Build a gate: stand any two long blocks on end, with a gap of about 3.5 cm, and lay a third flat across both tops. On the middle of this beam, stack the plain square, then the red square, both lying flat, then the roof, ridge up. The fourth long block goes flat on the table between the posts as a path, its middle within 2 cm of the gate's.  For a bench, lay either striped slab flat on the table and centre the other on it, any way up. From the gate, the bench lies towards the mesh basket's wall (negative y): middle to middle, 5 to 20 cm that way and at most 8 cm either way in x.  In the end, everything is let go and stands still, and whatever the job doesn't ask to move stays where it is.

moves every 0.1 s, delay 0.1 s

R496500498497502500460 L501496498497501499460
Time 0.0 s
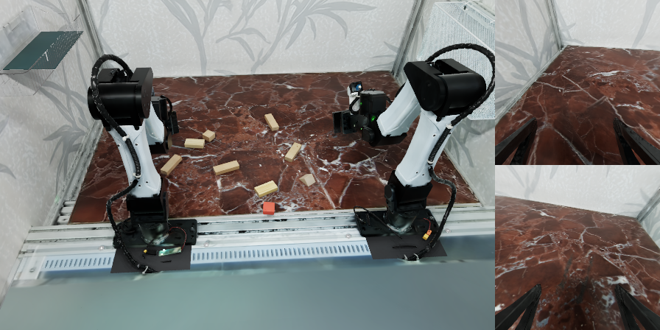C544 R583668479497543590598486510095 L423665468464539585593506537095

R493500497493504500460 L503491497495503498460
R488499495489507501476 L505489495490506496477
R486493497487510501500 L508488497488508494500
R485492496484513502500 L508495495483510493500
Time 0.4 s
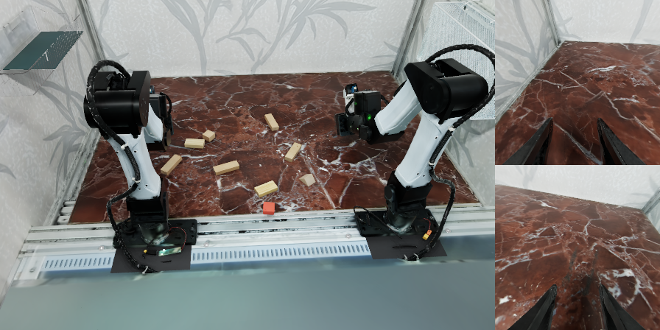C544 R579669477499551586599486510054 L424663467469546583595505532053

R485497491479516502500 L510504490477511492500
R486502486475518502500 L512510485474513492500
R486505482474519502500 L514510483473514493500
R487508479473519502500 L514510481472514494500
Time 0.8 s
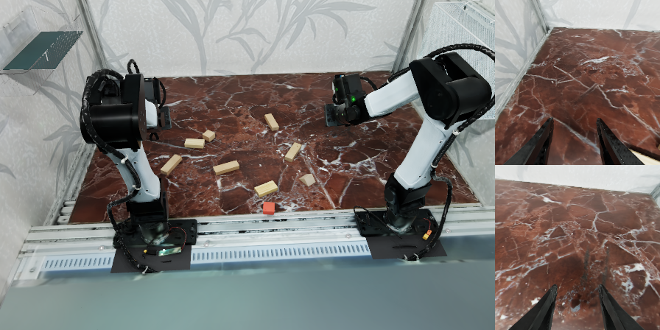C544 R571666477504564577600491503054 L426663466479562576597504524053

R487513475471518501500 L515509480472515494500
R487514473470518501500 L515508479472515495500
R485510473471518502500 L514511477472515496500
R484508473471517503500 L514515475470515497500
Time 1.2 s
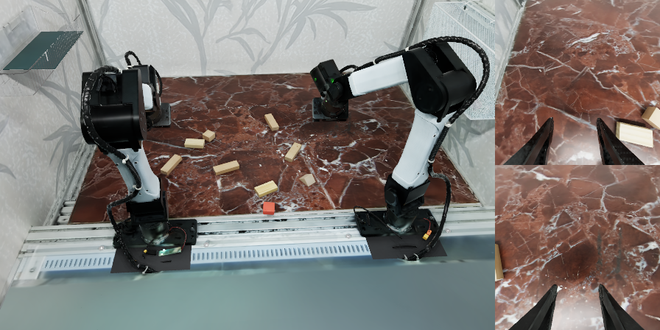C544 R563667474510581558599494491054 L430664463492579561599503510053

R481508471471516504500 L514514474470515498500
R480507469471515505500 L513512475471515499500
R478507468470514506500 L514510474471515500500
R477506467470514507500 L514510473471515500500
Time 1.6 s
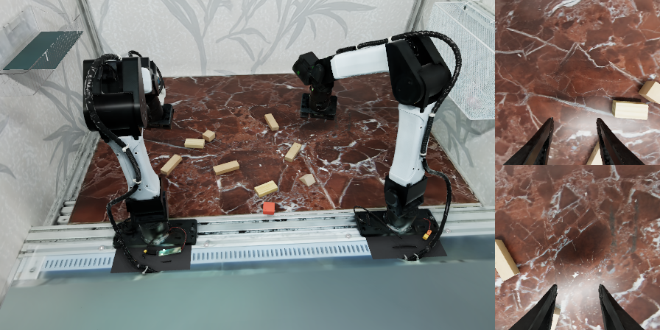C544 R554668470511593536598496479054 L433667459499592539600502498053

R476505467470514508500 L516509473471515501500
R476504466470513508500 L514508472471515502500
R476503467471513509500 L512507471471515504500
R478503468473511508500 L510507470471515505500
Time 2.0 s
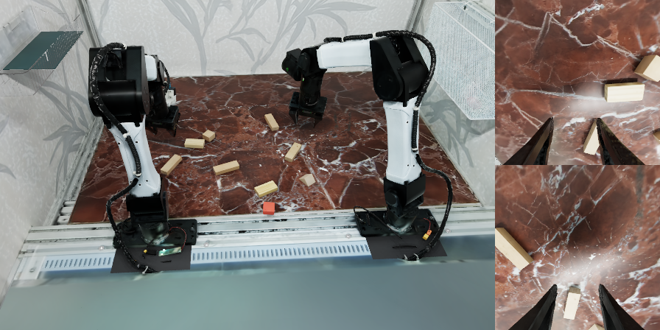C544 R544669466503600509594500466054 L438671454503599513598499482053

R480502469475510508500 L508506470471514507500
R487501474480507505500 L504504474478511506500
R489501477484506503500 L502502474479510506500
R491502479486504502500 L501501474480509506500
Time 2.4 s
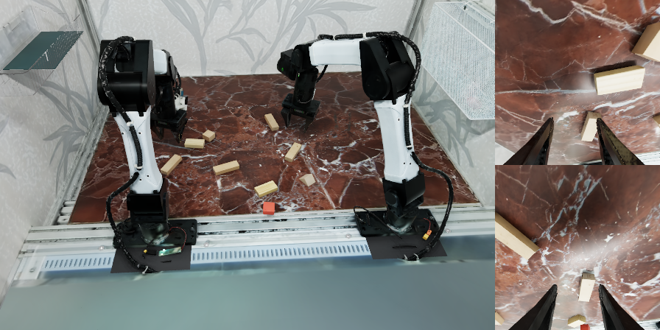C544 R539670462495600494591502459054 L441673450499600494596499471053

R492502482488503501500 L501500479481508506500
R495501485490502500500 L502501479482508506500
R499500487492502499500 L501500478482508506500
R501499488494501499500 L500499479483507506500
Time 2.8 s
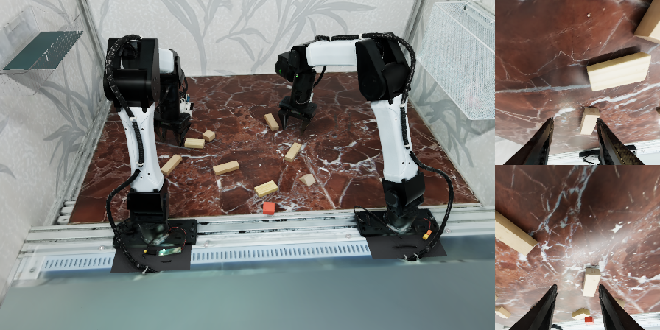C544 R536671460493599489590502457054 L443675448495599484594499465053

R502499489494501498500 L499500480485506505500
R502499489495500498500 L499501480486505505500
R502499489495500498500 L499501480487505505500
R502499491495500498500 L498500482489504504500
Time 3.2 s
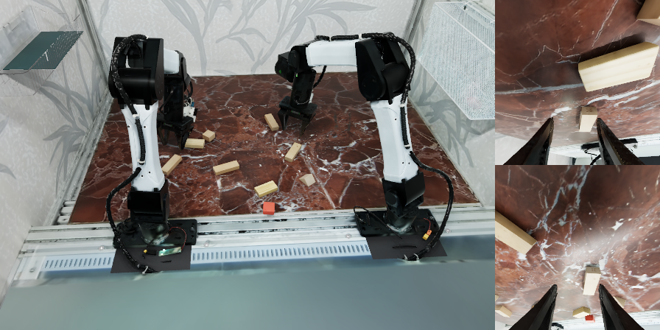C544 R536671459493599487590501456054 L444677446491597475592499460053

R502499493496500499500 L497498485490503503500
R501499496 L496496486491502503500
R501500498 L496496486492502503500
L496496486492502503500
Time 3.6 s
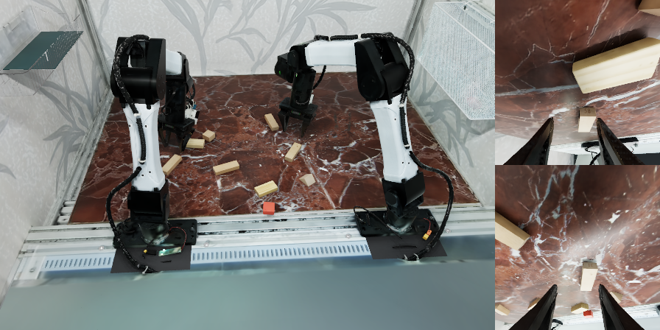C544 R537671457494598484590499456054 L444677446490596474591499459053

L497495486492502502500
L497496487492502502500
L498497490494501501500
L499498492496501501500
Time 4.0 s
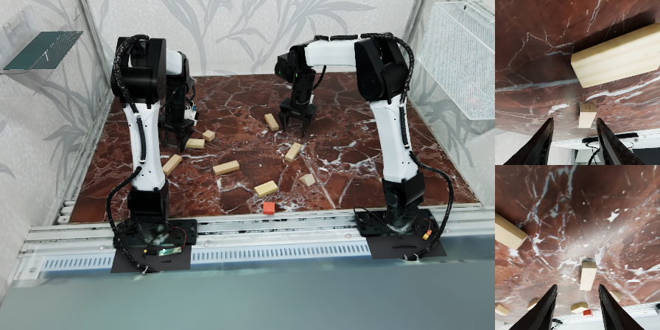C544 R537671457494598483590498456054 L444676444488595470591498458053

L500499495
L500499498
hold
hold
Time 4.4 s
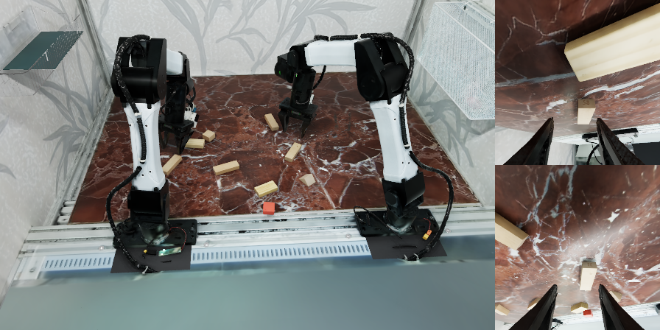C544 R537671457494598483590498456054 L443676442487594468591498458053

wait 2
L501498498
L502496496
L502494494
L503492492
L503491491
L503489489
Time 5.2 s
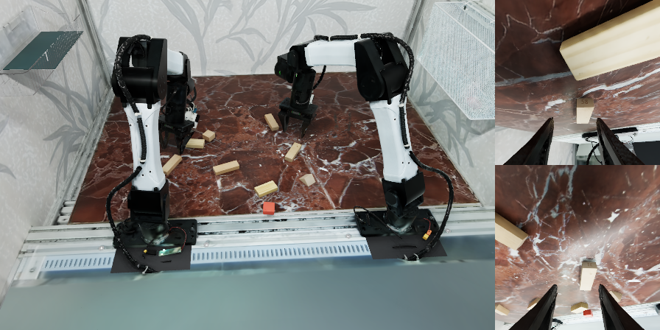C544 R537671457494598483590498456054 L444676441487593467590498457053

L502489490
L502494491
L502499492
L502503492
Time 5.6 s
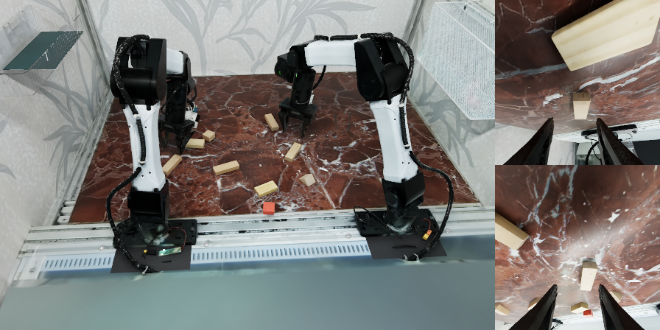C544 R537671457494598484590499456054 L444674439486593466590497456053

L502505494
L503506498503498499500
L503506500504498499500
L503507500504498499500
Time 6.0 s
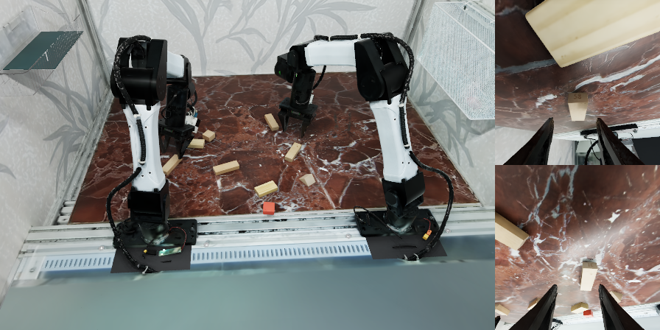C544 R537671457494598484590499456054 L444676437486593465590497456053

L503506499504498499500
L503507500504498499500
L503507502504498499500
L503508502504498499500
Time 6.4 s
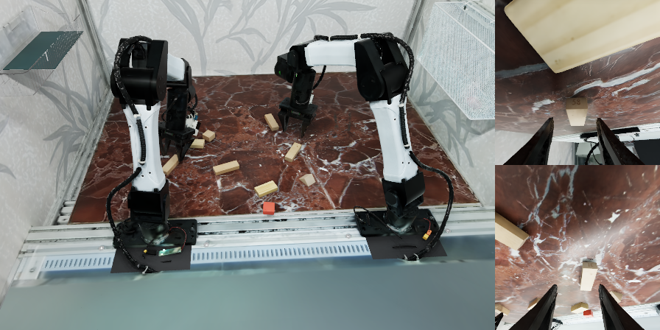C544 R537671457494598484590499456054 L444679437486593465590497456053

L503509502504498499500
L503511501503498500500
L503508501502498500500
L503506501502498500500
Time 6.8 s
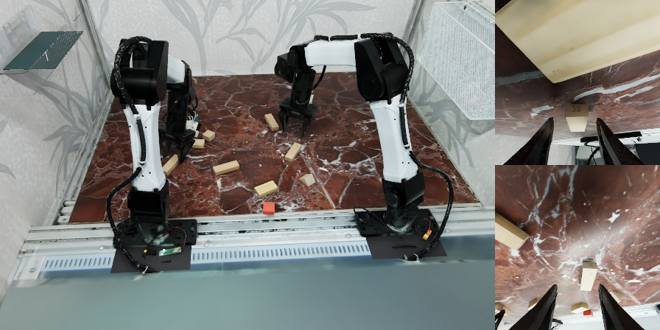C544 R537671457494598484590499456054 L445680437486593467590497456053

L502505500502497500500
L501505500
L501505499
L501504499
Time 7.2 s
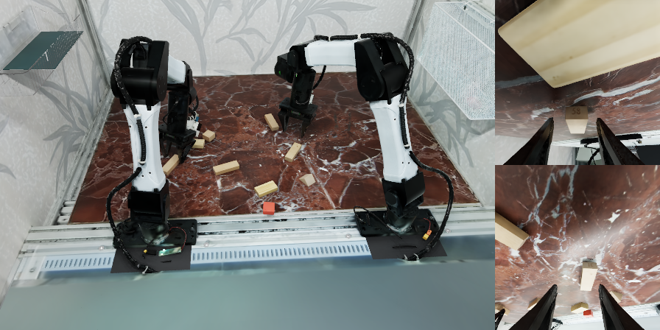C544 R537671457494598484590499456054 L445681437486594468590498456053

L501503499
L501502500
hold
hold
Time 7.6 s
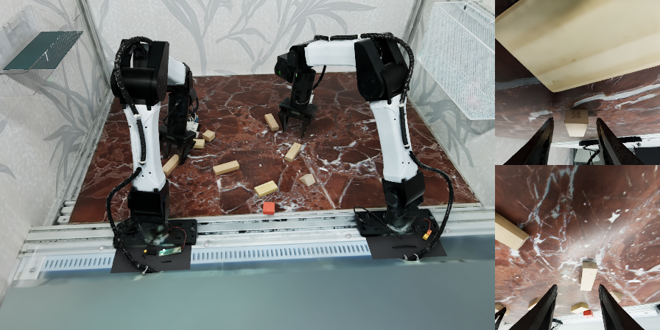C544 R537671457494598484590499456054 L445682437486594468590499457053

hold
hold
L500499500500501499461
L500499500500501499461
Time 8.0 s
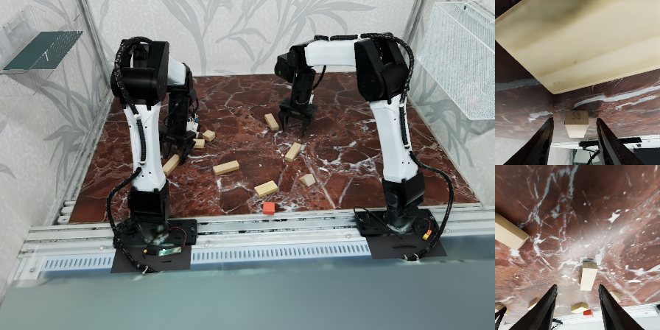C544 R537671457494598484590499456054 L445682437486594468591499458044

L500499500500501499480
L500499500500501500492
L500499500500501500492
L500499500500501500492
L502489500502499499490
L504479500504498498490
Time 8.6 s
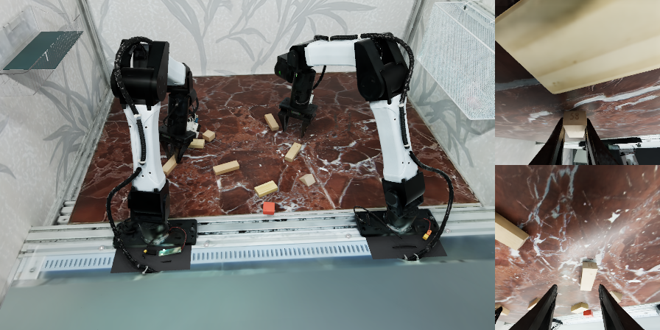C544 R537671457494598484590499456054 L445682437486594468591499458024

L509474500510494495490
L513472499514491493490
L516476498517488492490
L518482500519487491490
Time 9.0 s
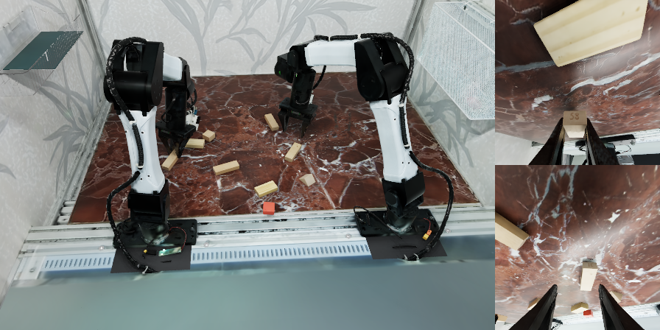C544 R537671457494598484590499456054 L447675437492597477592499461024

L520486504522486491490
L522487507523485491490
L523486510525484492490
L523486513526484492490
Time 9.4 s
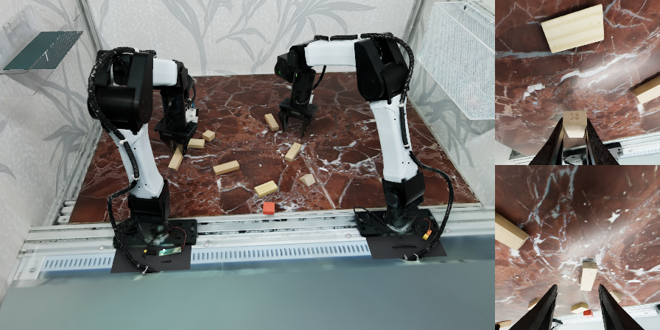C544 R537671457494598484590499456054 L452670434501600499596499473023

L523486514526484493490
L522485515527483493490
L521485516527483494490
L520484517528482495490
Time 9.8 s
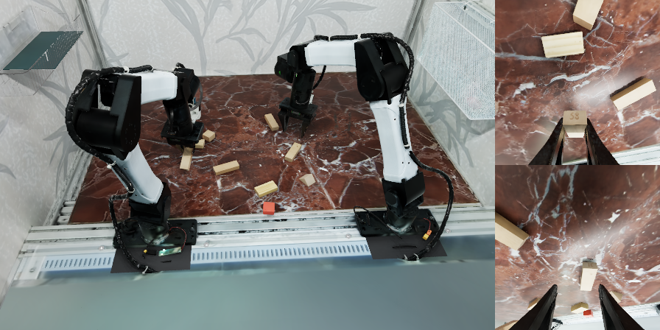C544 R537671457494598484590499456054 L459667433505598518598498482023

L518483519529481496490
L518481520530480497490
L516480520531480498490
L516478521531479498490
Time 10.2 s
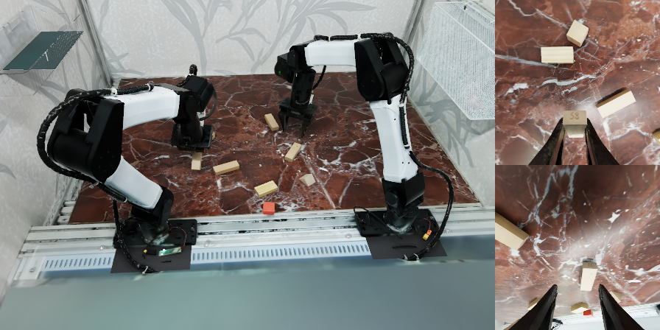C544 R537671457494598484590499456054 L466665432503591542600499493023

L514478521532478498490
L514476521533477498490
L513475520534477498490
L513474519534477499490
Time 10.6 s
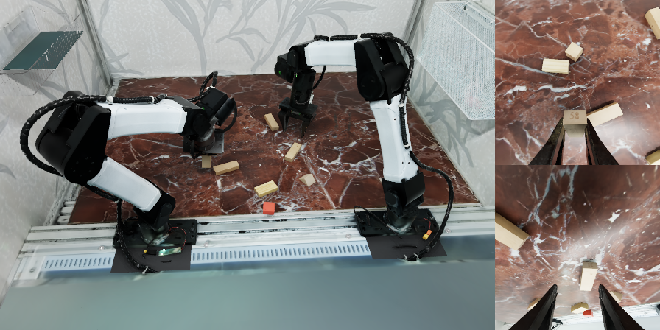C544 R537671457494598484590499456054 L471663433496581559600502503023

L511477518533477500490
L510477516534477500490
L511476514534478500490
L513473513535479500490
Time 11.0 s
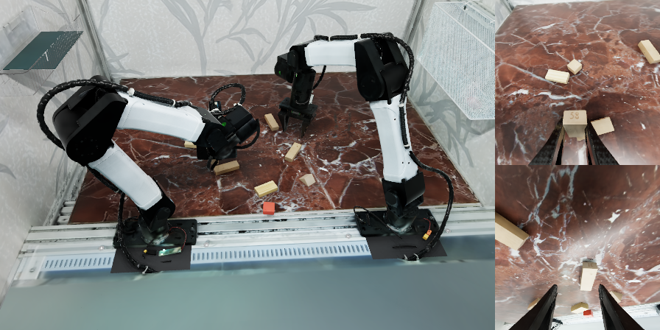C544 R537671457494598484590499456054 L476662434481562576598507519023

L514478513533481499490
L512483512529484499490
L506487509523488498490
L503489508518492498490
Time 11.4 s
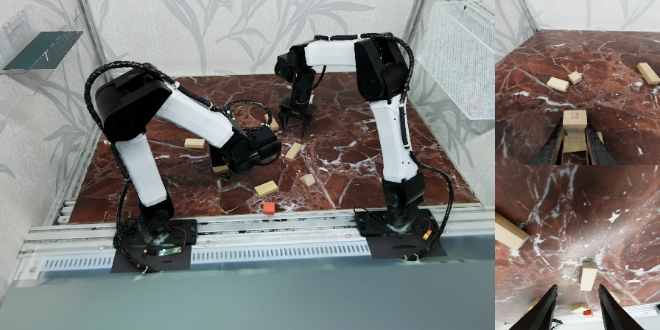C544 R537671457494598484590499456054 L480661435470546583595505532023

L502490507514495498490
L503493506511497498490
L504496506510498499490
L503498505509498499490
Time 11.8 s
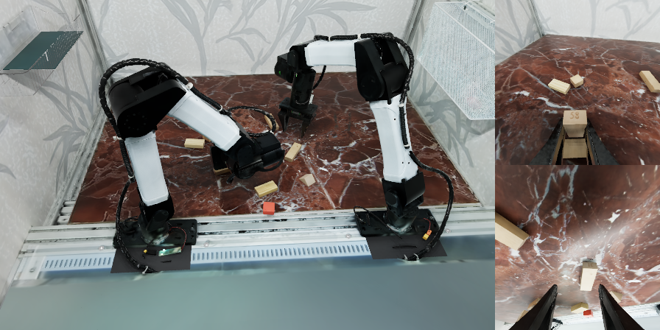C544 R537671457494598484590499456054 L480662436467541585593501536023

L502500504508498500490
L501500504507499501490
L501497504507499501490
L501495503507499501490
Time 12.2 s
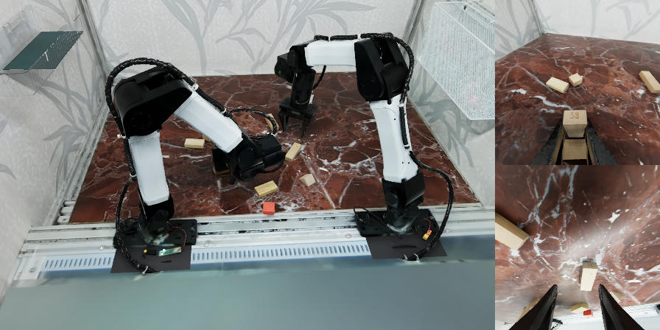C544 R537671457494598484590499456054 L481664436467541585593499537023

L501494504507499501490
L500493503507499502490
L500493503507499502490
L500493503507499502490
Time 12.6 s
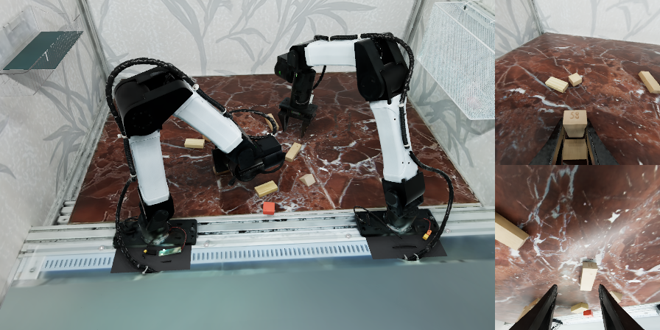C544 R537671457494598484590499456054 L481664436467540585593499537023

L500494503506499502490
L500495502504500501490
L500496502
L501497501
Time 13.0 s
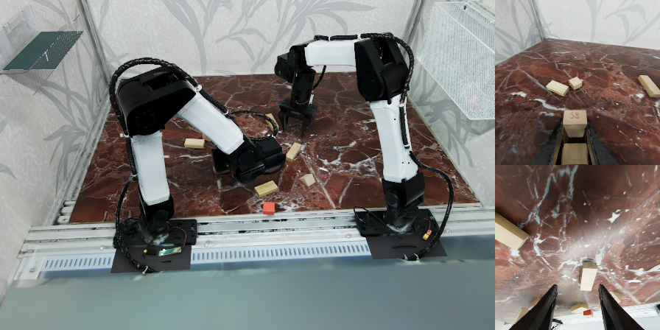C544 R537671457494598484590499456054 L481662437466535587593498537023

hold
hold
hold
hold
L500503499
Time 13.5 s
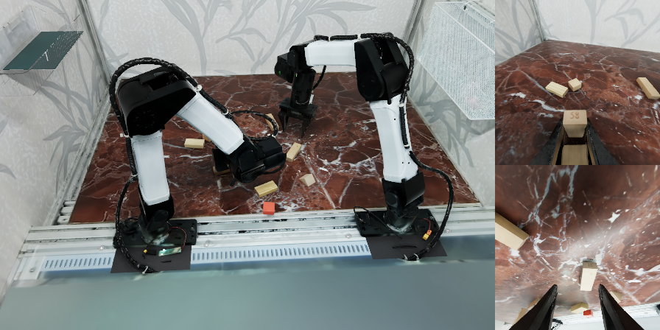C544 R537671457494598484590499456054 L481662437466535587593498537023

L501506499
L501509498500500500490
L502510498
L501512498
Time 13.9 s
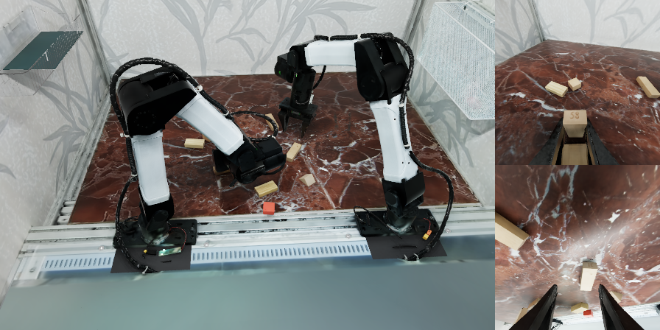C544 R537671457494598484590499456054 L481663437466535587593499537023

L500512499
L500511500
L500510500
L501509500
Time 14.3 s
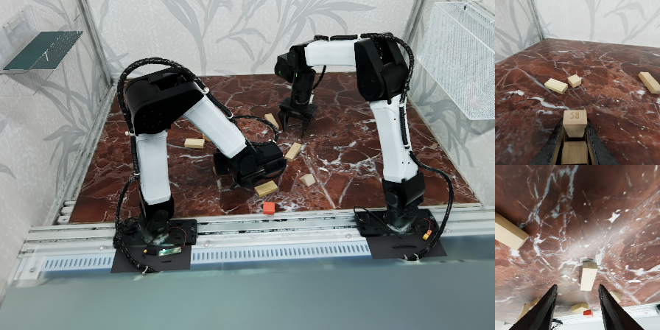C544 R537671457494598484590499456054 L481666436466535587593500536024

L500508500
L500507500
L500506500
L500505500
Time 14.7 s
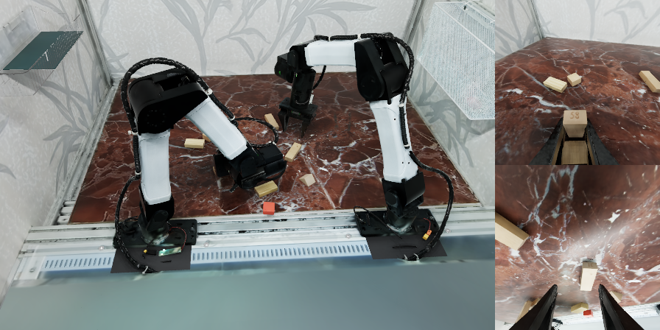C544 R537671457494598484590499456054 L482667436466535587593499536024

L500504500
L499504500
L499504500
L499503500
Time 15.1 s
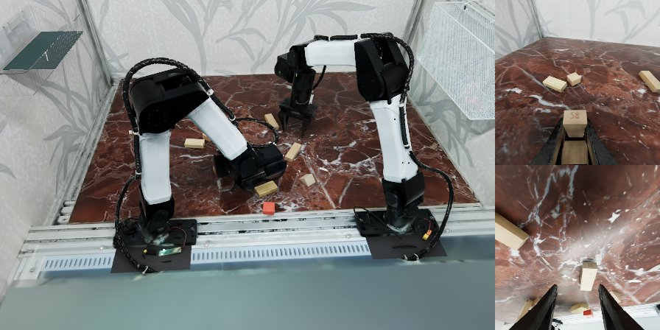C544 R537671457494598484590499456054 L482667436466535587593499537024

hold
hold
hold
L500500500500500501531
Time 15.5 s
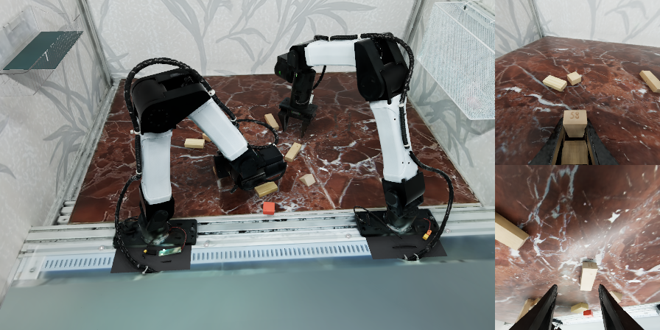C544 R537671457494598484590499456054 L482668436466535587593498537024

L500500500500500501531
L500500500500500501520
hold
hold
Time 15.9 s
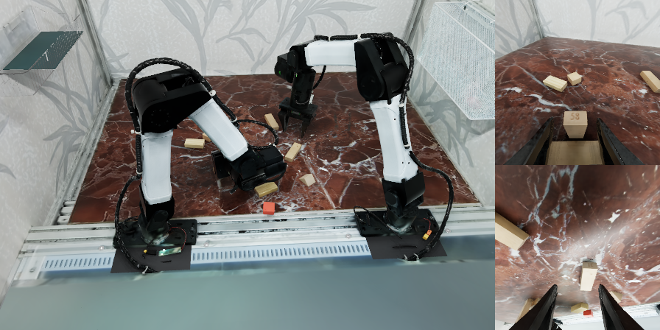C544 R537671457494598484590499456054 L481668436466534587593498537053

hold
R502492494500501500500 L500487500
R504484489500503499500 L500473500
R506490485500503499500 L500459501499503499500
R507495481500504500500 L501448503499506497500
R507501480500503500500 L499450503498508498500
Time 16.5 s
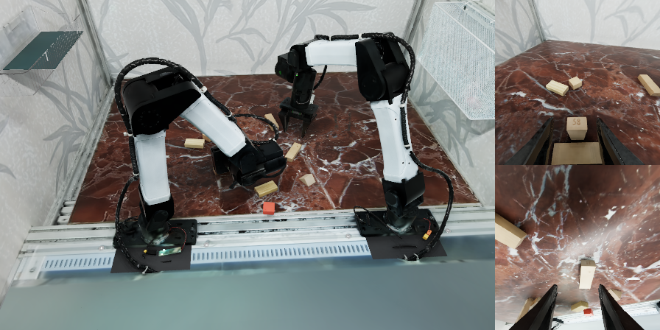C544 R538670454494598483589497455054 L481659437468534588593497535053

R503515487501503501500 L497461505494514501500
R500525495502502501500 L495474506490520503500
R498527499503501502500 L495485508488525503500
R497525501503501502500 L503490509488530501500
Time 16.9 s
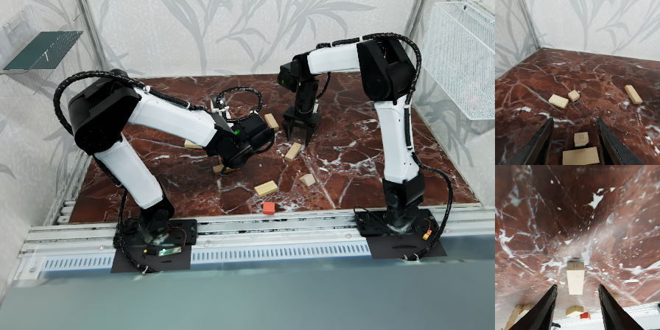C544 R540677451495598482588496453054 L476647438478537590597497525053

R497518501 L509494511489533501500
R498512499 L513497511489535500500
R499508498 L515498510490536500500
R501507496 L517498509491538499500
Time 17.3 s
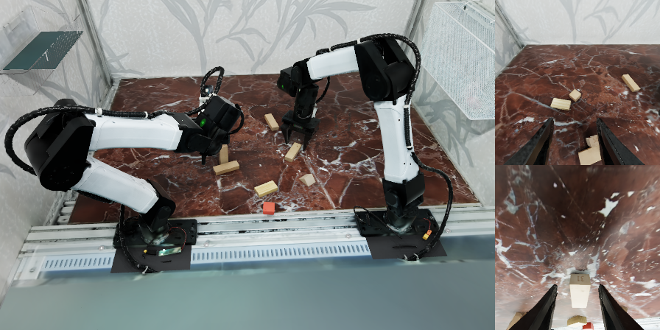C544 R539679452493599485588499453054 L472647440493547588600501507053

R502507495 L518499508492539498500
R502506494 L519498507494540498500
R502505494 L520498506495541497500
R500503496 L520497505496542497500
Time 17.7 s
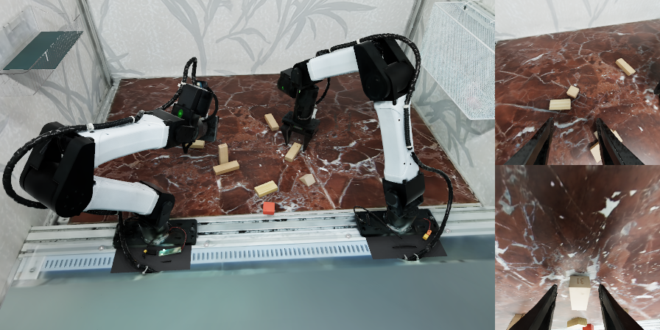C544 R539681451493599484588499452054 L469651444515560578598501481053

R500502498 L520496505497542497500
L520492506499542497500
L521486508502542497500
L519482510504541497500
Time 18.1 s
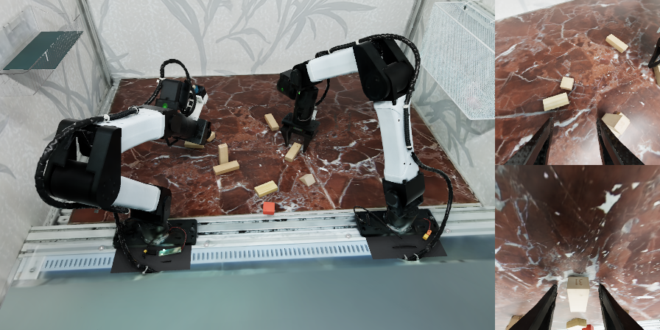C544 R539681451493598484588498452054 L467658445531570564591497459053

L516483511505541497500
L513485511505540497500
L511487510505539498500
L510489509506539498500
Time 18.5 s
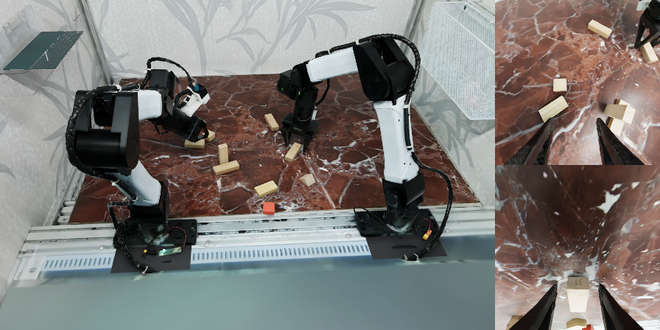C544 R539681451493598484588498452054 L466661448547576544574494433053

L508491508506538498500
L505493508506537498500
L504494508506536498500
L503495508506535498500
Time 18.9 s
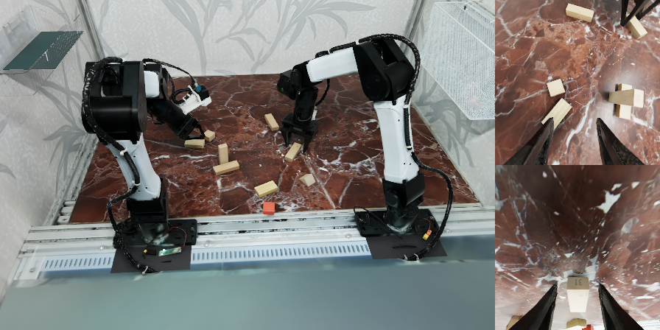C544 R539681451493598484588498452054 L464664451554581525550493414053

L503497507505534498500
L502498506505533498500
L501499506505531498500
L499500505505529498500
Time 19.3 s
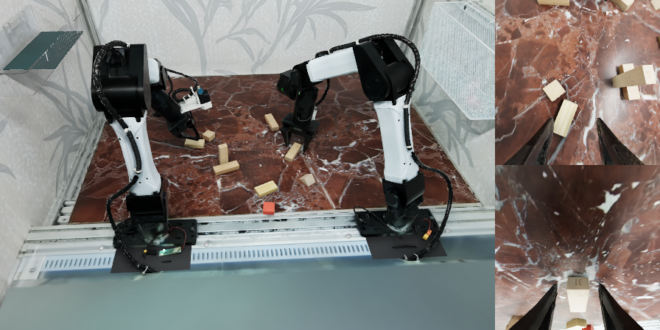C544 R539681451493598484588498452054 L462668453554584507523493403053

L500498504504521497500
L499498503504518497500
L500497503504516497500
L500497505504514497500
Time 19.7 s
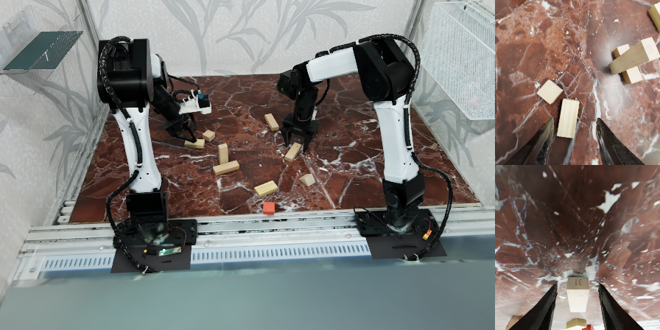C544 R539681451493598484588498452054 L460671454552585497504494400053

L500498505504511496500
L501498505503509495500
L502498505503507495500
L502498506503506495500
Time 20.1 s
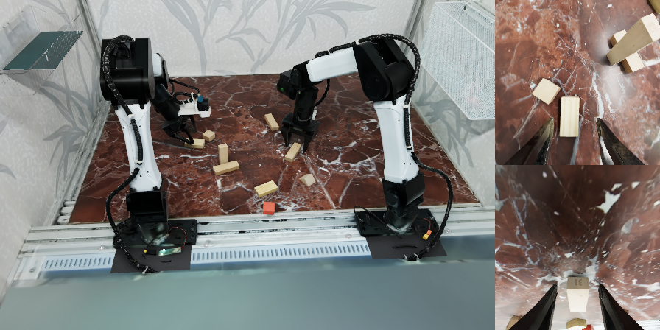C544 R539681451493598484588498452054 L459673454550587492494494400053

L503496505503504494500
L504494505503502494500
L504492505503501493500
L504491505503500493500
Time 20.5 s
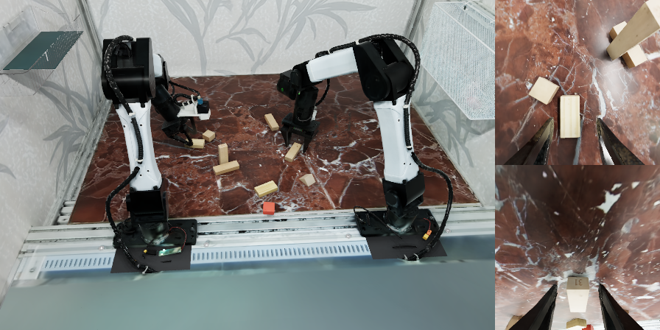C544 R539681451493598484588498452054 L458675454548587491491494401053

L505491505503500493500
L505491505503500493500
L506491505502500493500
L507492504502500493500
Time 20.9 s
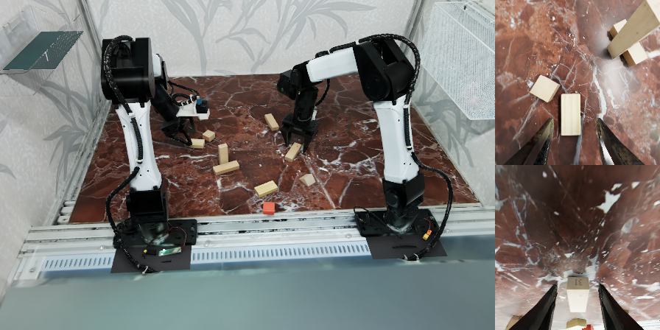C544 R539681451493598484588498452054 L458674455549587492491495401053

L507494502501500494500
L506497500500500496500
L504499499
hold
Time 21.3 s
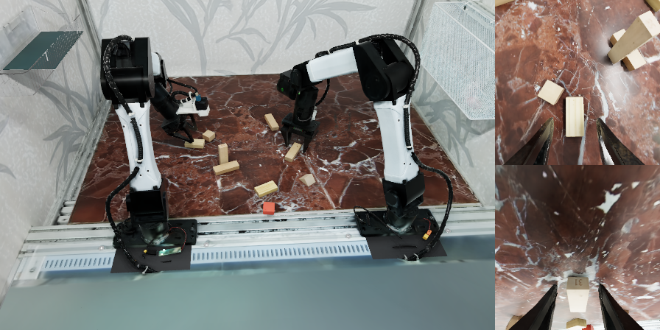C544 R539681451493598484588498452054 L459672456553584493491498400053

hold
hold
hold
R500500500500500500461
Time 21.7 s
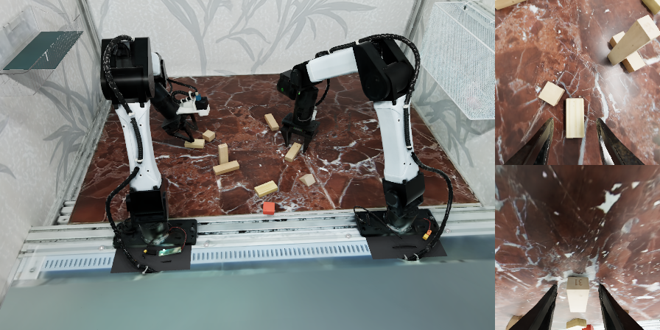C544 R539681451493598484588498452054 L460672456554584493491498400053

R500500500500500500461
R500500500500500500479
R500500500500500500492
R500500500500500500492
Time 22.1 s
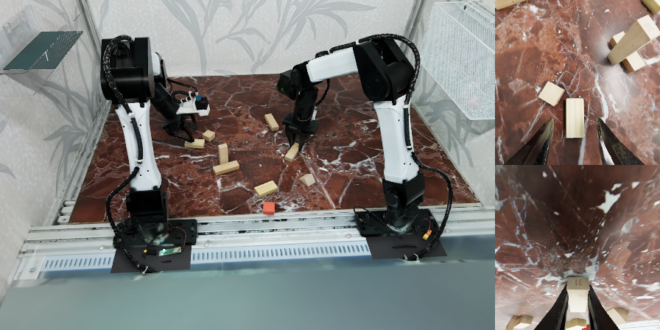C544 R539681451493598484588498452023 L460672456554584493491498400053

R500500500500500500491
R500486500
R500472500
R494453498505497498490
R487437499512494497490
R482437495519490495490
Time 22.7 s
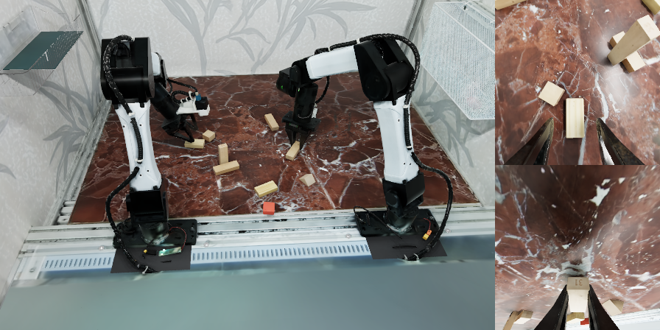C544 R538675450497599484589496455023 L460672456554584493491498400053

R482442493523489493490
R484455494525489492490
R485464497526490492490
R483468500528490493490
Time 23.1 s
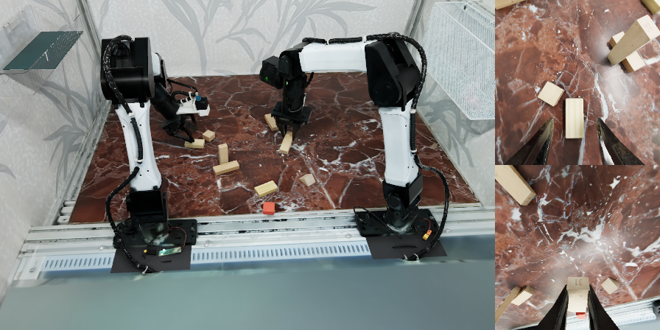C544 R531664444504600500594496467023 L460672455554584493491497400053

R482469502529491495490
R481472502530491497490
R480474502531491498490
R478475503532491499490
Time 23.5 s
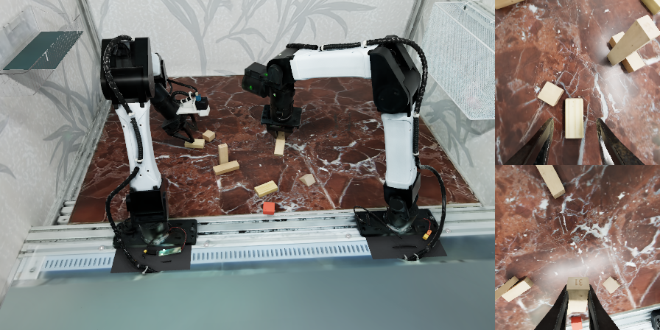C544 R525660439510597522598494481023 L460672455554584493491497400053

R475474504533491501490
R473474505533491503490
R473473505533491505490
R471472505533490507490
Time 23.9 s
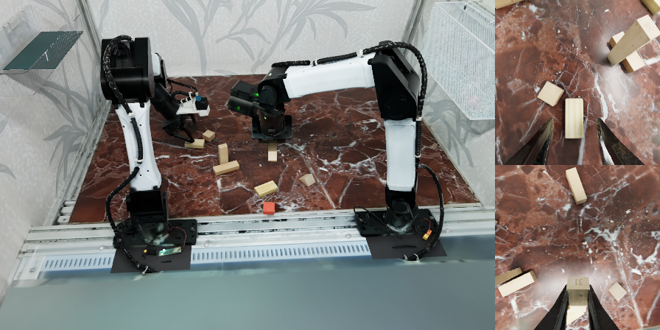C544 R518659435510589545600492495023 L460672455554584493491497400053

R469471504534490508490
R467471503534490510490
R466470503534490511490
R466470502533489512490
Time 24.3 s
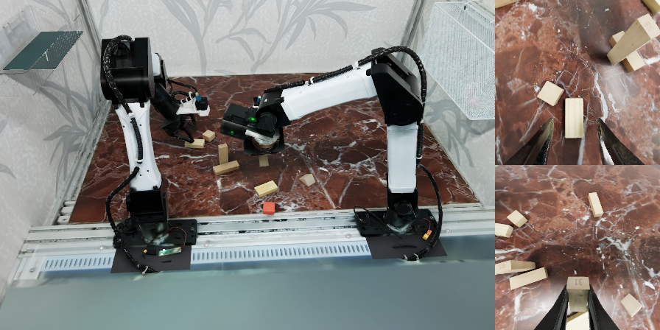C544 R510660430499573568599492510023 L459672455554584493491497400053

R465468502533489513490
R463467500533489515490
R462466499533490517490
R462467498532490519490
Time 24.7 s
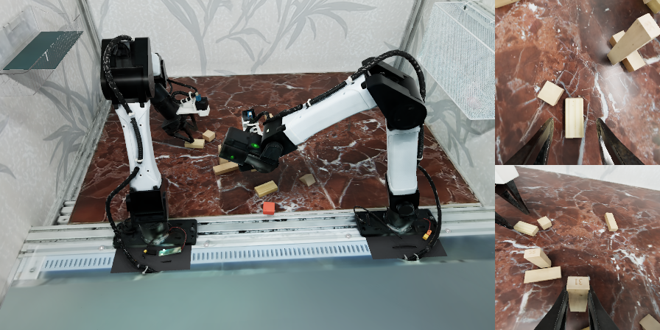C544 R503662427486558581597491523024 L459672455554584493491497400053

R462468497531491520490
R464474497528493519490
R467477497523495519490
R473476498519497518490
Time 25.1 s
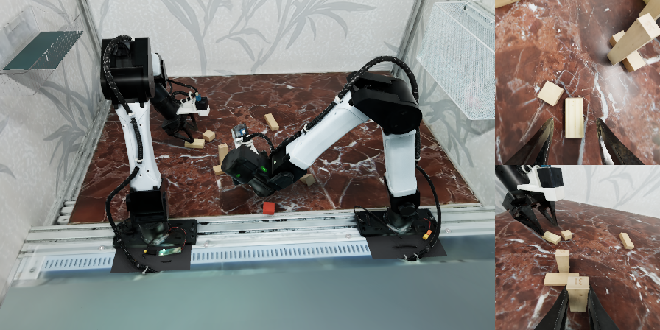C544 R494663424469536588593491536023 L459672455554584493491497400053

R481471500514499518490
R487473502509502516490
R492477503506503514490
R495484503504504512490
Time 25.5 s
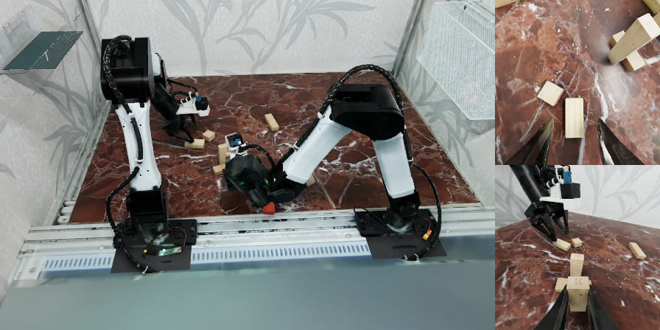C544 R489663423463524590591493540024 L459672455554584493491497400053

R497489502503503510490
R498491502503503509490
R498491502503503509490
R498491501502503509490
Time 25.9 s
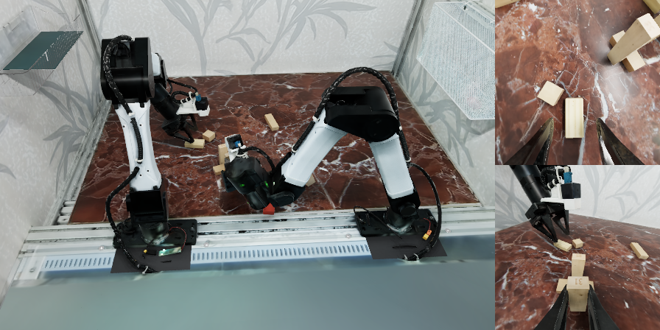C544 R489665423462523590591493540024 L459672455554584493491497400053

R498488501502504509490
R498485502502504509490
R498484502502504509490
R498484502502503509490
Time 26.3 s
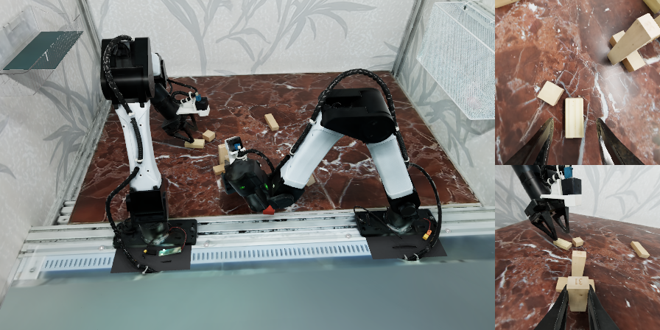C544 R489666423462522590591493540024 L459672455554584493491497400053

R498484502502503509490
R498485501502503509490
R498488501501502507490
R498492500501501505490
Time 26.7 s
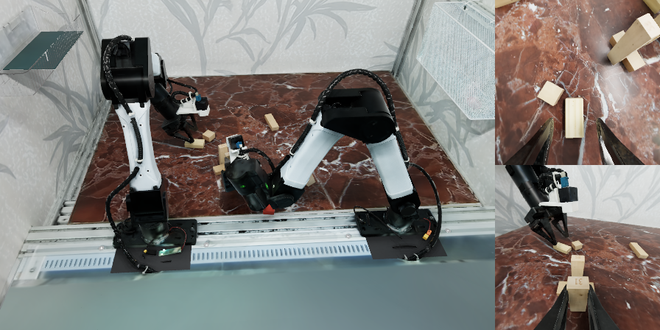C544 R489663424463519591593498537024 L459672455554584493491497400053

R498495500
R498497500
R498499500
hold
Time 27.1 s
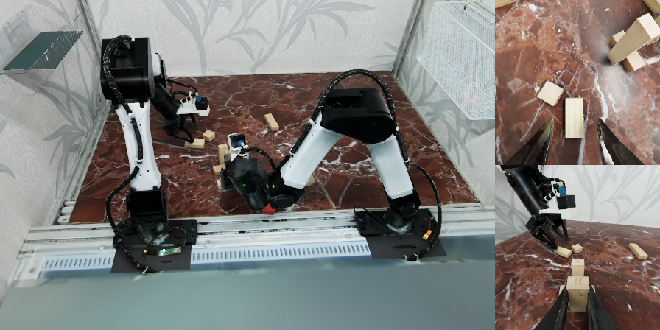C544 R489662424464517592593501537024 L459672455554584493491497400053

hold
R498503501
R498506501
R498509502
R498509502
R498508502
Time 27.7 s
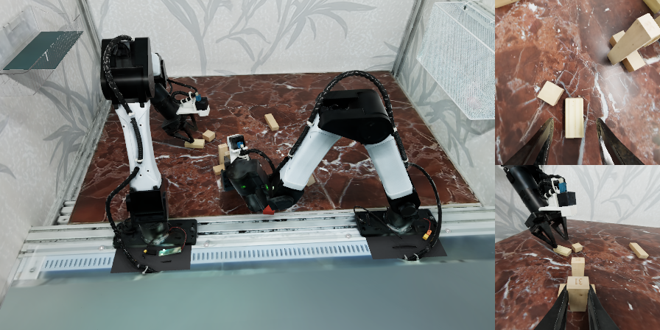C544 R488664424464517592593500537024 L459672455554584493491497400053

R498507503
R498507503
R498507502
R498507501
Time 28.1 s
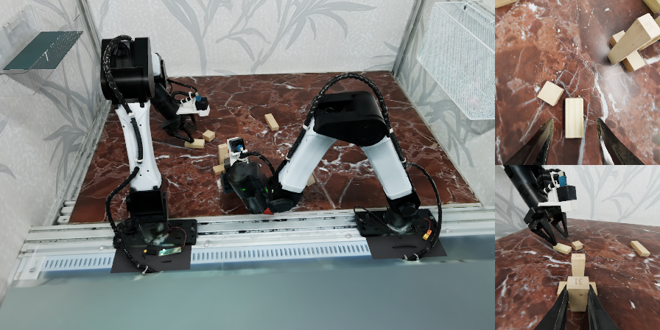C544 R488666424464517592593500537024 L459672455554584493491497400053

R498506501
R498505502
R498503502
R498502502
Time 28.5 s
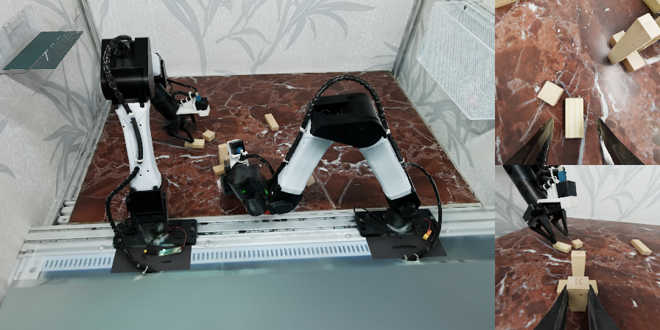C544 R488668424464517592593500537024 L459672455554584493491497400053

R498501502
R498501502
R499501502
R498501501
R499502501
R499502501
hold
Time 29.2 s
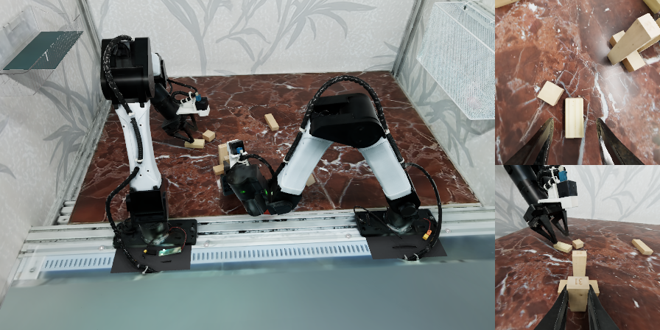C544 R488668424463517591593500537024 L459672455554584493491497400053

hold
hold
hold
hold
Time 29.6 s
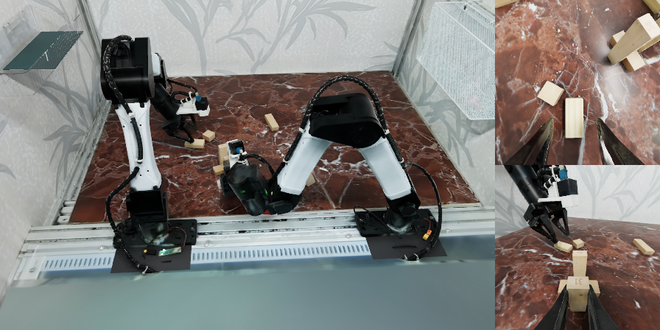C544 R488668424463517591593500538024 L459672455554584493491497400053

hold
R500500500500500500530
R500500500500500500530
R500500500500500500520
hold
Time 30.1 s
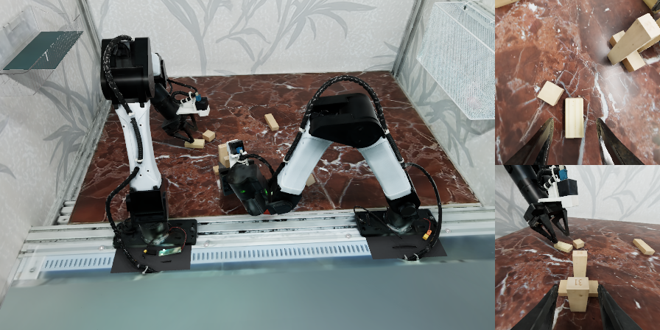C544 R488668424463517591593501538052 L459672455554584493491497400053

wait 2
R500487500 L499509501
R501473500 L499518502
R502459501 L499522502
R503445502499500500500 L500522502
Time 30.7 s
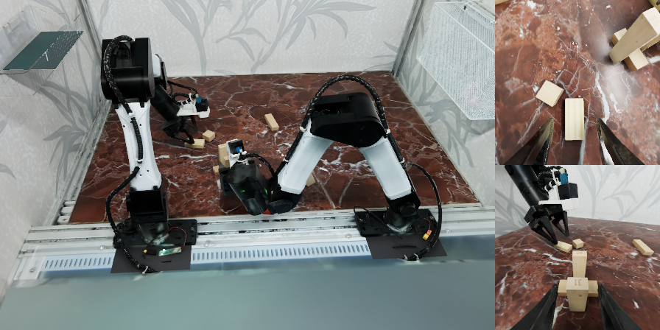C544 R488665424463518591593500538052 L459676455554584492491497400053

R505443503 L499518503
R512450505496501497500 L499511504
R518458507494501495500 L499507503
R523462509492501494500 L499504502
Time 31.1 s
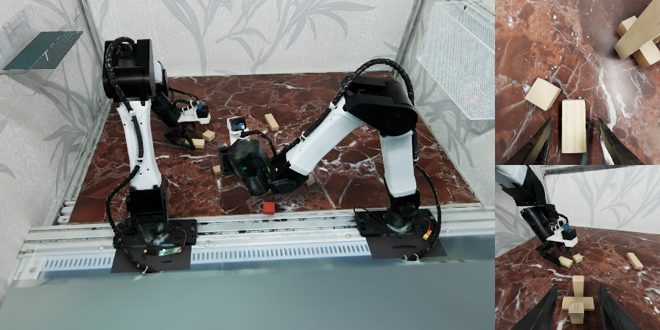C544 R489649425463518591593502537052 L459680456554584492491497400053

R519475506493501495500 L500503501
R525482508491501494500 L500503500
R531488510489501492500 L500503500
R539485515487502492500 L500503499
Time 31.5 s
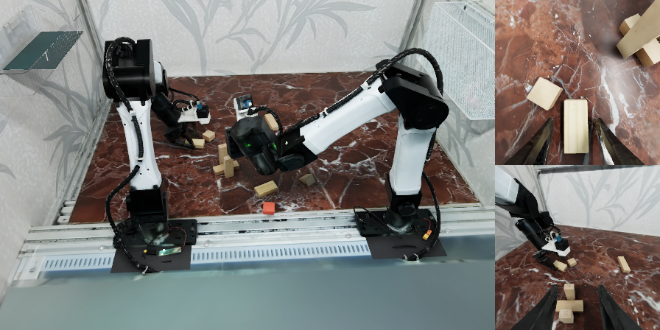C544 R496640429466527590593500536052 L459680456554584493491498400053

R531484510490501496500 L500502499
R532489509489501496500
R535497510488500494500
R542498514486501494500
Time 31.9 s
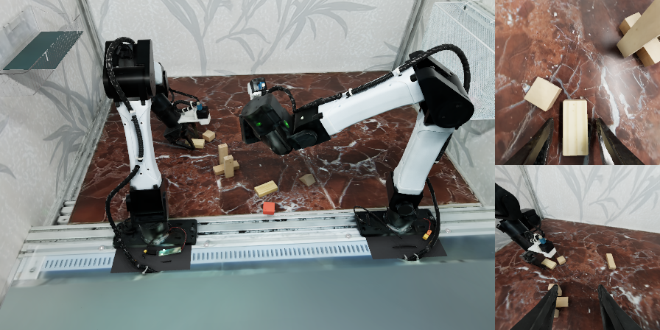C544 R505636435469538587594499534052 L459680456554584493491497400053

R534496510490501496500
R533498507489501496500
R535504508488500495500
R542504512486501495500
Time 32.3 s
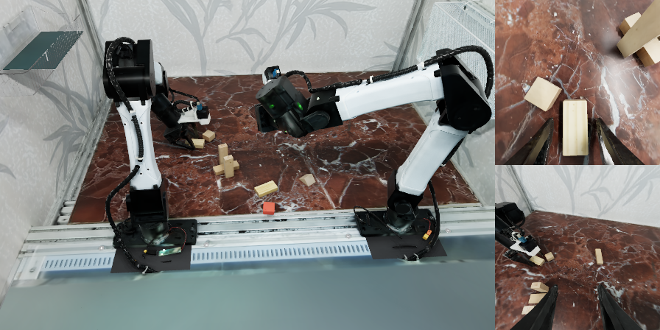C544 R515636440473548584595498531052 L459680456554584493491497400053

R535500509490501497500
R533503505490499496500
R534508505488498495500
R541511510487499494500
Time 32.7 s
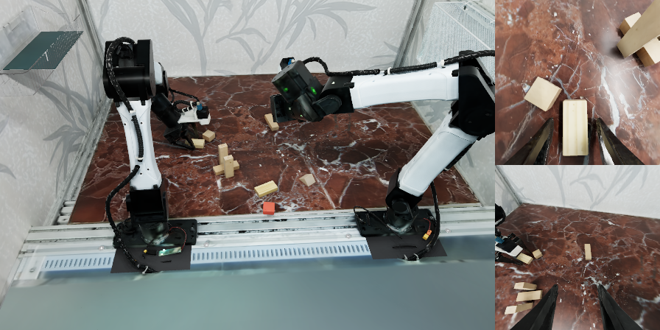C544 R524635445477555580596500528052 L459680456554584493491497400053

R534509506490499495500
R531511502489498495500
R533514502488497495500
R541515507486498495500
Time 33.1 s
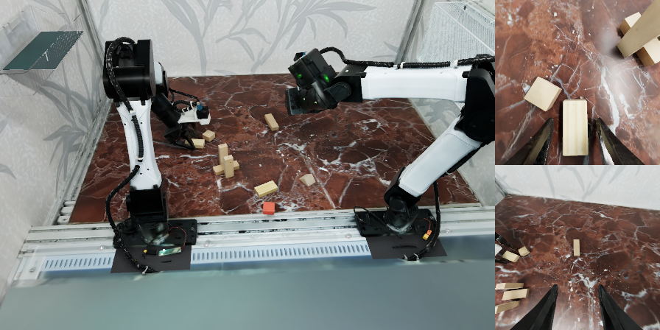C544 R536637451481565574597500525052 L459680456554584493491497400053

R532510503490498496500
R528511501489496496500
R529512502488496496500
R537513507487498496500
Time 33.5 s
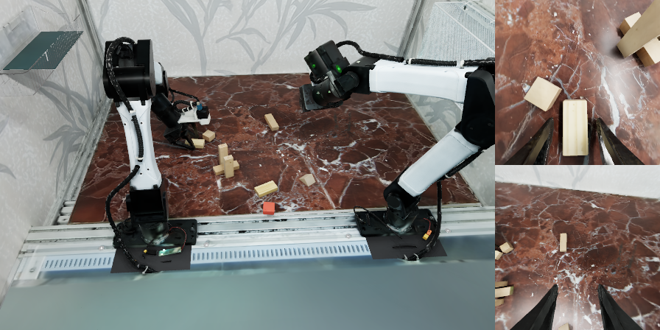C544 R546640456484571568597499523052 L459680456554584493491497400053

R527508503490498497500
R522507503490496498500
R524508506489496498500
R532510511487498497500
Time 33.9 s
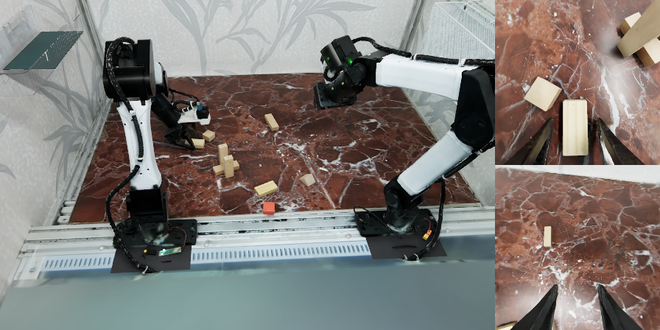C544 R558644461489579560598499520052 L459680456554584493491497400053

R523508506490497498500
R518507503490496498500
R517507501491496499500
R519506504491497499500
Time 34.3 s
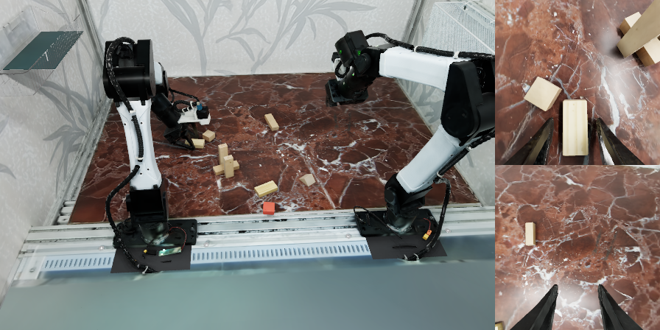C544 R567647465491585552598498519052 L459680456554584493491497400053

R518506503491497499500
R512505500492497499500
R509503498494496499500
R507503497495497500500
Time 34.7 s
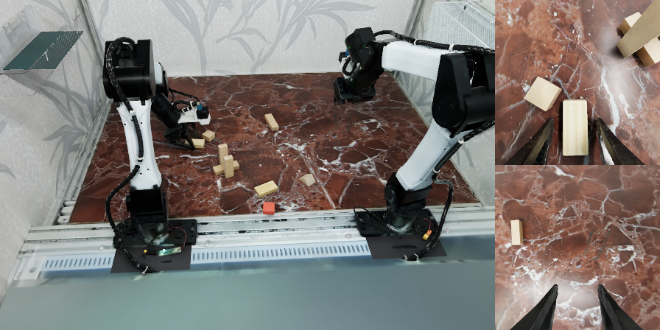C544 R574649468493588547598498519052 L459680456554584493491497400053

R507502497496498500500
R505501498496498500500
R505501498496498500500
R505501498496498500500
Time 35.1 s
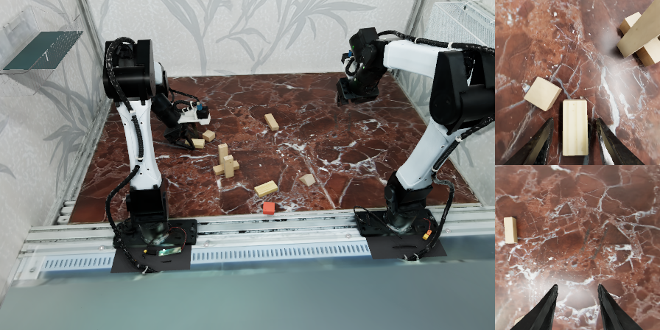C544 R576650469494589545598497519052 L459680456554584493491497400053

R504501497497498500500
R501500495497498500500
R499499494497498501500
R498499494497499501500
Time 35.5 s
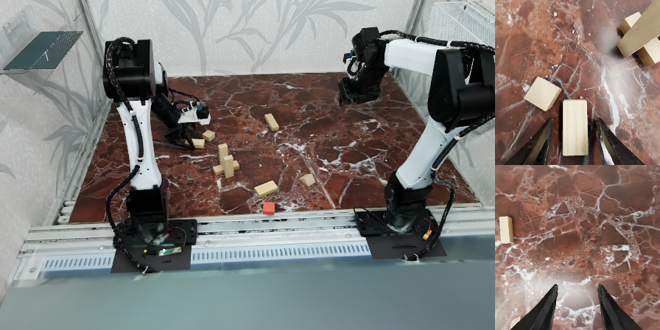C544 R578650470494589544598497519052 L459680456554584493491497400053

R499499495
R499499495
R499499495
R499500496
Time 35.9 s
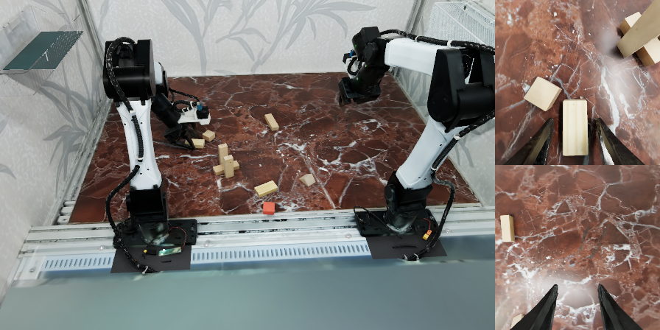C544 R577650469493590543598498520052 L459680456554584493491497400053

R500500497
hold
hold
R500498501
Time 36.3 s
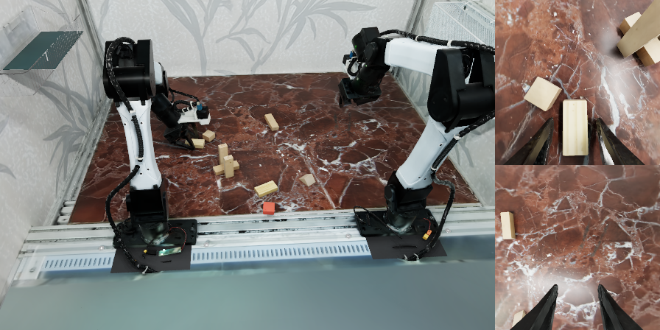C544 R577650468493591541598498520052 L459680456554584493491497400053

R500498501
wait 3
L500500500500500500466
L500500500500500500466
L500500500500499500482
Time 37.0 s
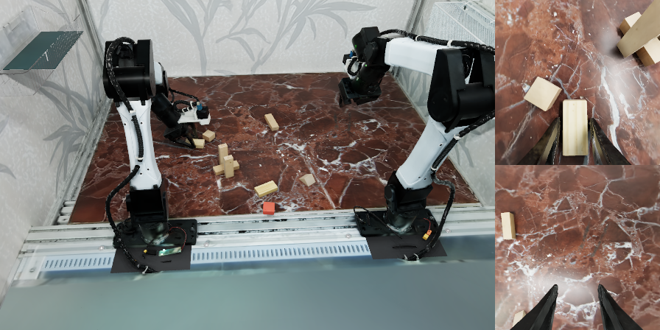C544 R577650468493591542598498520052 L459680456554584493491497400033

L500500500500500500492
L500500500500500500492
L500500500500500500492
L500488500
L500475500
L507455499500497500490
L513437501502494500490
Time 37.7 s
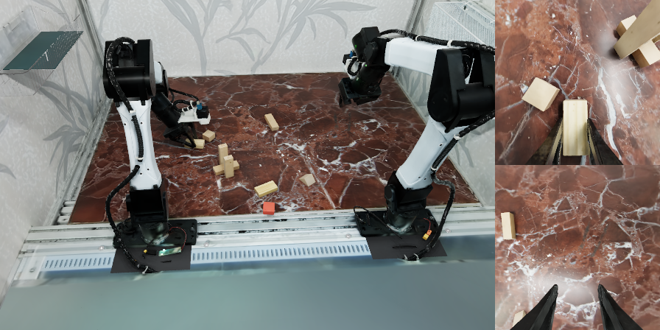C544 R577650468493591542598498520052 L459679455554584491491495401028

L528431497502486500490
L541434493501480499490
L548450490499478498490
L546467490497476497490
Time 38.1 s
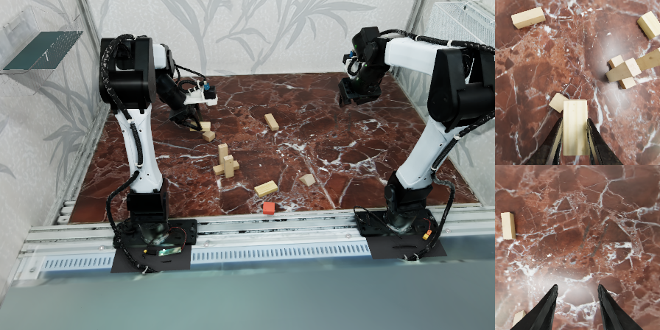C544 R577650468493591542598498520052 L470659454553585500502499400028

L539478496498476497490
L538483500499475498490
L539482502502475498490
L539482504504476498490
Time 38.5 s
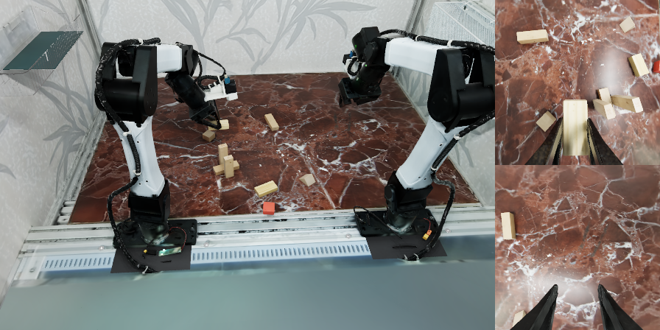C544 R577650468493591542598498520052 L482656449552585503517493402028

L540483506505476498490
L540484508505475498490
L540485509506475497490
L540486509506474497490
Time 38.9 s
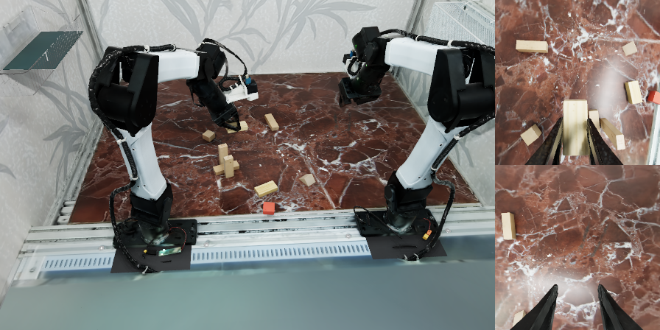C544 R577650468493591542598498520052 L497655445548587511535492407028

L541486510507474496490
L540485511508474495490
L541489511508474495490
L541494511508473495490
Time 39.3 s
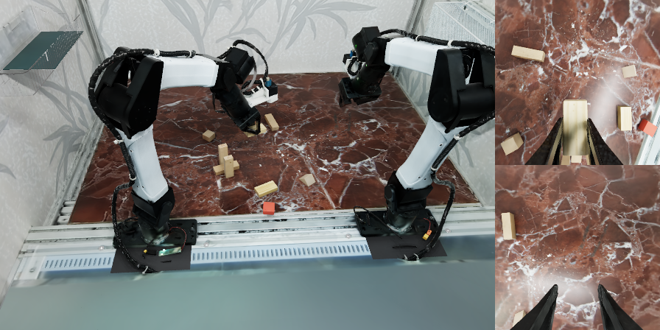C544 R577650468493591542598498520052 L509655443544587521551495414028

L541498511507474495490
L538507513507476495490
L535512516507478494490
L533512517508481493490
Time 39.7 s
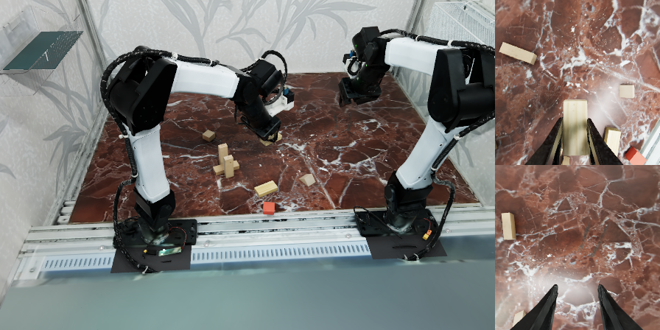C544 R577650468493591542598498520052 L519661440538589527563496423028

L525515518508485492490
L517514517508489492490
L511513516508492492490
L511508516508494493490
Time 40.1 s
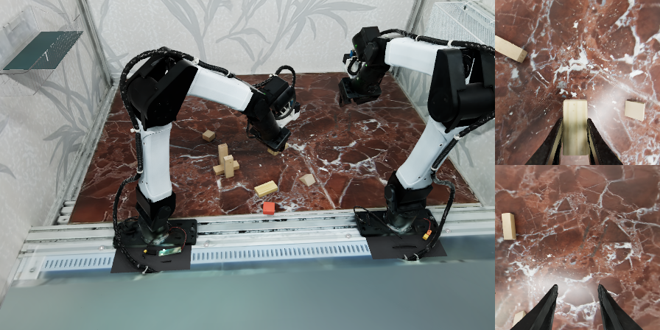C544 R577650469493591542598498520052 L523670440535588531571497430028

L511503516508495493490
L512499515508496493490
L511499514507497493490
L510499513506497494490
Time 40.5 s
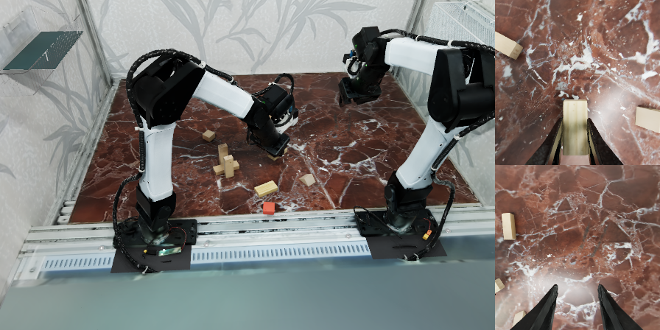C544 R577650469493591542598498520052 L524675441535588533572497431028

L509500512506497494490
L509500511506497494490
L508500511506497494490
L509497511506497495490
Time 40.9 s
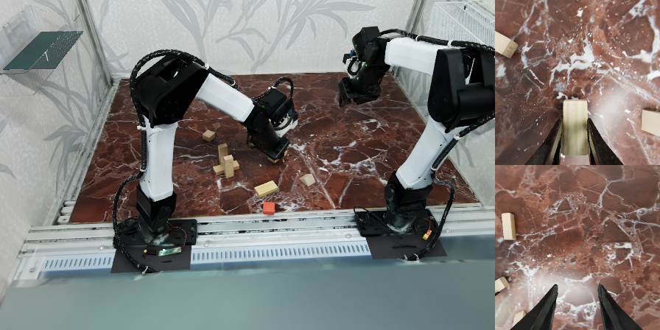C544 R577650469493591542598498520052 L524678441535587534572497431028

L509494512506497495490
L509491512506497495490
L509491512506497495490
L508491511505497495490
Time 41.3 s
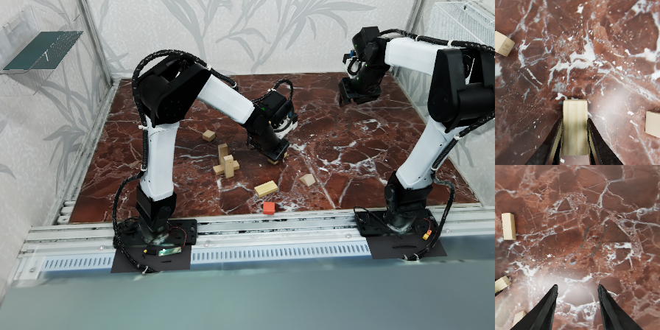C544 R577650469493590542598498520052 L524679442535587534572497431028

L508491511505497495490
L508492510505497495490
L506493508504498496490
L504495505502499498490
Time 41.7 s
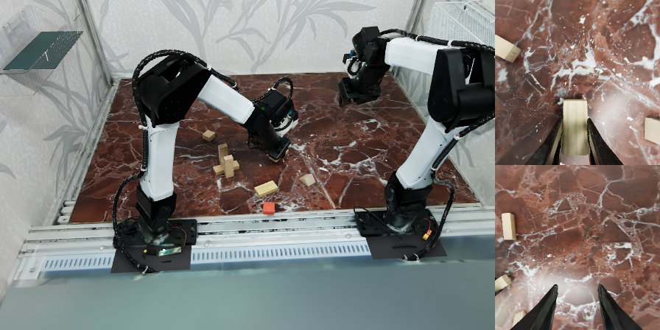C544 R577650469493590542598498520052 L525678444537585537574497432028

L502498502
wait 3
L501501500
L501504499501500499490
L501506499
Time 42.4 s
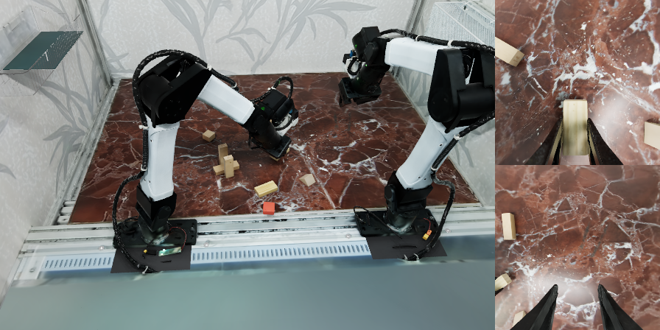C544 R577650469493590542598498520052 L526677445538584539574497433028

L501508499
L499510497
L498510497
L497508497
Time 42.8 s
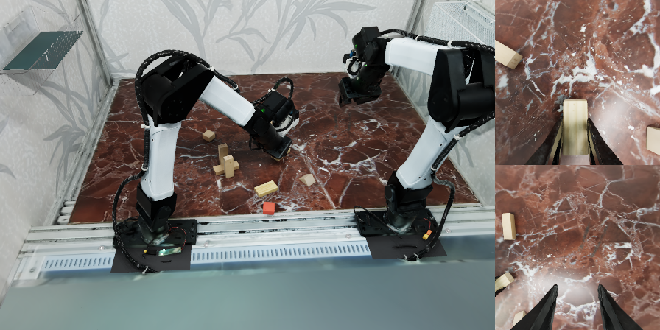C544 R577650469493590542598498520052 L527679445539583540574497433028

L497506497
L497505497
L497506496
L497505496
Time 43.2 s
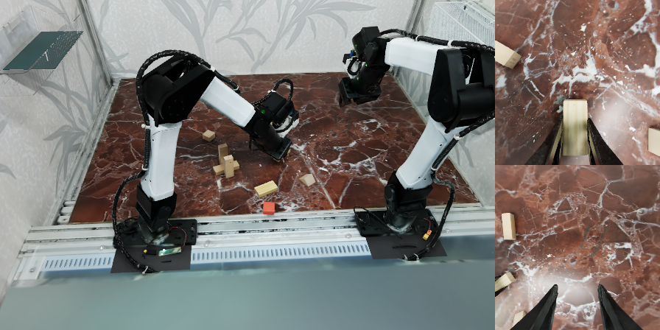C544 R577650469493590542598498520052 L527679445539583540574497433028

L497506496
L497505497
L498503498
hold
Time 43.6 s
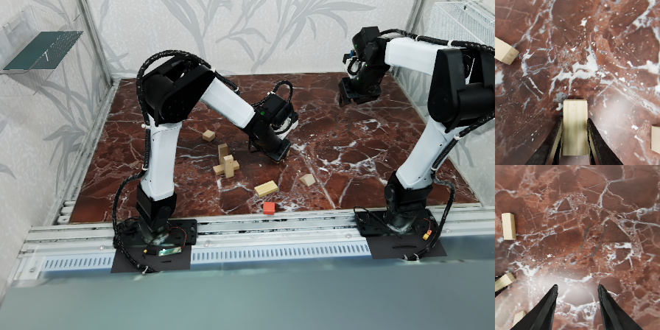C544 R577650469493590542598498520052 L526680444539583539574497433028

hold
hold
L500500500500500500526
L500500500500500500526
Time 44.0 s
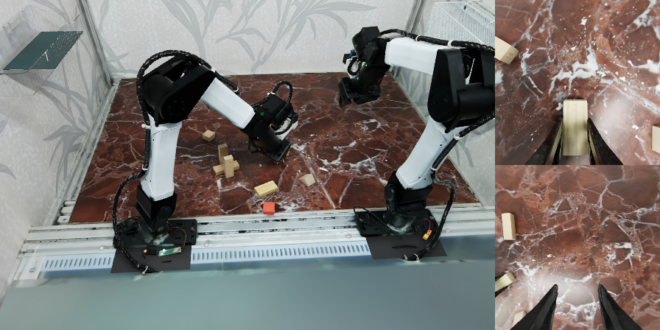C544 R577650469493590542598498520052 L526680444539583540574497433036

L500500500500500500517
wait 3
L500486498499501500500
L499473496
L493462478496507504500
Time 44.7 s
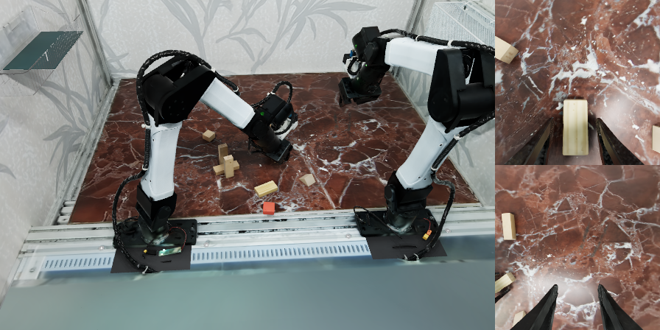C544 R577650469493590542598498520052 L525681444538584539574498433053

L490449464494513505500
L488454455494517506500
L485470451493518507500
L481488449491517510500
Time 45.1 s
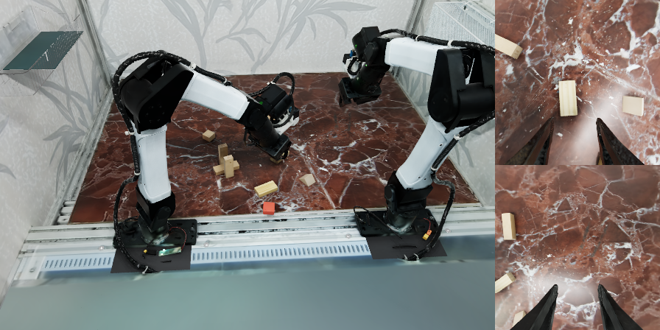C544 R577650469493590542598498520052 L523669435537587533568499427053

L483498459492513509500
L481503461492512509500
L482503464493511508500
L484502465494511507500
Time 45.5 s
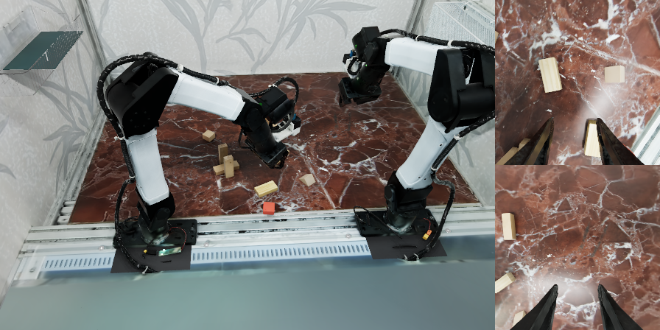C544 R577650469493590542598498520052 L519670422532592522558499419053

L487499469495511505500
L488498474496509504500
L490497481496507503500
L492499484497505502500
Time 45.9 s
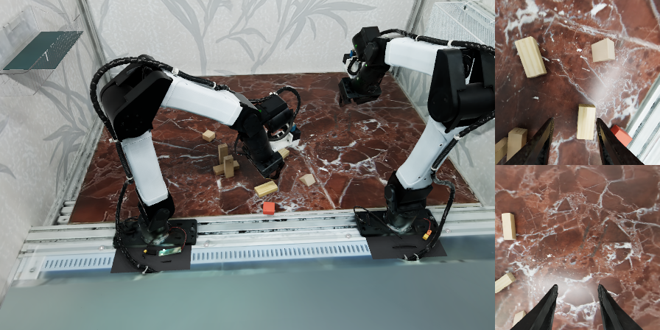C544 R577650469493590542598498520052 L517671416530594517552499415053

L493500487497505501500
L493502487497504501500
L495501488498504501500
L497500489498504500500
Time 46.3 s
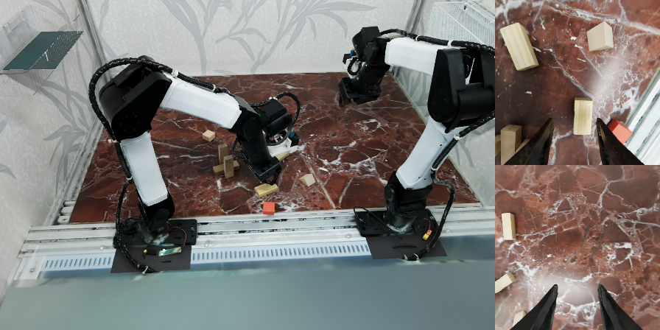C544 R577650469493590542598498520052 L515673413527595515550499413053

L497500489498504500500
L498498492499503499500
L499496493499503499500
L500494495499503498500
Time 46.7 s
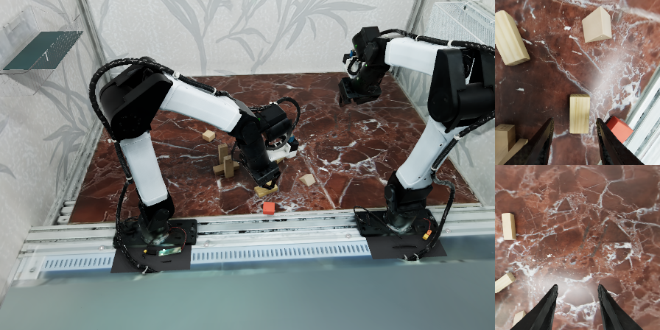C544 R577650469493590542598498520052 L514675411526596514549499413053

L500493497499502498500
L500494497499502498500
L499494497
L499495497
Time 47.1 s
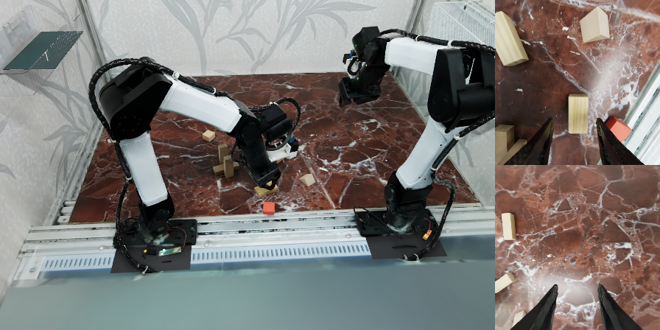C544 R577650469493590542598498520052 L514674411527595513548499412053

L499497497
L498500497
L497501498
L497501499
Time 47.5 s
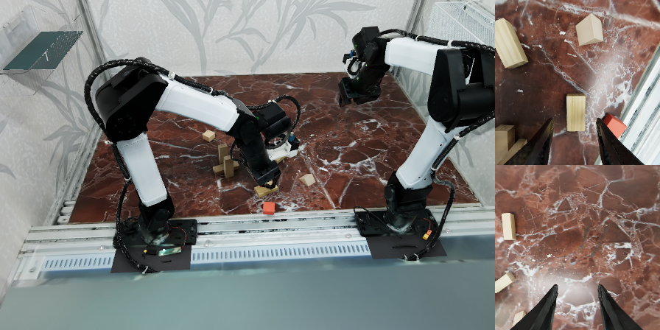C544 R577650469493590542598498520052 L515673410529595513547498412053

hold
hold
hold
hold
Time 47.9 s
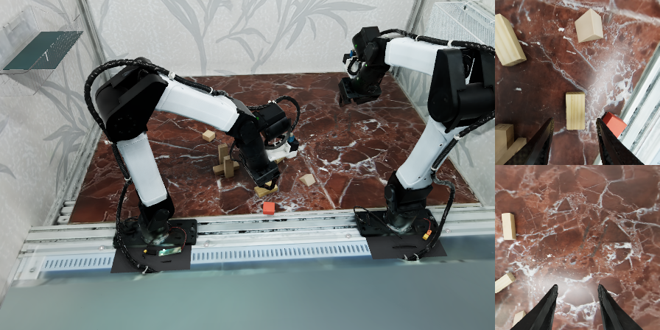C544 R577650469493590542598498520052 L514673409528595512546497412053

hold
L500506501
L500511501
L501514501
L504512502
L506512503
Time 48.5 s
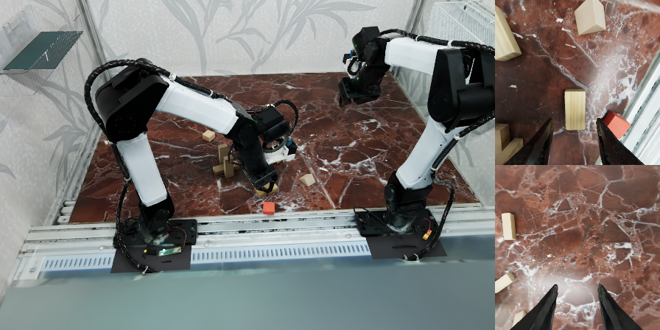C544 R577650469493590542598498520052 L513676409528595512546497411053

L506513503
L504515502
L503515502
L504514503
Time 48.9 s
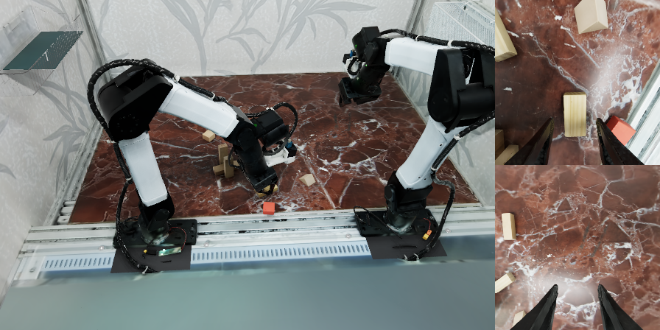C544 R577650469493590542598498520052 L513678409528595512546497411053

L504510503
L504508503
L504506502
L503506502
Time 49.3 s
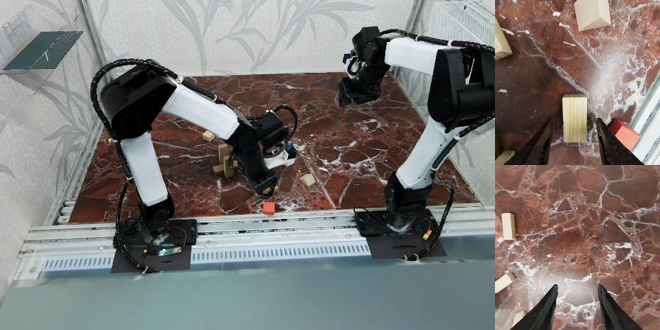C544 R577650469493590542598498520052 L513680409529595512546497411053

L503506501
L502506502
L502505501
L501503501
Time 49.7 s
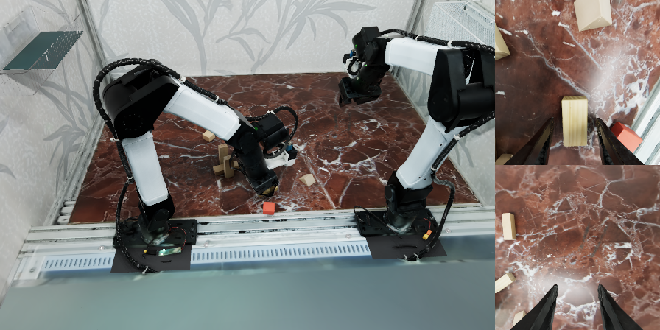C544 R577650469493590542598498520052 L514681409528595512546497411053

hold
hold
hold
hold
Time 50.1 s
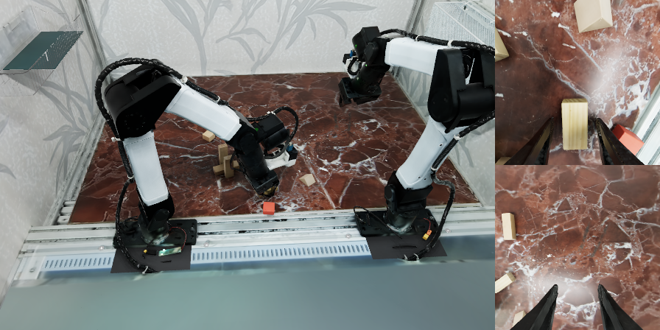C544 R577650469493590542598498520052 L514681409529595512546497411053

hold
L499500500500500500467
L499500500500500500467
L500500500500500500482
L500500500500500500492
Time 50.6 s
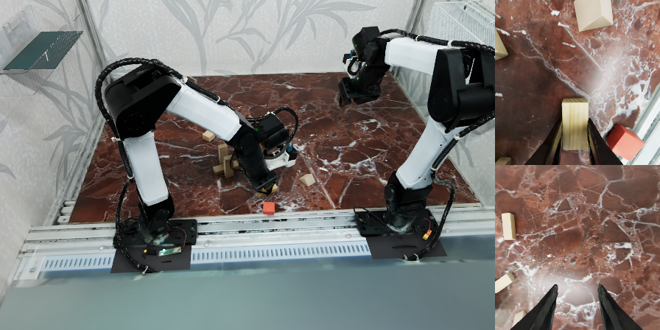C544 R577650469493590542598498520052 L514681409528595512546497411028

L500500500500500500492
L500500500500500500492
L502489507500498500490
L504478514500495500490
L511465533500489500490
L518457550501484499490
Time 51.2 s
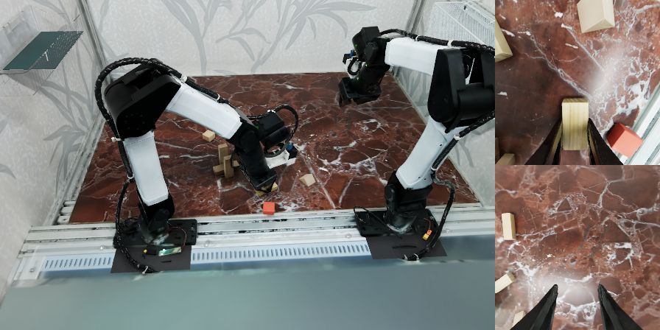C544 R577650469493590542598498520052 L514679411528595512548497412028

L517464553500482500490
L511476545499483501490
L505484538498484503490
L502489527498488503490
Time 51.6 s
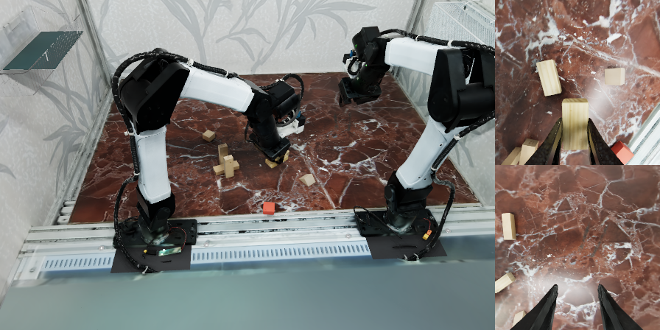C544 R577650469493590542598498520052 L522668428528594518560497420028

L504494528499488502490
L504499526499488501490
L505502527500488501490
L504502526500489500490
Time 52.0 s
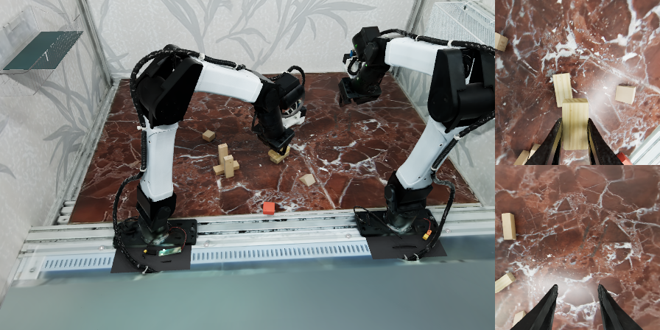C544 R577650469493590542598498520052 L524669437524595519568497427028

L504498521501491500490
L503498516501493499490
L502500511502495499490
L501502509502496499490
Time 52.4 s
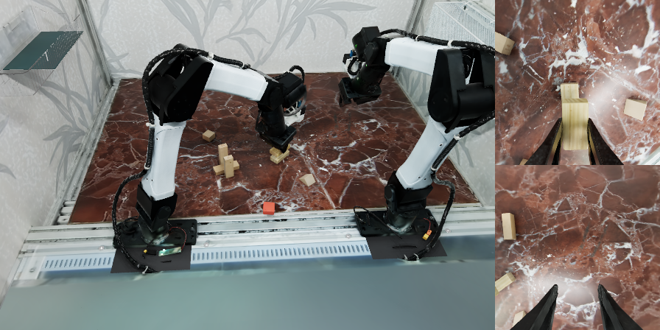C544 R577650469493590542598498520052 L525671440523596519572497430029

L501504509502496499490
L500507508501496499490
L499509507501496500490
L498508506501496500490
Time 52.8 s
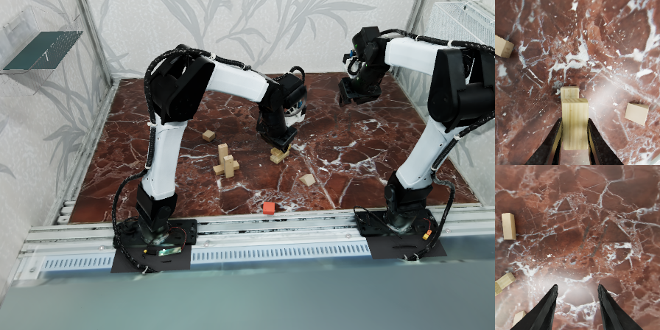C544 R577650469493590542598498520052 L526673441523595520572497431029

L498505506501497500490
L498502505501497500490
L498500505501497500490
L498501505500497500490
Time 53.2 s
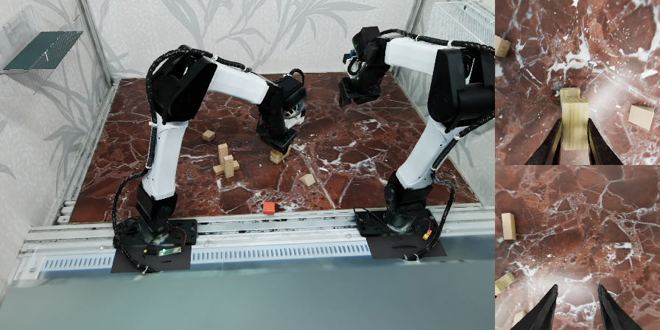C544 R577650469493590542598498520052 L526674441524595520572497431029

L498501505500497500490
L498501504500497500490
L499499503
L500498502
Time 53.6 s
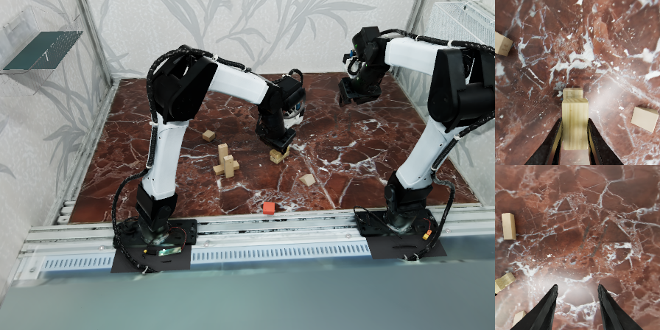C544 R577650469493590542598498520052 L525674442523595520573497432029

L501498501
L501498501
L501498501
L501498501
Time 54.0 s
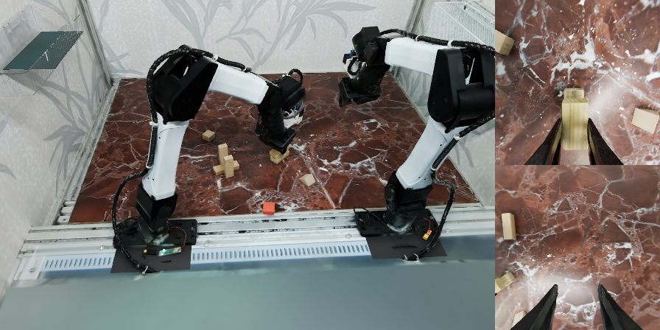C544 R577650469493590542598498520052 L525674442523595521574497433029

L501498501
L501498501
L501498501
L501498501
L501498501
L501498501
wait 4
L502501502
L504501504501500499490
L505502506
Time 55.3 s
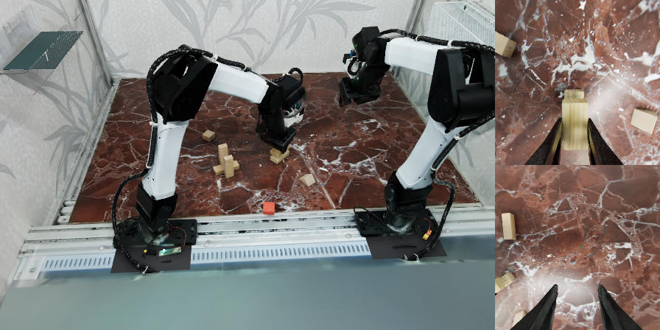C544 R577650469493590542598498520052 L525674443523595521574497433029

L505504506
L504506506
L503507504
L500508501
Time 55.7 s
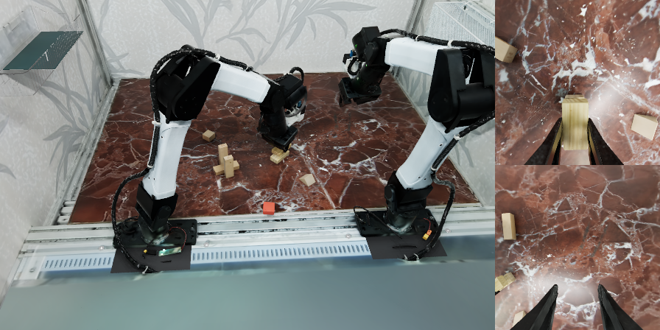C544 R577650469493590542598498520052 L526674445523595522574497433029

L499508498499500501490
L497510497
L496510496
L496509496
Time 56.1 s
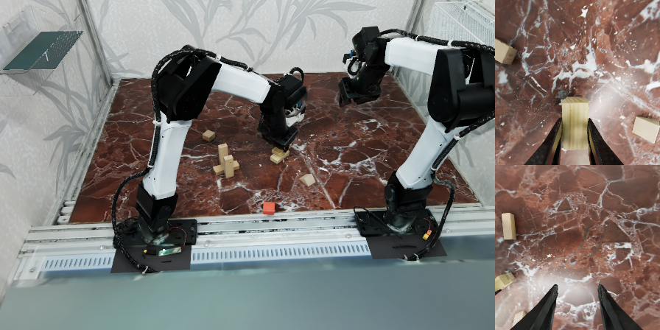C544 R577650469493590542598498520052 L527675445524595522575497433029

L496509496
L496509496
L496509496
L496508496
L497506497
L499503498
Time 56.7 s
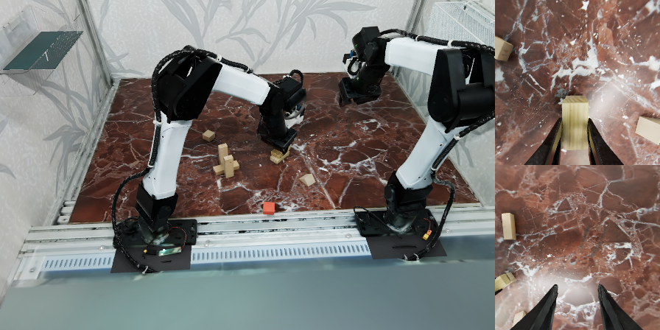C544 R577650469493590542598498520052 L526676444523595521575497433029

hold
hold
hold
L500501500500500500525
L500500500500500500525
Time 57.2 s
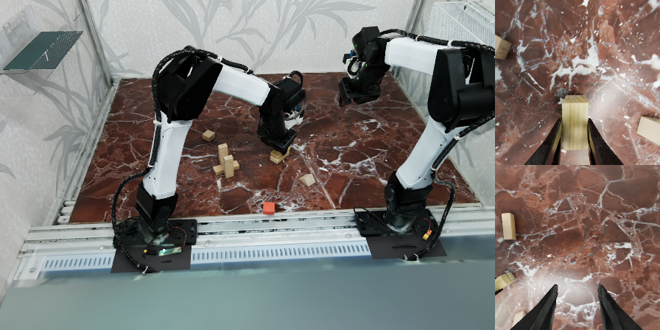C544 R577650469493590542598498520052 L526677444523595521575497433036

L500500500500500500517
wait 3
L500488501
L500476502500498500500
L499469510501491499500
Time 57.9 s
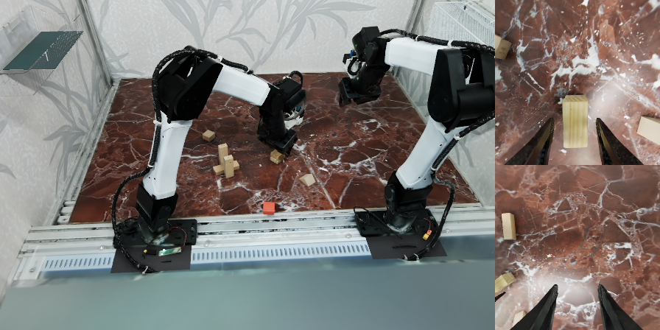C544 R577650469493590542598498520052 L525677444522595521575497433052

L500463520504484497500
L498467527505478496500
L495474530506475496500
L494482532506474496500
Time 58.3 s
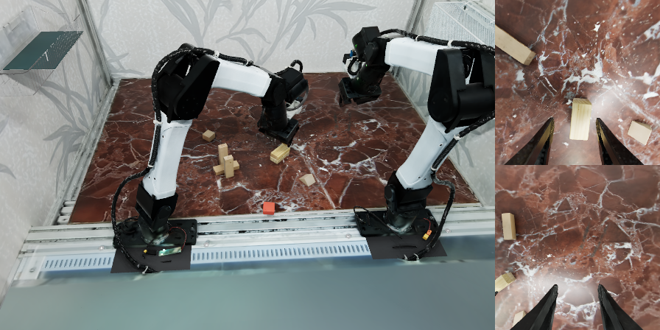C544 R577650469493590542598498520052 L526670449521594526582497443052

L494488533506473497500
L494494535506473497500
L494494537507472497500
L494494537507472498500
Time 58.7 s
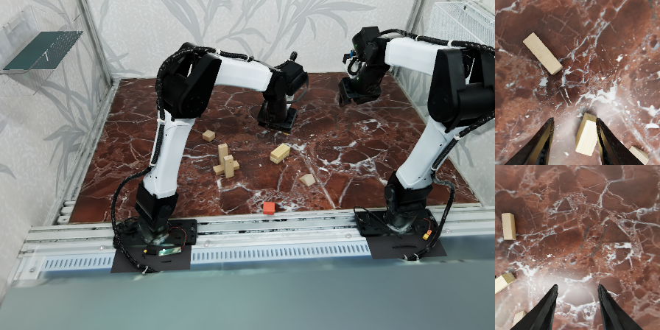C544 R577650469493590542598498520052 L524669460515592536595497468052

L495493539508472497500
L495494538509472498500
L493496537508472499500
L492497535508472500500
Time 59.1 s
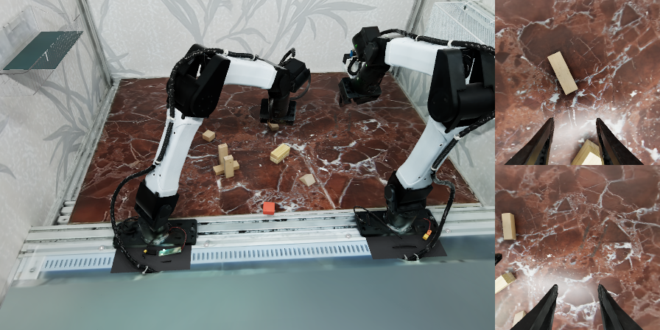C544 R577650469493590542598498520052 L524670471506589545600497493052

L491497532507474500500
L490496524506479501500
L490496519505482501500
L490496516505485502500
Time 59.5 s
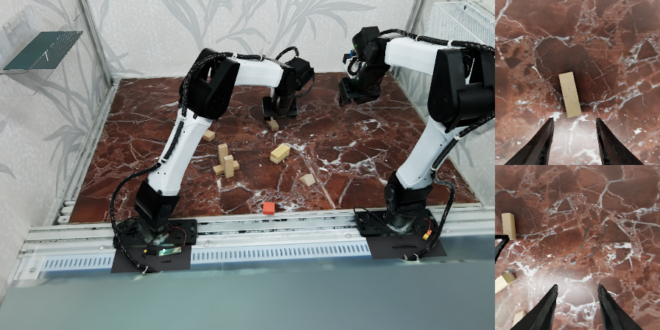C544 R577650469493590542598498520052 L523671478498587549599496511052

L492495515505486502500
L492496513504489502500
L492496511503490502500
L492497510503492502500
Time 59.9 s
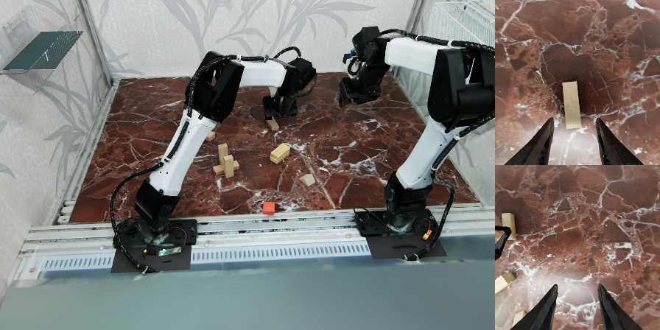C544 R577650469493590542598498520052 L522672482492586551597496522052

L493497511503492502500
L493498510503493502500
L494497508502494502500
L493495506502496502500
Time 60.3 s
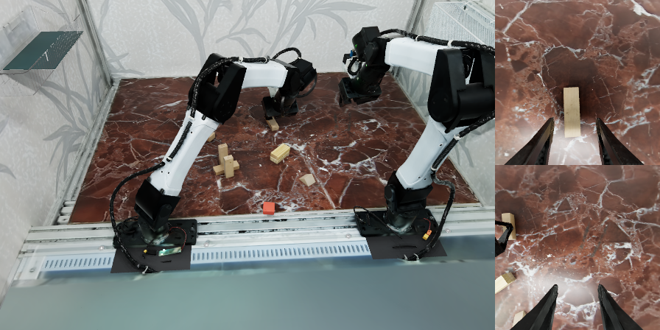C544 R577650469493590542598498520052 L522673484489585552596496527052

L494493505502497502500
L494492504502498502500
L495493504502498502500
L495493503502498502500
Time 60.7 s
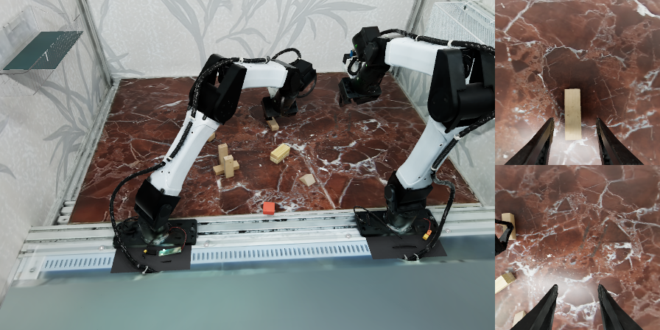C544 R577650469493590542598498520052 L521674485488585552596496528052

L496493503502498501500
L497495502
L498497501
L500497501
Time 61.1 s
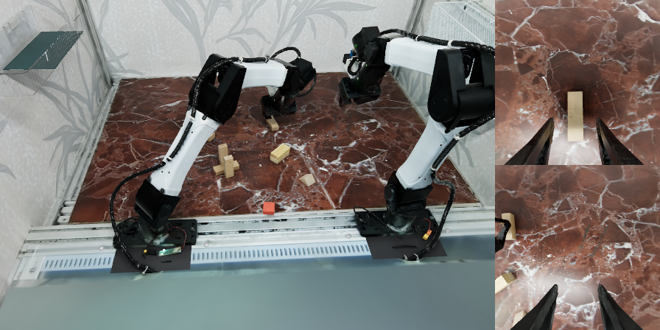C544 R577650469493590542598498520052 L520672485486584553596497529052

L501498500
L501498500
hold
hold
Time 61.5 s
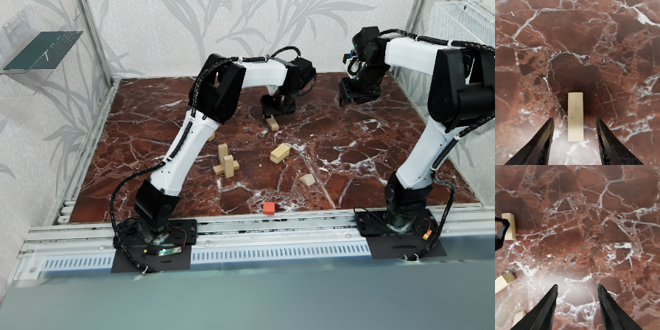C544 R577650469493590542598498520052 L520672486486584553595497530052

L500506500
L500511501
L500515502
L499517501
L499519500
L499521499
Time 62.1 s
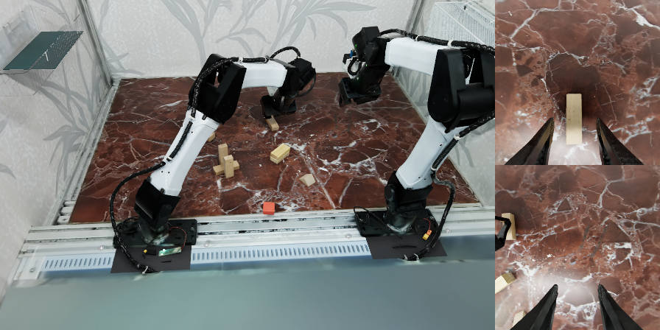C544 R577650469493590542598498520052 L520673486487583554595496530052

L499523499498500502500
L498523498
L498523498
L498517499
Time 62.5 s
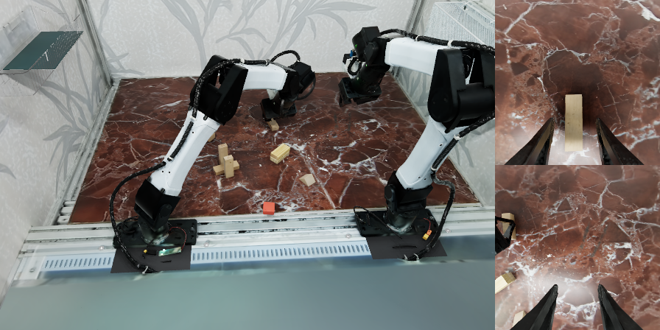C544 R577650469493590542598498520052 L520676487486584553595496530052

L498514499
L498513498
L498513498
L497513498
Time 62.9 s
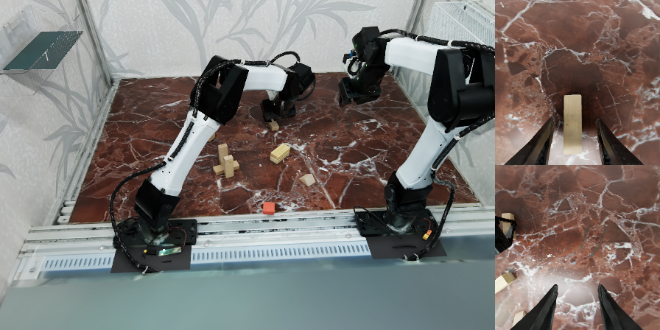C544 R577650469493590542598498520052 L520677487487583554595496530052

L497513497
L497512497
L498508498
L500503500
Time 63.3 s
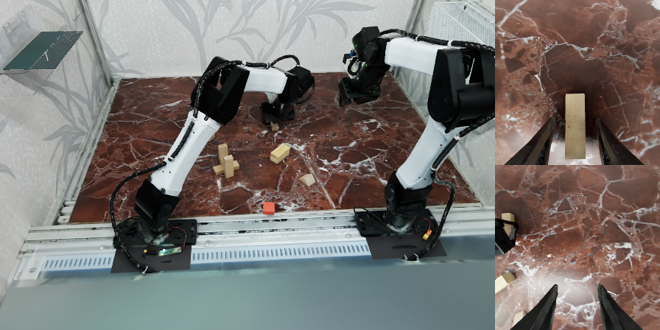C544 R577650469493590542598498520052 L520680486486584552595498530052

hold
hold
hold
hold
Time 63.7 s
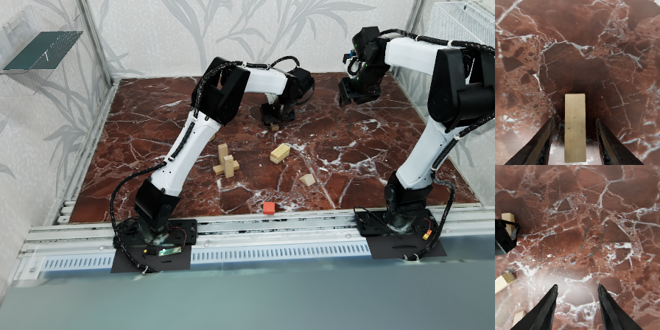C544 R577650469493590542598498520052 L520680486486584552595498530052

L500499500500500500462
L500499500500500500462
L500499500500500500480
L500499500500500500492
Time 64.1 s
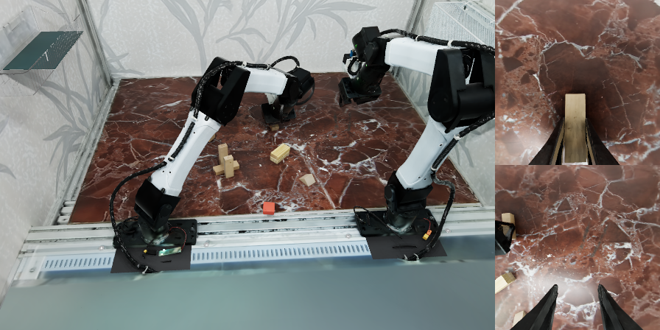C544 R577650469493590542598498520052 L520680486486584553595498530024

L500499500500500500492
L500499500500500500492
L500486500
L499473499
L496452493
L493433489
L484424474502499498490
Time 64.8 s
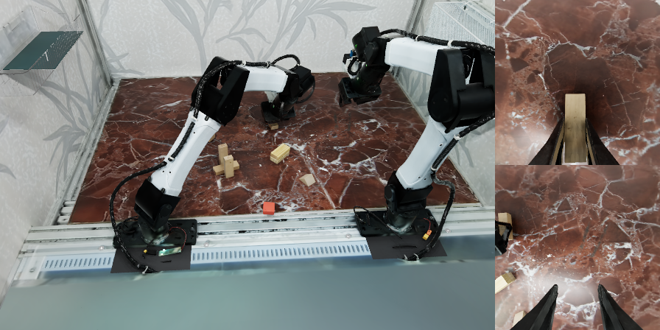C544 R577650469493590542598498520052 L518677484483585550595502530024

L488432478503499496490
L482435469504499496490
L480455465502499498490
L475470457
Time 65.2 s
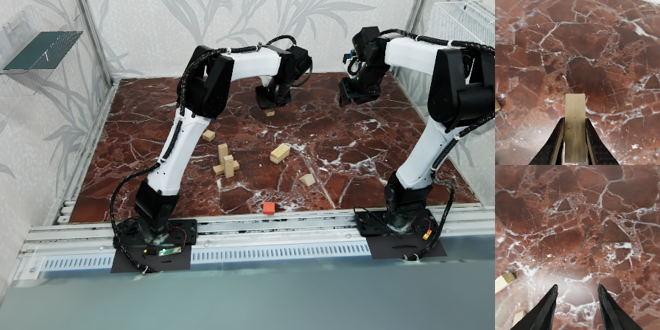C544 R577650469493590542598498520052 L512659477484584551595499532024

L479471458501499499490
L487474469502499498490
L487474471503499497490
L484478468503499497490
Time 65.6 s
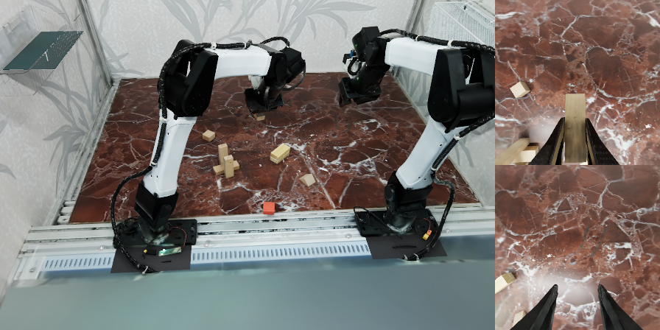C544 R577650469493590542598498520052 L505655467483585550594500533024

L478480460
L486479470503500497490
L487479472503499497490
L484483469503499497490
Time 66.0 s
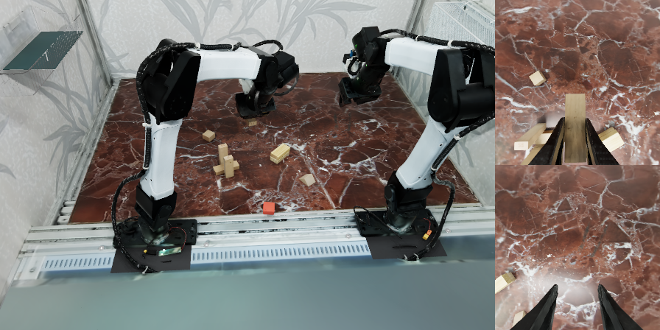C544 R577650469493590542598498520052 L500652458482585550594500534024

L478488460
L483487468
L484487470502499498490
L481491469
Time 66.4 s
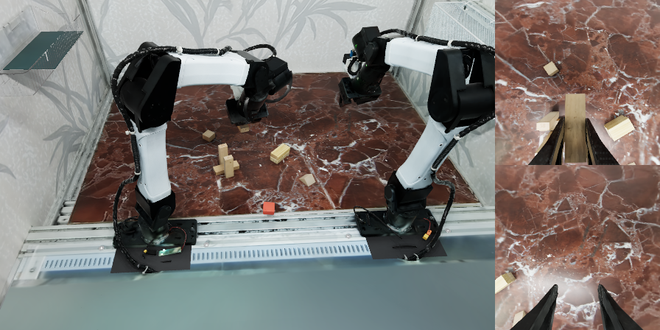C544 R577650469493590542598498520052 L493650447483584551594498535024

L477496461
L481494469
L484497474
L486504478501498499490
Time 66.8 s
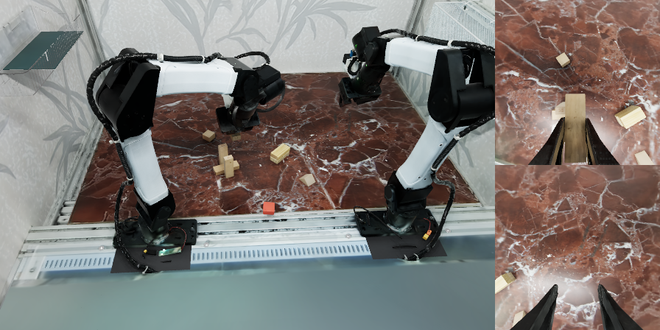C544 R577650469493590542598498520052 L488650438482585550594499535024

L487508478
L491506482
L494501488502500498490
L497501493503500498490
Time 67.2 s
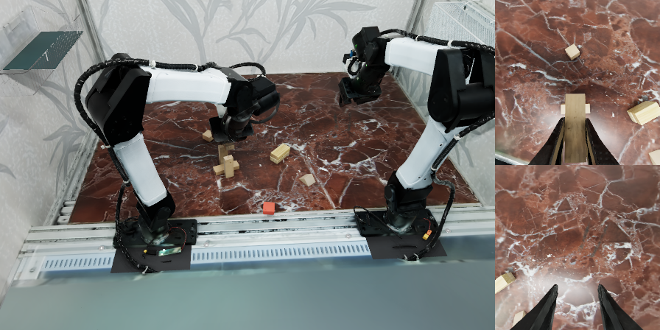C544 R577650469493590542598498520052 L483654432480585549593500536024

L499503496503500498490
L501504497
L502504498
L502504498
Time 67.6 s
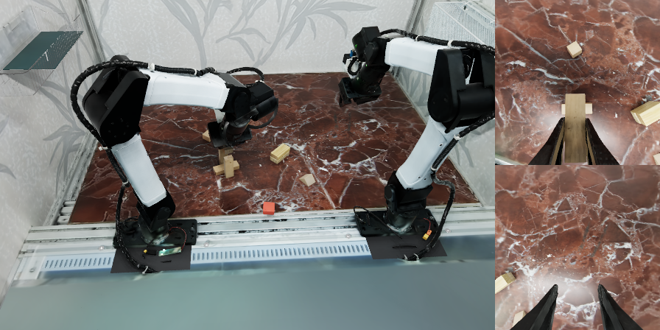C544 R577650469493590542598498520052 L483657432481584550593499537024

L501505498
L501504497
L501501498
L501499498
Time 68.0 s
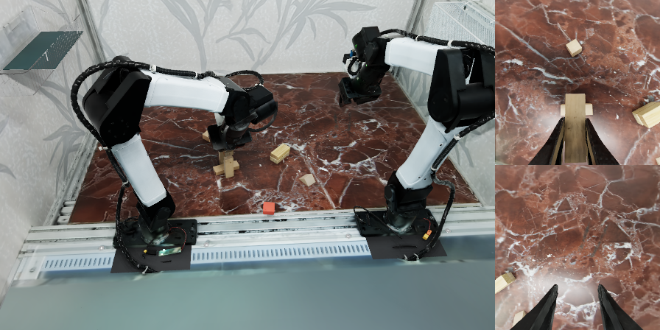C544 R577650469493590542598498520052 L483659432481584550593498537024

L501498498
L500499497
L500499497
L500498497
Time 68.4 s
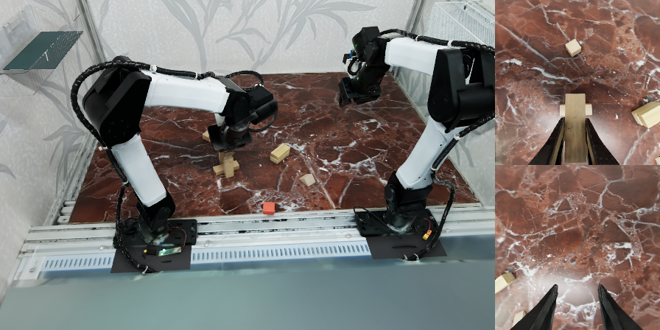C544 R577650469493590542598498520052 L483659431482584551593498537024

L500497498
L500497499
L500498500
hold
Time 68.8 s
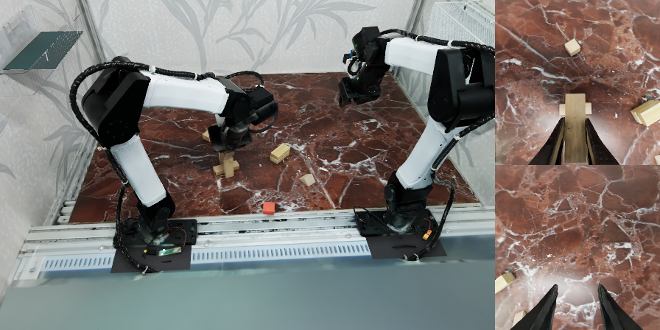C544 R577650469493590542598498520052 L484658431482584552593497536024

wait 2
L500503499
L500506499
L500507499499501500490
L501507500
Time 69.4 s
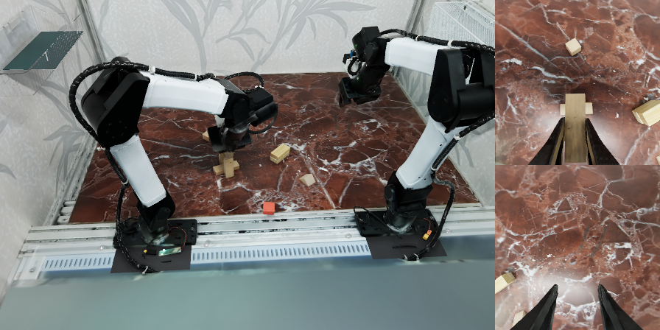C544 R577650469493590542598498520052 L483659431482584551593498536024

L502507501
L502506501
L502505501
L502504501
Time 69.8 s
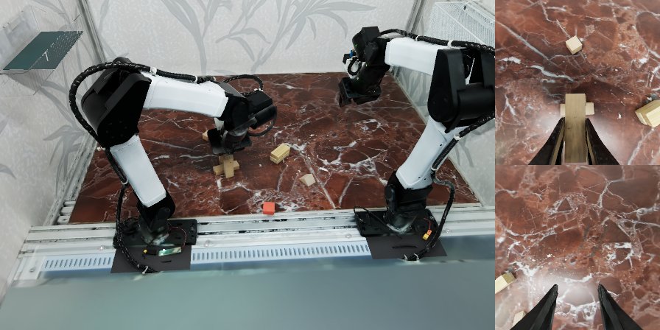C544 R577650469493590542598498520052 L483661431482584551593498536024

L502503501
L502503501
L502502501
L501502501
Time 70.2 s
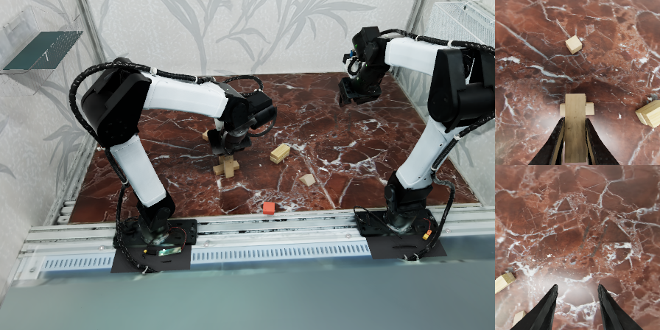C544 R577650469493590542598498520052 L483661431482584552593497536024

L501502500
L501502500
L501502500
L501502500
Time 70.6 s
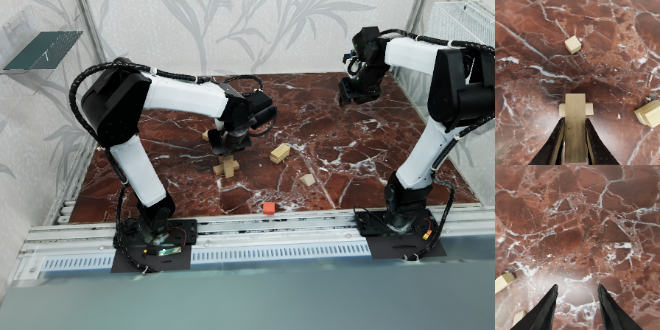C544 R577650469493590542598498520052 L483661431483584552593497536024

L501502499
L501502499
L501502499
hold
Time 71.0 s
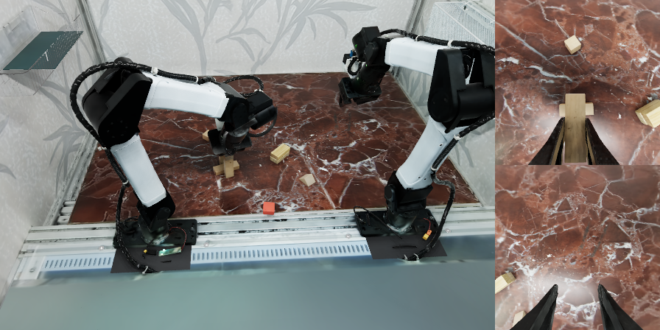C544 R577650469493590542598498520052 L483661431482584551593498536024

hold
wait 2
L500500500500500500530
L500500500500500500530
L500500500500500500520
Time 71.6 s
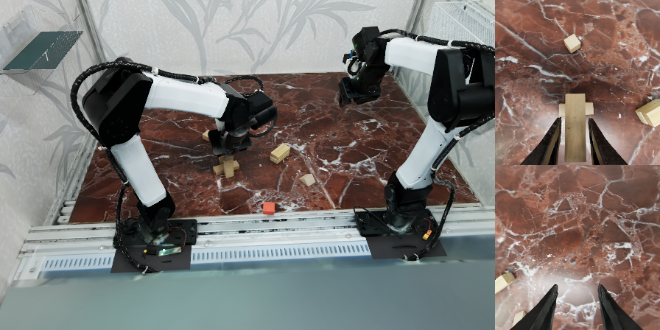C544 R577650469493590542598498520052 L484662431483584551593498535043

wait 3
L500488500
L499475501
L496463511498494498500
L492456521496489497500
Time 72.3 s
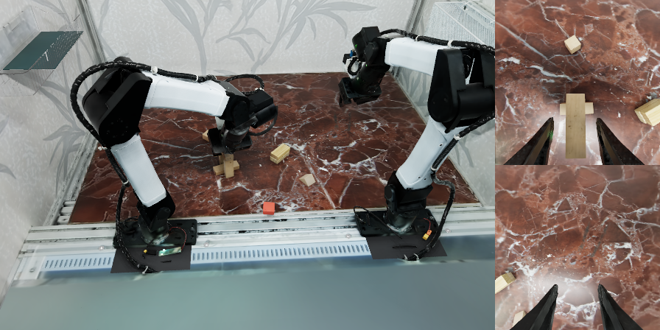C544 R577650469493590542598498520052 L484657431483584551593497536053

L483471530494483497500
L478493531491482498500
L481507520490486499500
L485513520491487498500
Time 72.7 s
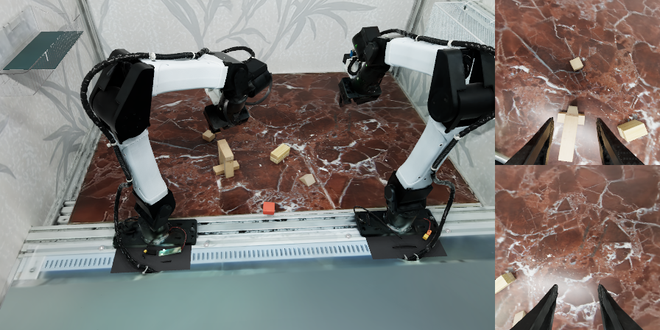C544 R577650469493590542598498520052 L479651442478587544586496552053

L489512525493487495500
L490511528495487494500
L489515531496486494500
L491516532497486493500
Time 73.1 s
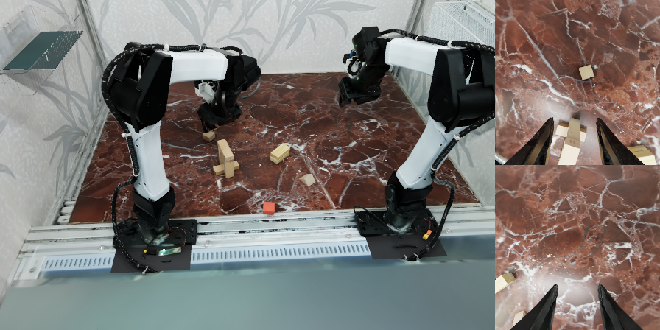C544 R577650469493590542598498520052 L474657449473591532577500563053

L492517533498485493500
L492518531499486492500
L495516527500487493500
L497513523500489493500
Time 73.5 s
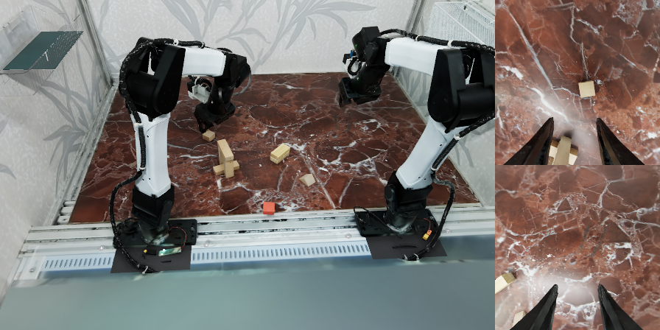C544 R577650469493590542598498520052 L469665458473593524568501573053

L499509521501490494500
L498507518501491495500
L499502512501493496500
L500502510502495497500
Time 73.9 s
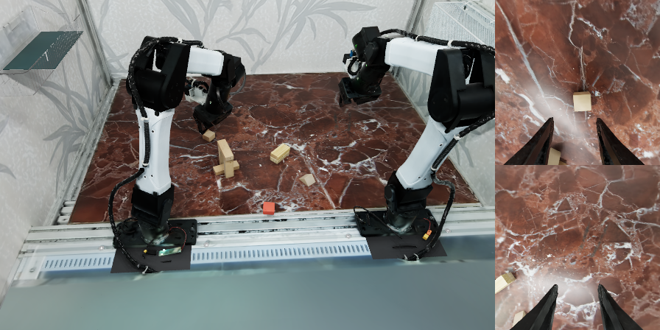C544 R577650469493590542598498520052 L468669463475595520562500578053

L501503508502496497500
L500505508502496498500
L499507508501496498500
L498507507500496498500
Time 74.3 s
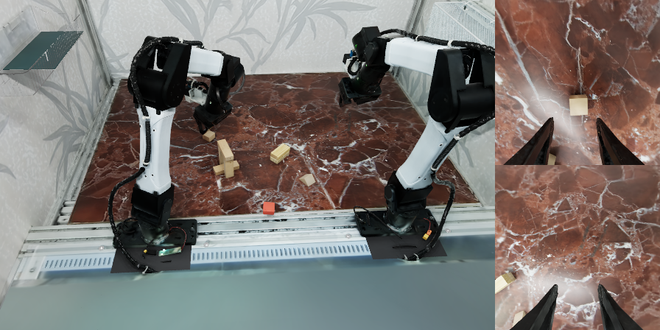C544 R577650469493590542598498520052 L468671464476595520561499579053

L498507507500496498500
L498504506501496498500
L499501505501497498500
L500499504501497499500
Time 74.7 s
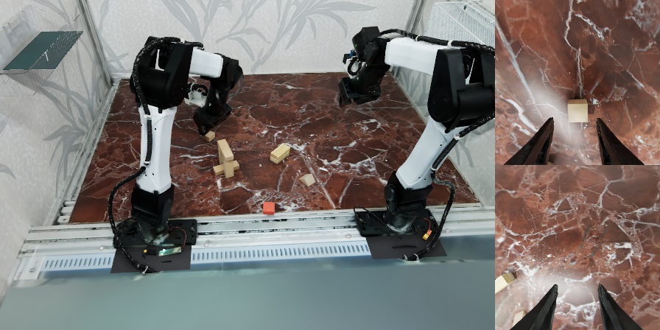C544 R577650469493590542598498520052 L467673465476595519560499580053

L500499503501497499500
L500499503501497499500
L500499503501497499500
L500498503
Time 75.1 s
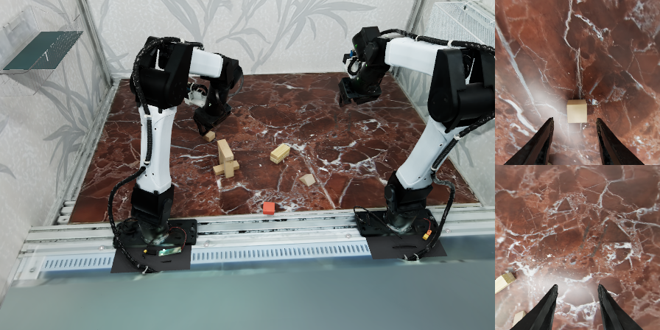C544 R577650469493590542598498520052 L467674465476595519559498581053

L500498502
L500498502
hold
hold
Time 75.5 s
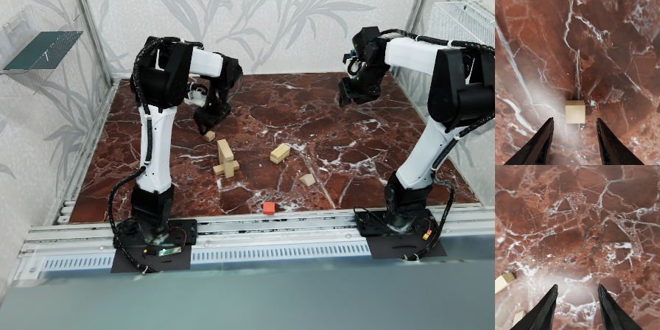C544 R577650469493590542598498520052 L467673466477595520557497582053

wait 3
L499507499
L499512499
L499516499
L499516498
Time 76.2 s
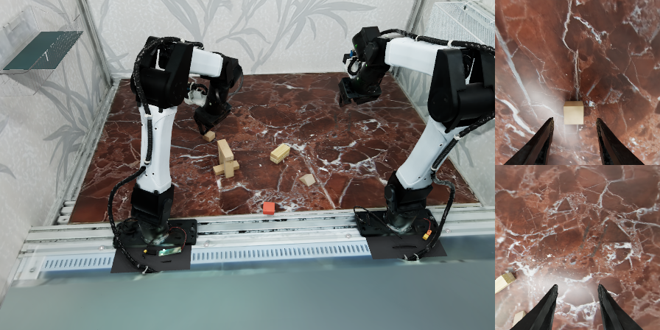C544 R577650469493590542598498520052 L467674467477595520557497582053

L499516496
L499515497
L499515497
L499515497
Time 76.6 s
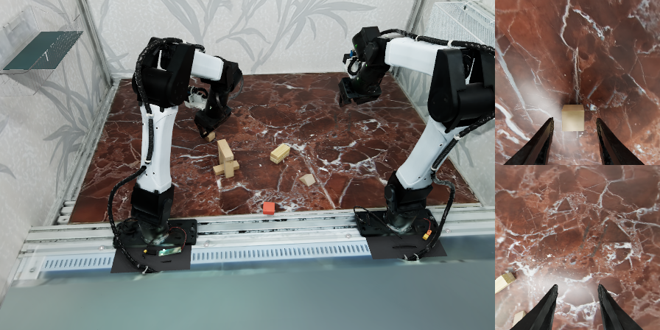C544 R577650469493590542598498520052 L467678467477595520557497582053

L499515496
L499511496
L499509496
L499507496
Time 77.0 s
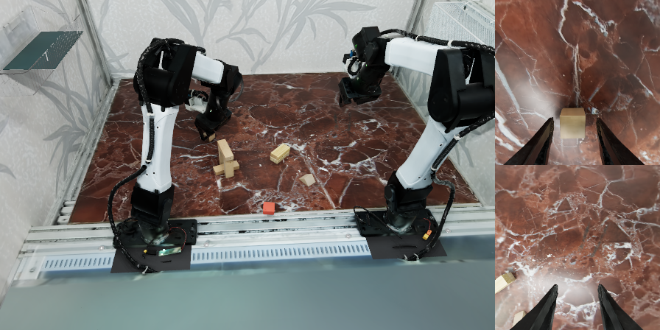C544 R577650469493590542598498520052 L467680467477595520557496582053

L499506496
L498506495
L498506495
L499505496
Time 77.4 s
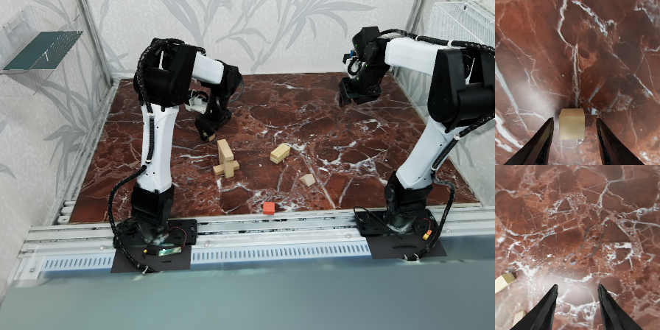C544 R577650469493590542598498520052 L467680466477595520557497582053

L500503498
hold
hold
hold
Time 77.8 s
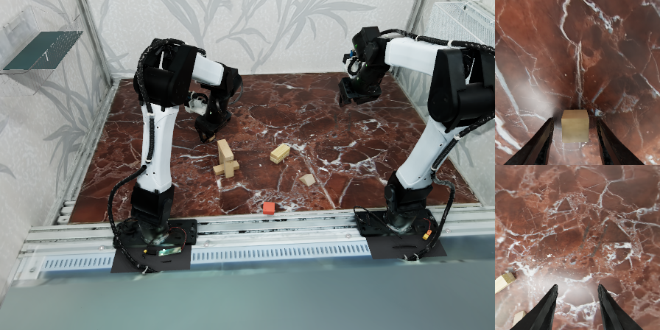C544 R577650469493590542598498520052 L467681466477595520557497582053

hold
hold
L500500500500500500466
L500500500500500500466
L500500500500500500482
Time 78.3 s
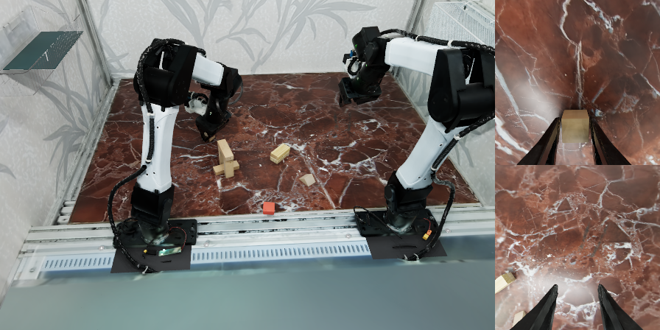C544 R577650469493590542598498520052 L467681466477595520557497582028

L500500500500500500492
L500500500500500500492
L500500500500500500492
L502487495500503500490
L504475490500505500490
L509456477500512500490
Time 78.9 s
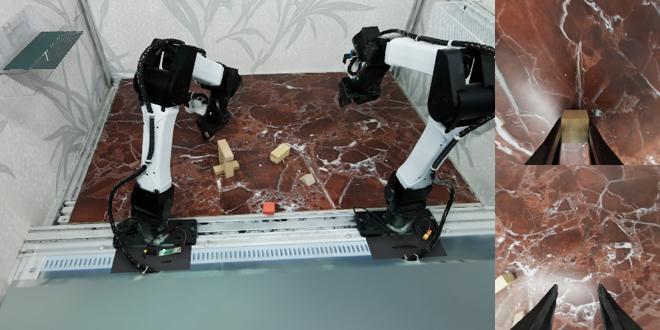C544 R577650469493590542598498520052 L467681466477595519557497582029

L514438466500518500490
L519427458501522499490
L520427453501524499490
L517436448499524501490
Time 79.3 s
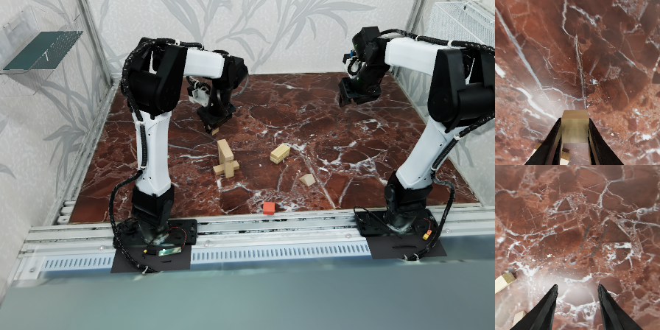C544 R577650469493590542598498520052 L473662456482595526572495570029

L516442444497524502490
L516449442497525502490
L517452442498526501490
L512474457499520500490
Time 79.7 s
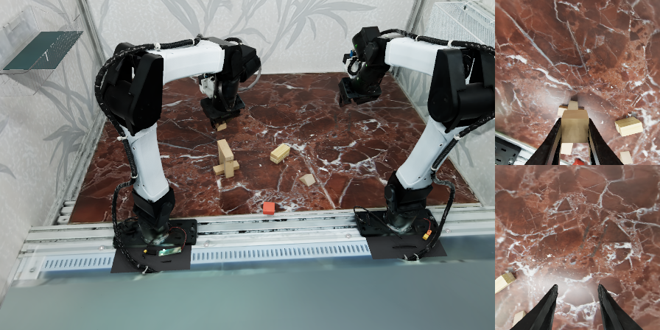C544 R577650469493590542598498520052 L480650441486595527586497552029

L506493472500513500490
L501510485500507500490
L500516490500505500490
L504507496502504498490
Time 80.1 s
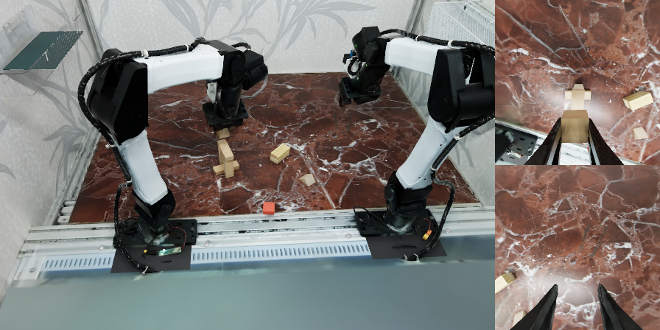C544 R577650469493590542598498520052 L482649432488596526592501540029

L507501500504503496490
L506499502504502495490
L504500502504502496490
L503500501503502496490
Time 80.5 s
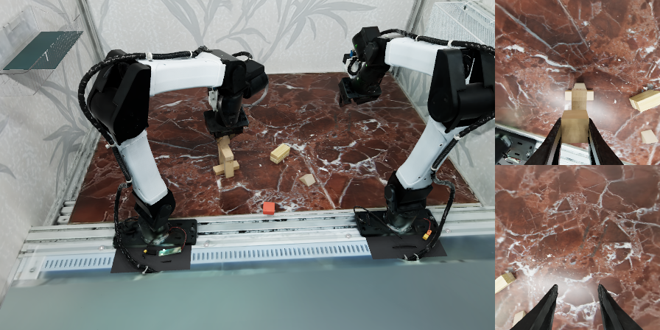C544 R577650469493590542598498520052 L482654431488596526592502538029

L504499502504501496490
L504499502504501496490
L503498502504501496490
L503495502503501496490
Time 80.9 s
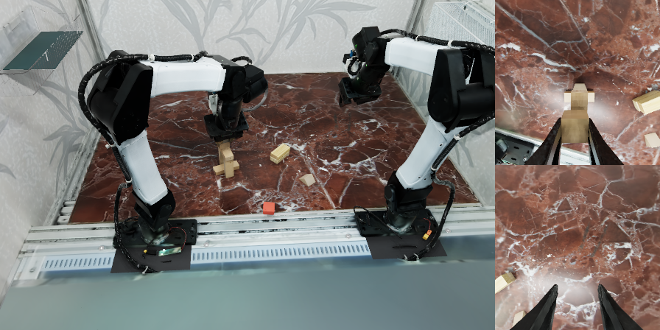C544 R577650469493590542598498520052 L482657431488596526592501538029

L503493502503501497490
L503491502503501497490
L503491502503501497490
L503491501503501497490
L503491502503501497490
L503492501503501497490
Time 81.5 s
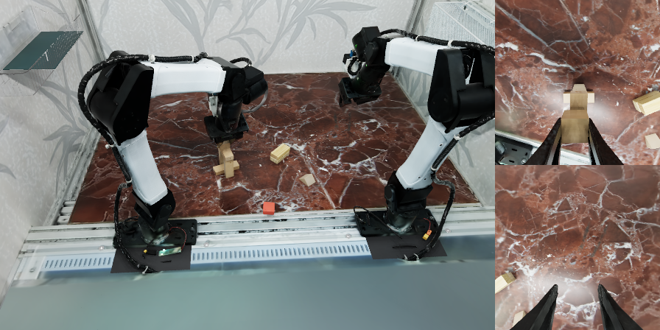C544 R577650469493590542598498520052 L483657431489596527592500538029

L502494501502501498490
L502496501
L501499501
hold
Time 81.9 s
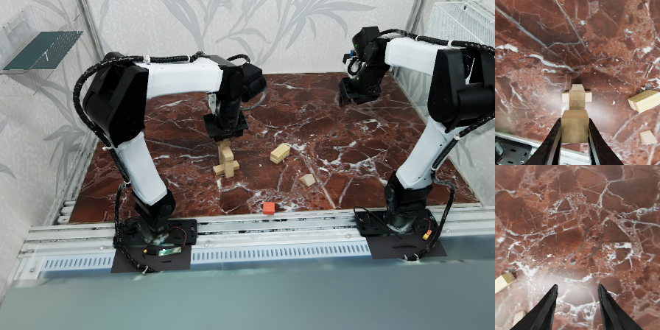C544 R577650469493590542598498520052 L483655431491595529593498537029

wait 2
L502502500
L502505499
L502507498500501499490
L501509498
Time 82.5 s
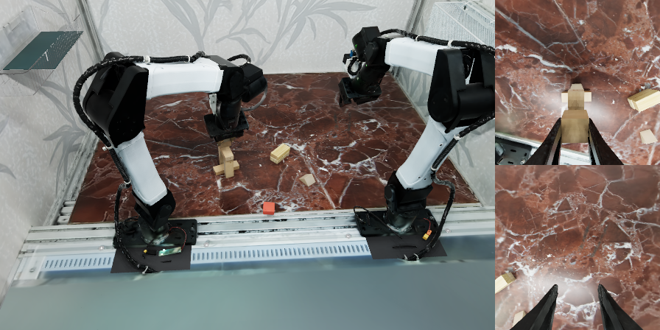C544 R577650469493590542598498520052 L484655431492595529593497536029

L499511497
L499509497
L499508498
L498507498
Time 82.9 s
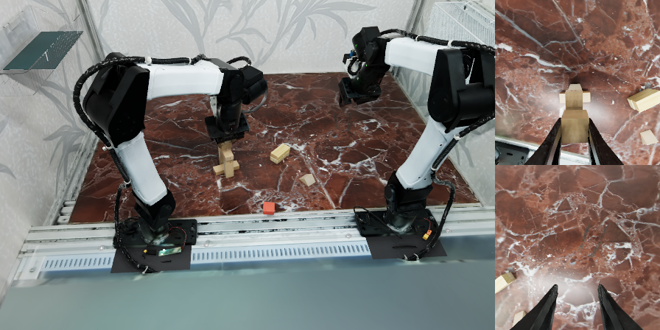C544 R577650469493590542598498520052 L484657431492595530593496536029

L498506498
L497506497
L497505497
L497505497
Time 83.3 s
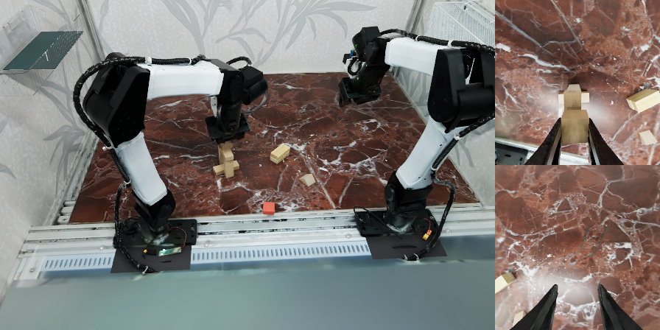C544 R577650469493590542598498520052 L484658431493595530593496536029

L497504497
L498503498
L499502499
hold
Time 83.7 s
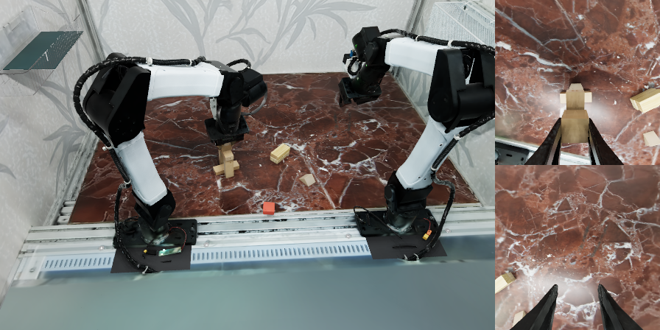C544 R577650469493590542598498520052 L484659430492595529593497536029

hold
hold
L500500500500500500526
L500500500500500500526
L500500500500500500518
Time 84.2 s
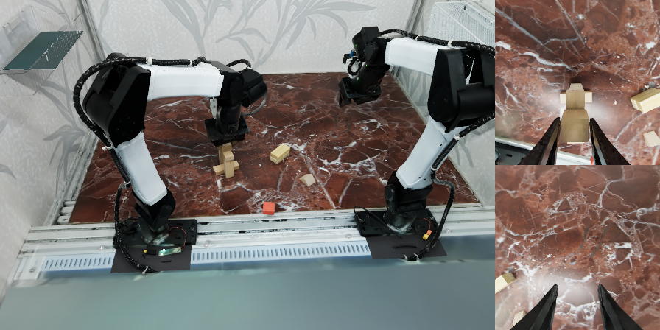C544 R577650469493590542598498520052 L484659430492595529593497536045

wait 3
L500488500
L500477500
L505458496500502500500
L510444491500504500500
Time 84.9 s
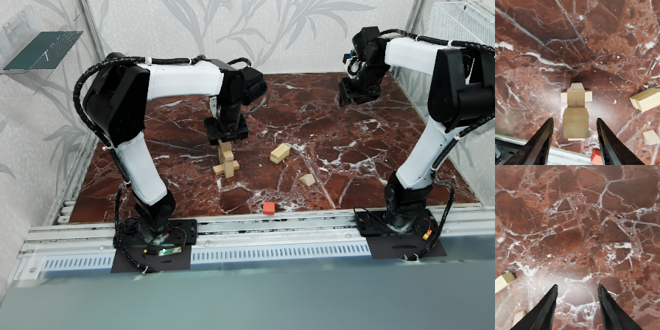C544 R577650469493590542598498520052 L484656430492595529593497536054

L516457478500508500500
L518478466499510502500
L515496462498509504500
L516507466498508503500
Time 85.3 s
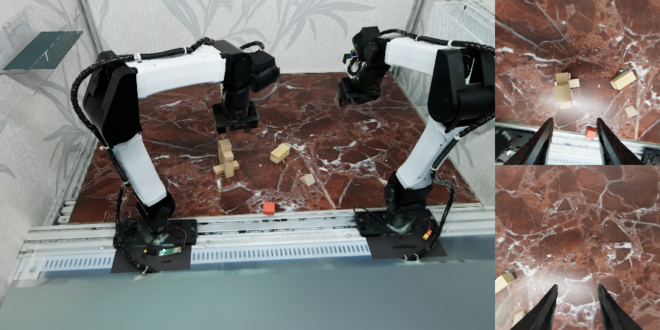C544 R577650469493590542598498520052 L492644424497595531597495524054

L516513471500506502500
L516519473500506501500
L520521474501505500500
L522523477502505499500
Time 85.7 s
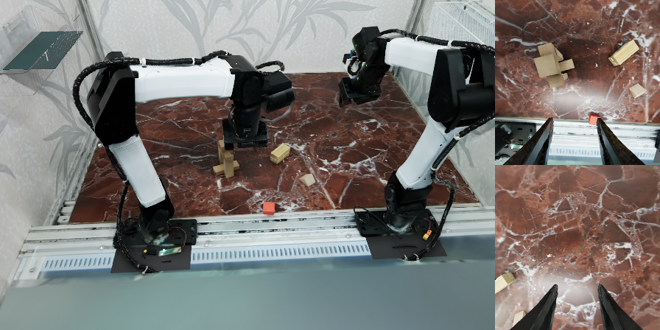C544 R577650469493590542598498520052 L498649413498596528599498512054

L523524478502505499500
L523528480502505500500
L524530480503504500500
L523530481503504499500
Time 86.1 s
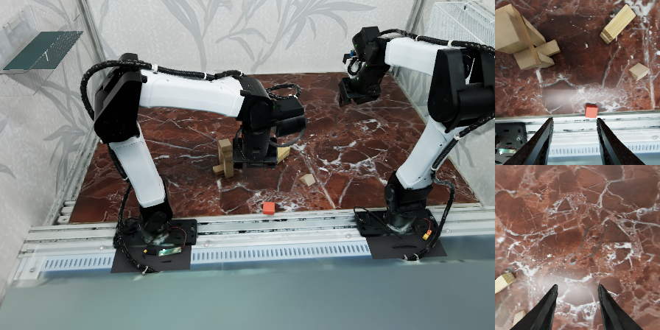C544 R577650469493590542598498520052 L505656403501596528600498502054

L521528484503503499500
L518524489503502499500
L515520493503501499500
L512517495503501499500
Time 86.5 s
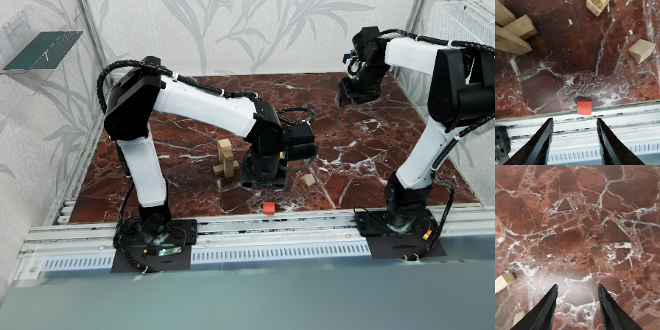C544 R577650469493590542598498520052 L511666396504596527600497494054

L509514497503500499500
L507512499503499500500
L505512500503499501500
L503512501503499501500
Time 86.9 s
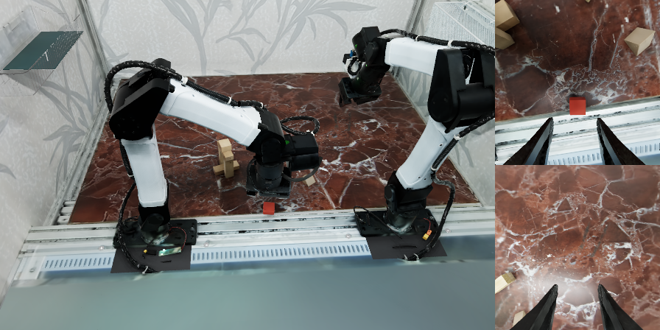C544 R577650469493590542598498520052 L514669394506596527600496492054

L501512501503499501500
L501512501503498501500
L501511502503498502500
L501508503503498502500
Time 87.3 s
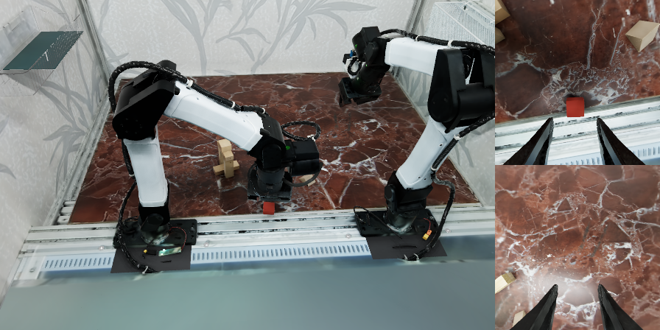C544 R577650469493590542598498520052 L514671393507596527600495491054

L499506503503498502500
L499504504503498502500
L498503504503498502500
L498503504503498502500
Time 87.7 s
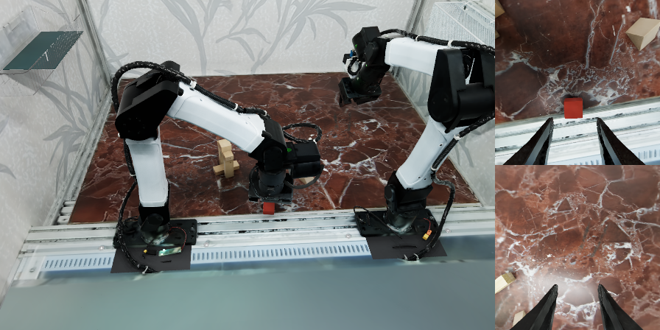C544 R577650469493590542598498520052 L515672393507596527600495491054

L498503504503498502500
L498503503503498502500
L499502502
hold
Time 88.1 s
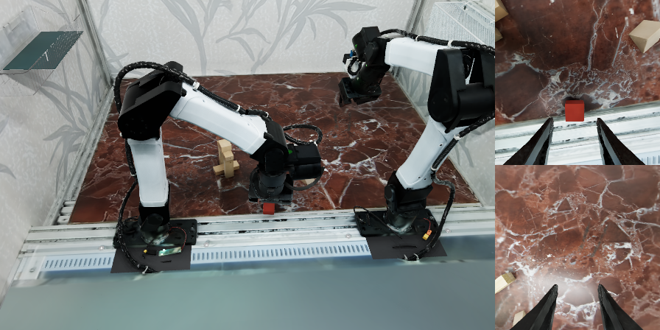C544 R577650469493590542598498520052 L514673394505595530600497493054

hold
hold
hold
hold
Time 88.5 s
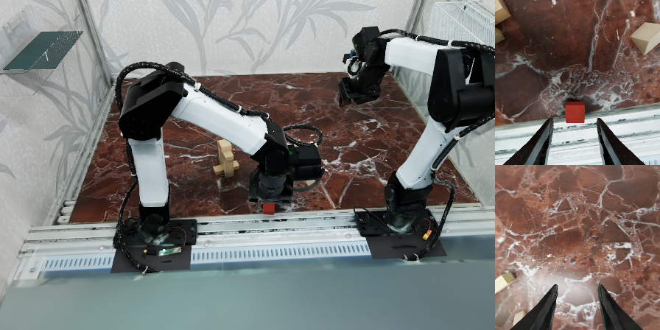C544 R577650469493590542598498520052 L514673394504595531600497493054

L500506499
L499511499
L499515499
L499514499
L501512499
L503510500
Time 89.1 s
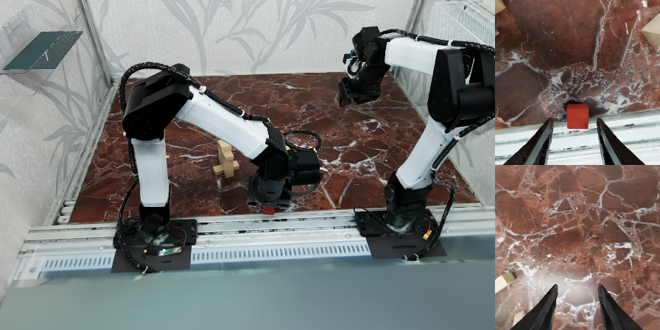C544 R577650469493590542598498520052 L514677394503595530600499493054

L502511500
L501511500
L501511500
L501507500
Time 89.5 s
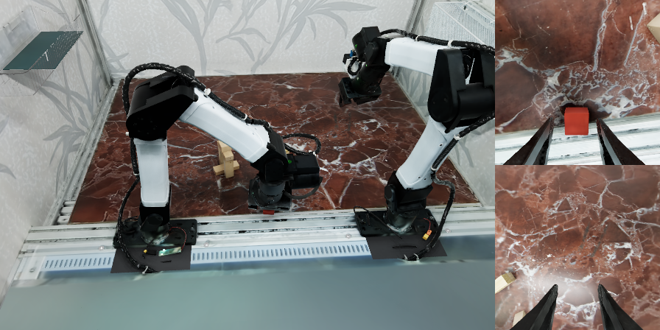C544 R577650469493590542598498520052 L514680394504595530600498493054

L501505500
L501503500
L500503500
L499502500
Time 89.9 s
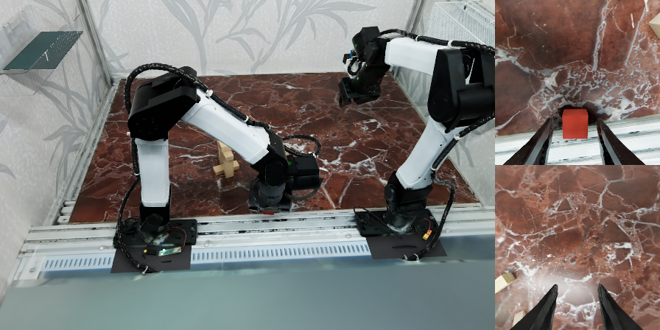C544 R577650469493590542598498520052 L514681394504595530600498493054

L499502500
L499502500
hold
hold
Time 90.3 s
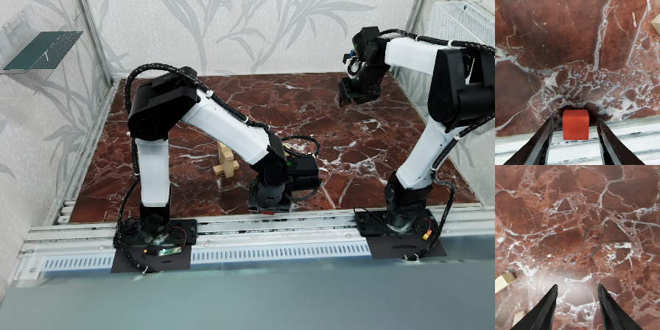C544 R577650469493590542598498520052 L514681394504595530600498493054

hold
hold
L500500500500500500466
L500500500500500500466
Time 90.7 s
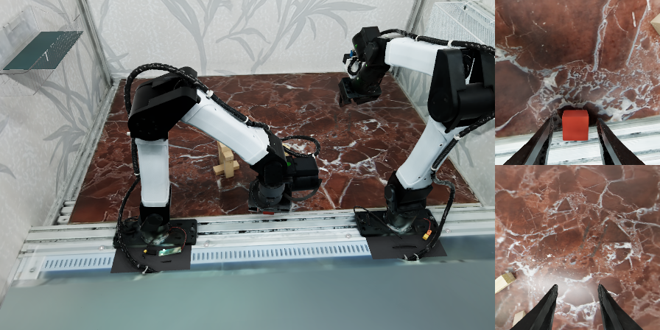C544 R577650469493590542598498520052 L514681394505595531600497493046

L500500500500500500482
L500500500500500500492
L500500500500500500492
L500500500500500500492
L499488501
L498477502
L492459510500496500490
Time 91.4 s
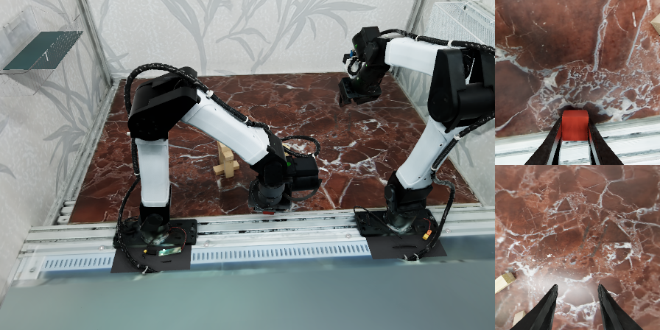C544 R577650469493590542598498520052 L514681394504595530600498493029

L488442518500493498490
L481434528500489497490
L471437534500488499490
L463445536499488502490
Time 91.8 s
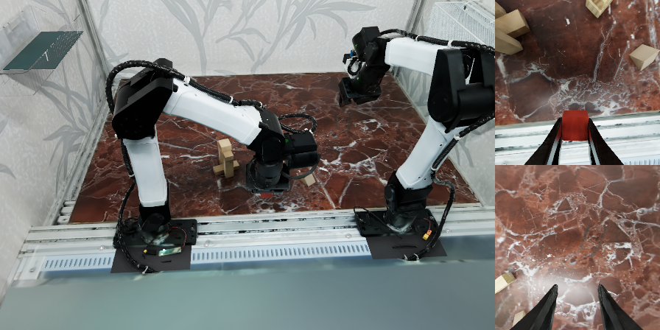C544 R577650469493590542598498520052 L510664402504595532600494504029

L460450536499488503490
L459453537499489503490
L459454538499489502490
L463460534498491501490
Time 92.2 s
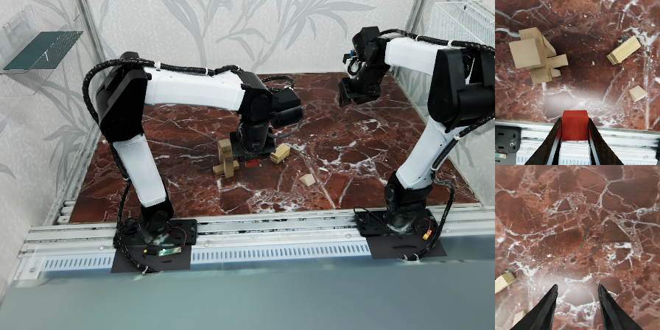C544 R577650469493590542598498520052 L498652416496595532598497522029

L467466531498492500490
L472472525498494500490
L482479514498498499490
L487490510499499498490
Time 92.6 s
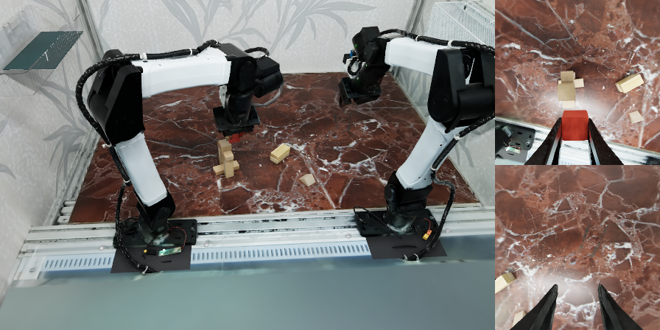C544 R577650469493590542598498520052 L489645426491595531594499533029

L490499509499500498490
L490503511499499497490
L491504510499499497490
L497502507500500496490
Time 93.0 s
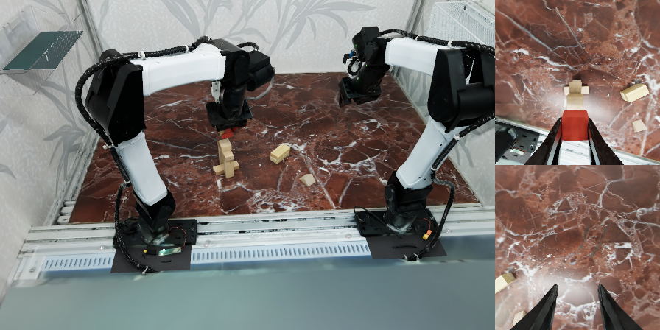C544 R577650469493590542598498520052 L484646430488595529593501537029

L501502504500501496490
L503504501500502496490
L503505500500501496490
L503505500500501496490
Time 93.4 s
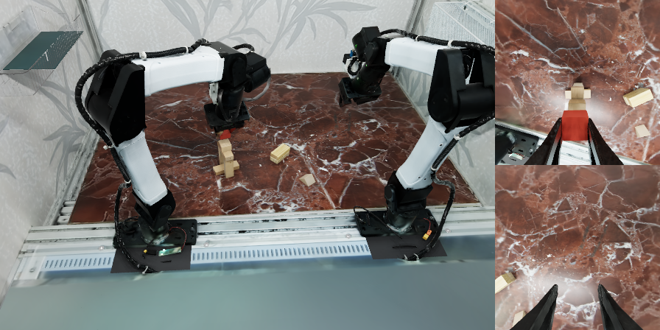C544 R577650469493590542598498520052 L483648431488595529593501537029

L504504501500501496490
L504504501500501495490
L504501501500501496490
L503499500500501496490
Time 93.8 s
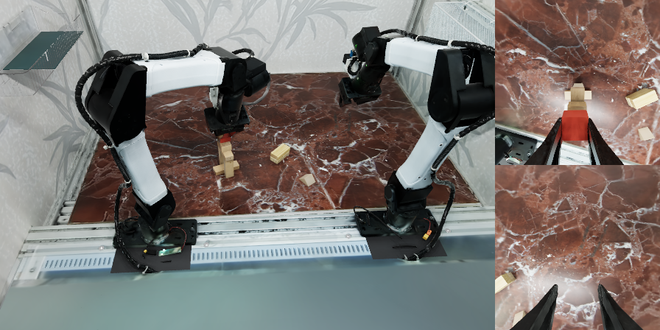C544 R577650469493590542598498520052 L483651431488595529593501537029

L504496500500501496490
L503497500500501496490
L503497500500501496490
L503497500500501496490
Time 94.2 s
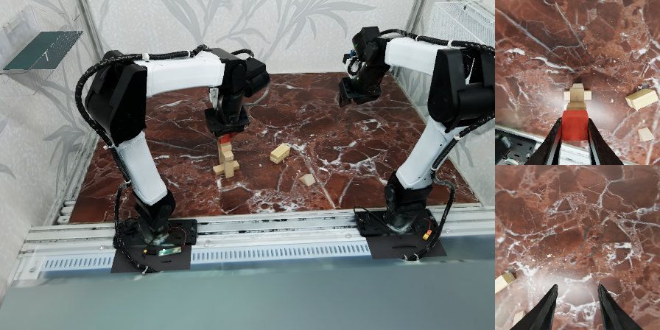C544 R577650469493590542598498520052 L483651431489595529593500537029

L502496499500501497490
L501496499
L500497499
L500498500
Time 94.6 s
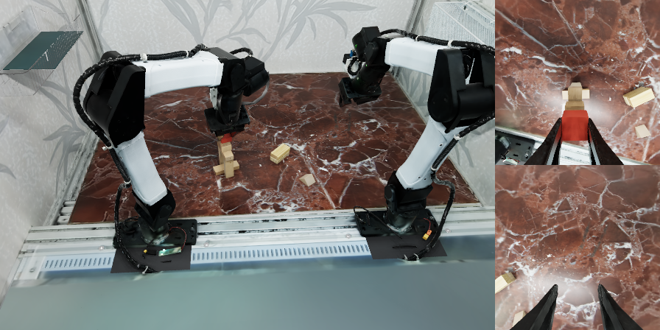C544 R577650469493590542598498520052 L484651431491595529593498536029

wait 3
L500503500
L499506500
L499507500
L499507501
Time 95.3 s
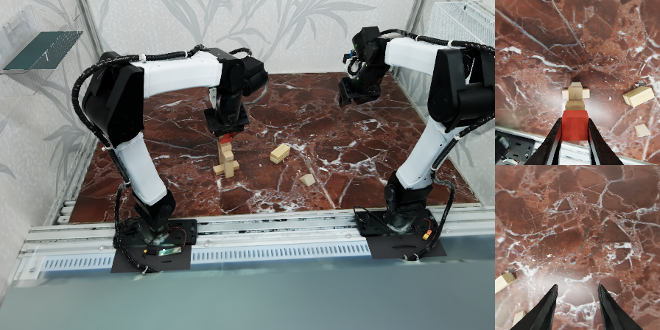C544 R577650469493590542598498520052 L484651430491595529593498536029

L501506502
L501505501
L501504501
L501503501
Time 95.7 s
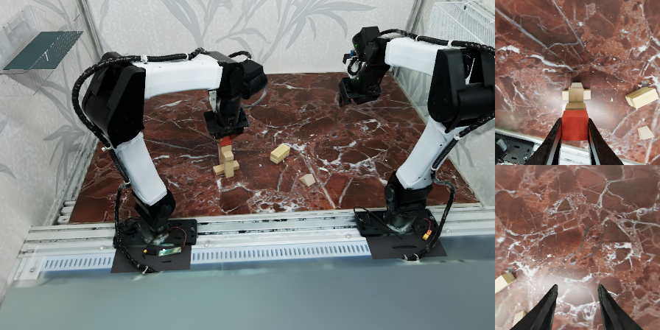C544 R577650469493590542598498520052 L483653430491595529593498536029

hold
hold
hold
hold
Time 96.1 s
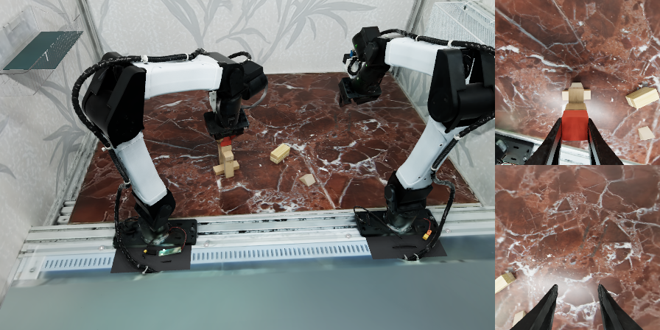C544 R577650469493590542598498520052 L483653430491595529593498536029

L500501500500500500526
L500500500500500500526
L500500500500500500517
hold
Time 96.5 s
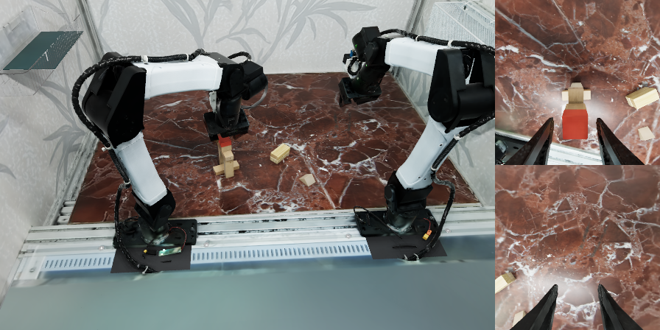C544 R577650469493590542598498520052 L483654430491595529593497536053

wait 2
L500487500
L500474500
L506452500
L510437499500499500500
L521452493499496501500
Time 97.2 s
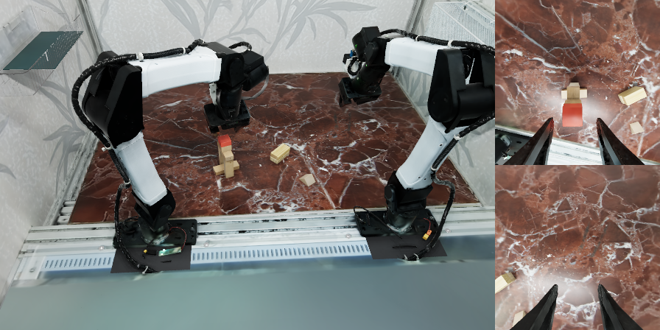C544 R577650469493590542598498520052 L485644432494595531593494536053

L529476487496493504500
L531496483494491506500
L531508487496489505500
L530512491499488503500
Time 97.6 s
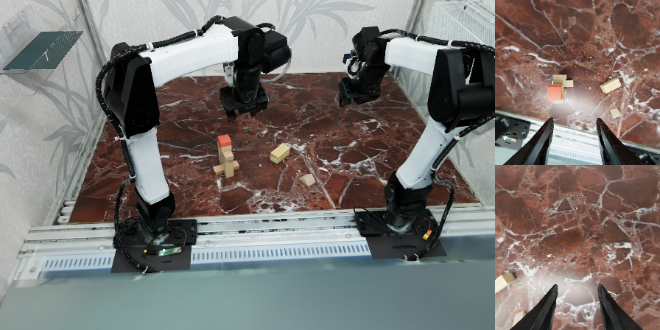C544 R577650469493590542598498520052 L497635430493596529593495538053

L531516492501488502500
L523512496501491502500
L525514498502491501500
L528516498503491501500
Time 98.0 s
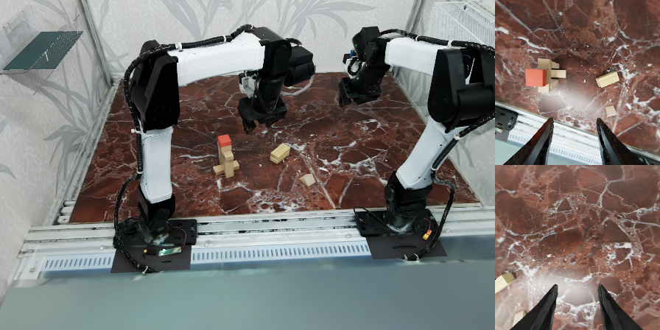C544 R577650469493590542598498520052 L506640426489596526590498544053

L535521498503491500500
L528518498503493500500
L527519499503492500500
L529519499503492499500
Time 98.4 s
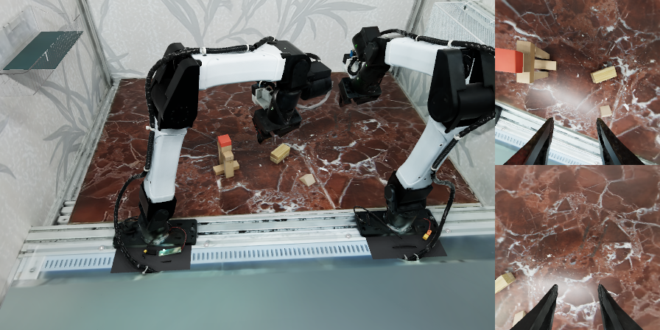C544 R577650469493590542598498520052 L514647424487596525587499549053

L535524498503492500500
L528521498502494501500
L527522498502494501500
L528522498502493500500
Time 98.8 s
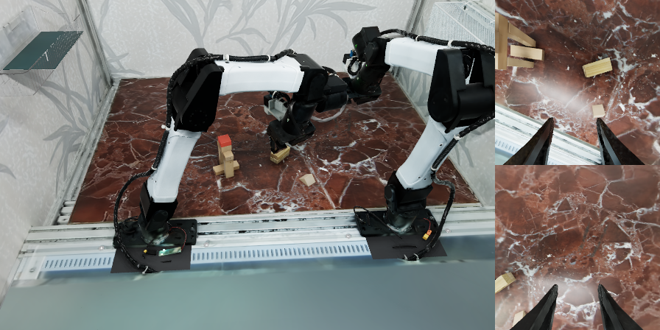C544 R577650469493590542598498520052 L523654423486596525585499553053

L533527497503492500500
L526523496502494500500
L522523495502494501500
L519519497502494500500
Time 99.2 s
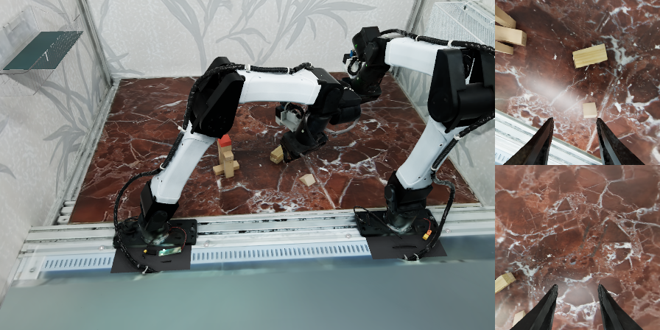C544 R577650469493590542598498520052 L532663422485596525582498557053

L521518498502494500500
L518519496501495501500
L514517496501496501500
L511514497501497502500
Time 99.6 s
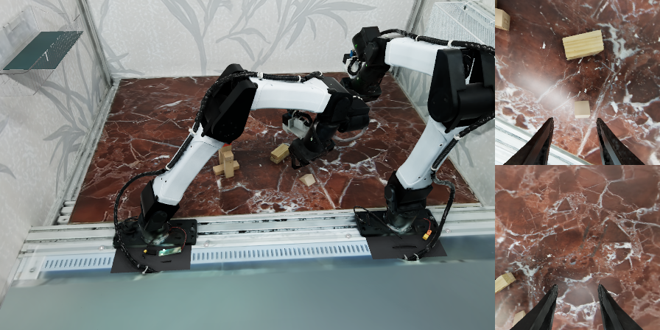C544 R577650469493590542598498520052 L538667422485596525580497560053

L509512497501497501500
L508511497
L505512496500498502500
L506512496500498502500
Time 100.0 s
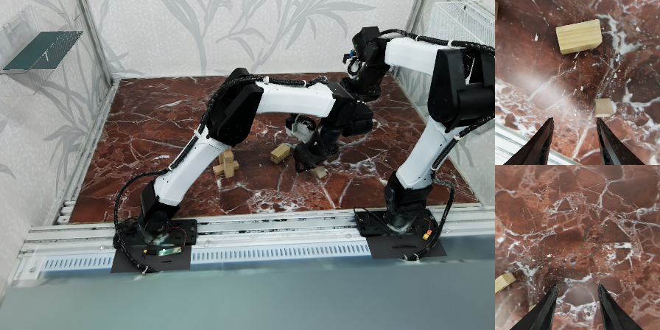C544 R577650469493590542598498520052 L540669421486596525579496561053

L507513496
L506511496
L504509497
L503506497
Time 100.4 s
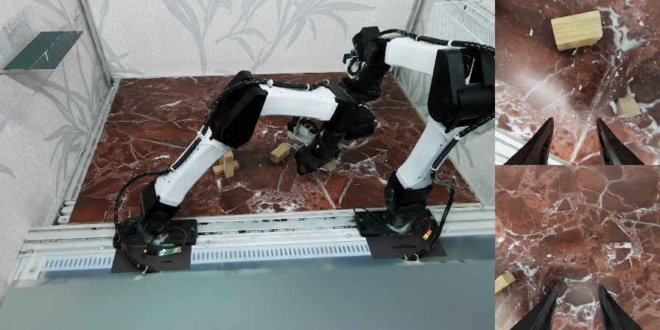C544 R577650469493590542598498520052 L541672421485596525579496561053

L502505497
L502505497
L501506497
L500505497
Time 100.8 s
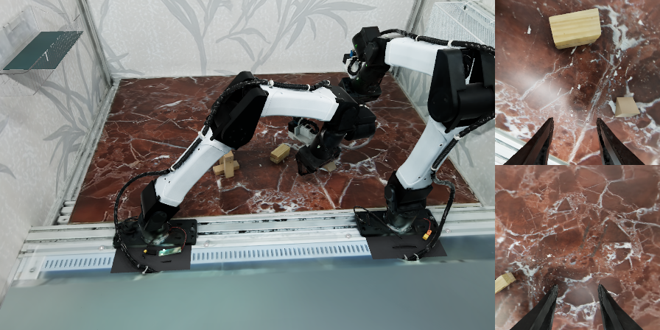C544 R577650469493590542598498520052 L542672421485596525579496562053

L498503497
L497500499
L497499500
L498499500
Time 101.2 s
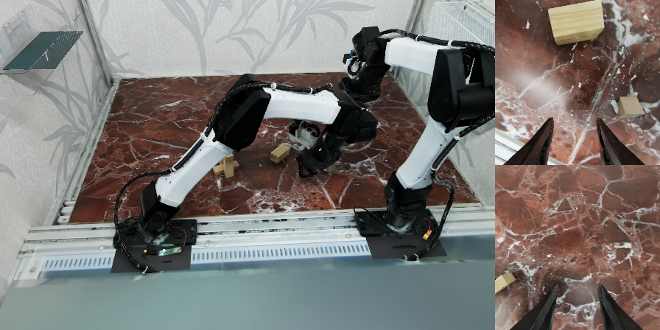C544 R577650469493590542598498520052 L542673420484596525578497562053

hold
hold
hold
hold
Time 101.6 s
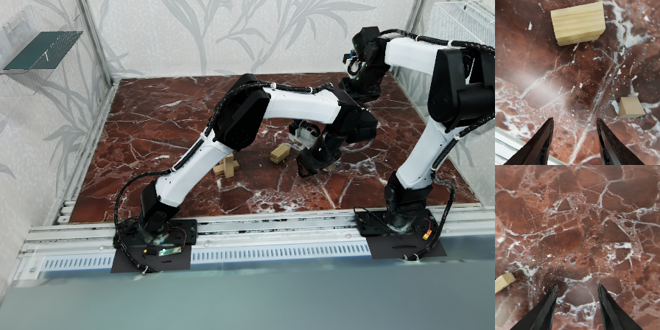C544 R577650469493590542598498520052 L542673420484595525578497562053

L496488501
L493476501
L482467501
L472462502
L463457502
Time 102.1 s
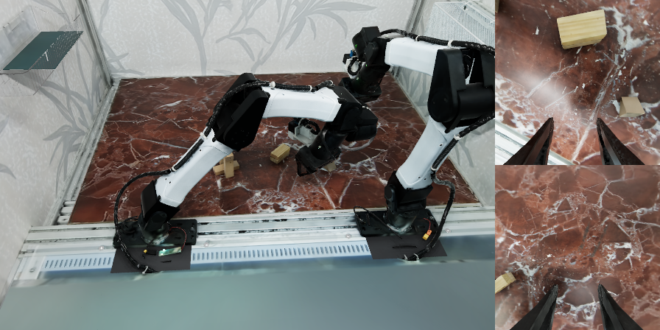C544 R577650469493590542598498520052 L539670419481595524578500562053

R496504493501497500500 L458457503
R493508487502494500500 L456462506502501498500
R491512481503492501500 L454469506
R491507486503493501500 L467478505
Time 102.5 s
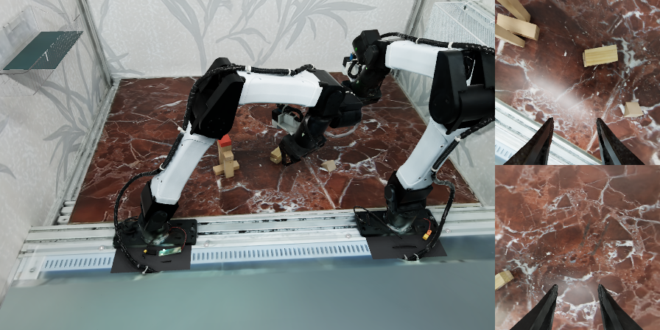C544 R577652466493591541598498522052 L527660419482595524578499563053

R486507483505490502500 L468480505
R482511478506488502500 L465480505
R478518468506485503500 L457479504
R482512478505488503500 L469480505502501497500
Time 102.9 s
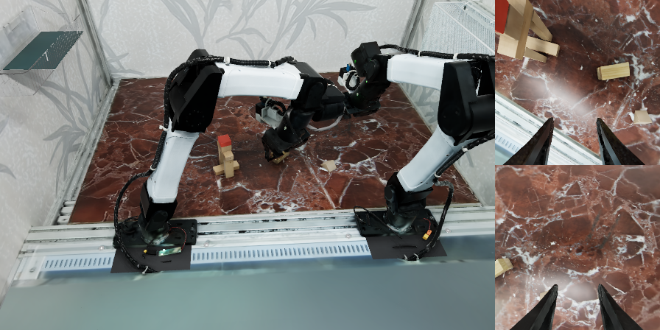C544 R574658456488590542595498532052 L514655419480595523578501563053

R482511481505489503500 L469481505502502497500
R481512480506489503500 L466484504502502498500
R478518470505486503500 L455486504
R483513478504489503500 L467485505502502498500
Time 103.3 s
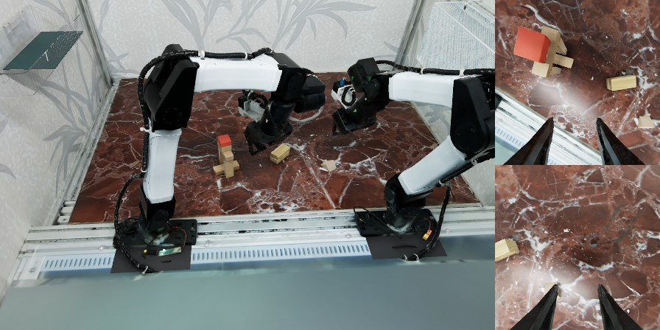C544 R570662449483588543591498541052 L505651420480595523577500564053

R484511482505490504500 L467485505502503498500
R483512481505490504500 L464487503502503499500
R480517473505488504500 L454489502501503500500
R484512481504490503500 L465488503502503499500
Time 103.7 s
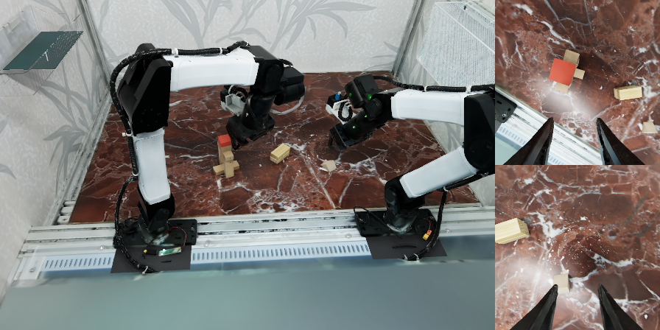C544 R566667441477587544587498550052 L495648421481595524577499564053

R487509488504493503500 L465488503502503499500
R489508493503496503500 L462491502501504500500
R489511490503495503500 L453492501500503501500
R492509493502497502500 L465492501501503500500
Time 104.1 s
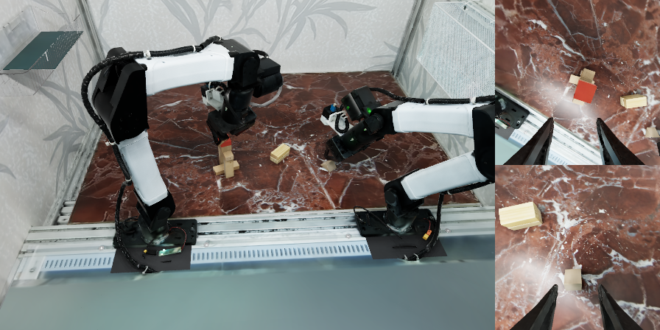C544 R562672435472586543582498558052 L481644422482595524576498565053

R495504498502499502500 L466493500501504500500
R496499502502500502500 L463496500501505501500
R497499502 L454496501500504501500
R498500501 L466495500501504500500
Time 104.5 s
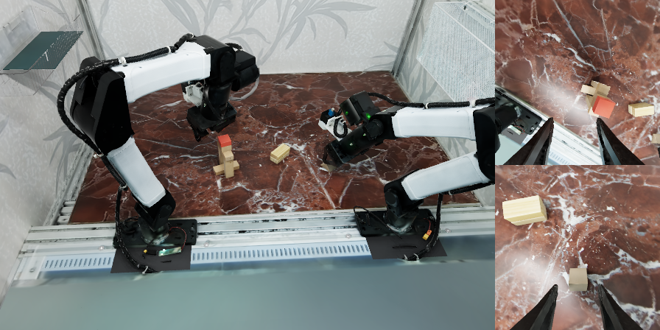C544 R562673434471585543581498559052 L469642422481595524576498565053

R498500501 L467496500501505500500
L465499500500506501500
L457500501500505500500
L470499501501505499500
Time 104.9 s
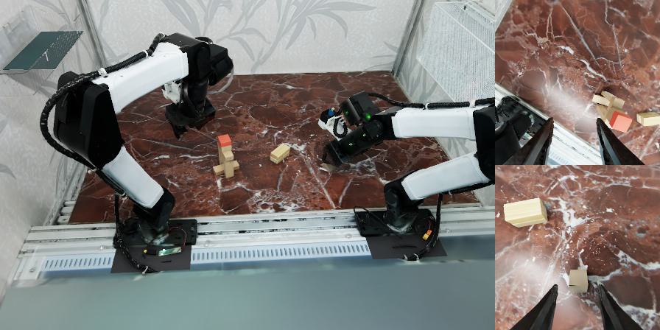C544 R561673435470585544581498559052 L458640422480595524575499566053

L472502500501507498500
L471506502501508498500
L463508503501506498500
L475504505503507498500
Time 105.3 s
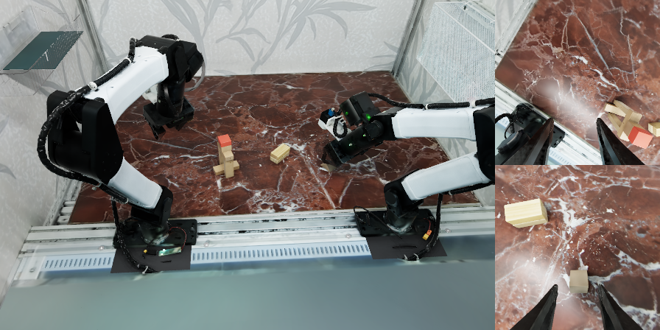C544 R561673435470584544581498558052 L443641421479595521574502568053

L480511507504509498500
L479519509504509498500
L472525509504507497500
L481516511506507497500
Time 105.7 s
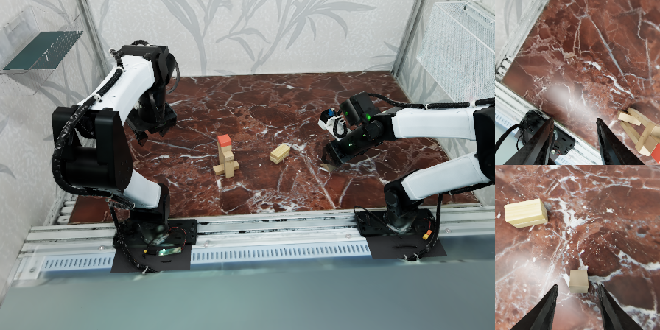C544 R561673435470584544581498558052 L434647419479596518574503567053

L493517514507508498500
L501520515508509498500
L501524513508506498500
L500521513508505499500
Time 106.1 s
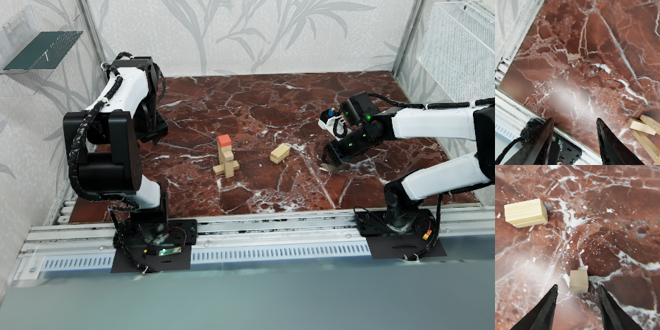C544 R561673435470584544581498558052 L431653419481597518576503564053

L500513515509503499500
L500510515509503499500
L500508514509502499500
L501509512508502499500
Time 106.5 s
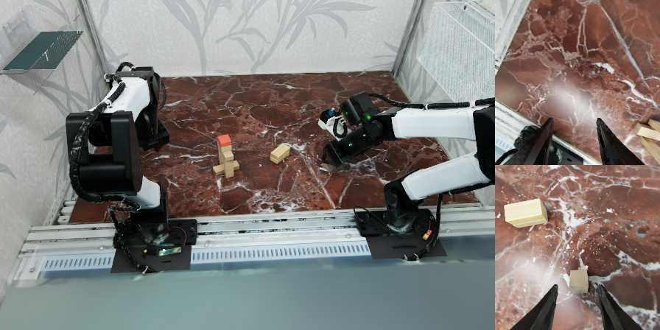C544 R561673435470584544581498558052 L431659420481596519578503563053

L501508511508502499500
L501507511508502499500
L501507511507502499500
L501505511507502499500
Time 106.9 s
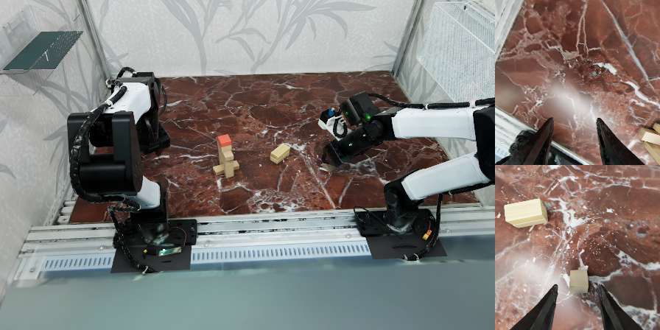C544 R561673435470584544581498558052 L431662420481596519578502563053

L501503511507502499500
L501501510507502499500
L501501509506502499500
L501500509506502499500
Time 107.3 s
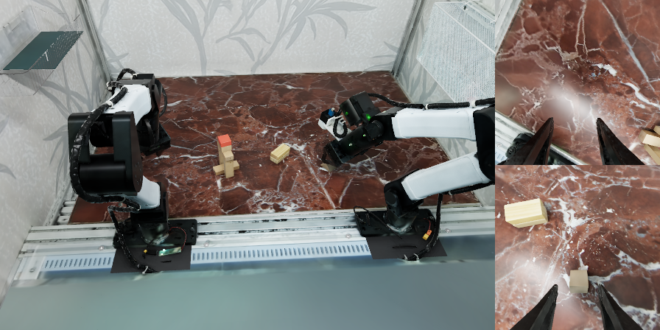C544 R561673435470584544581498558052 L431663421481596520578502563053

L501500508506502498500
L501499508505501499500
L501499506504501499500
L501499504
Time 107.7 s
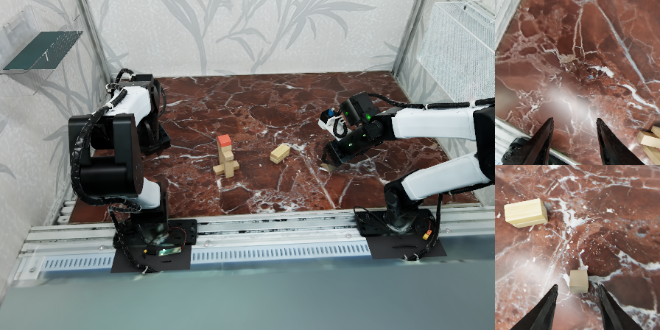C544 R561673435470584544581498558052 L431663422482596524578499562053

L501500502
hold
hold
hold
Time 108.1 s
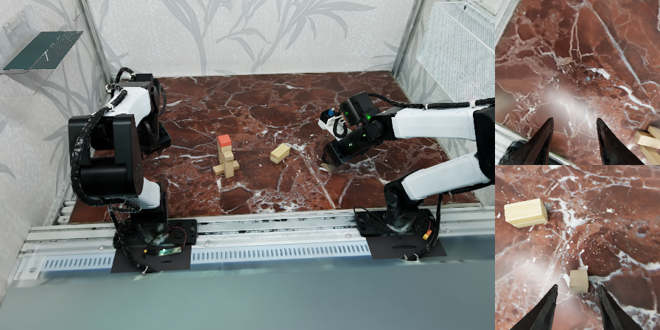C544 R561673435470584544581498558052 L431663423483595526579498562053

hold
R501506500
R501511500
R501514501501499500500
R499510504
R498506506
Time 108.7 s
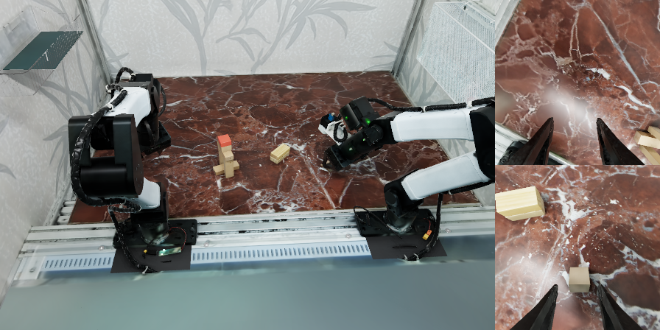C544 R562677433471586543581498559052 L431663423483595526579497562053

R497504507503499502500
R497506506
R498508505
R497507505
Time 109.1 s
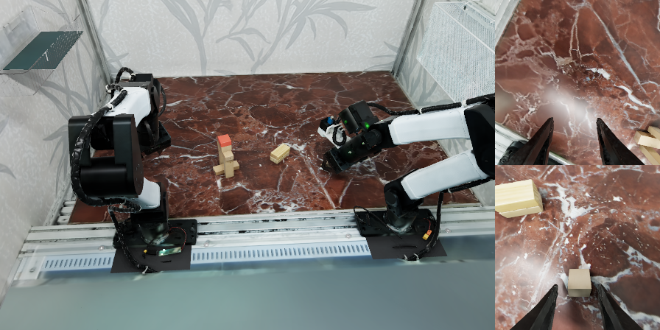C544 R562679433470585543580498559052 L431663423483595526579497562053

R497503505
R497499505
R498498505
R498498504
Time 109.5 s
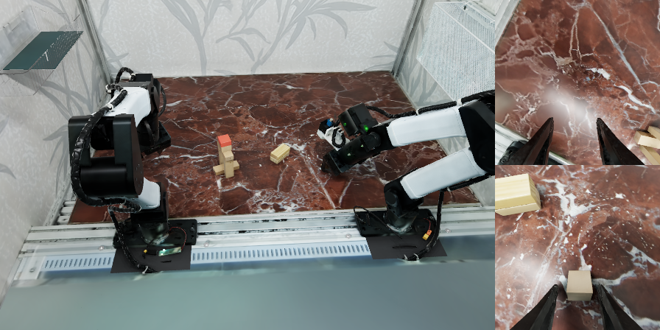C544 R562680434470585544580498559052 L431663423483595526579498562053

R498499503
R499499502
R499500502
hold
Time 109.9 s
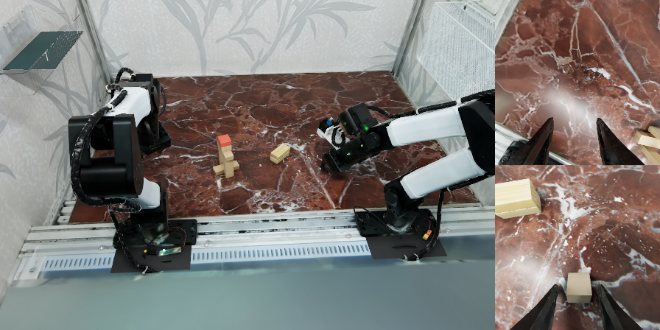C544 R561680435469584545580498559052 L431663423483595525579498562053

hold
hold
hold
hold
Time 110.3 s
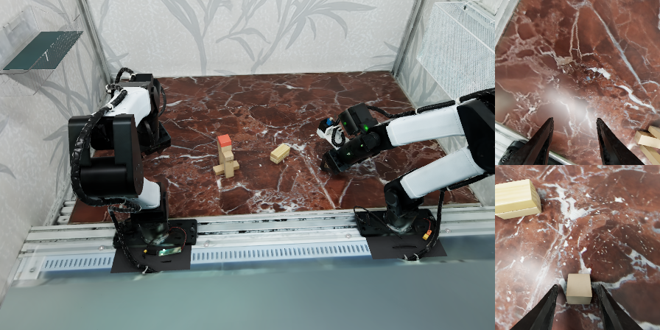C544 R561680435469584545580498560052 L431663423483595525579498562053

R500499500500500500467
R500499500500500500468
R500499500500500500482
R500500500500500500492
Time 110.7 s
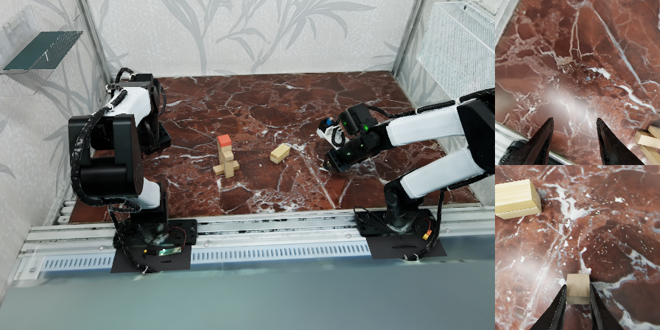C544 R561680435469584545580498560029 L431663423483595525579498562053

R500499500500500500492
R500500500500500500492
R498488500
R497476500
R483461500500503500490
R470451500500505500490
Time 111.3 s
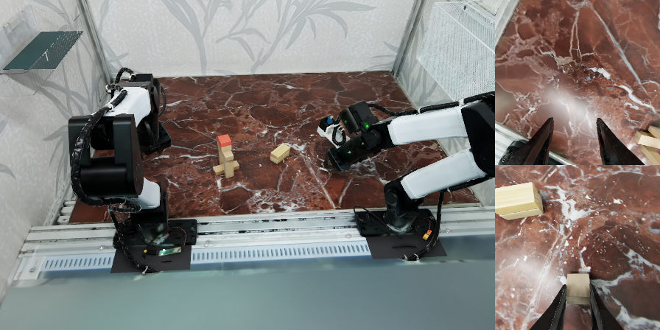C544 R560675435468583545580498560029 L431663423483595525579498562053

R459453496498507499490
R459460496497512498490
R466472497496514497490
R471477499497515497490
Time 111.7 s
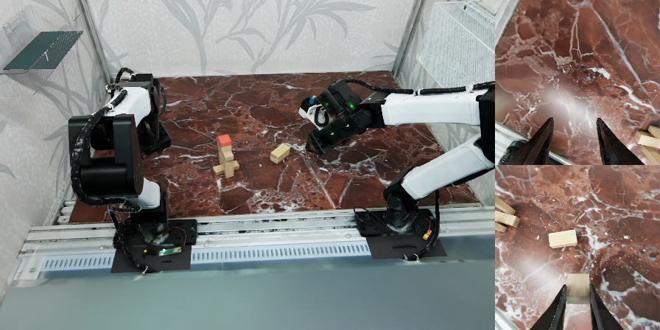C544 R543661434465582545579500562029 L431663423483595525579498562053

R475479500499514497490
R472478501500513497490
R470478501501512498490
R469478502501512498490
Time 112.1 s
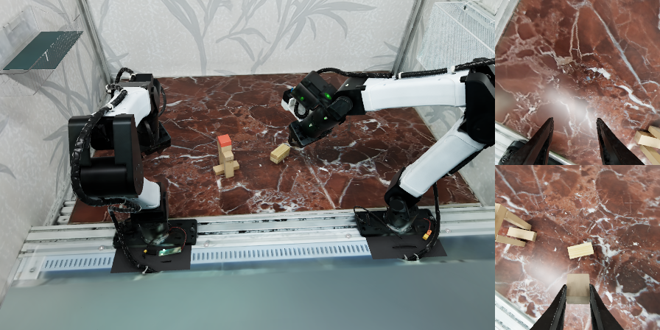C544 R530654432470584545583500555029 L431663423483595525579498562053

R469479501501511498490
R468480501501511498490
R469480501502511498490
R469482500502511498490
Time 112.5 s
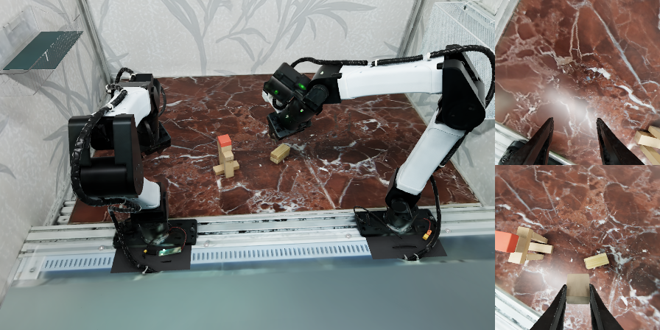C544 R516648432472584546587501550029 L431663423483595525579498562053

R468483500502510498490
R468484500502510497490
R468485500502510497490
R468487500502510497490
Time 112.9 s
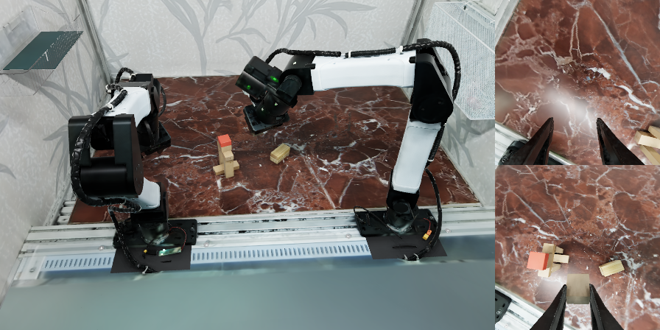C544 R502642431474584547589502545029 L431663423483595525579498562053

R470489499502510497490
R483494500502508496490
R487499500502508496490
R490503500503507495490
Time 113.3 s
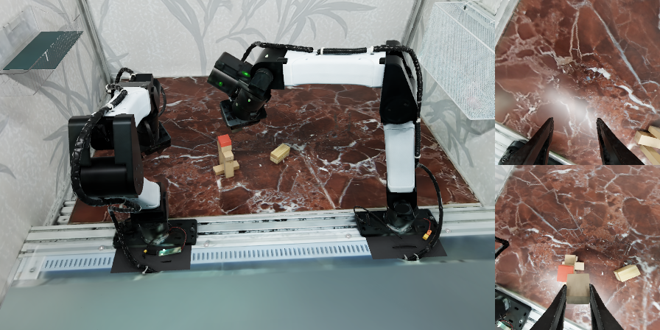C544 R492640431476584548591503541029 L431663423483595525579498562053

R485503500503506496490
R486504499503505496490
R491502500503505497490
R497503501504505497490
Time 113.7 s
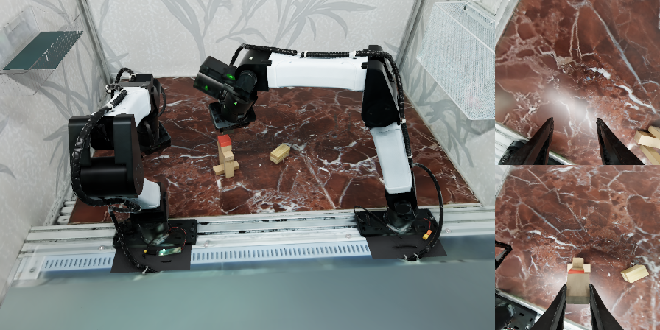C544 R485642430478585548592502538028 L431663423483595525579498562053

R501504501504504497490
R502506501504503497490
R502508502504503497490
R501511502504503497490
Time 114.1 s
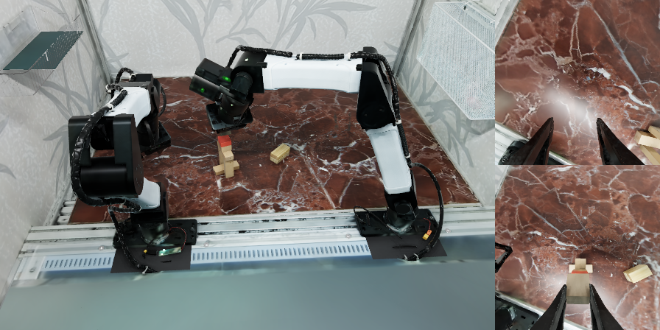C544 R485642430479585548593502537028 L431663423483595525579498562053

R501513502503503497490
R501513501503503497490
R502510501503502497490
R502508501504502497490
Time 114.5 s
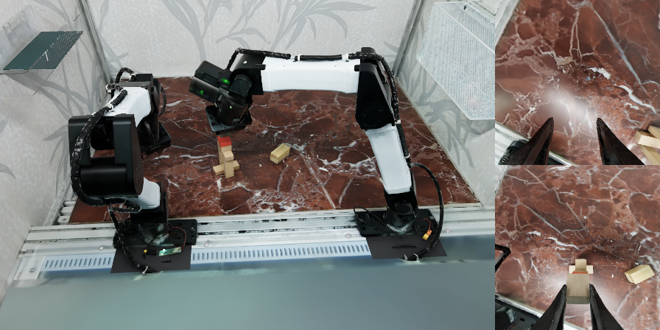C544 R484644430479585548593502536028 L431663423483595525579498562053

R502507501504502497490
R503506501504502497490
R503506501503502497490
R503505501503502497490
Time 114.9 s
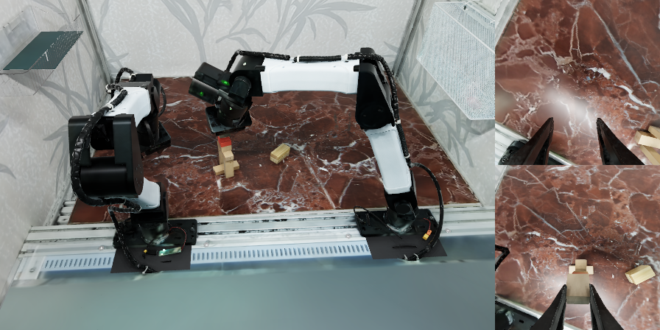C544 R485645430480584550593501536028 L431663423483595525579498562053

R502504501502502498490
R502502501
R502500500
R502500500
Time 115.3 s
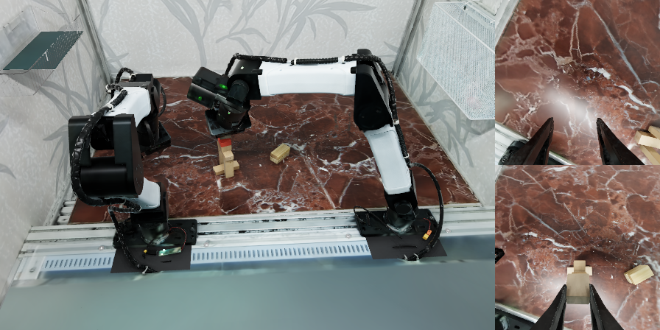C544 R485646430482584552594499535028 L431663423483595525579498562053

hold
hold
hold
hold
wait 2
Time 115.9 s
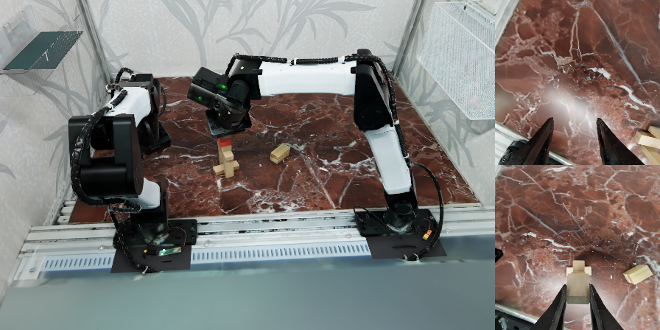C544 R485646430482584552594499534028 L431663423483595525579498562053

hold
R500503499
R500506499499499500490
R500507499
R497504500498499501490
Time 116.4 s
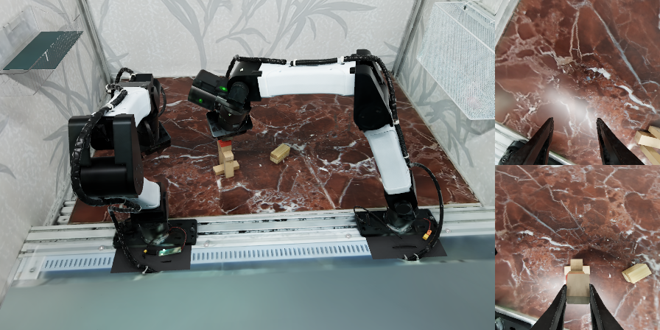C544 R486648430485585551594496534028 L431663423483595525579498562053

R495502500499499503490
R494501500499499503490
R494502500499499503490
R495501500499499503490
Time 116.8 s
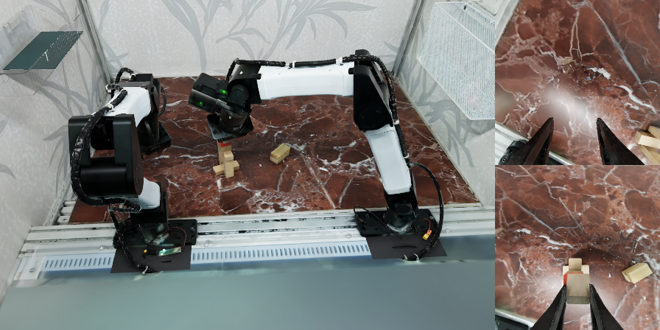C544 R486649430484584551594497534028 L431663423483595525579498562053

R495501500499499502490
R496501500
R497500500
R497501500
R497500500
R497500499
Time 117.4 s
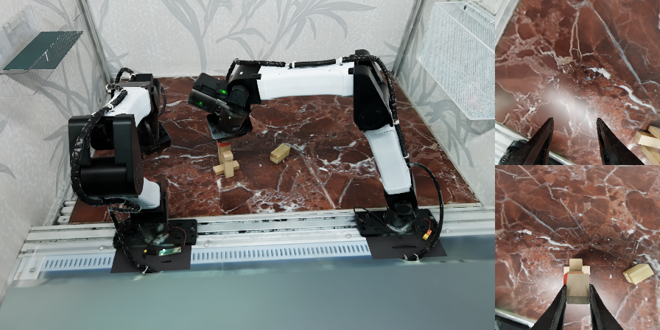C544 R486649430484584551594497534028 L431663423483595525579498562053

R498500499
R498500499
hold
hold
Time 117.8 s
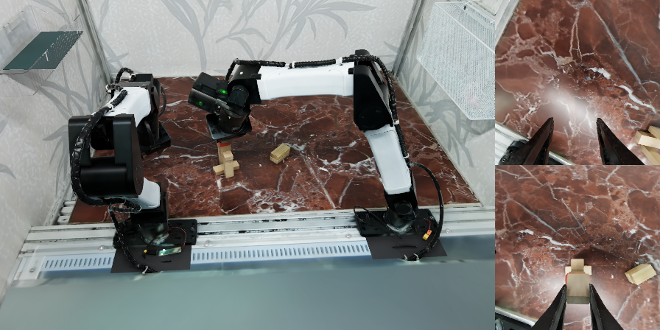C544 R485649430483584551594498535028 L431663423483595525579498562053

hold
R500501499499499500525
R500500499499499500525
R500500500499500500518
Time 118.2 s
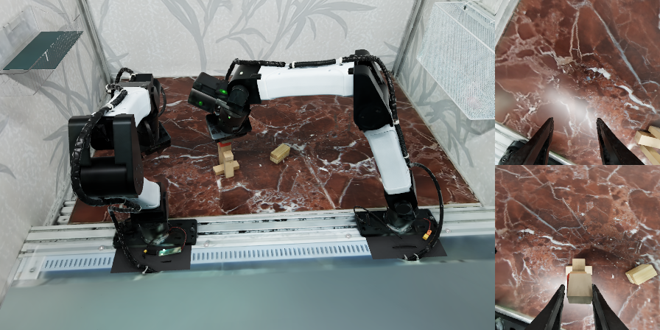C544 R485649429482585549593499536052 L431663423483595525579498562053

hold
hold
R501499502
R502488501
R503476501
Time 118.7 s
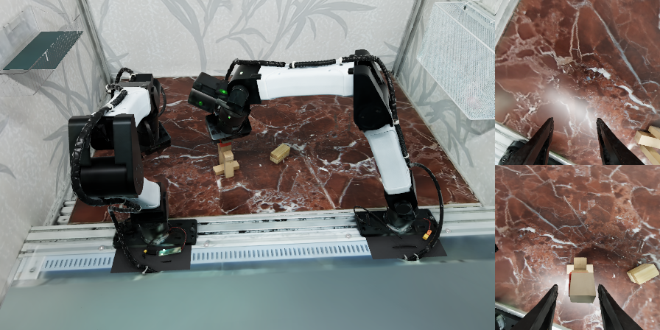C544 R485649429482585549593499536052 L431663423483595525579498562053

R509458498
R516444495
R526444491
R534445489
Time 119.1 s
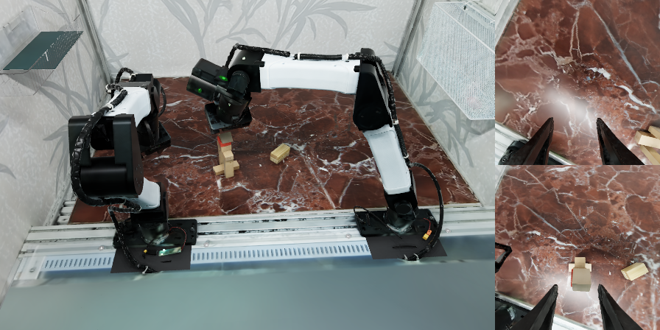C544 R486638429482585549593499536052 L431663423483595525579498562053

R533457490
R527468491
R520479492502501503500
R515488494
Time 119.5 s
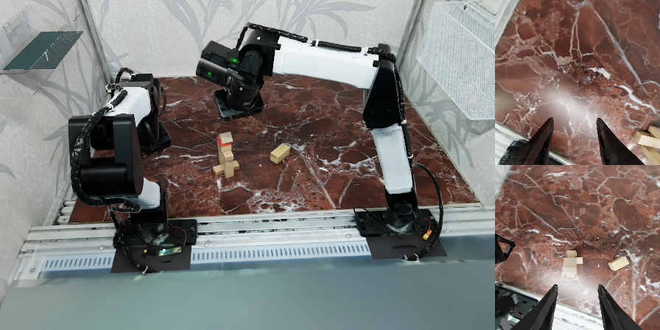C544 R492631427483586549593498536052 L431663423483595525579498562053

R511491496
R505488498502501503500
R503486499503501504500
R503485499503501504500
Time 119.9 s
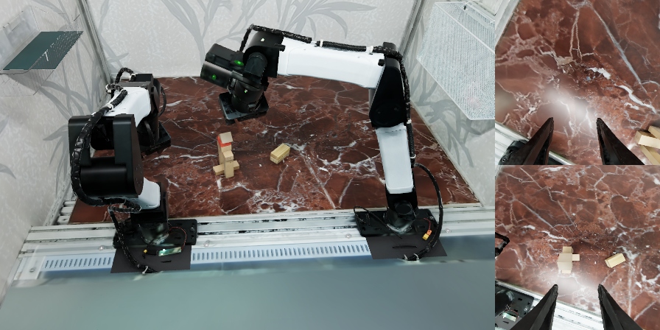C544 R495632426485586548593496536052 L431663423483595525579498562053

R503485499503501504500
R503486500503501504500
R503490501502502503500
R501496502
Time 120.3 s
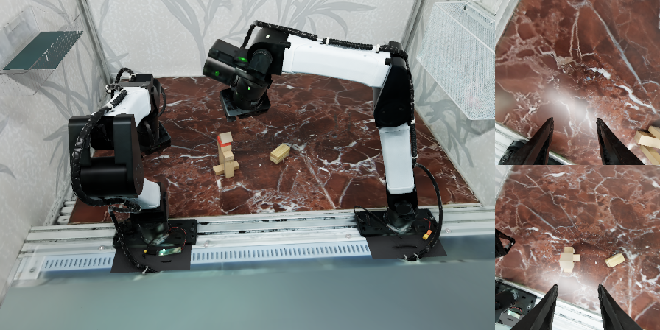C544 R495628425482585549593499536052 L431663423483595525579498562053

hold
R499503501
R499503500
R499503500
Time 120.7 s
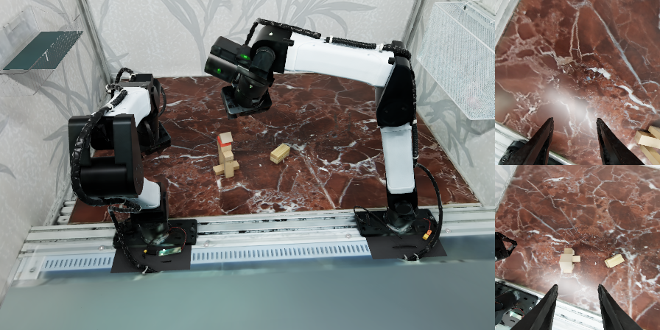C544 R496627426482584550594500535052 L431663423483595525579498562053

R499503500
R499503500
R499503500
R499503500
R499503500
R499503500
R499503500
R499503500
R499502500
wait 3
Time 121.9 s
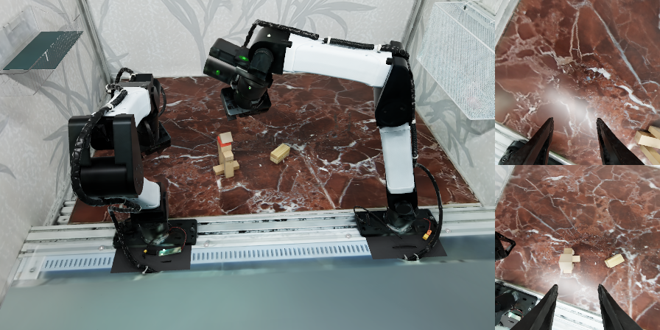C544 R496628426482585550594499535052 L431663423483595525579498562053

hold
hold
hold
hold
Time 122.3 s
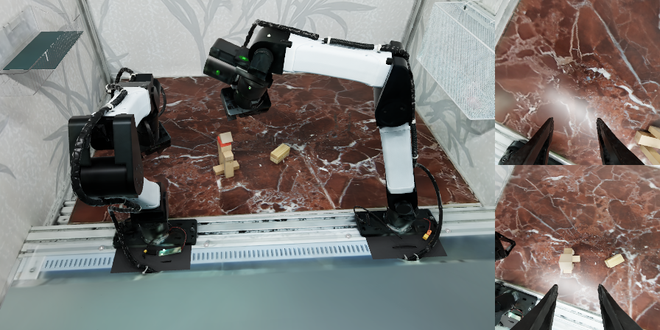C544 R496628426482585550594499535052 L431663423483595525579498562053

hold
hold
hold
hold
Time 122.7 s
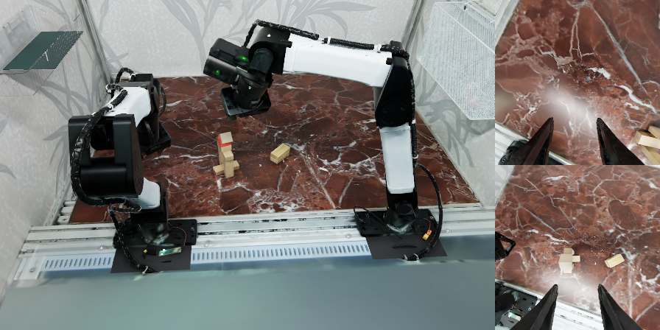C544 R496628426482585550594499535052 L431663423483595525579498562053

hold
hold
hold
hold
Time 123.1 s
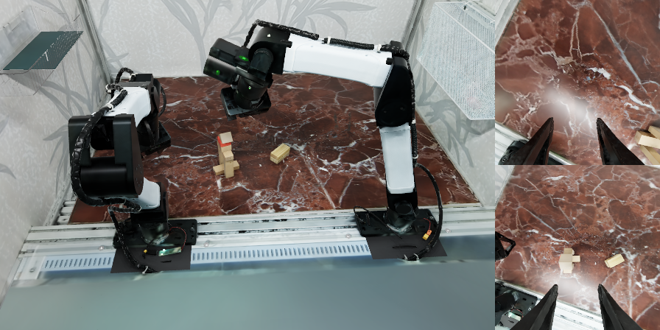C544 R496628426482585550594499535052 L431663423483595525579498562053

done
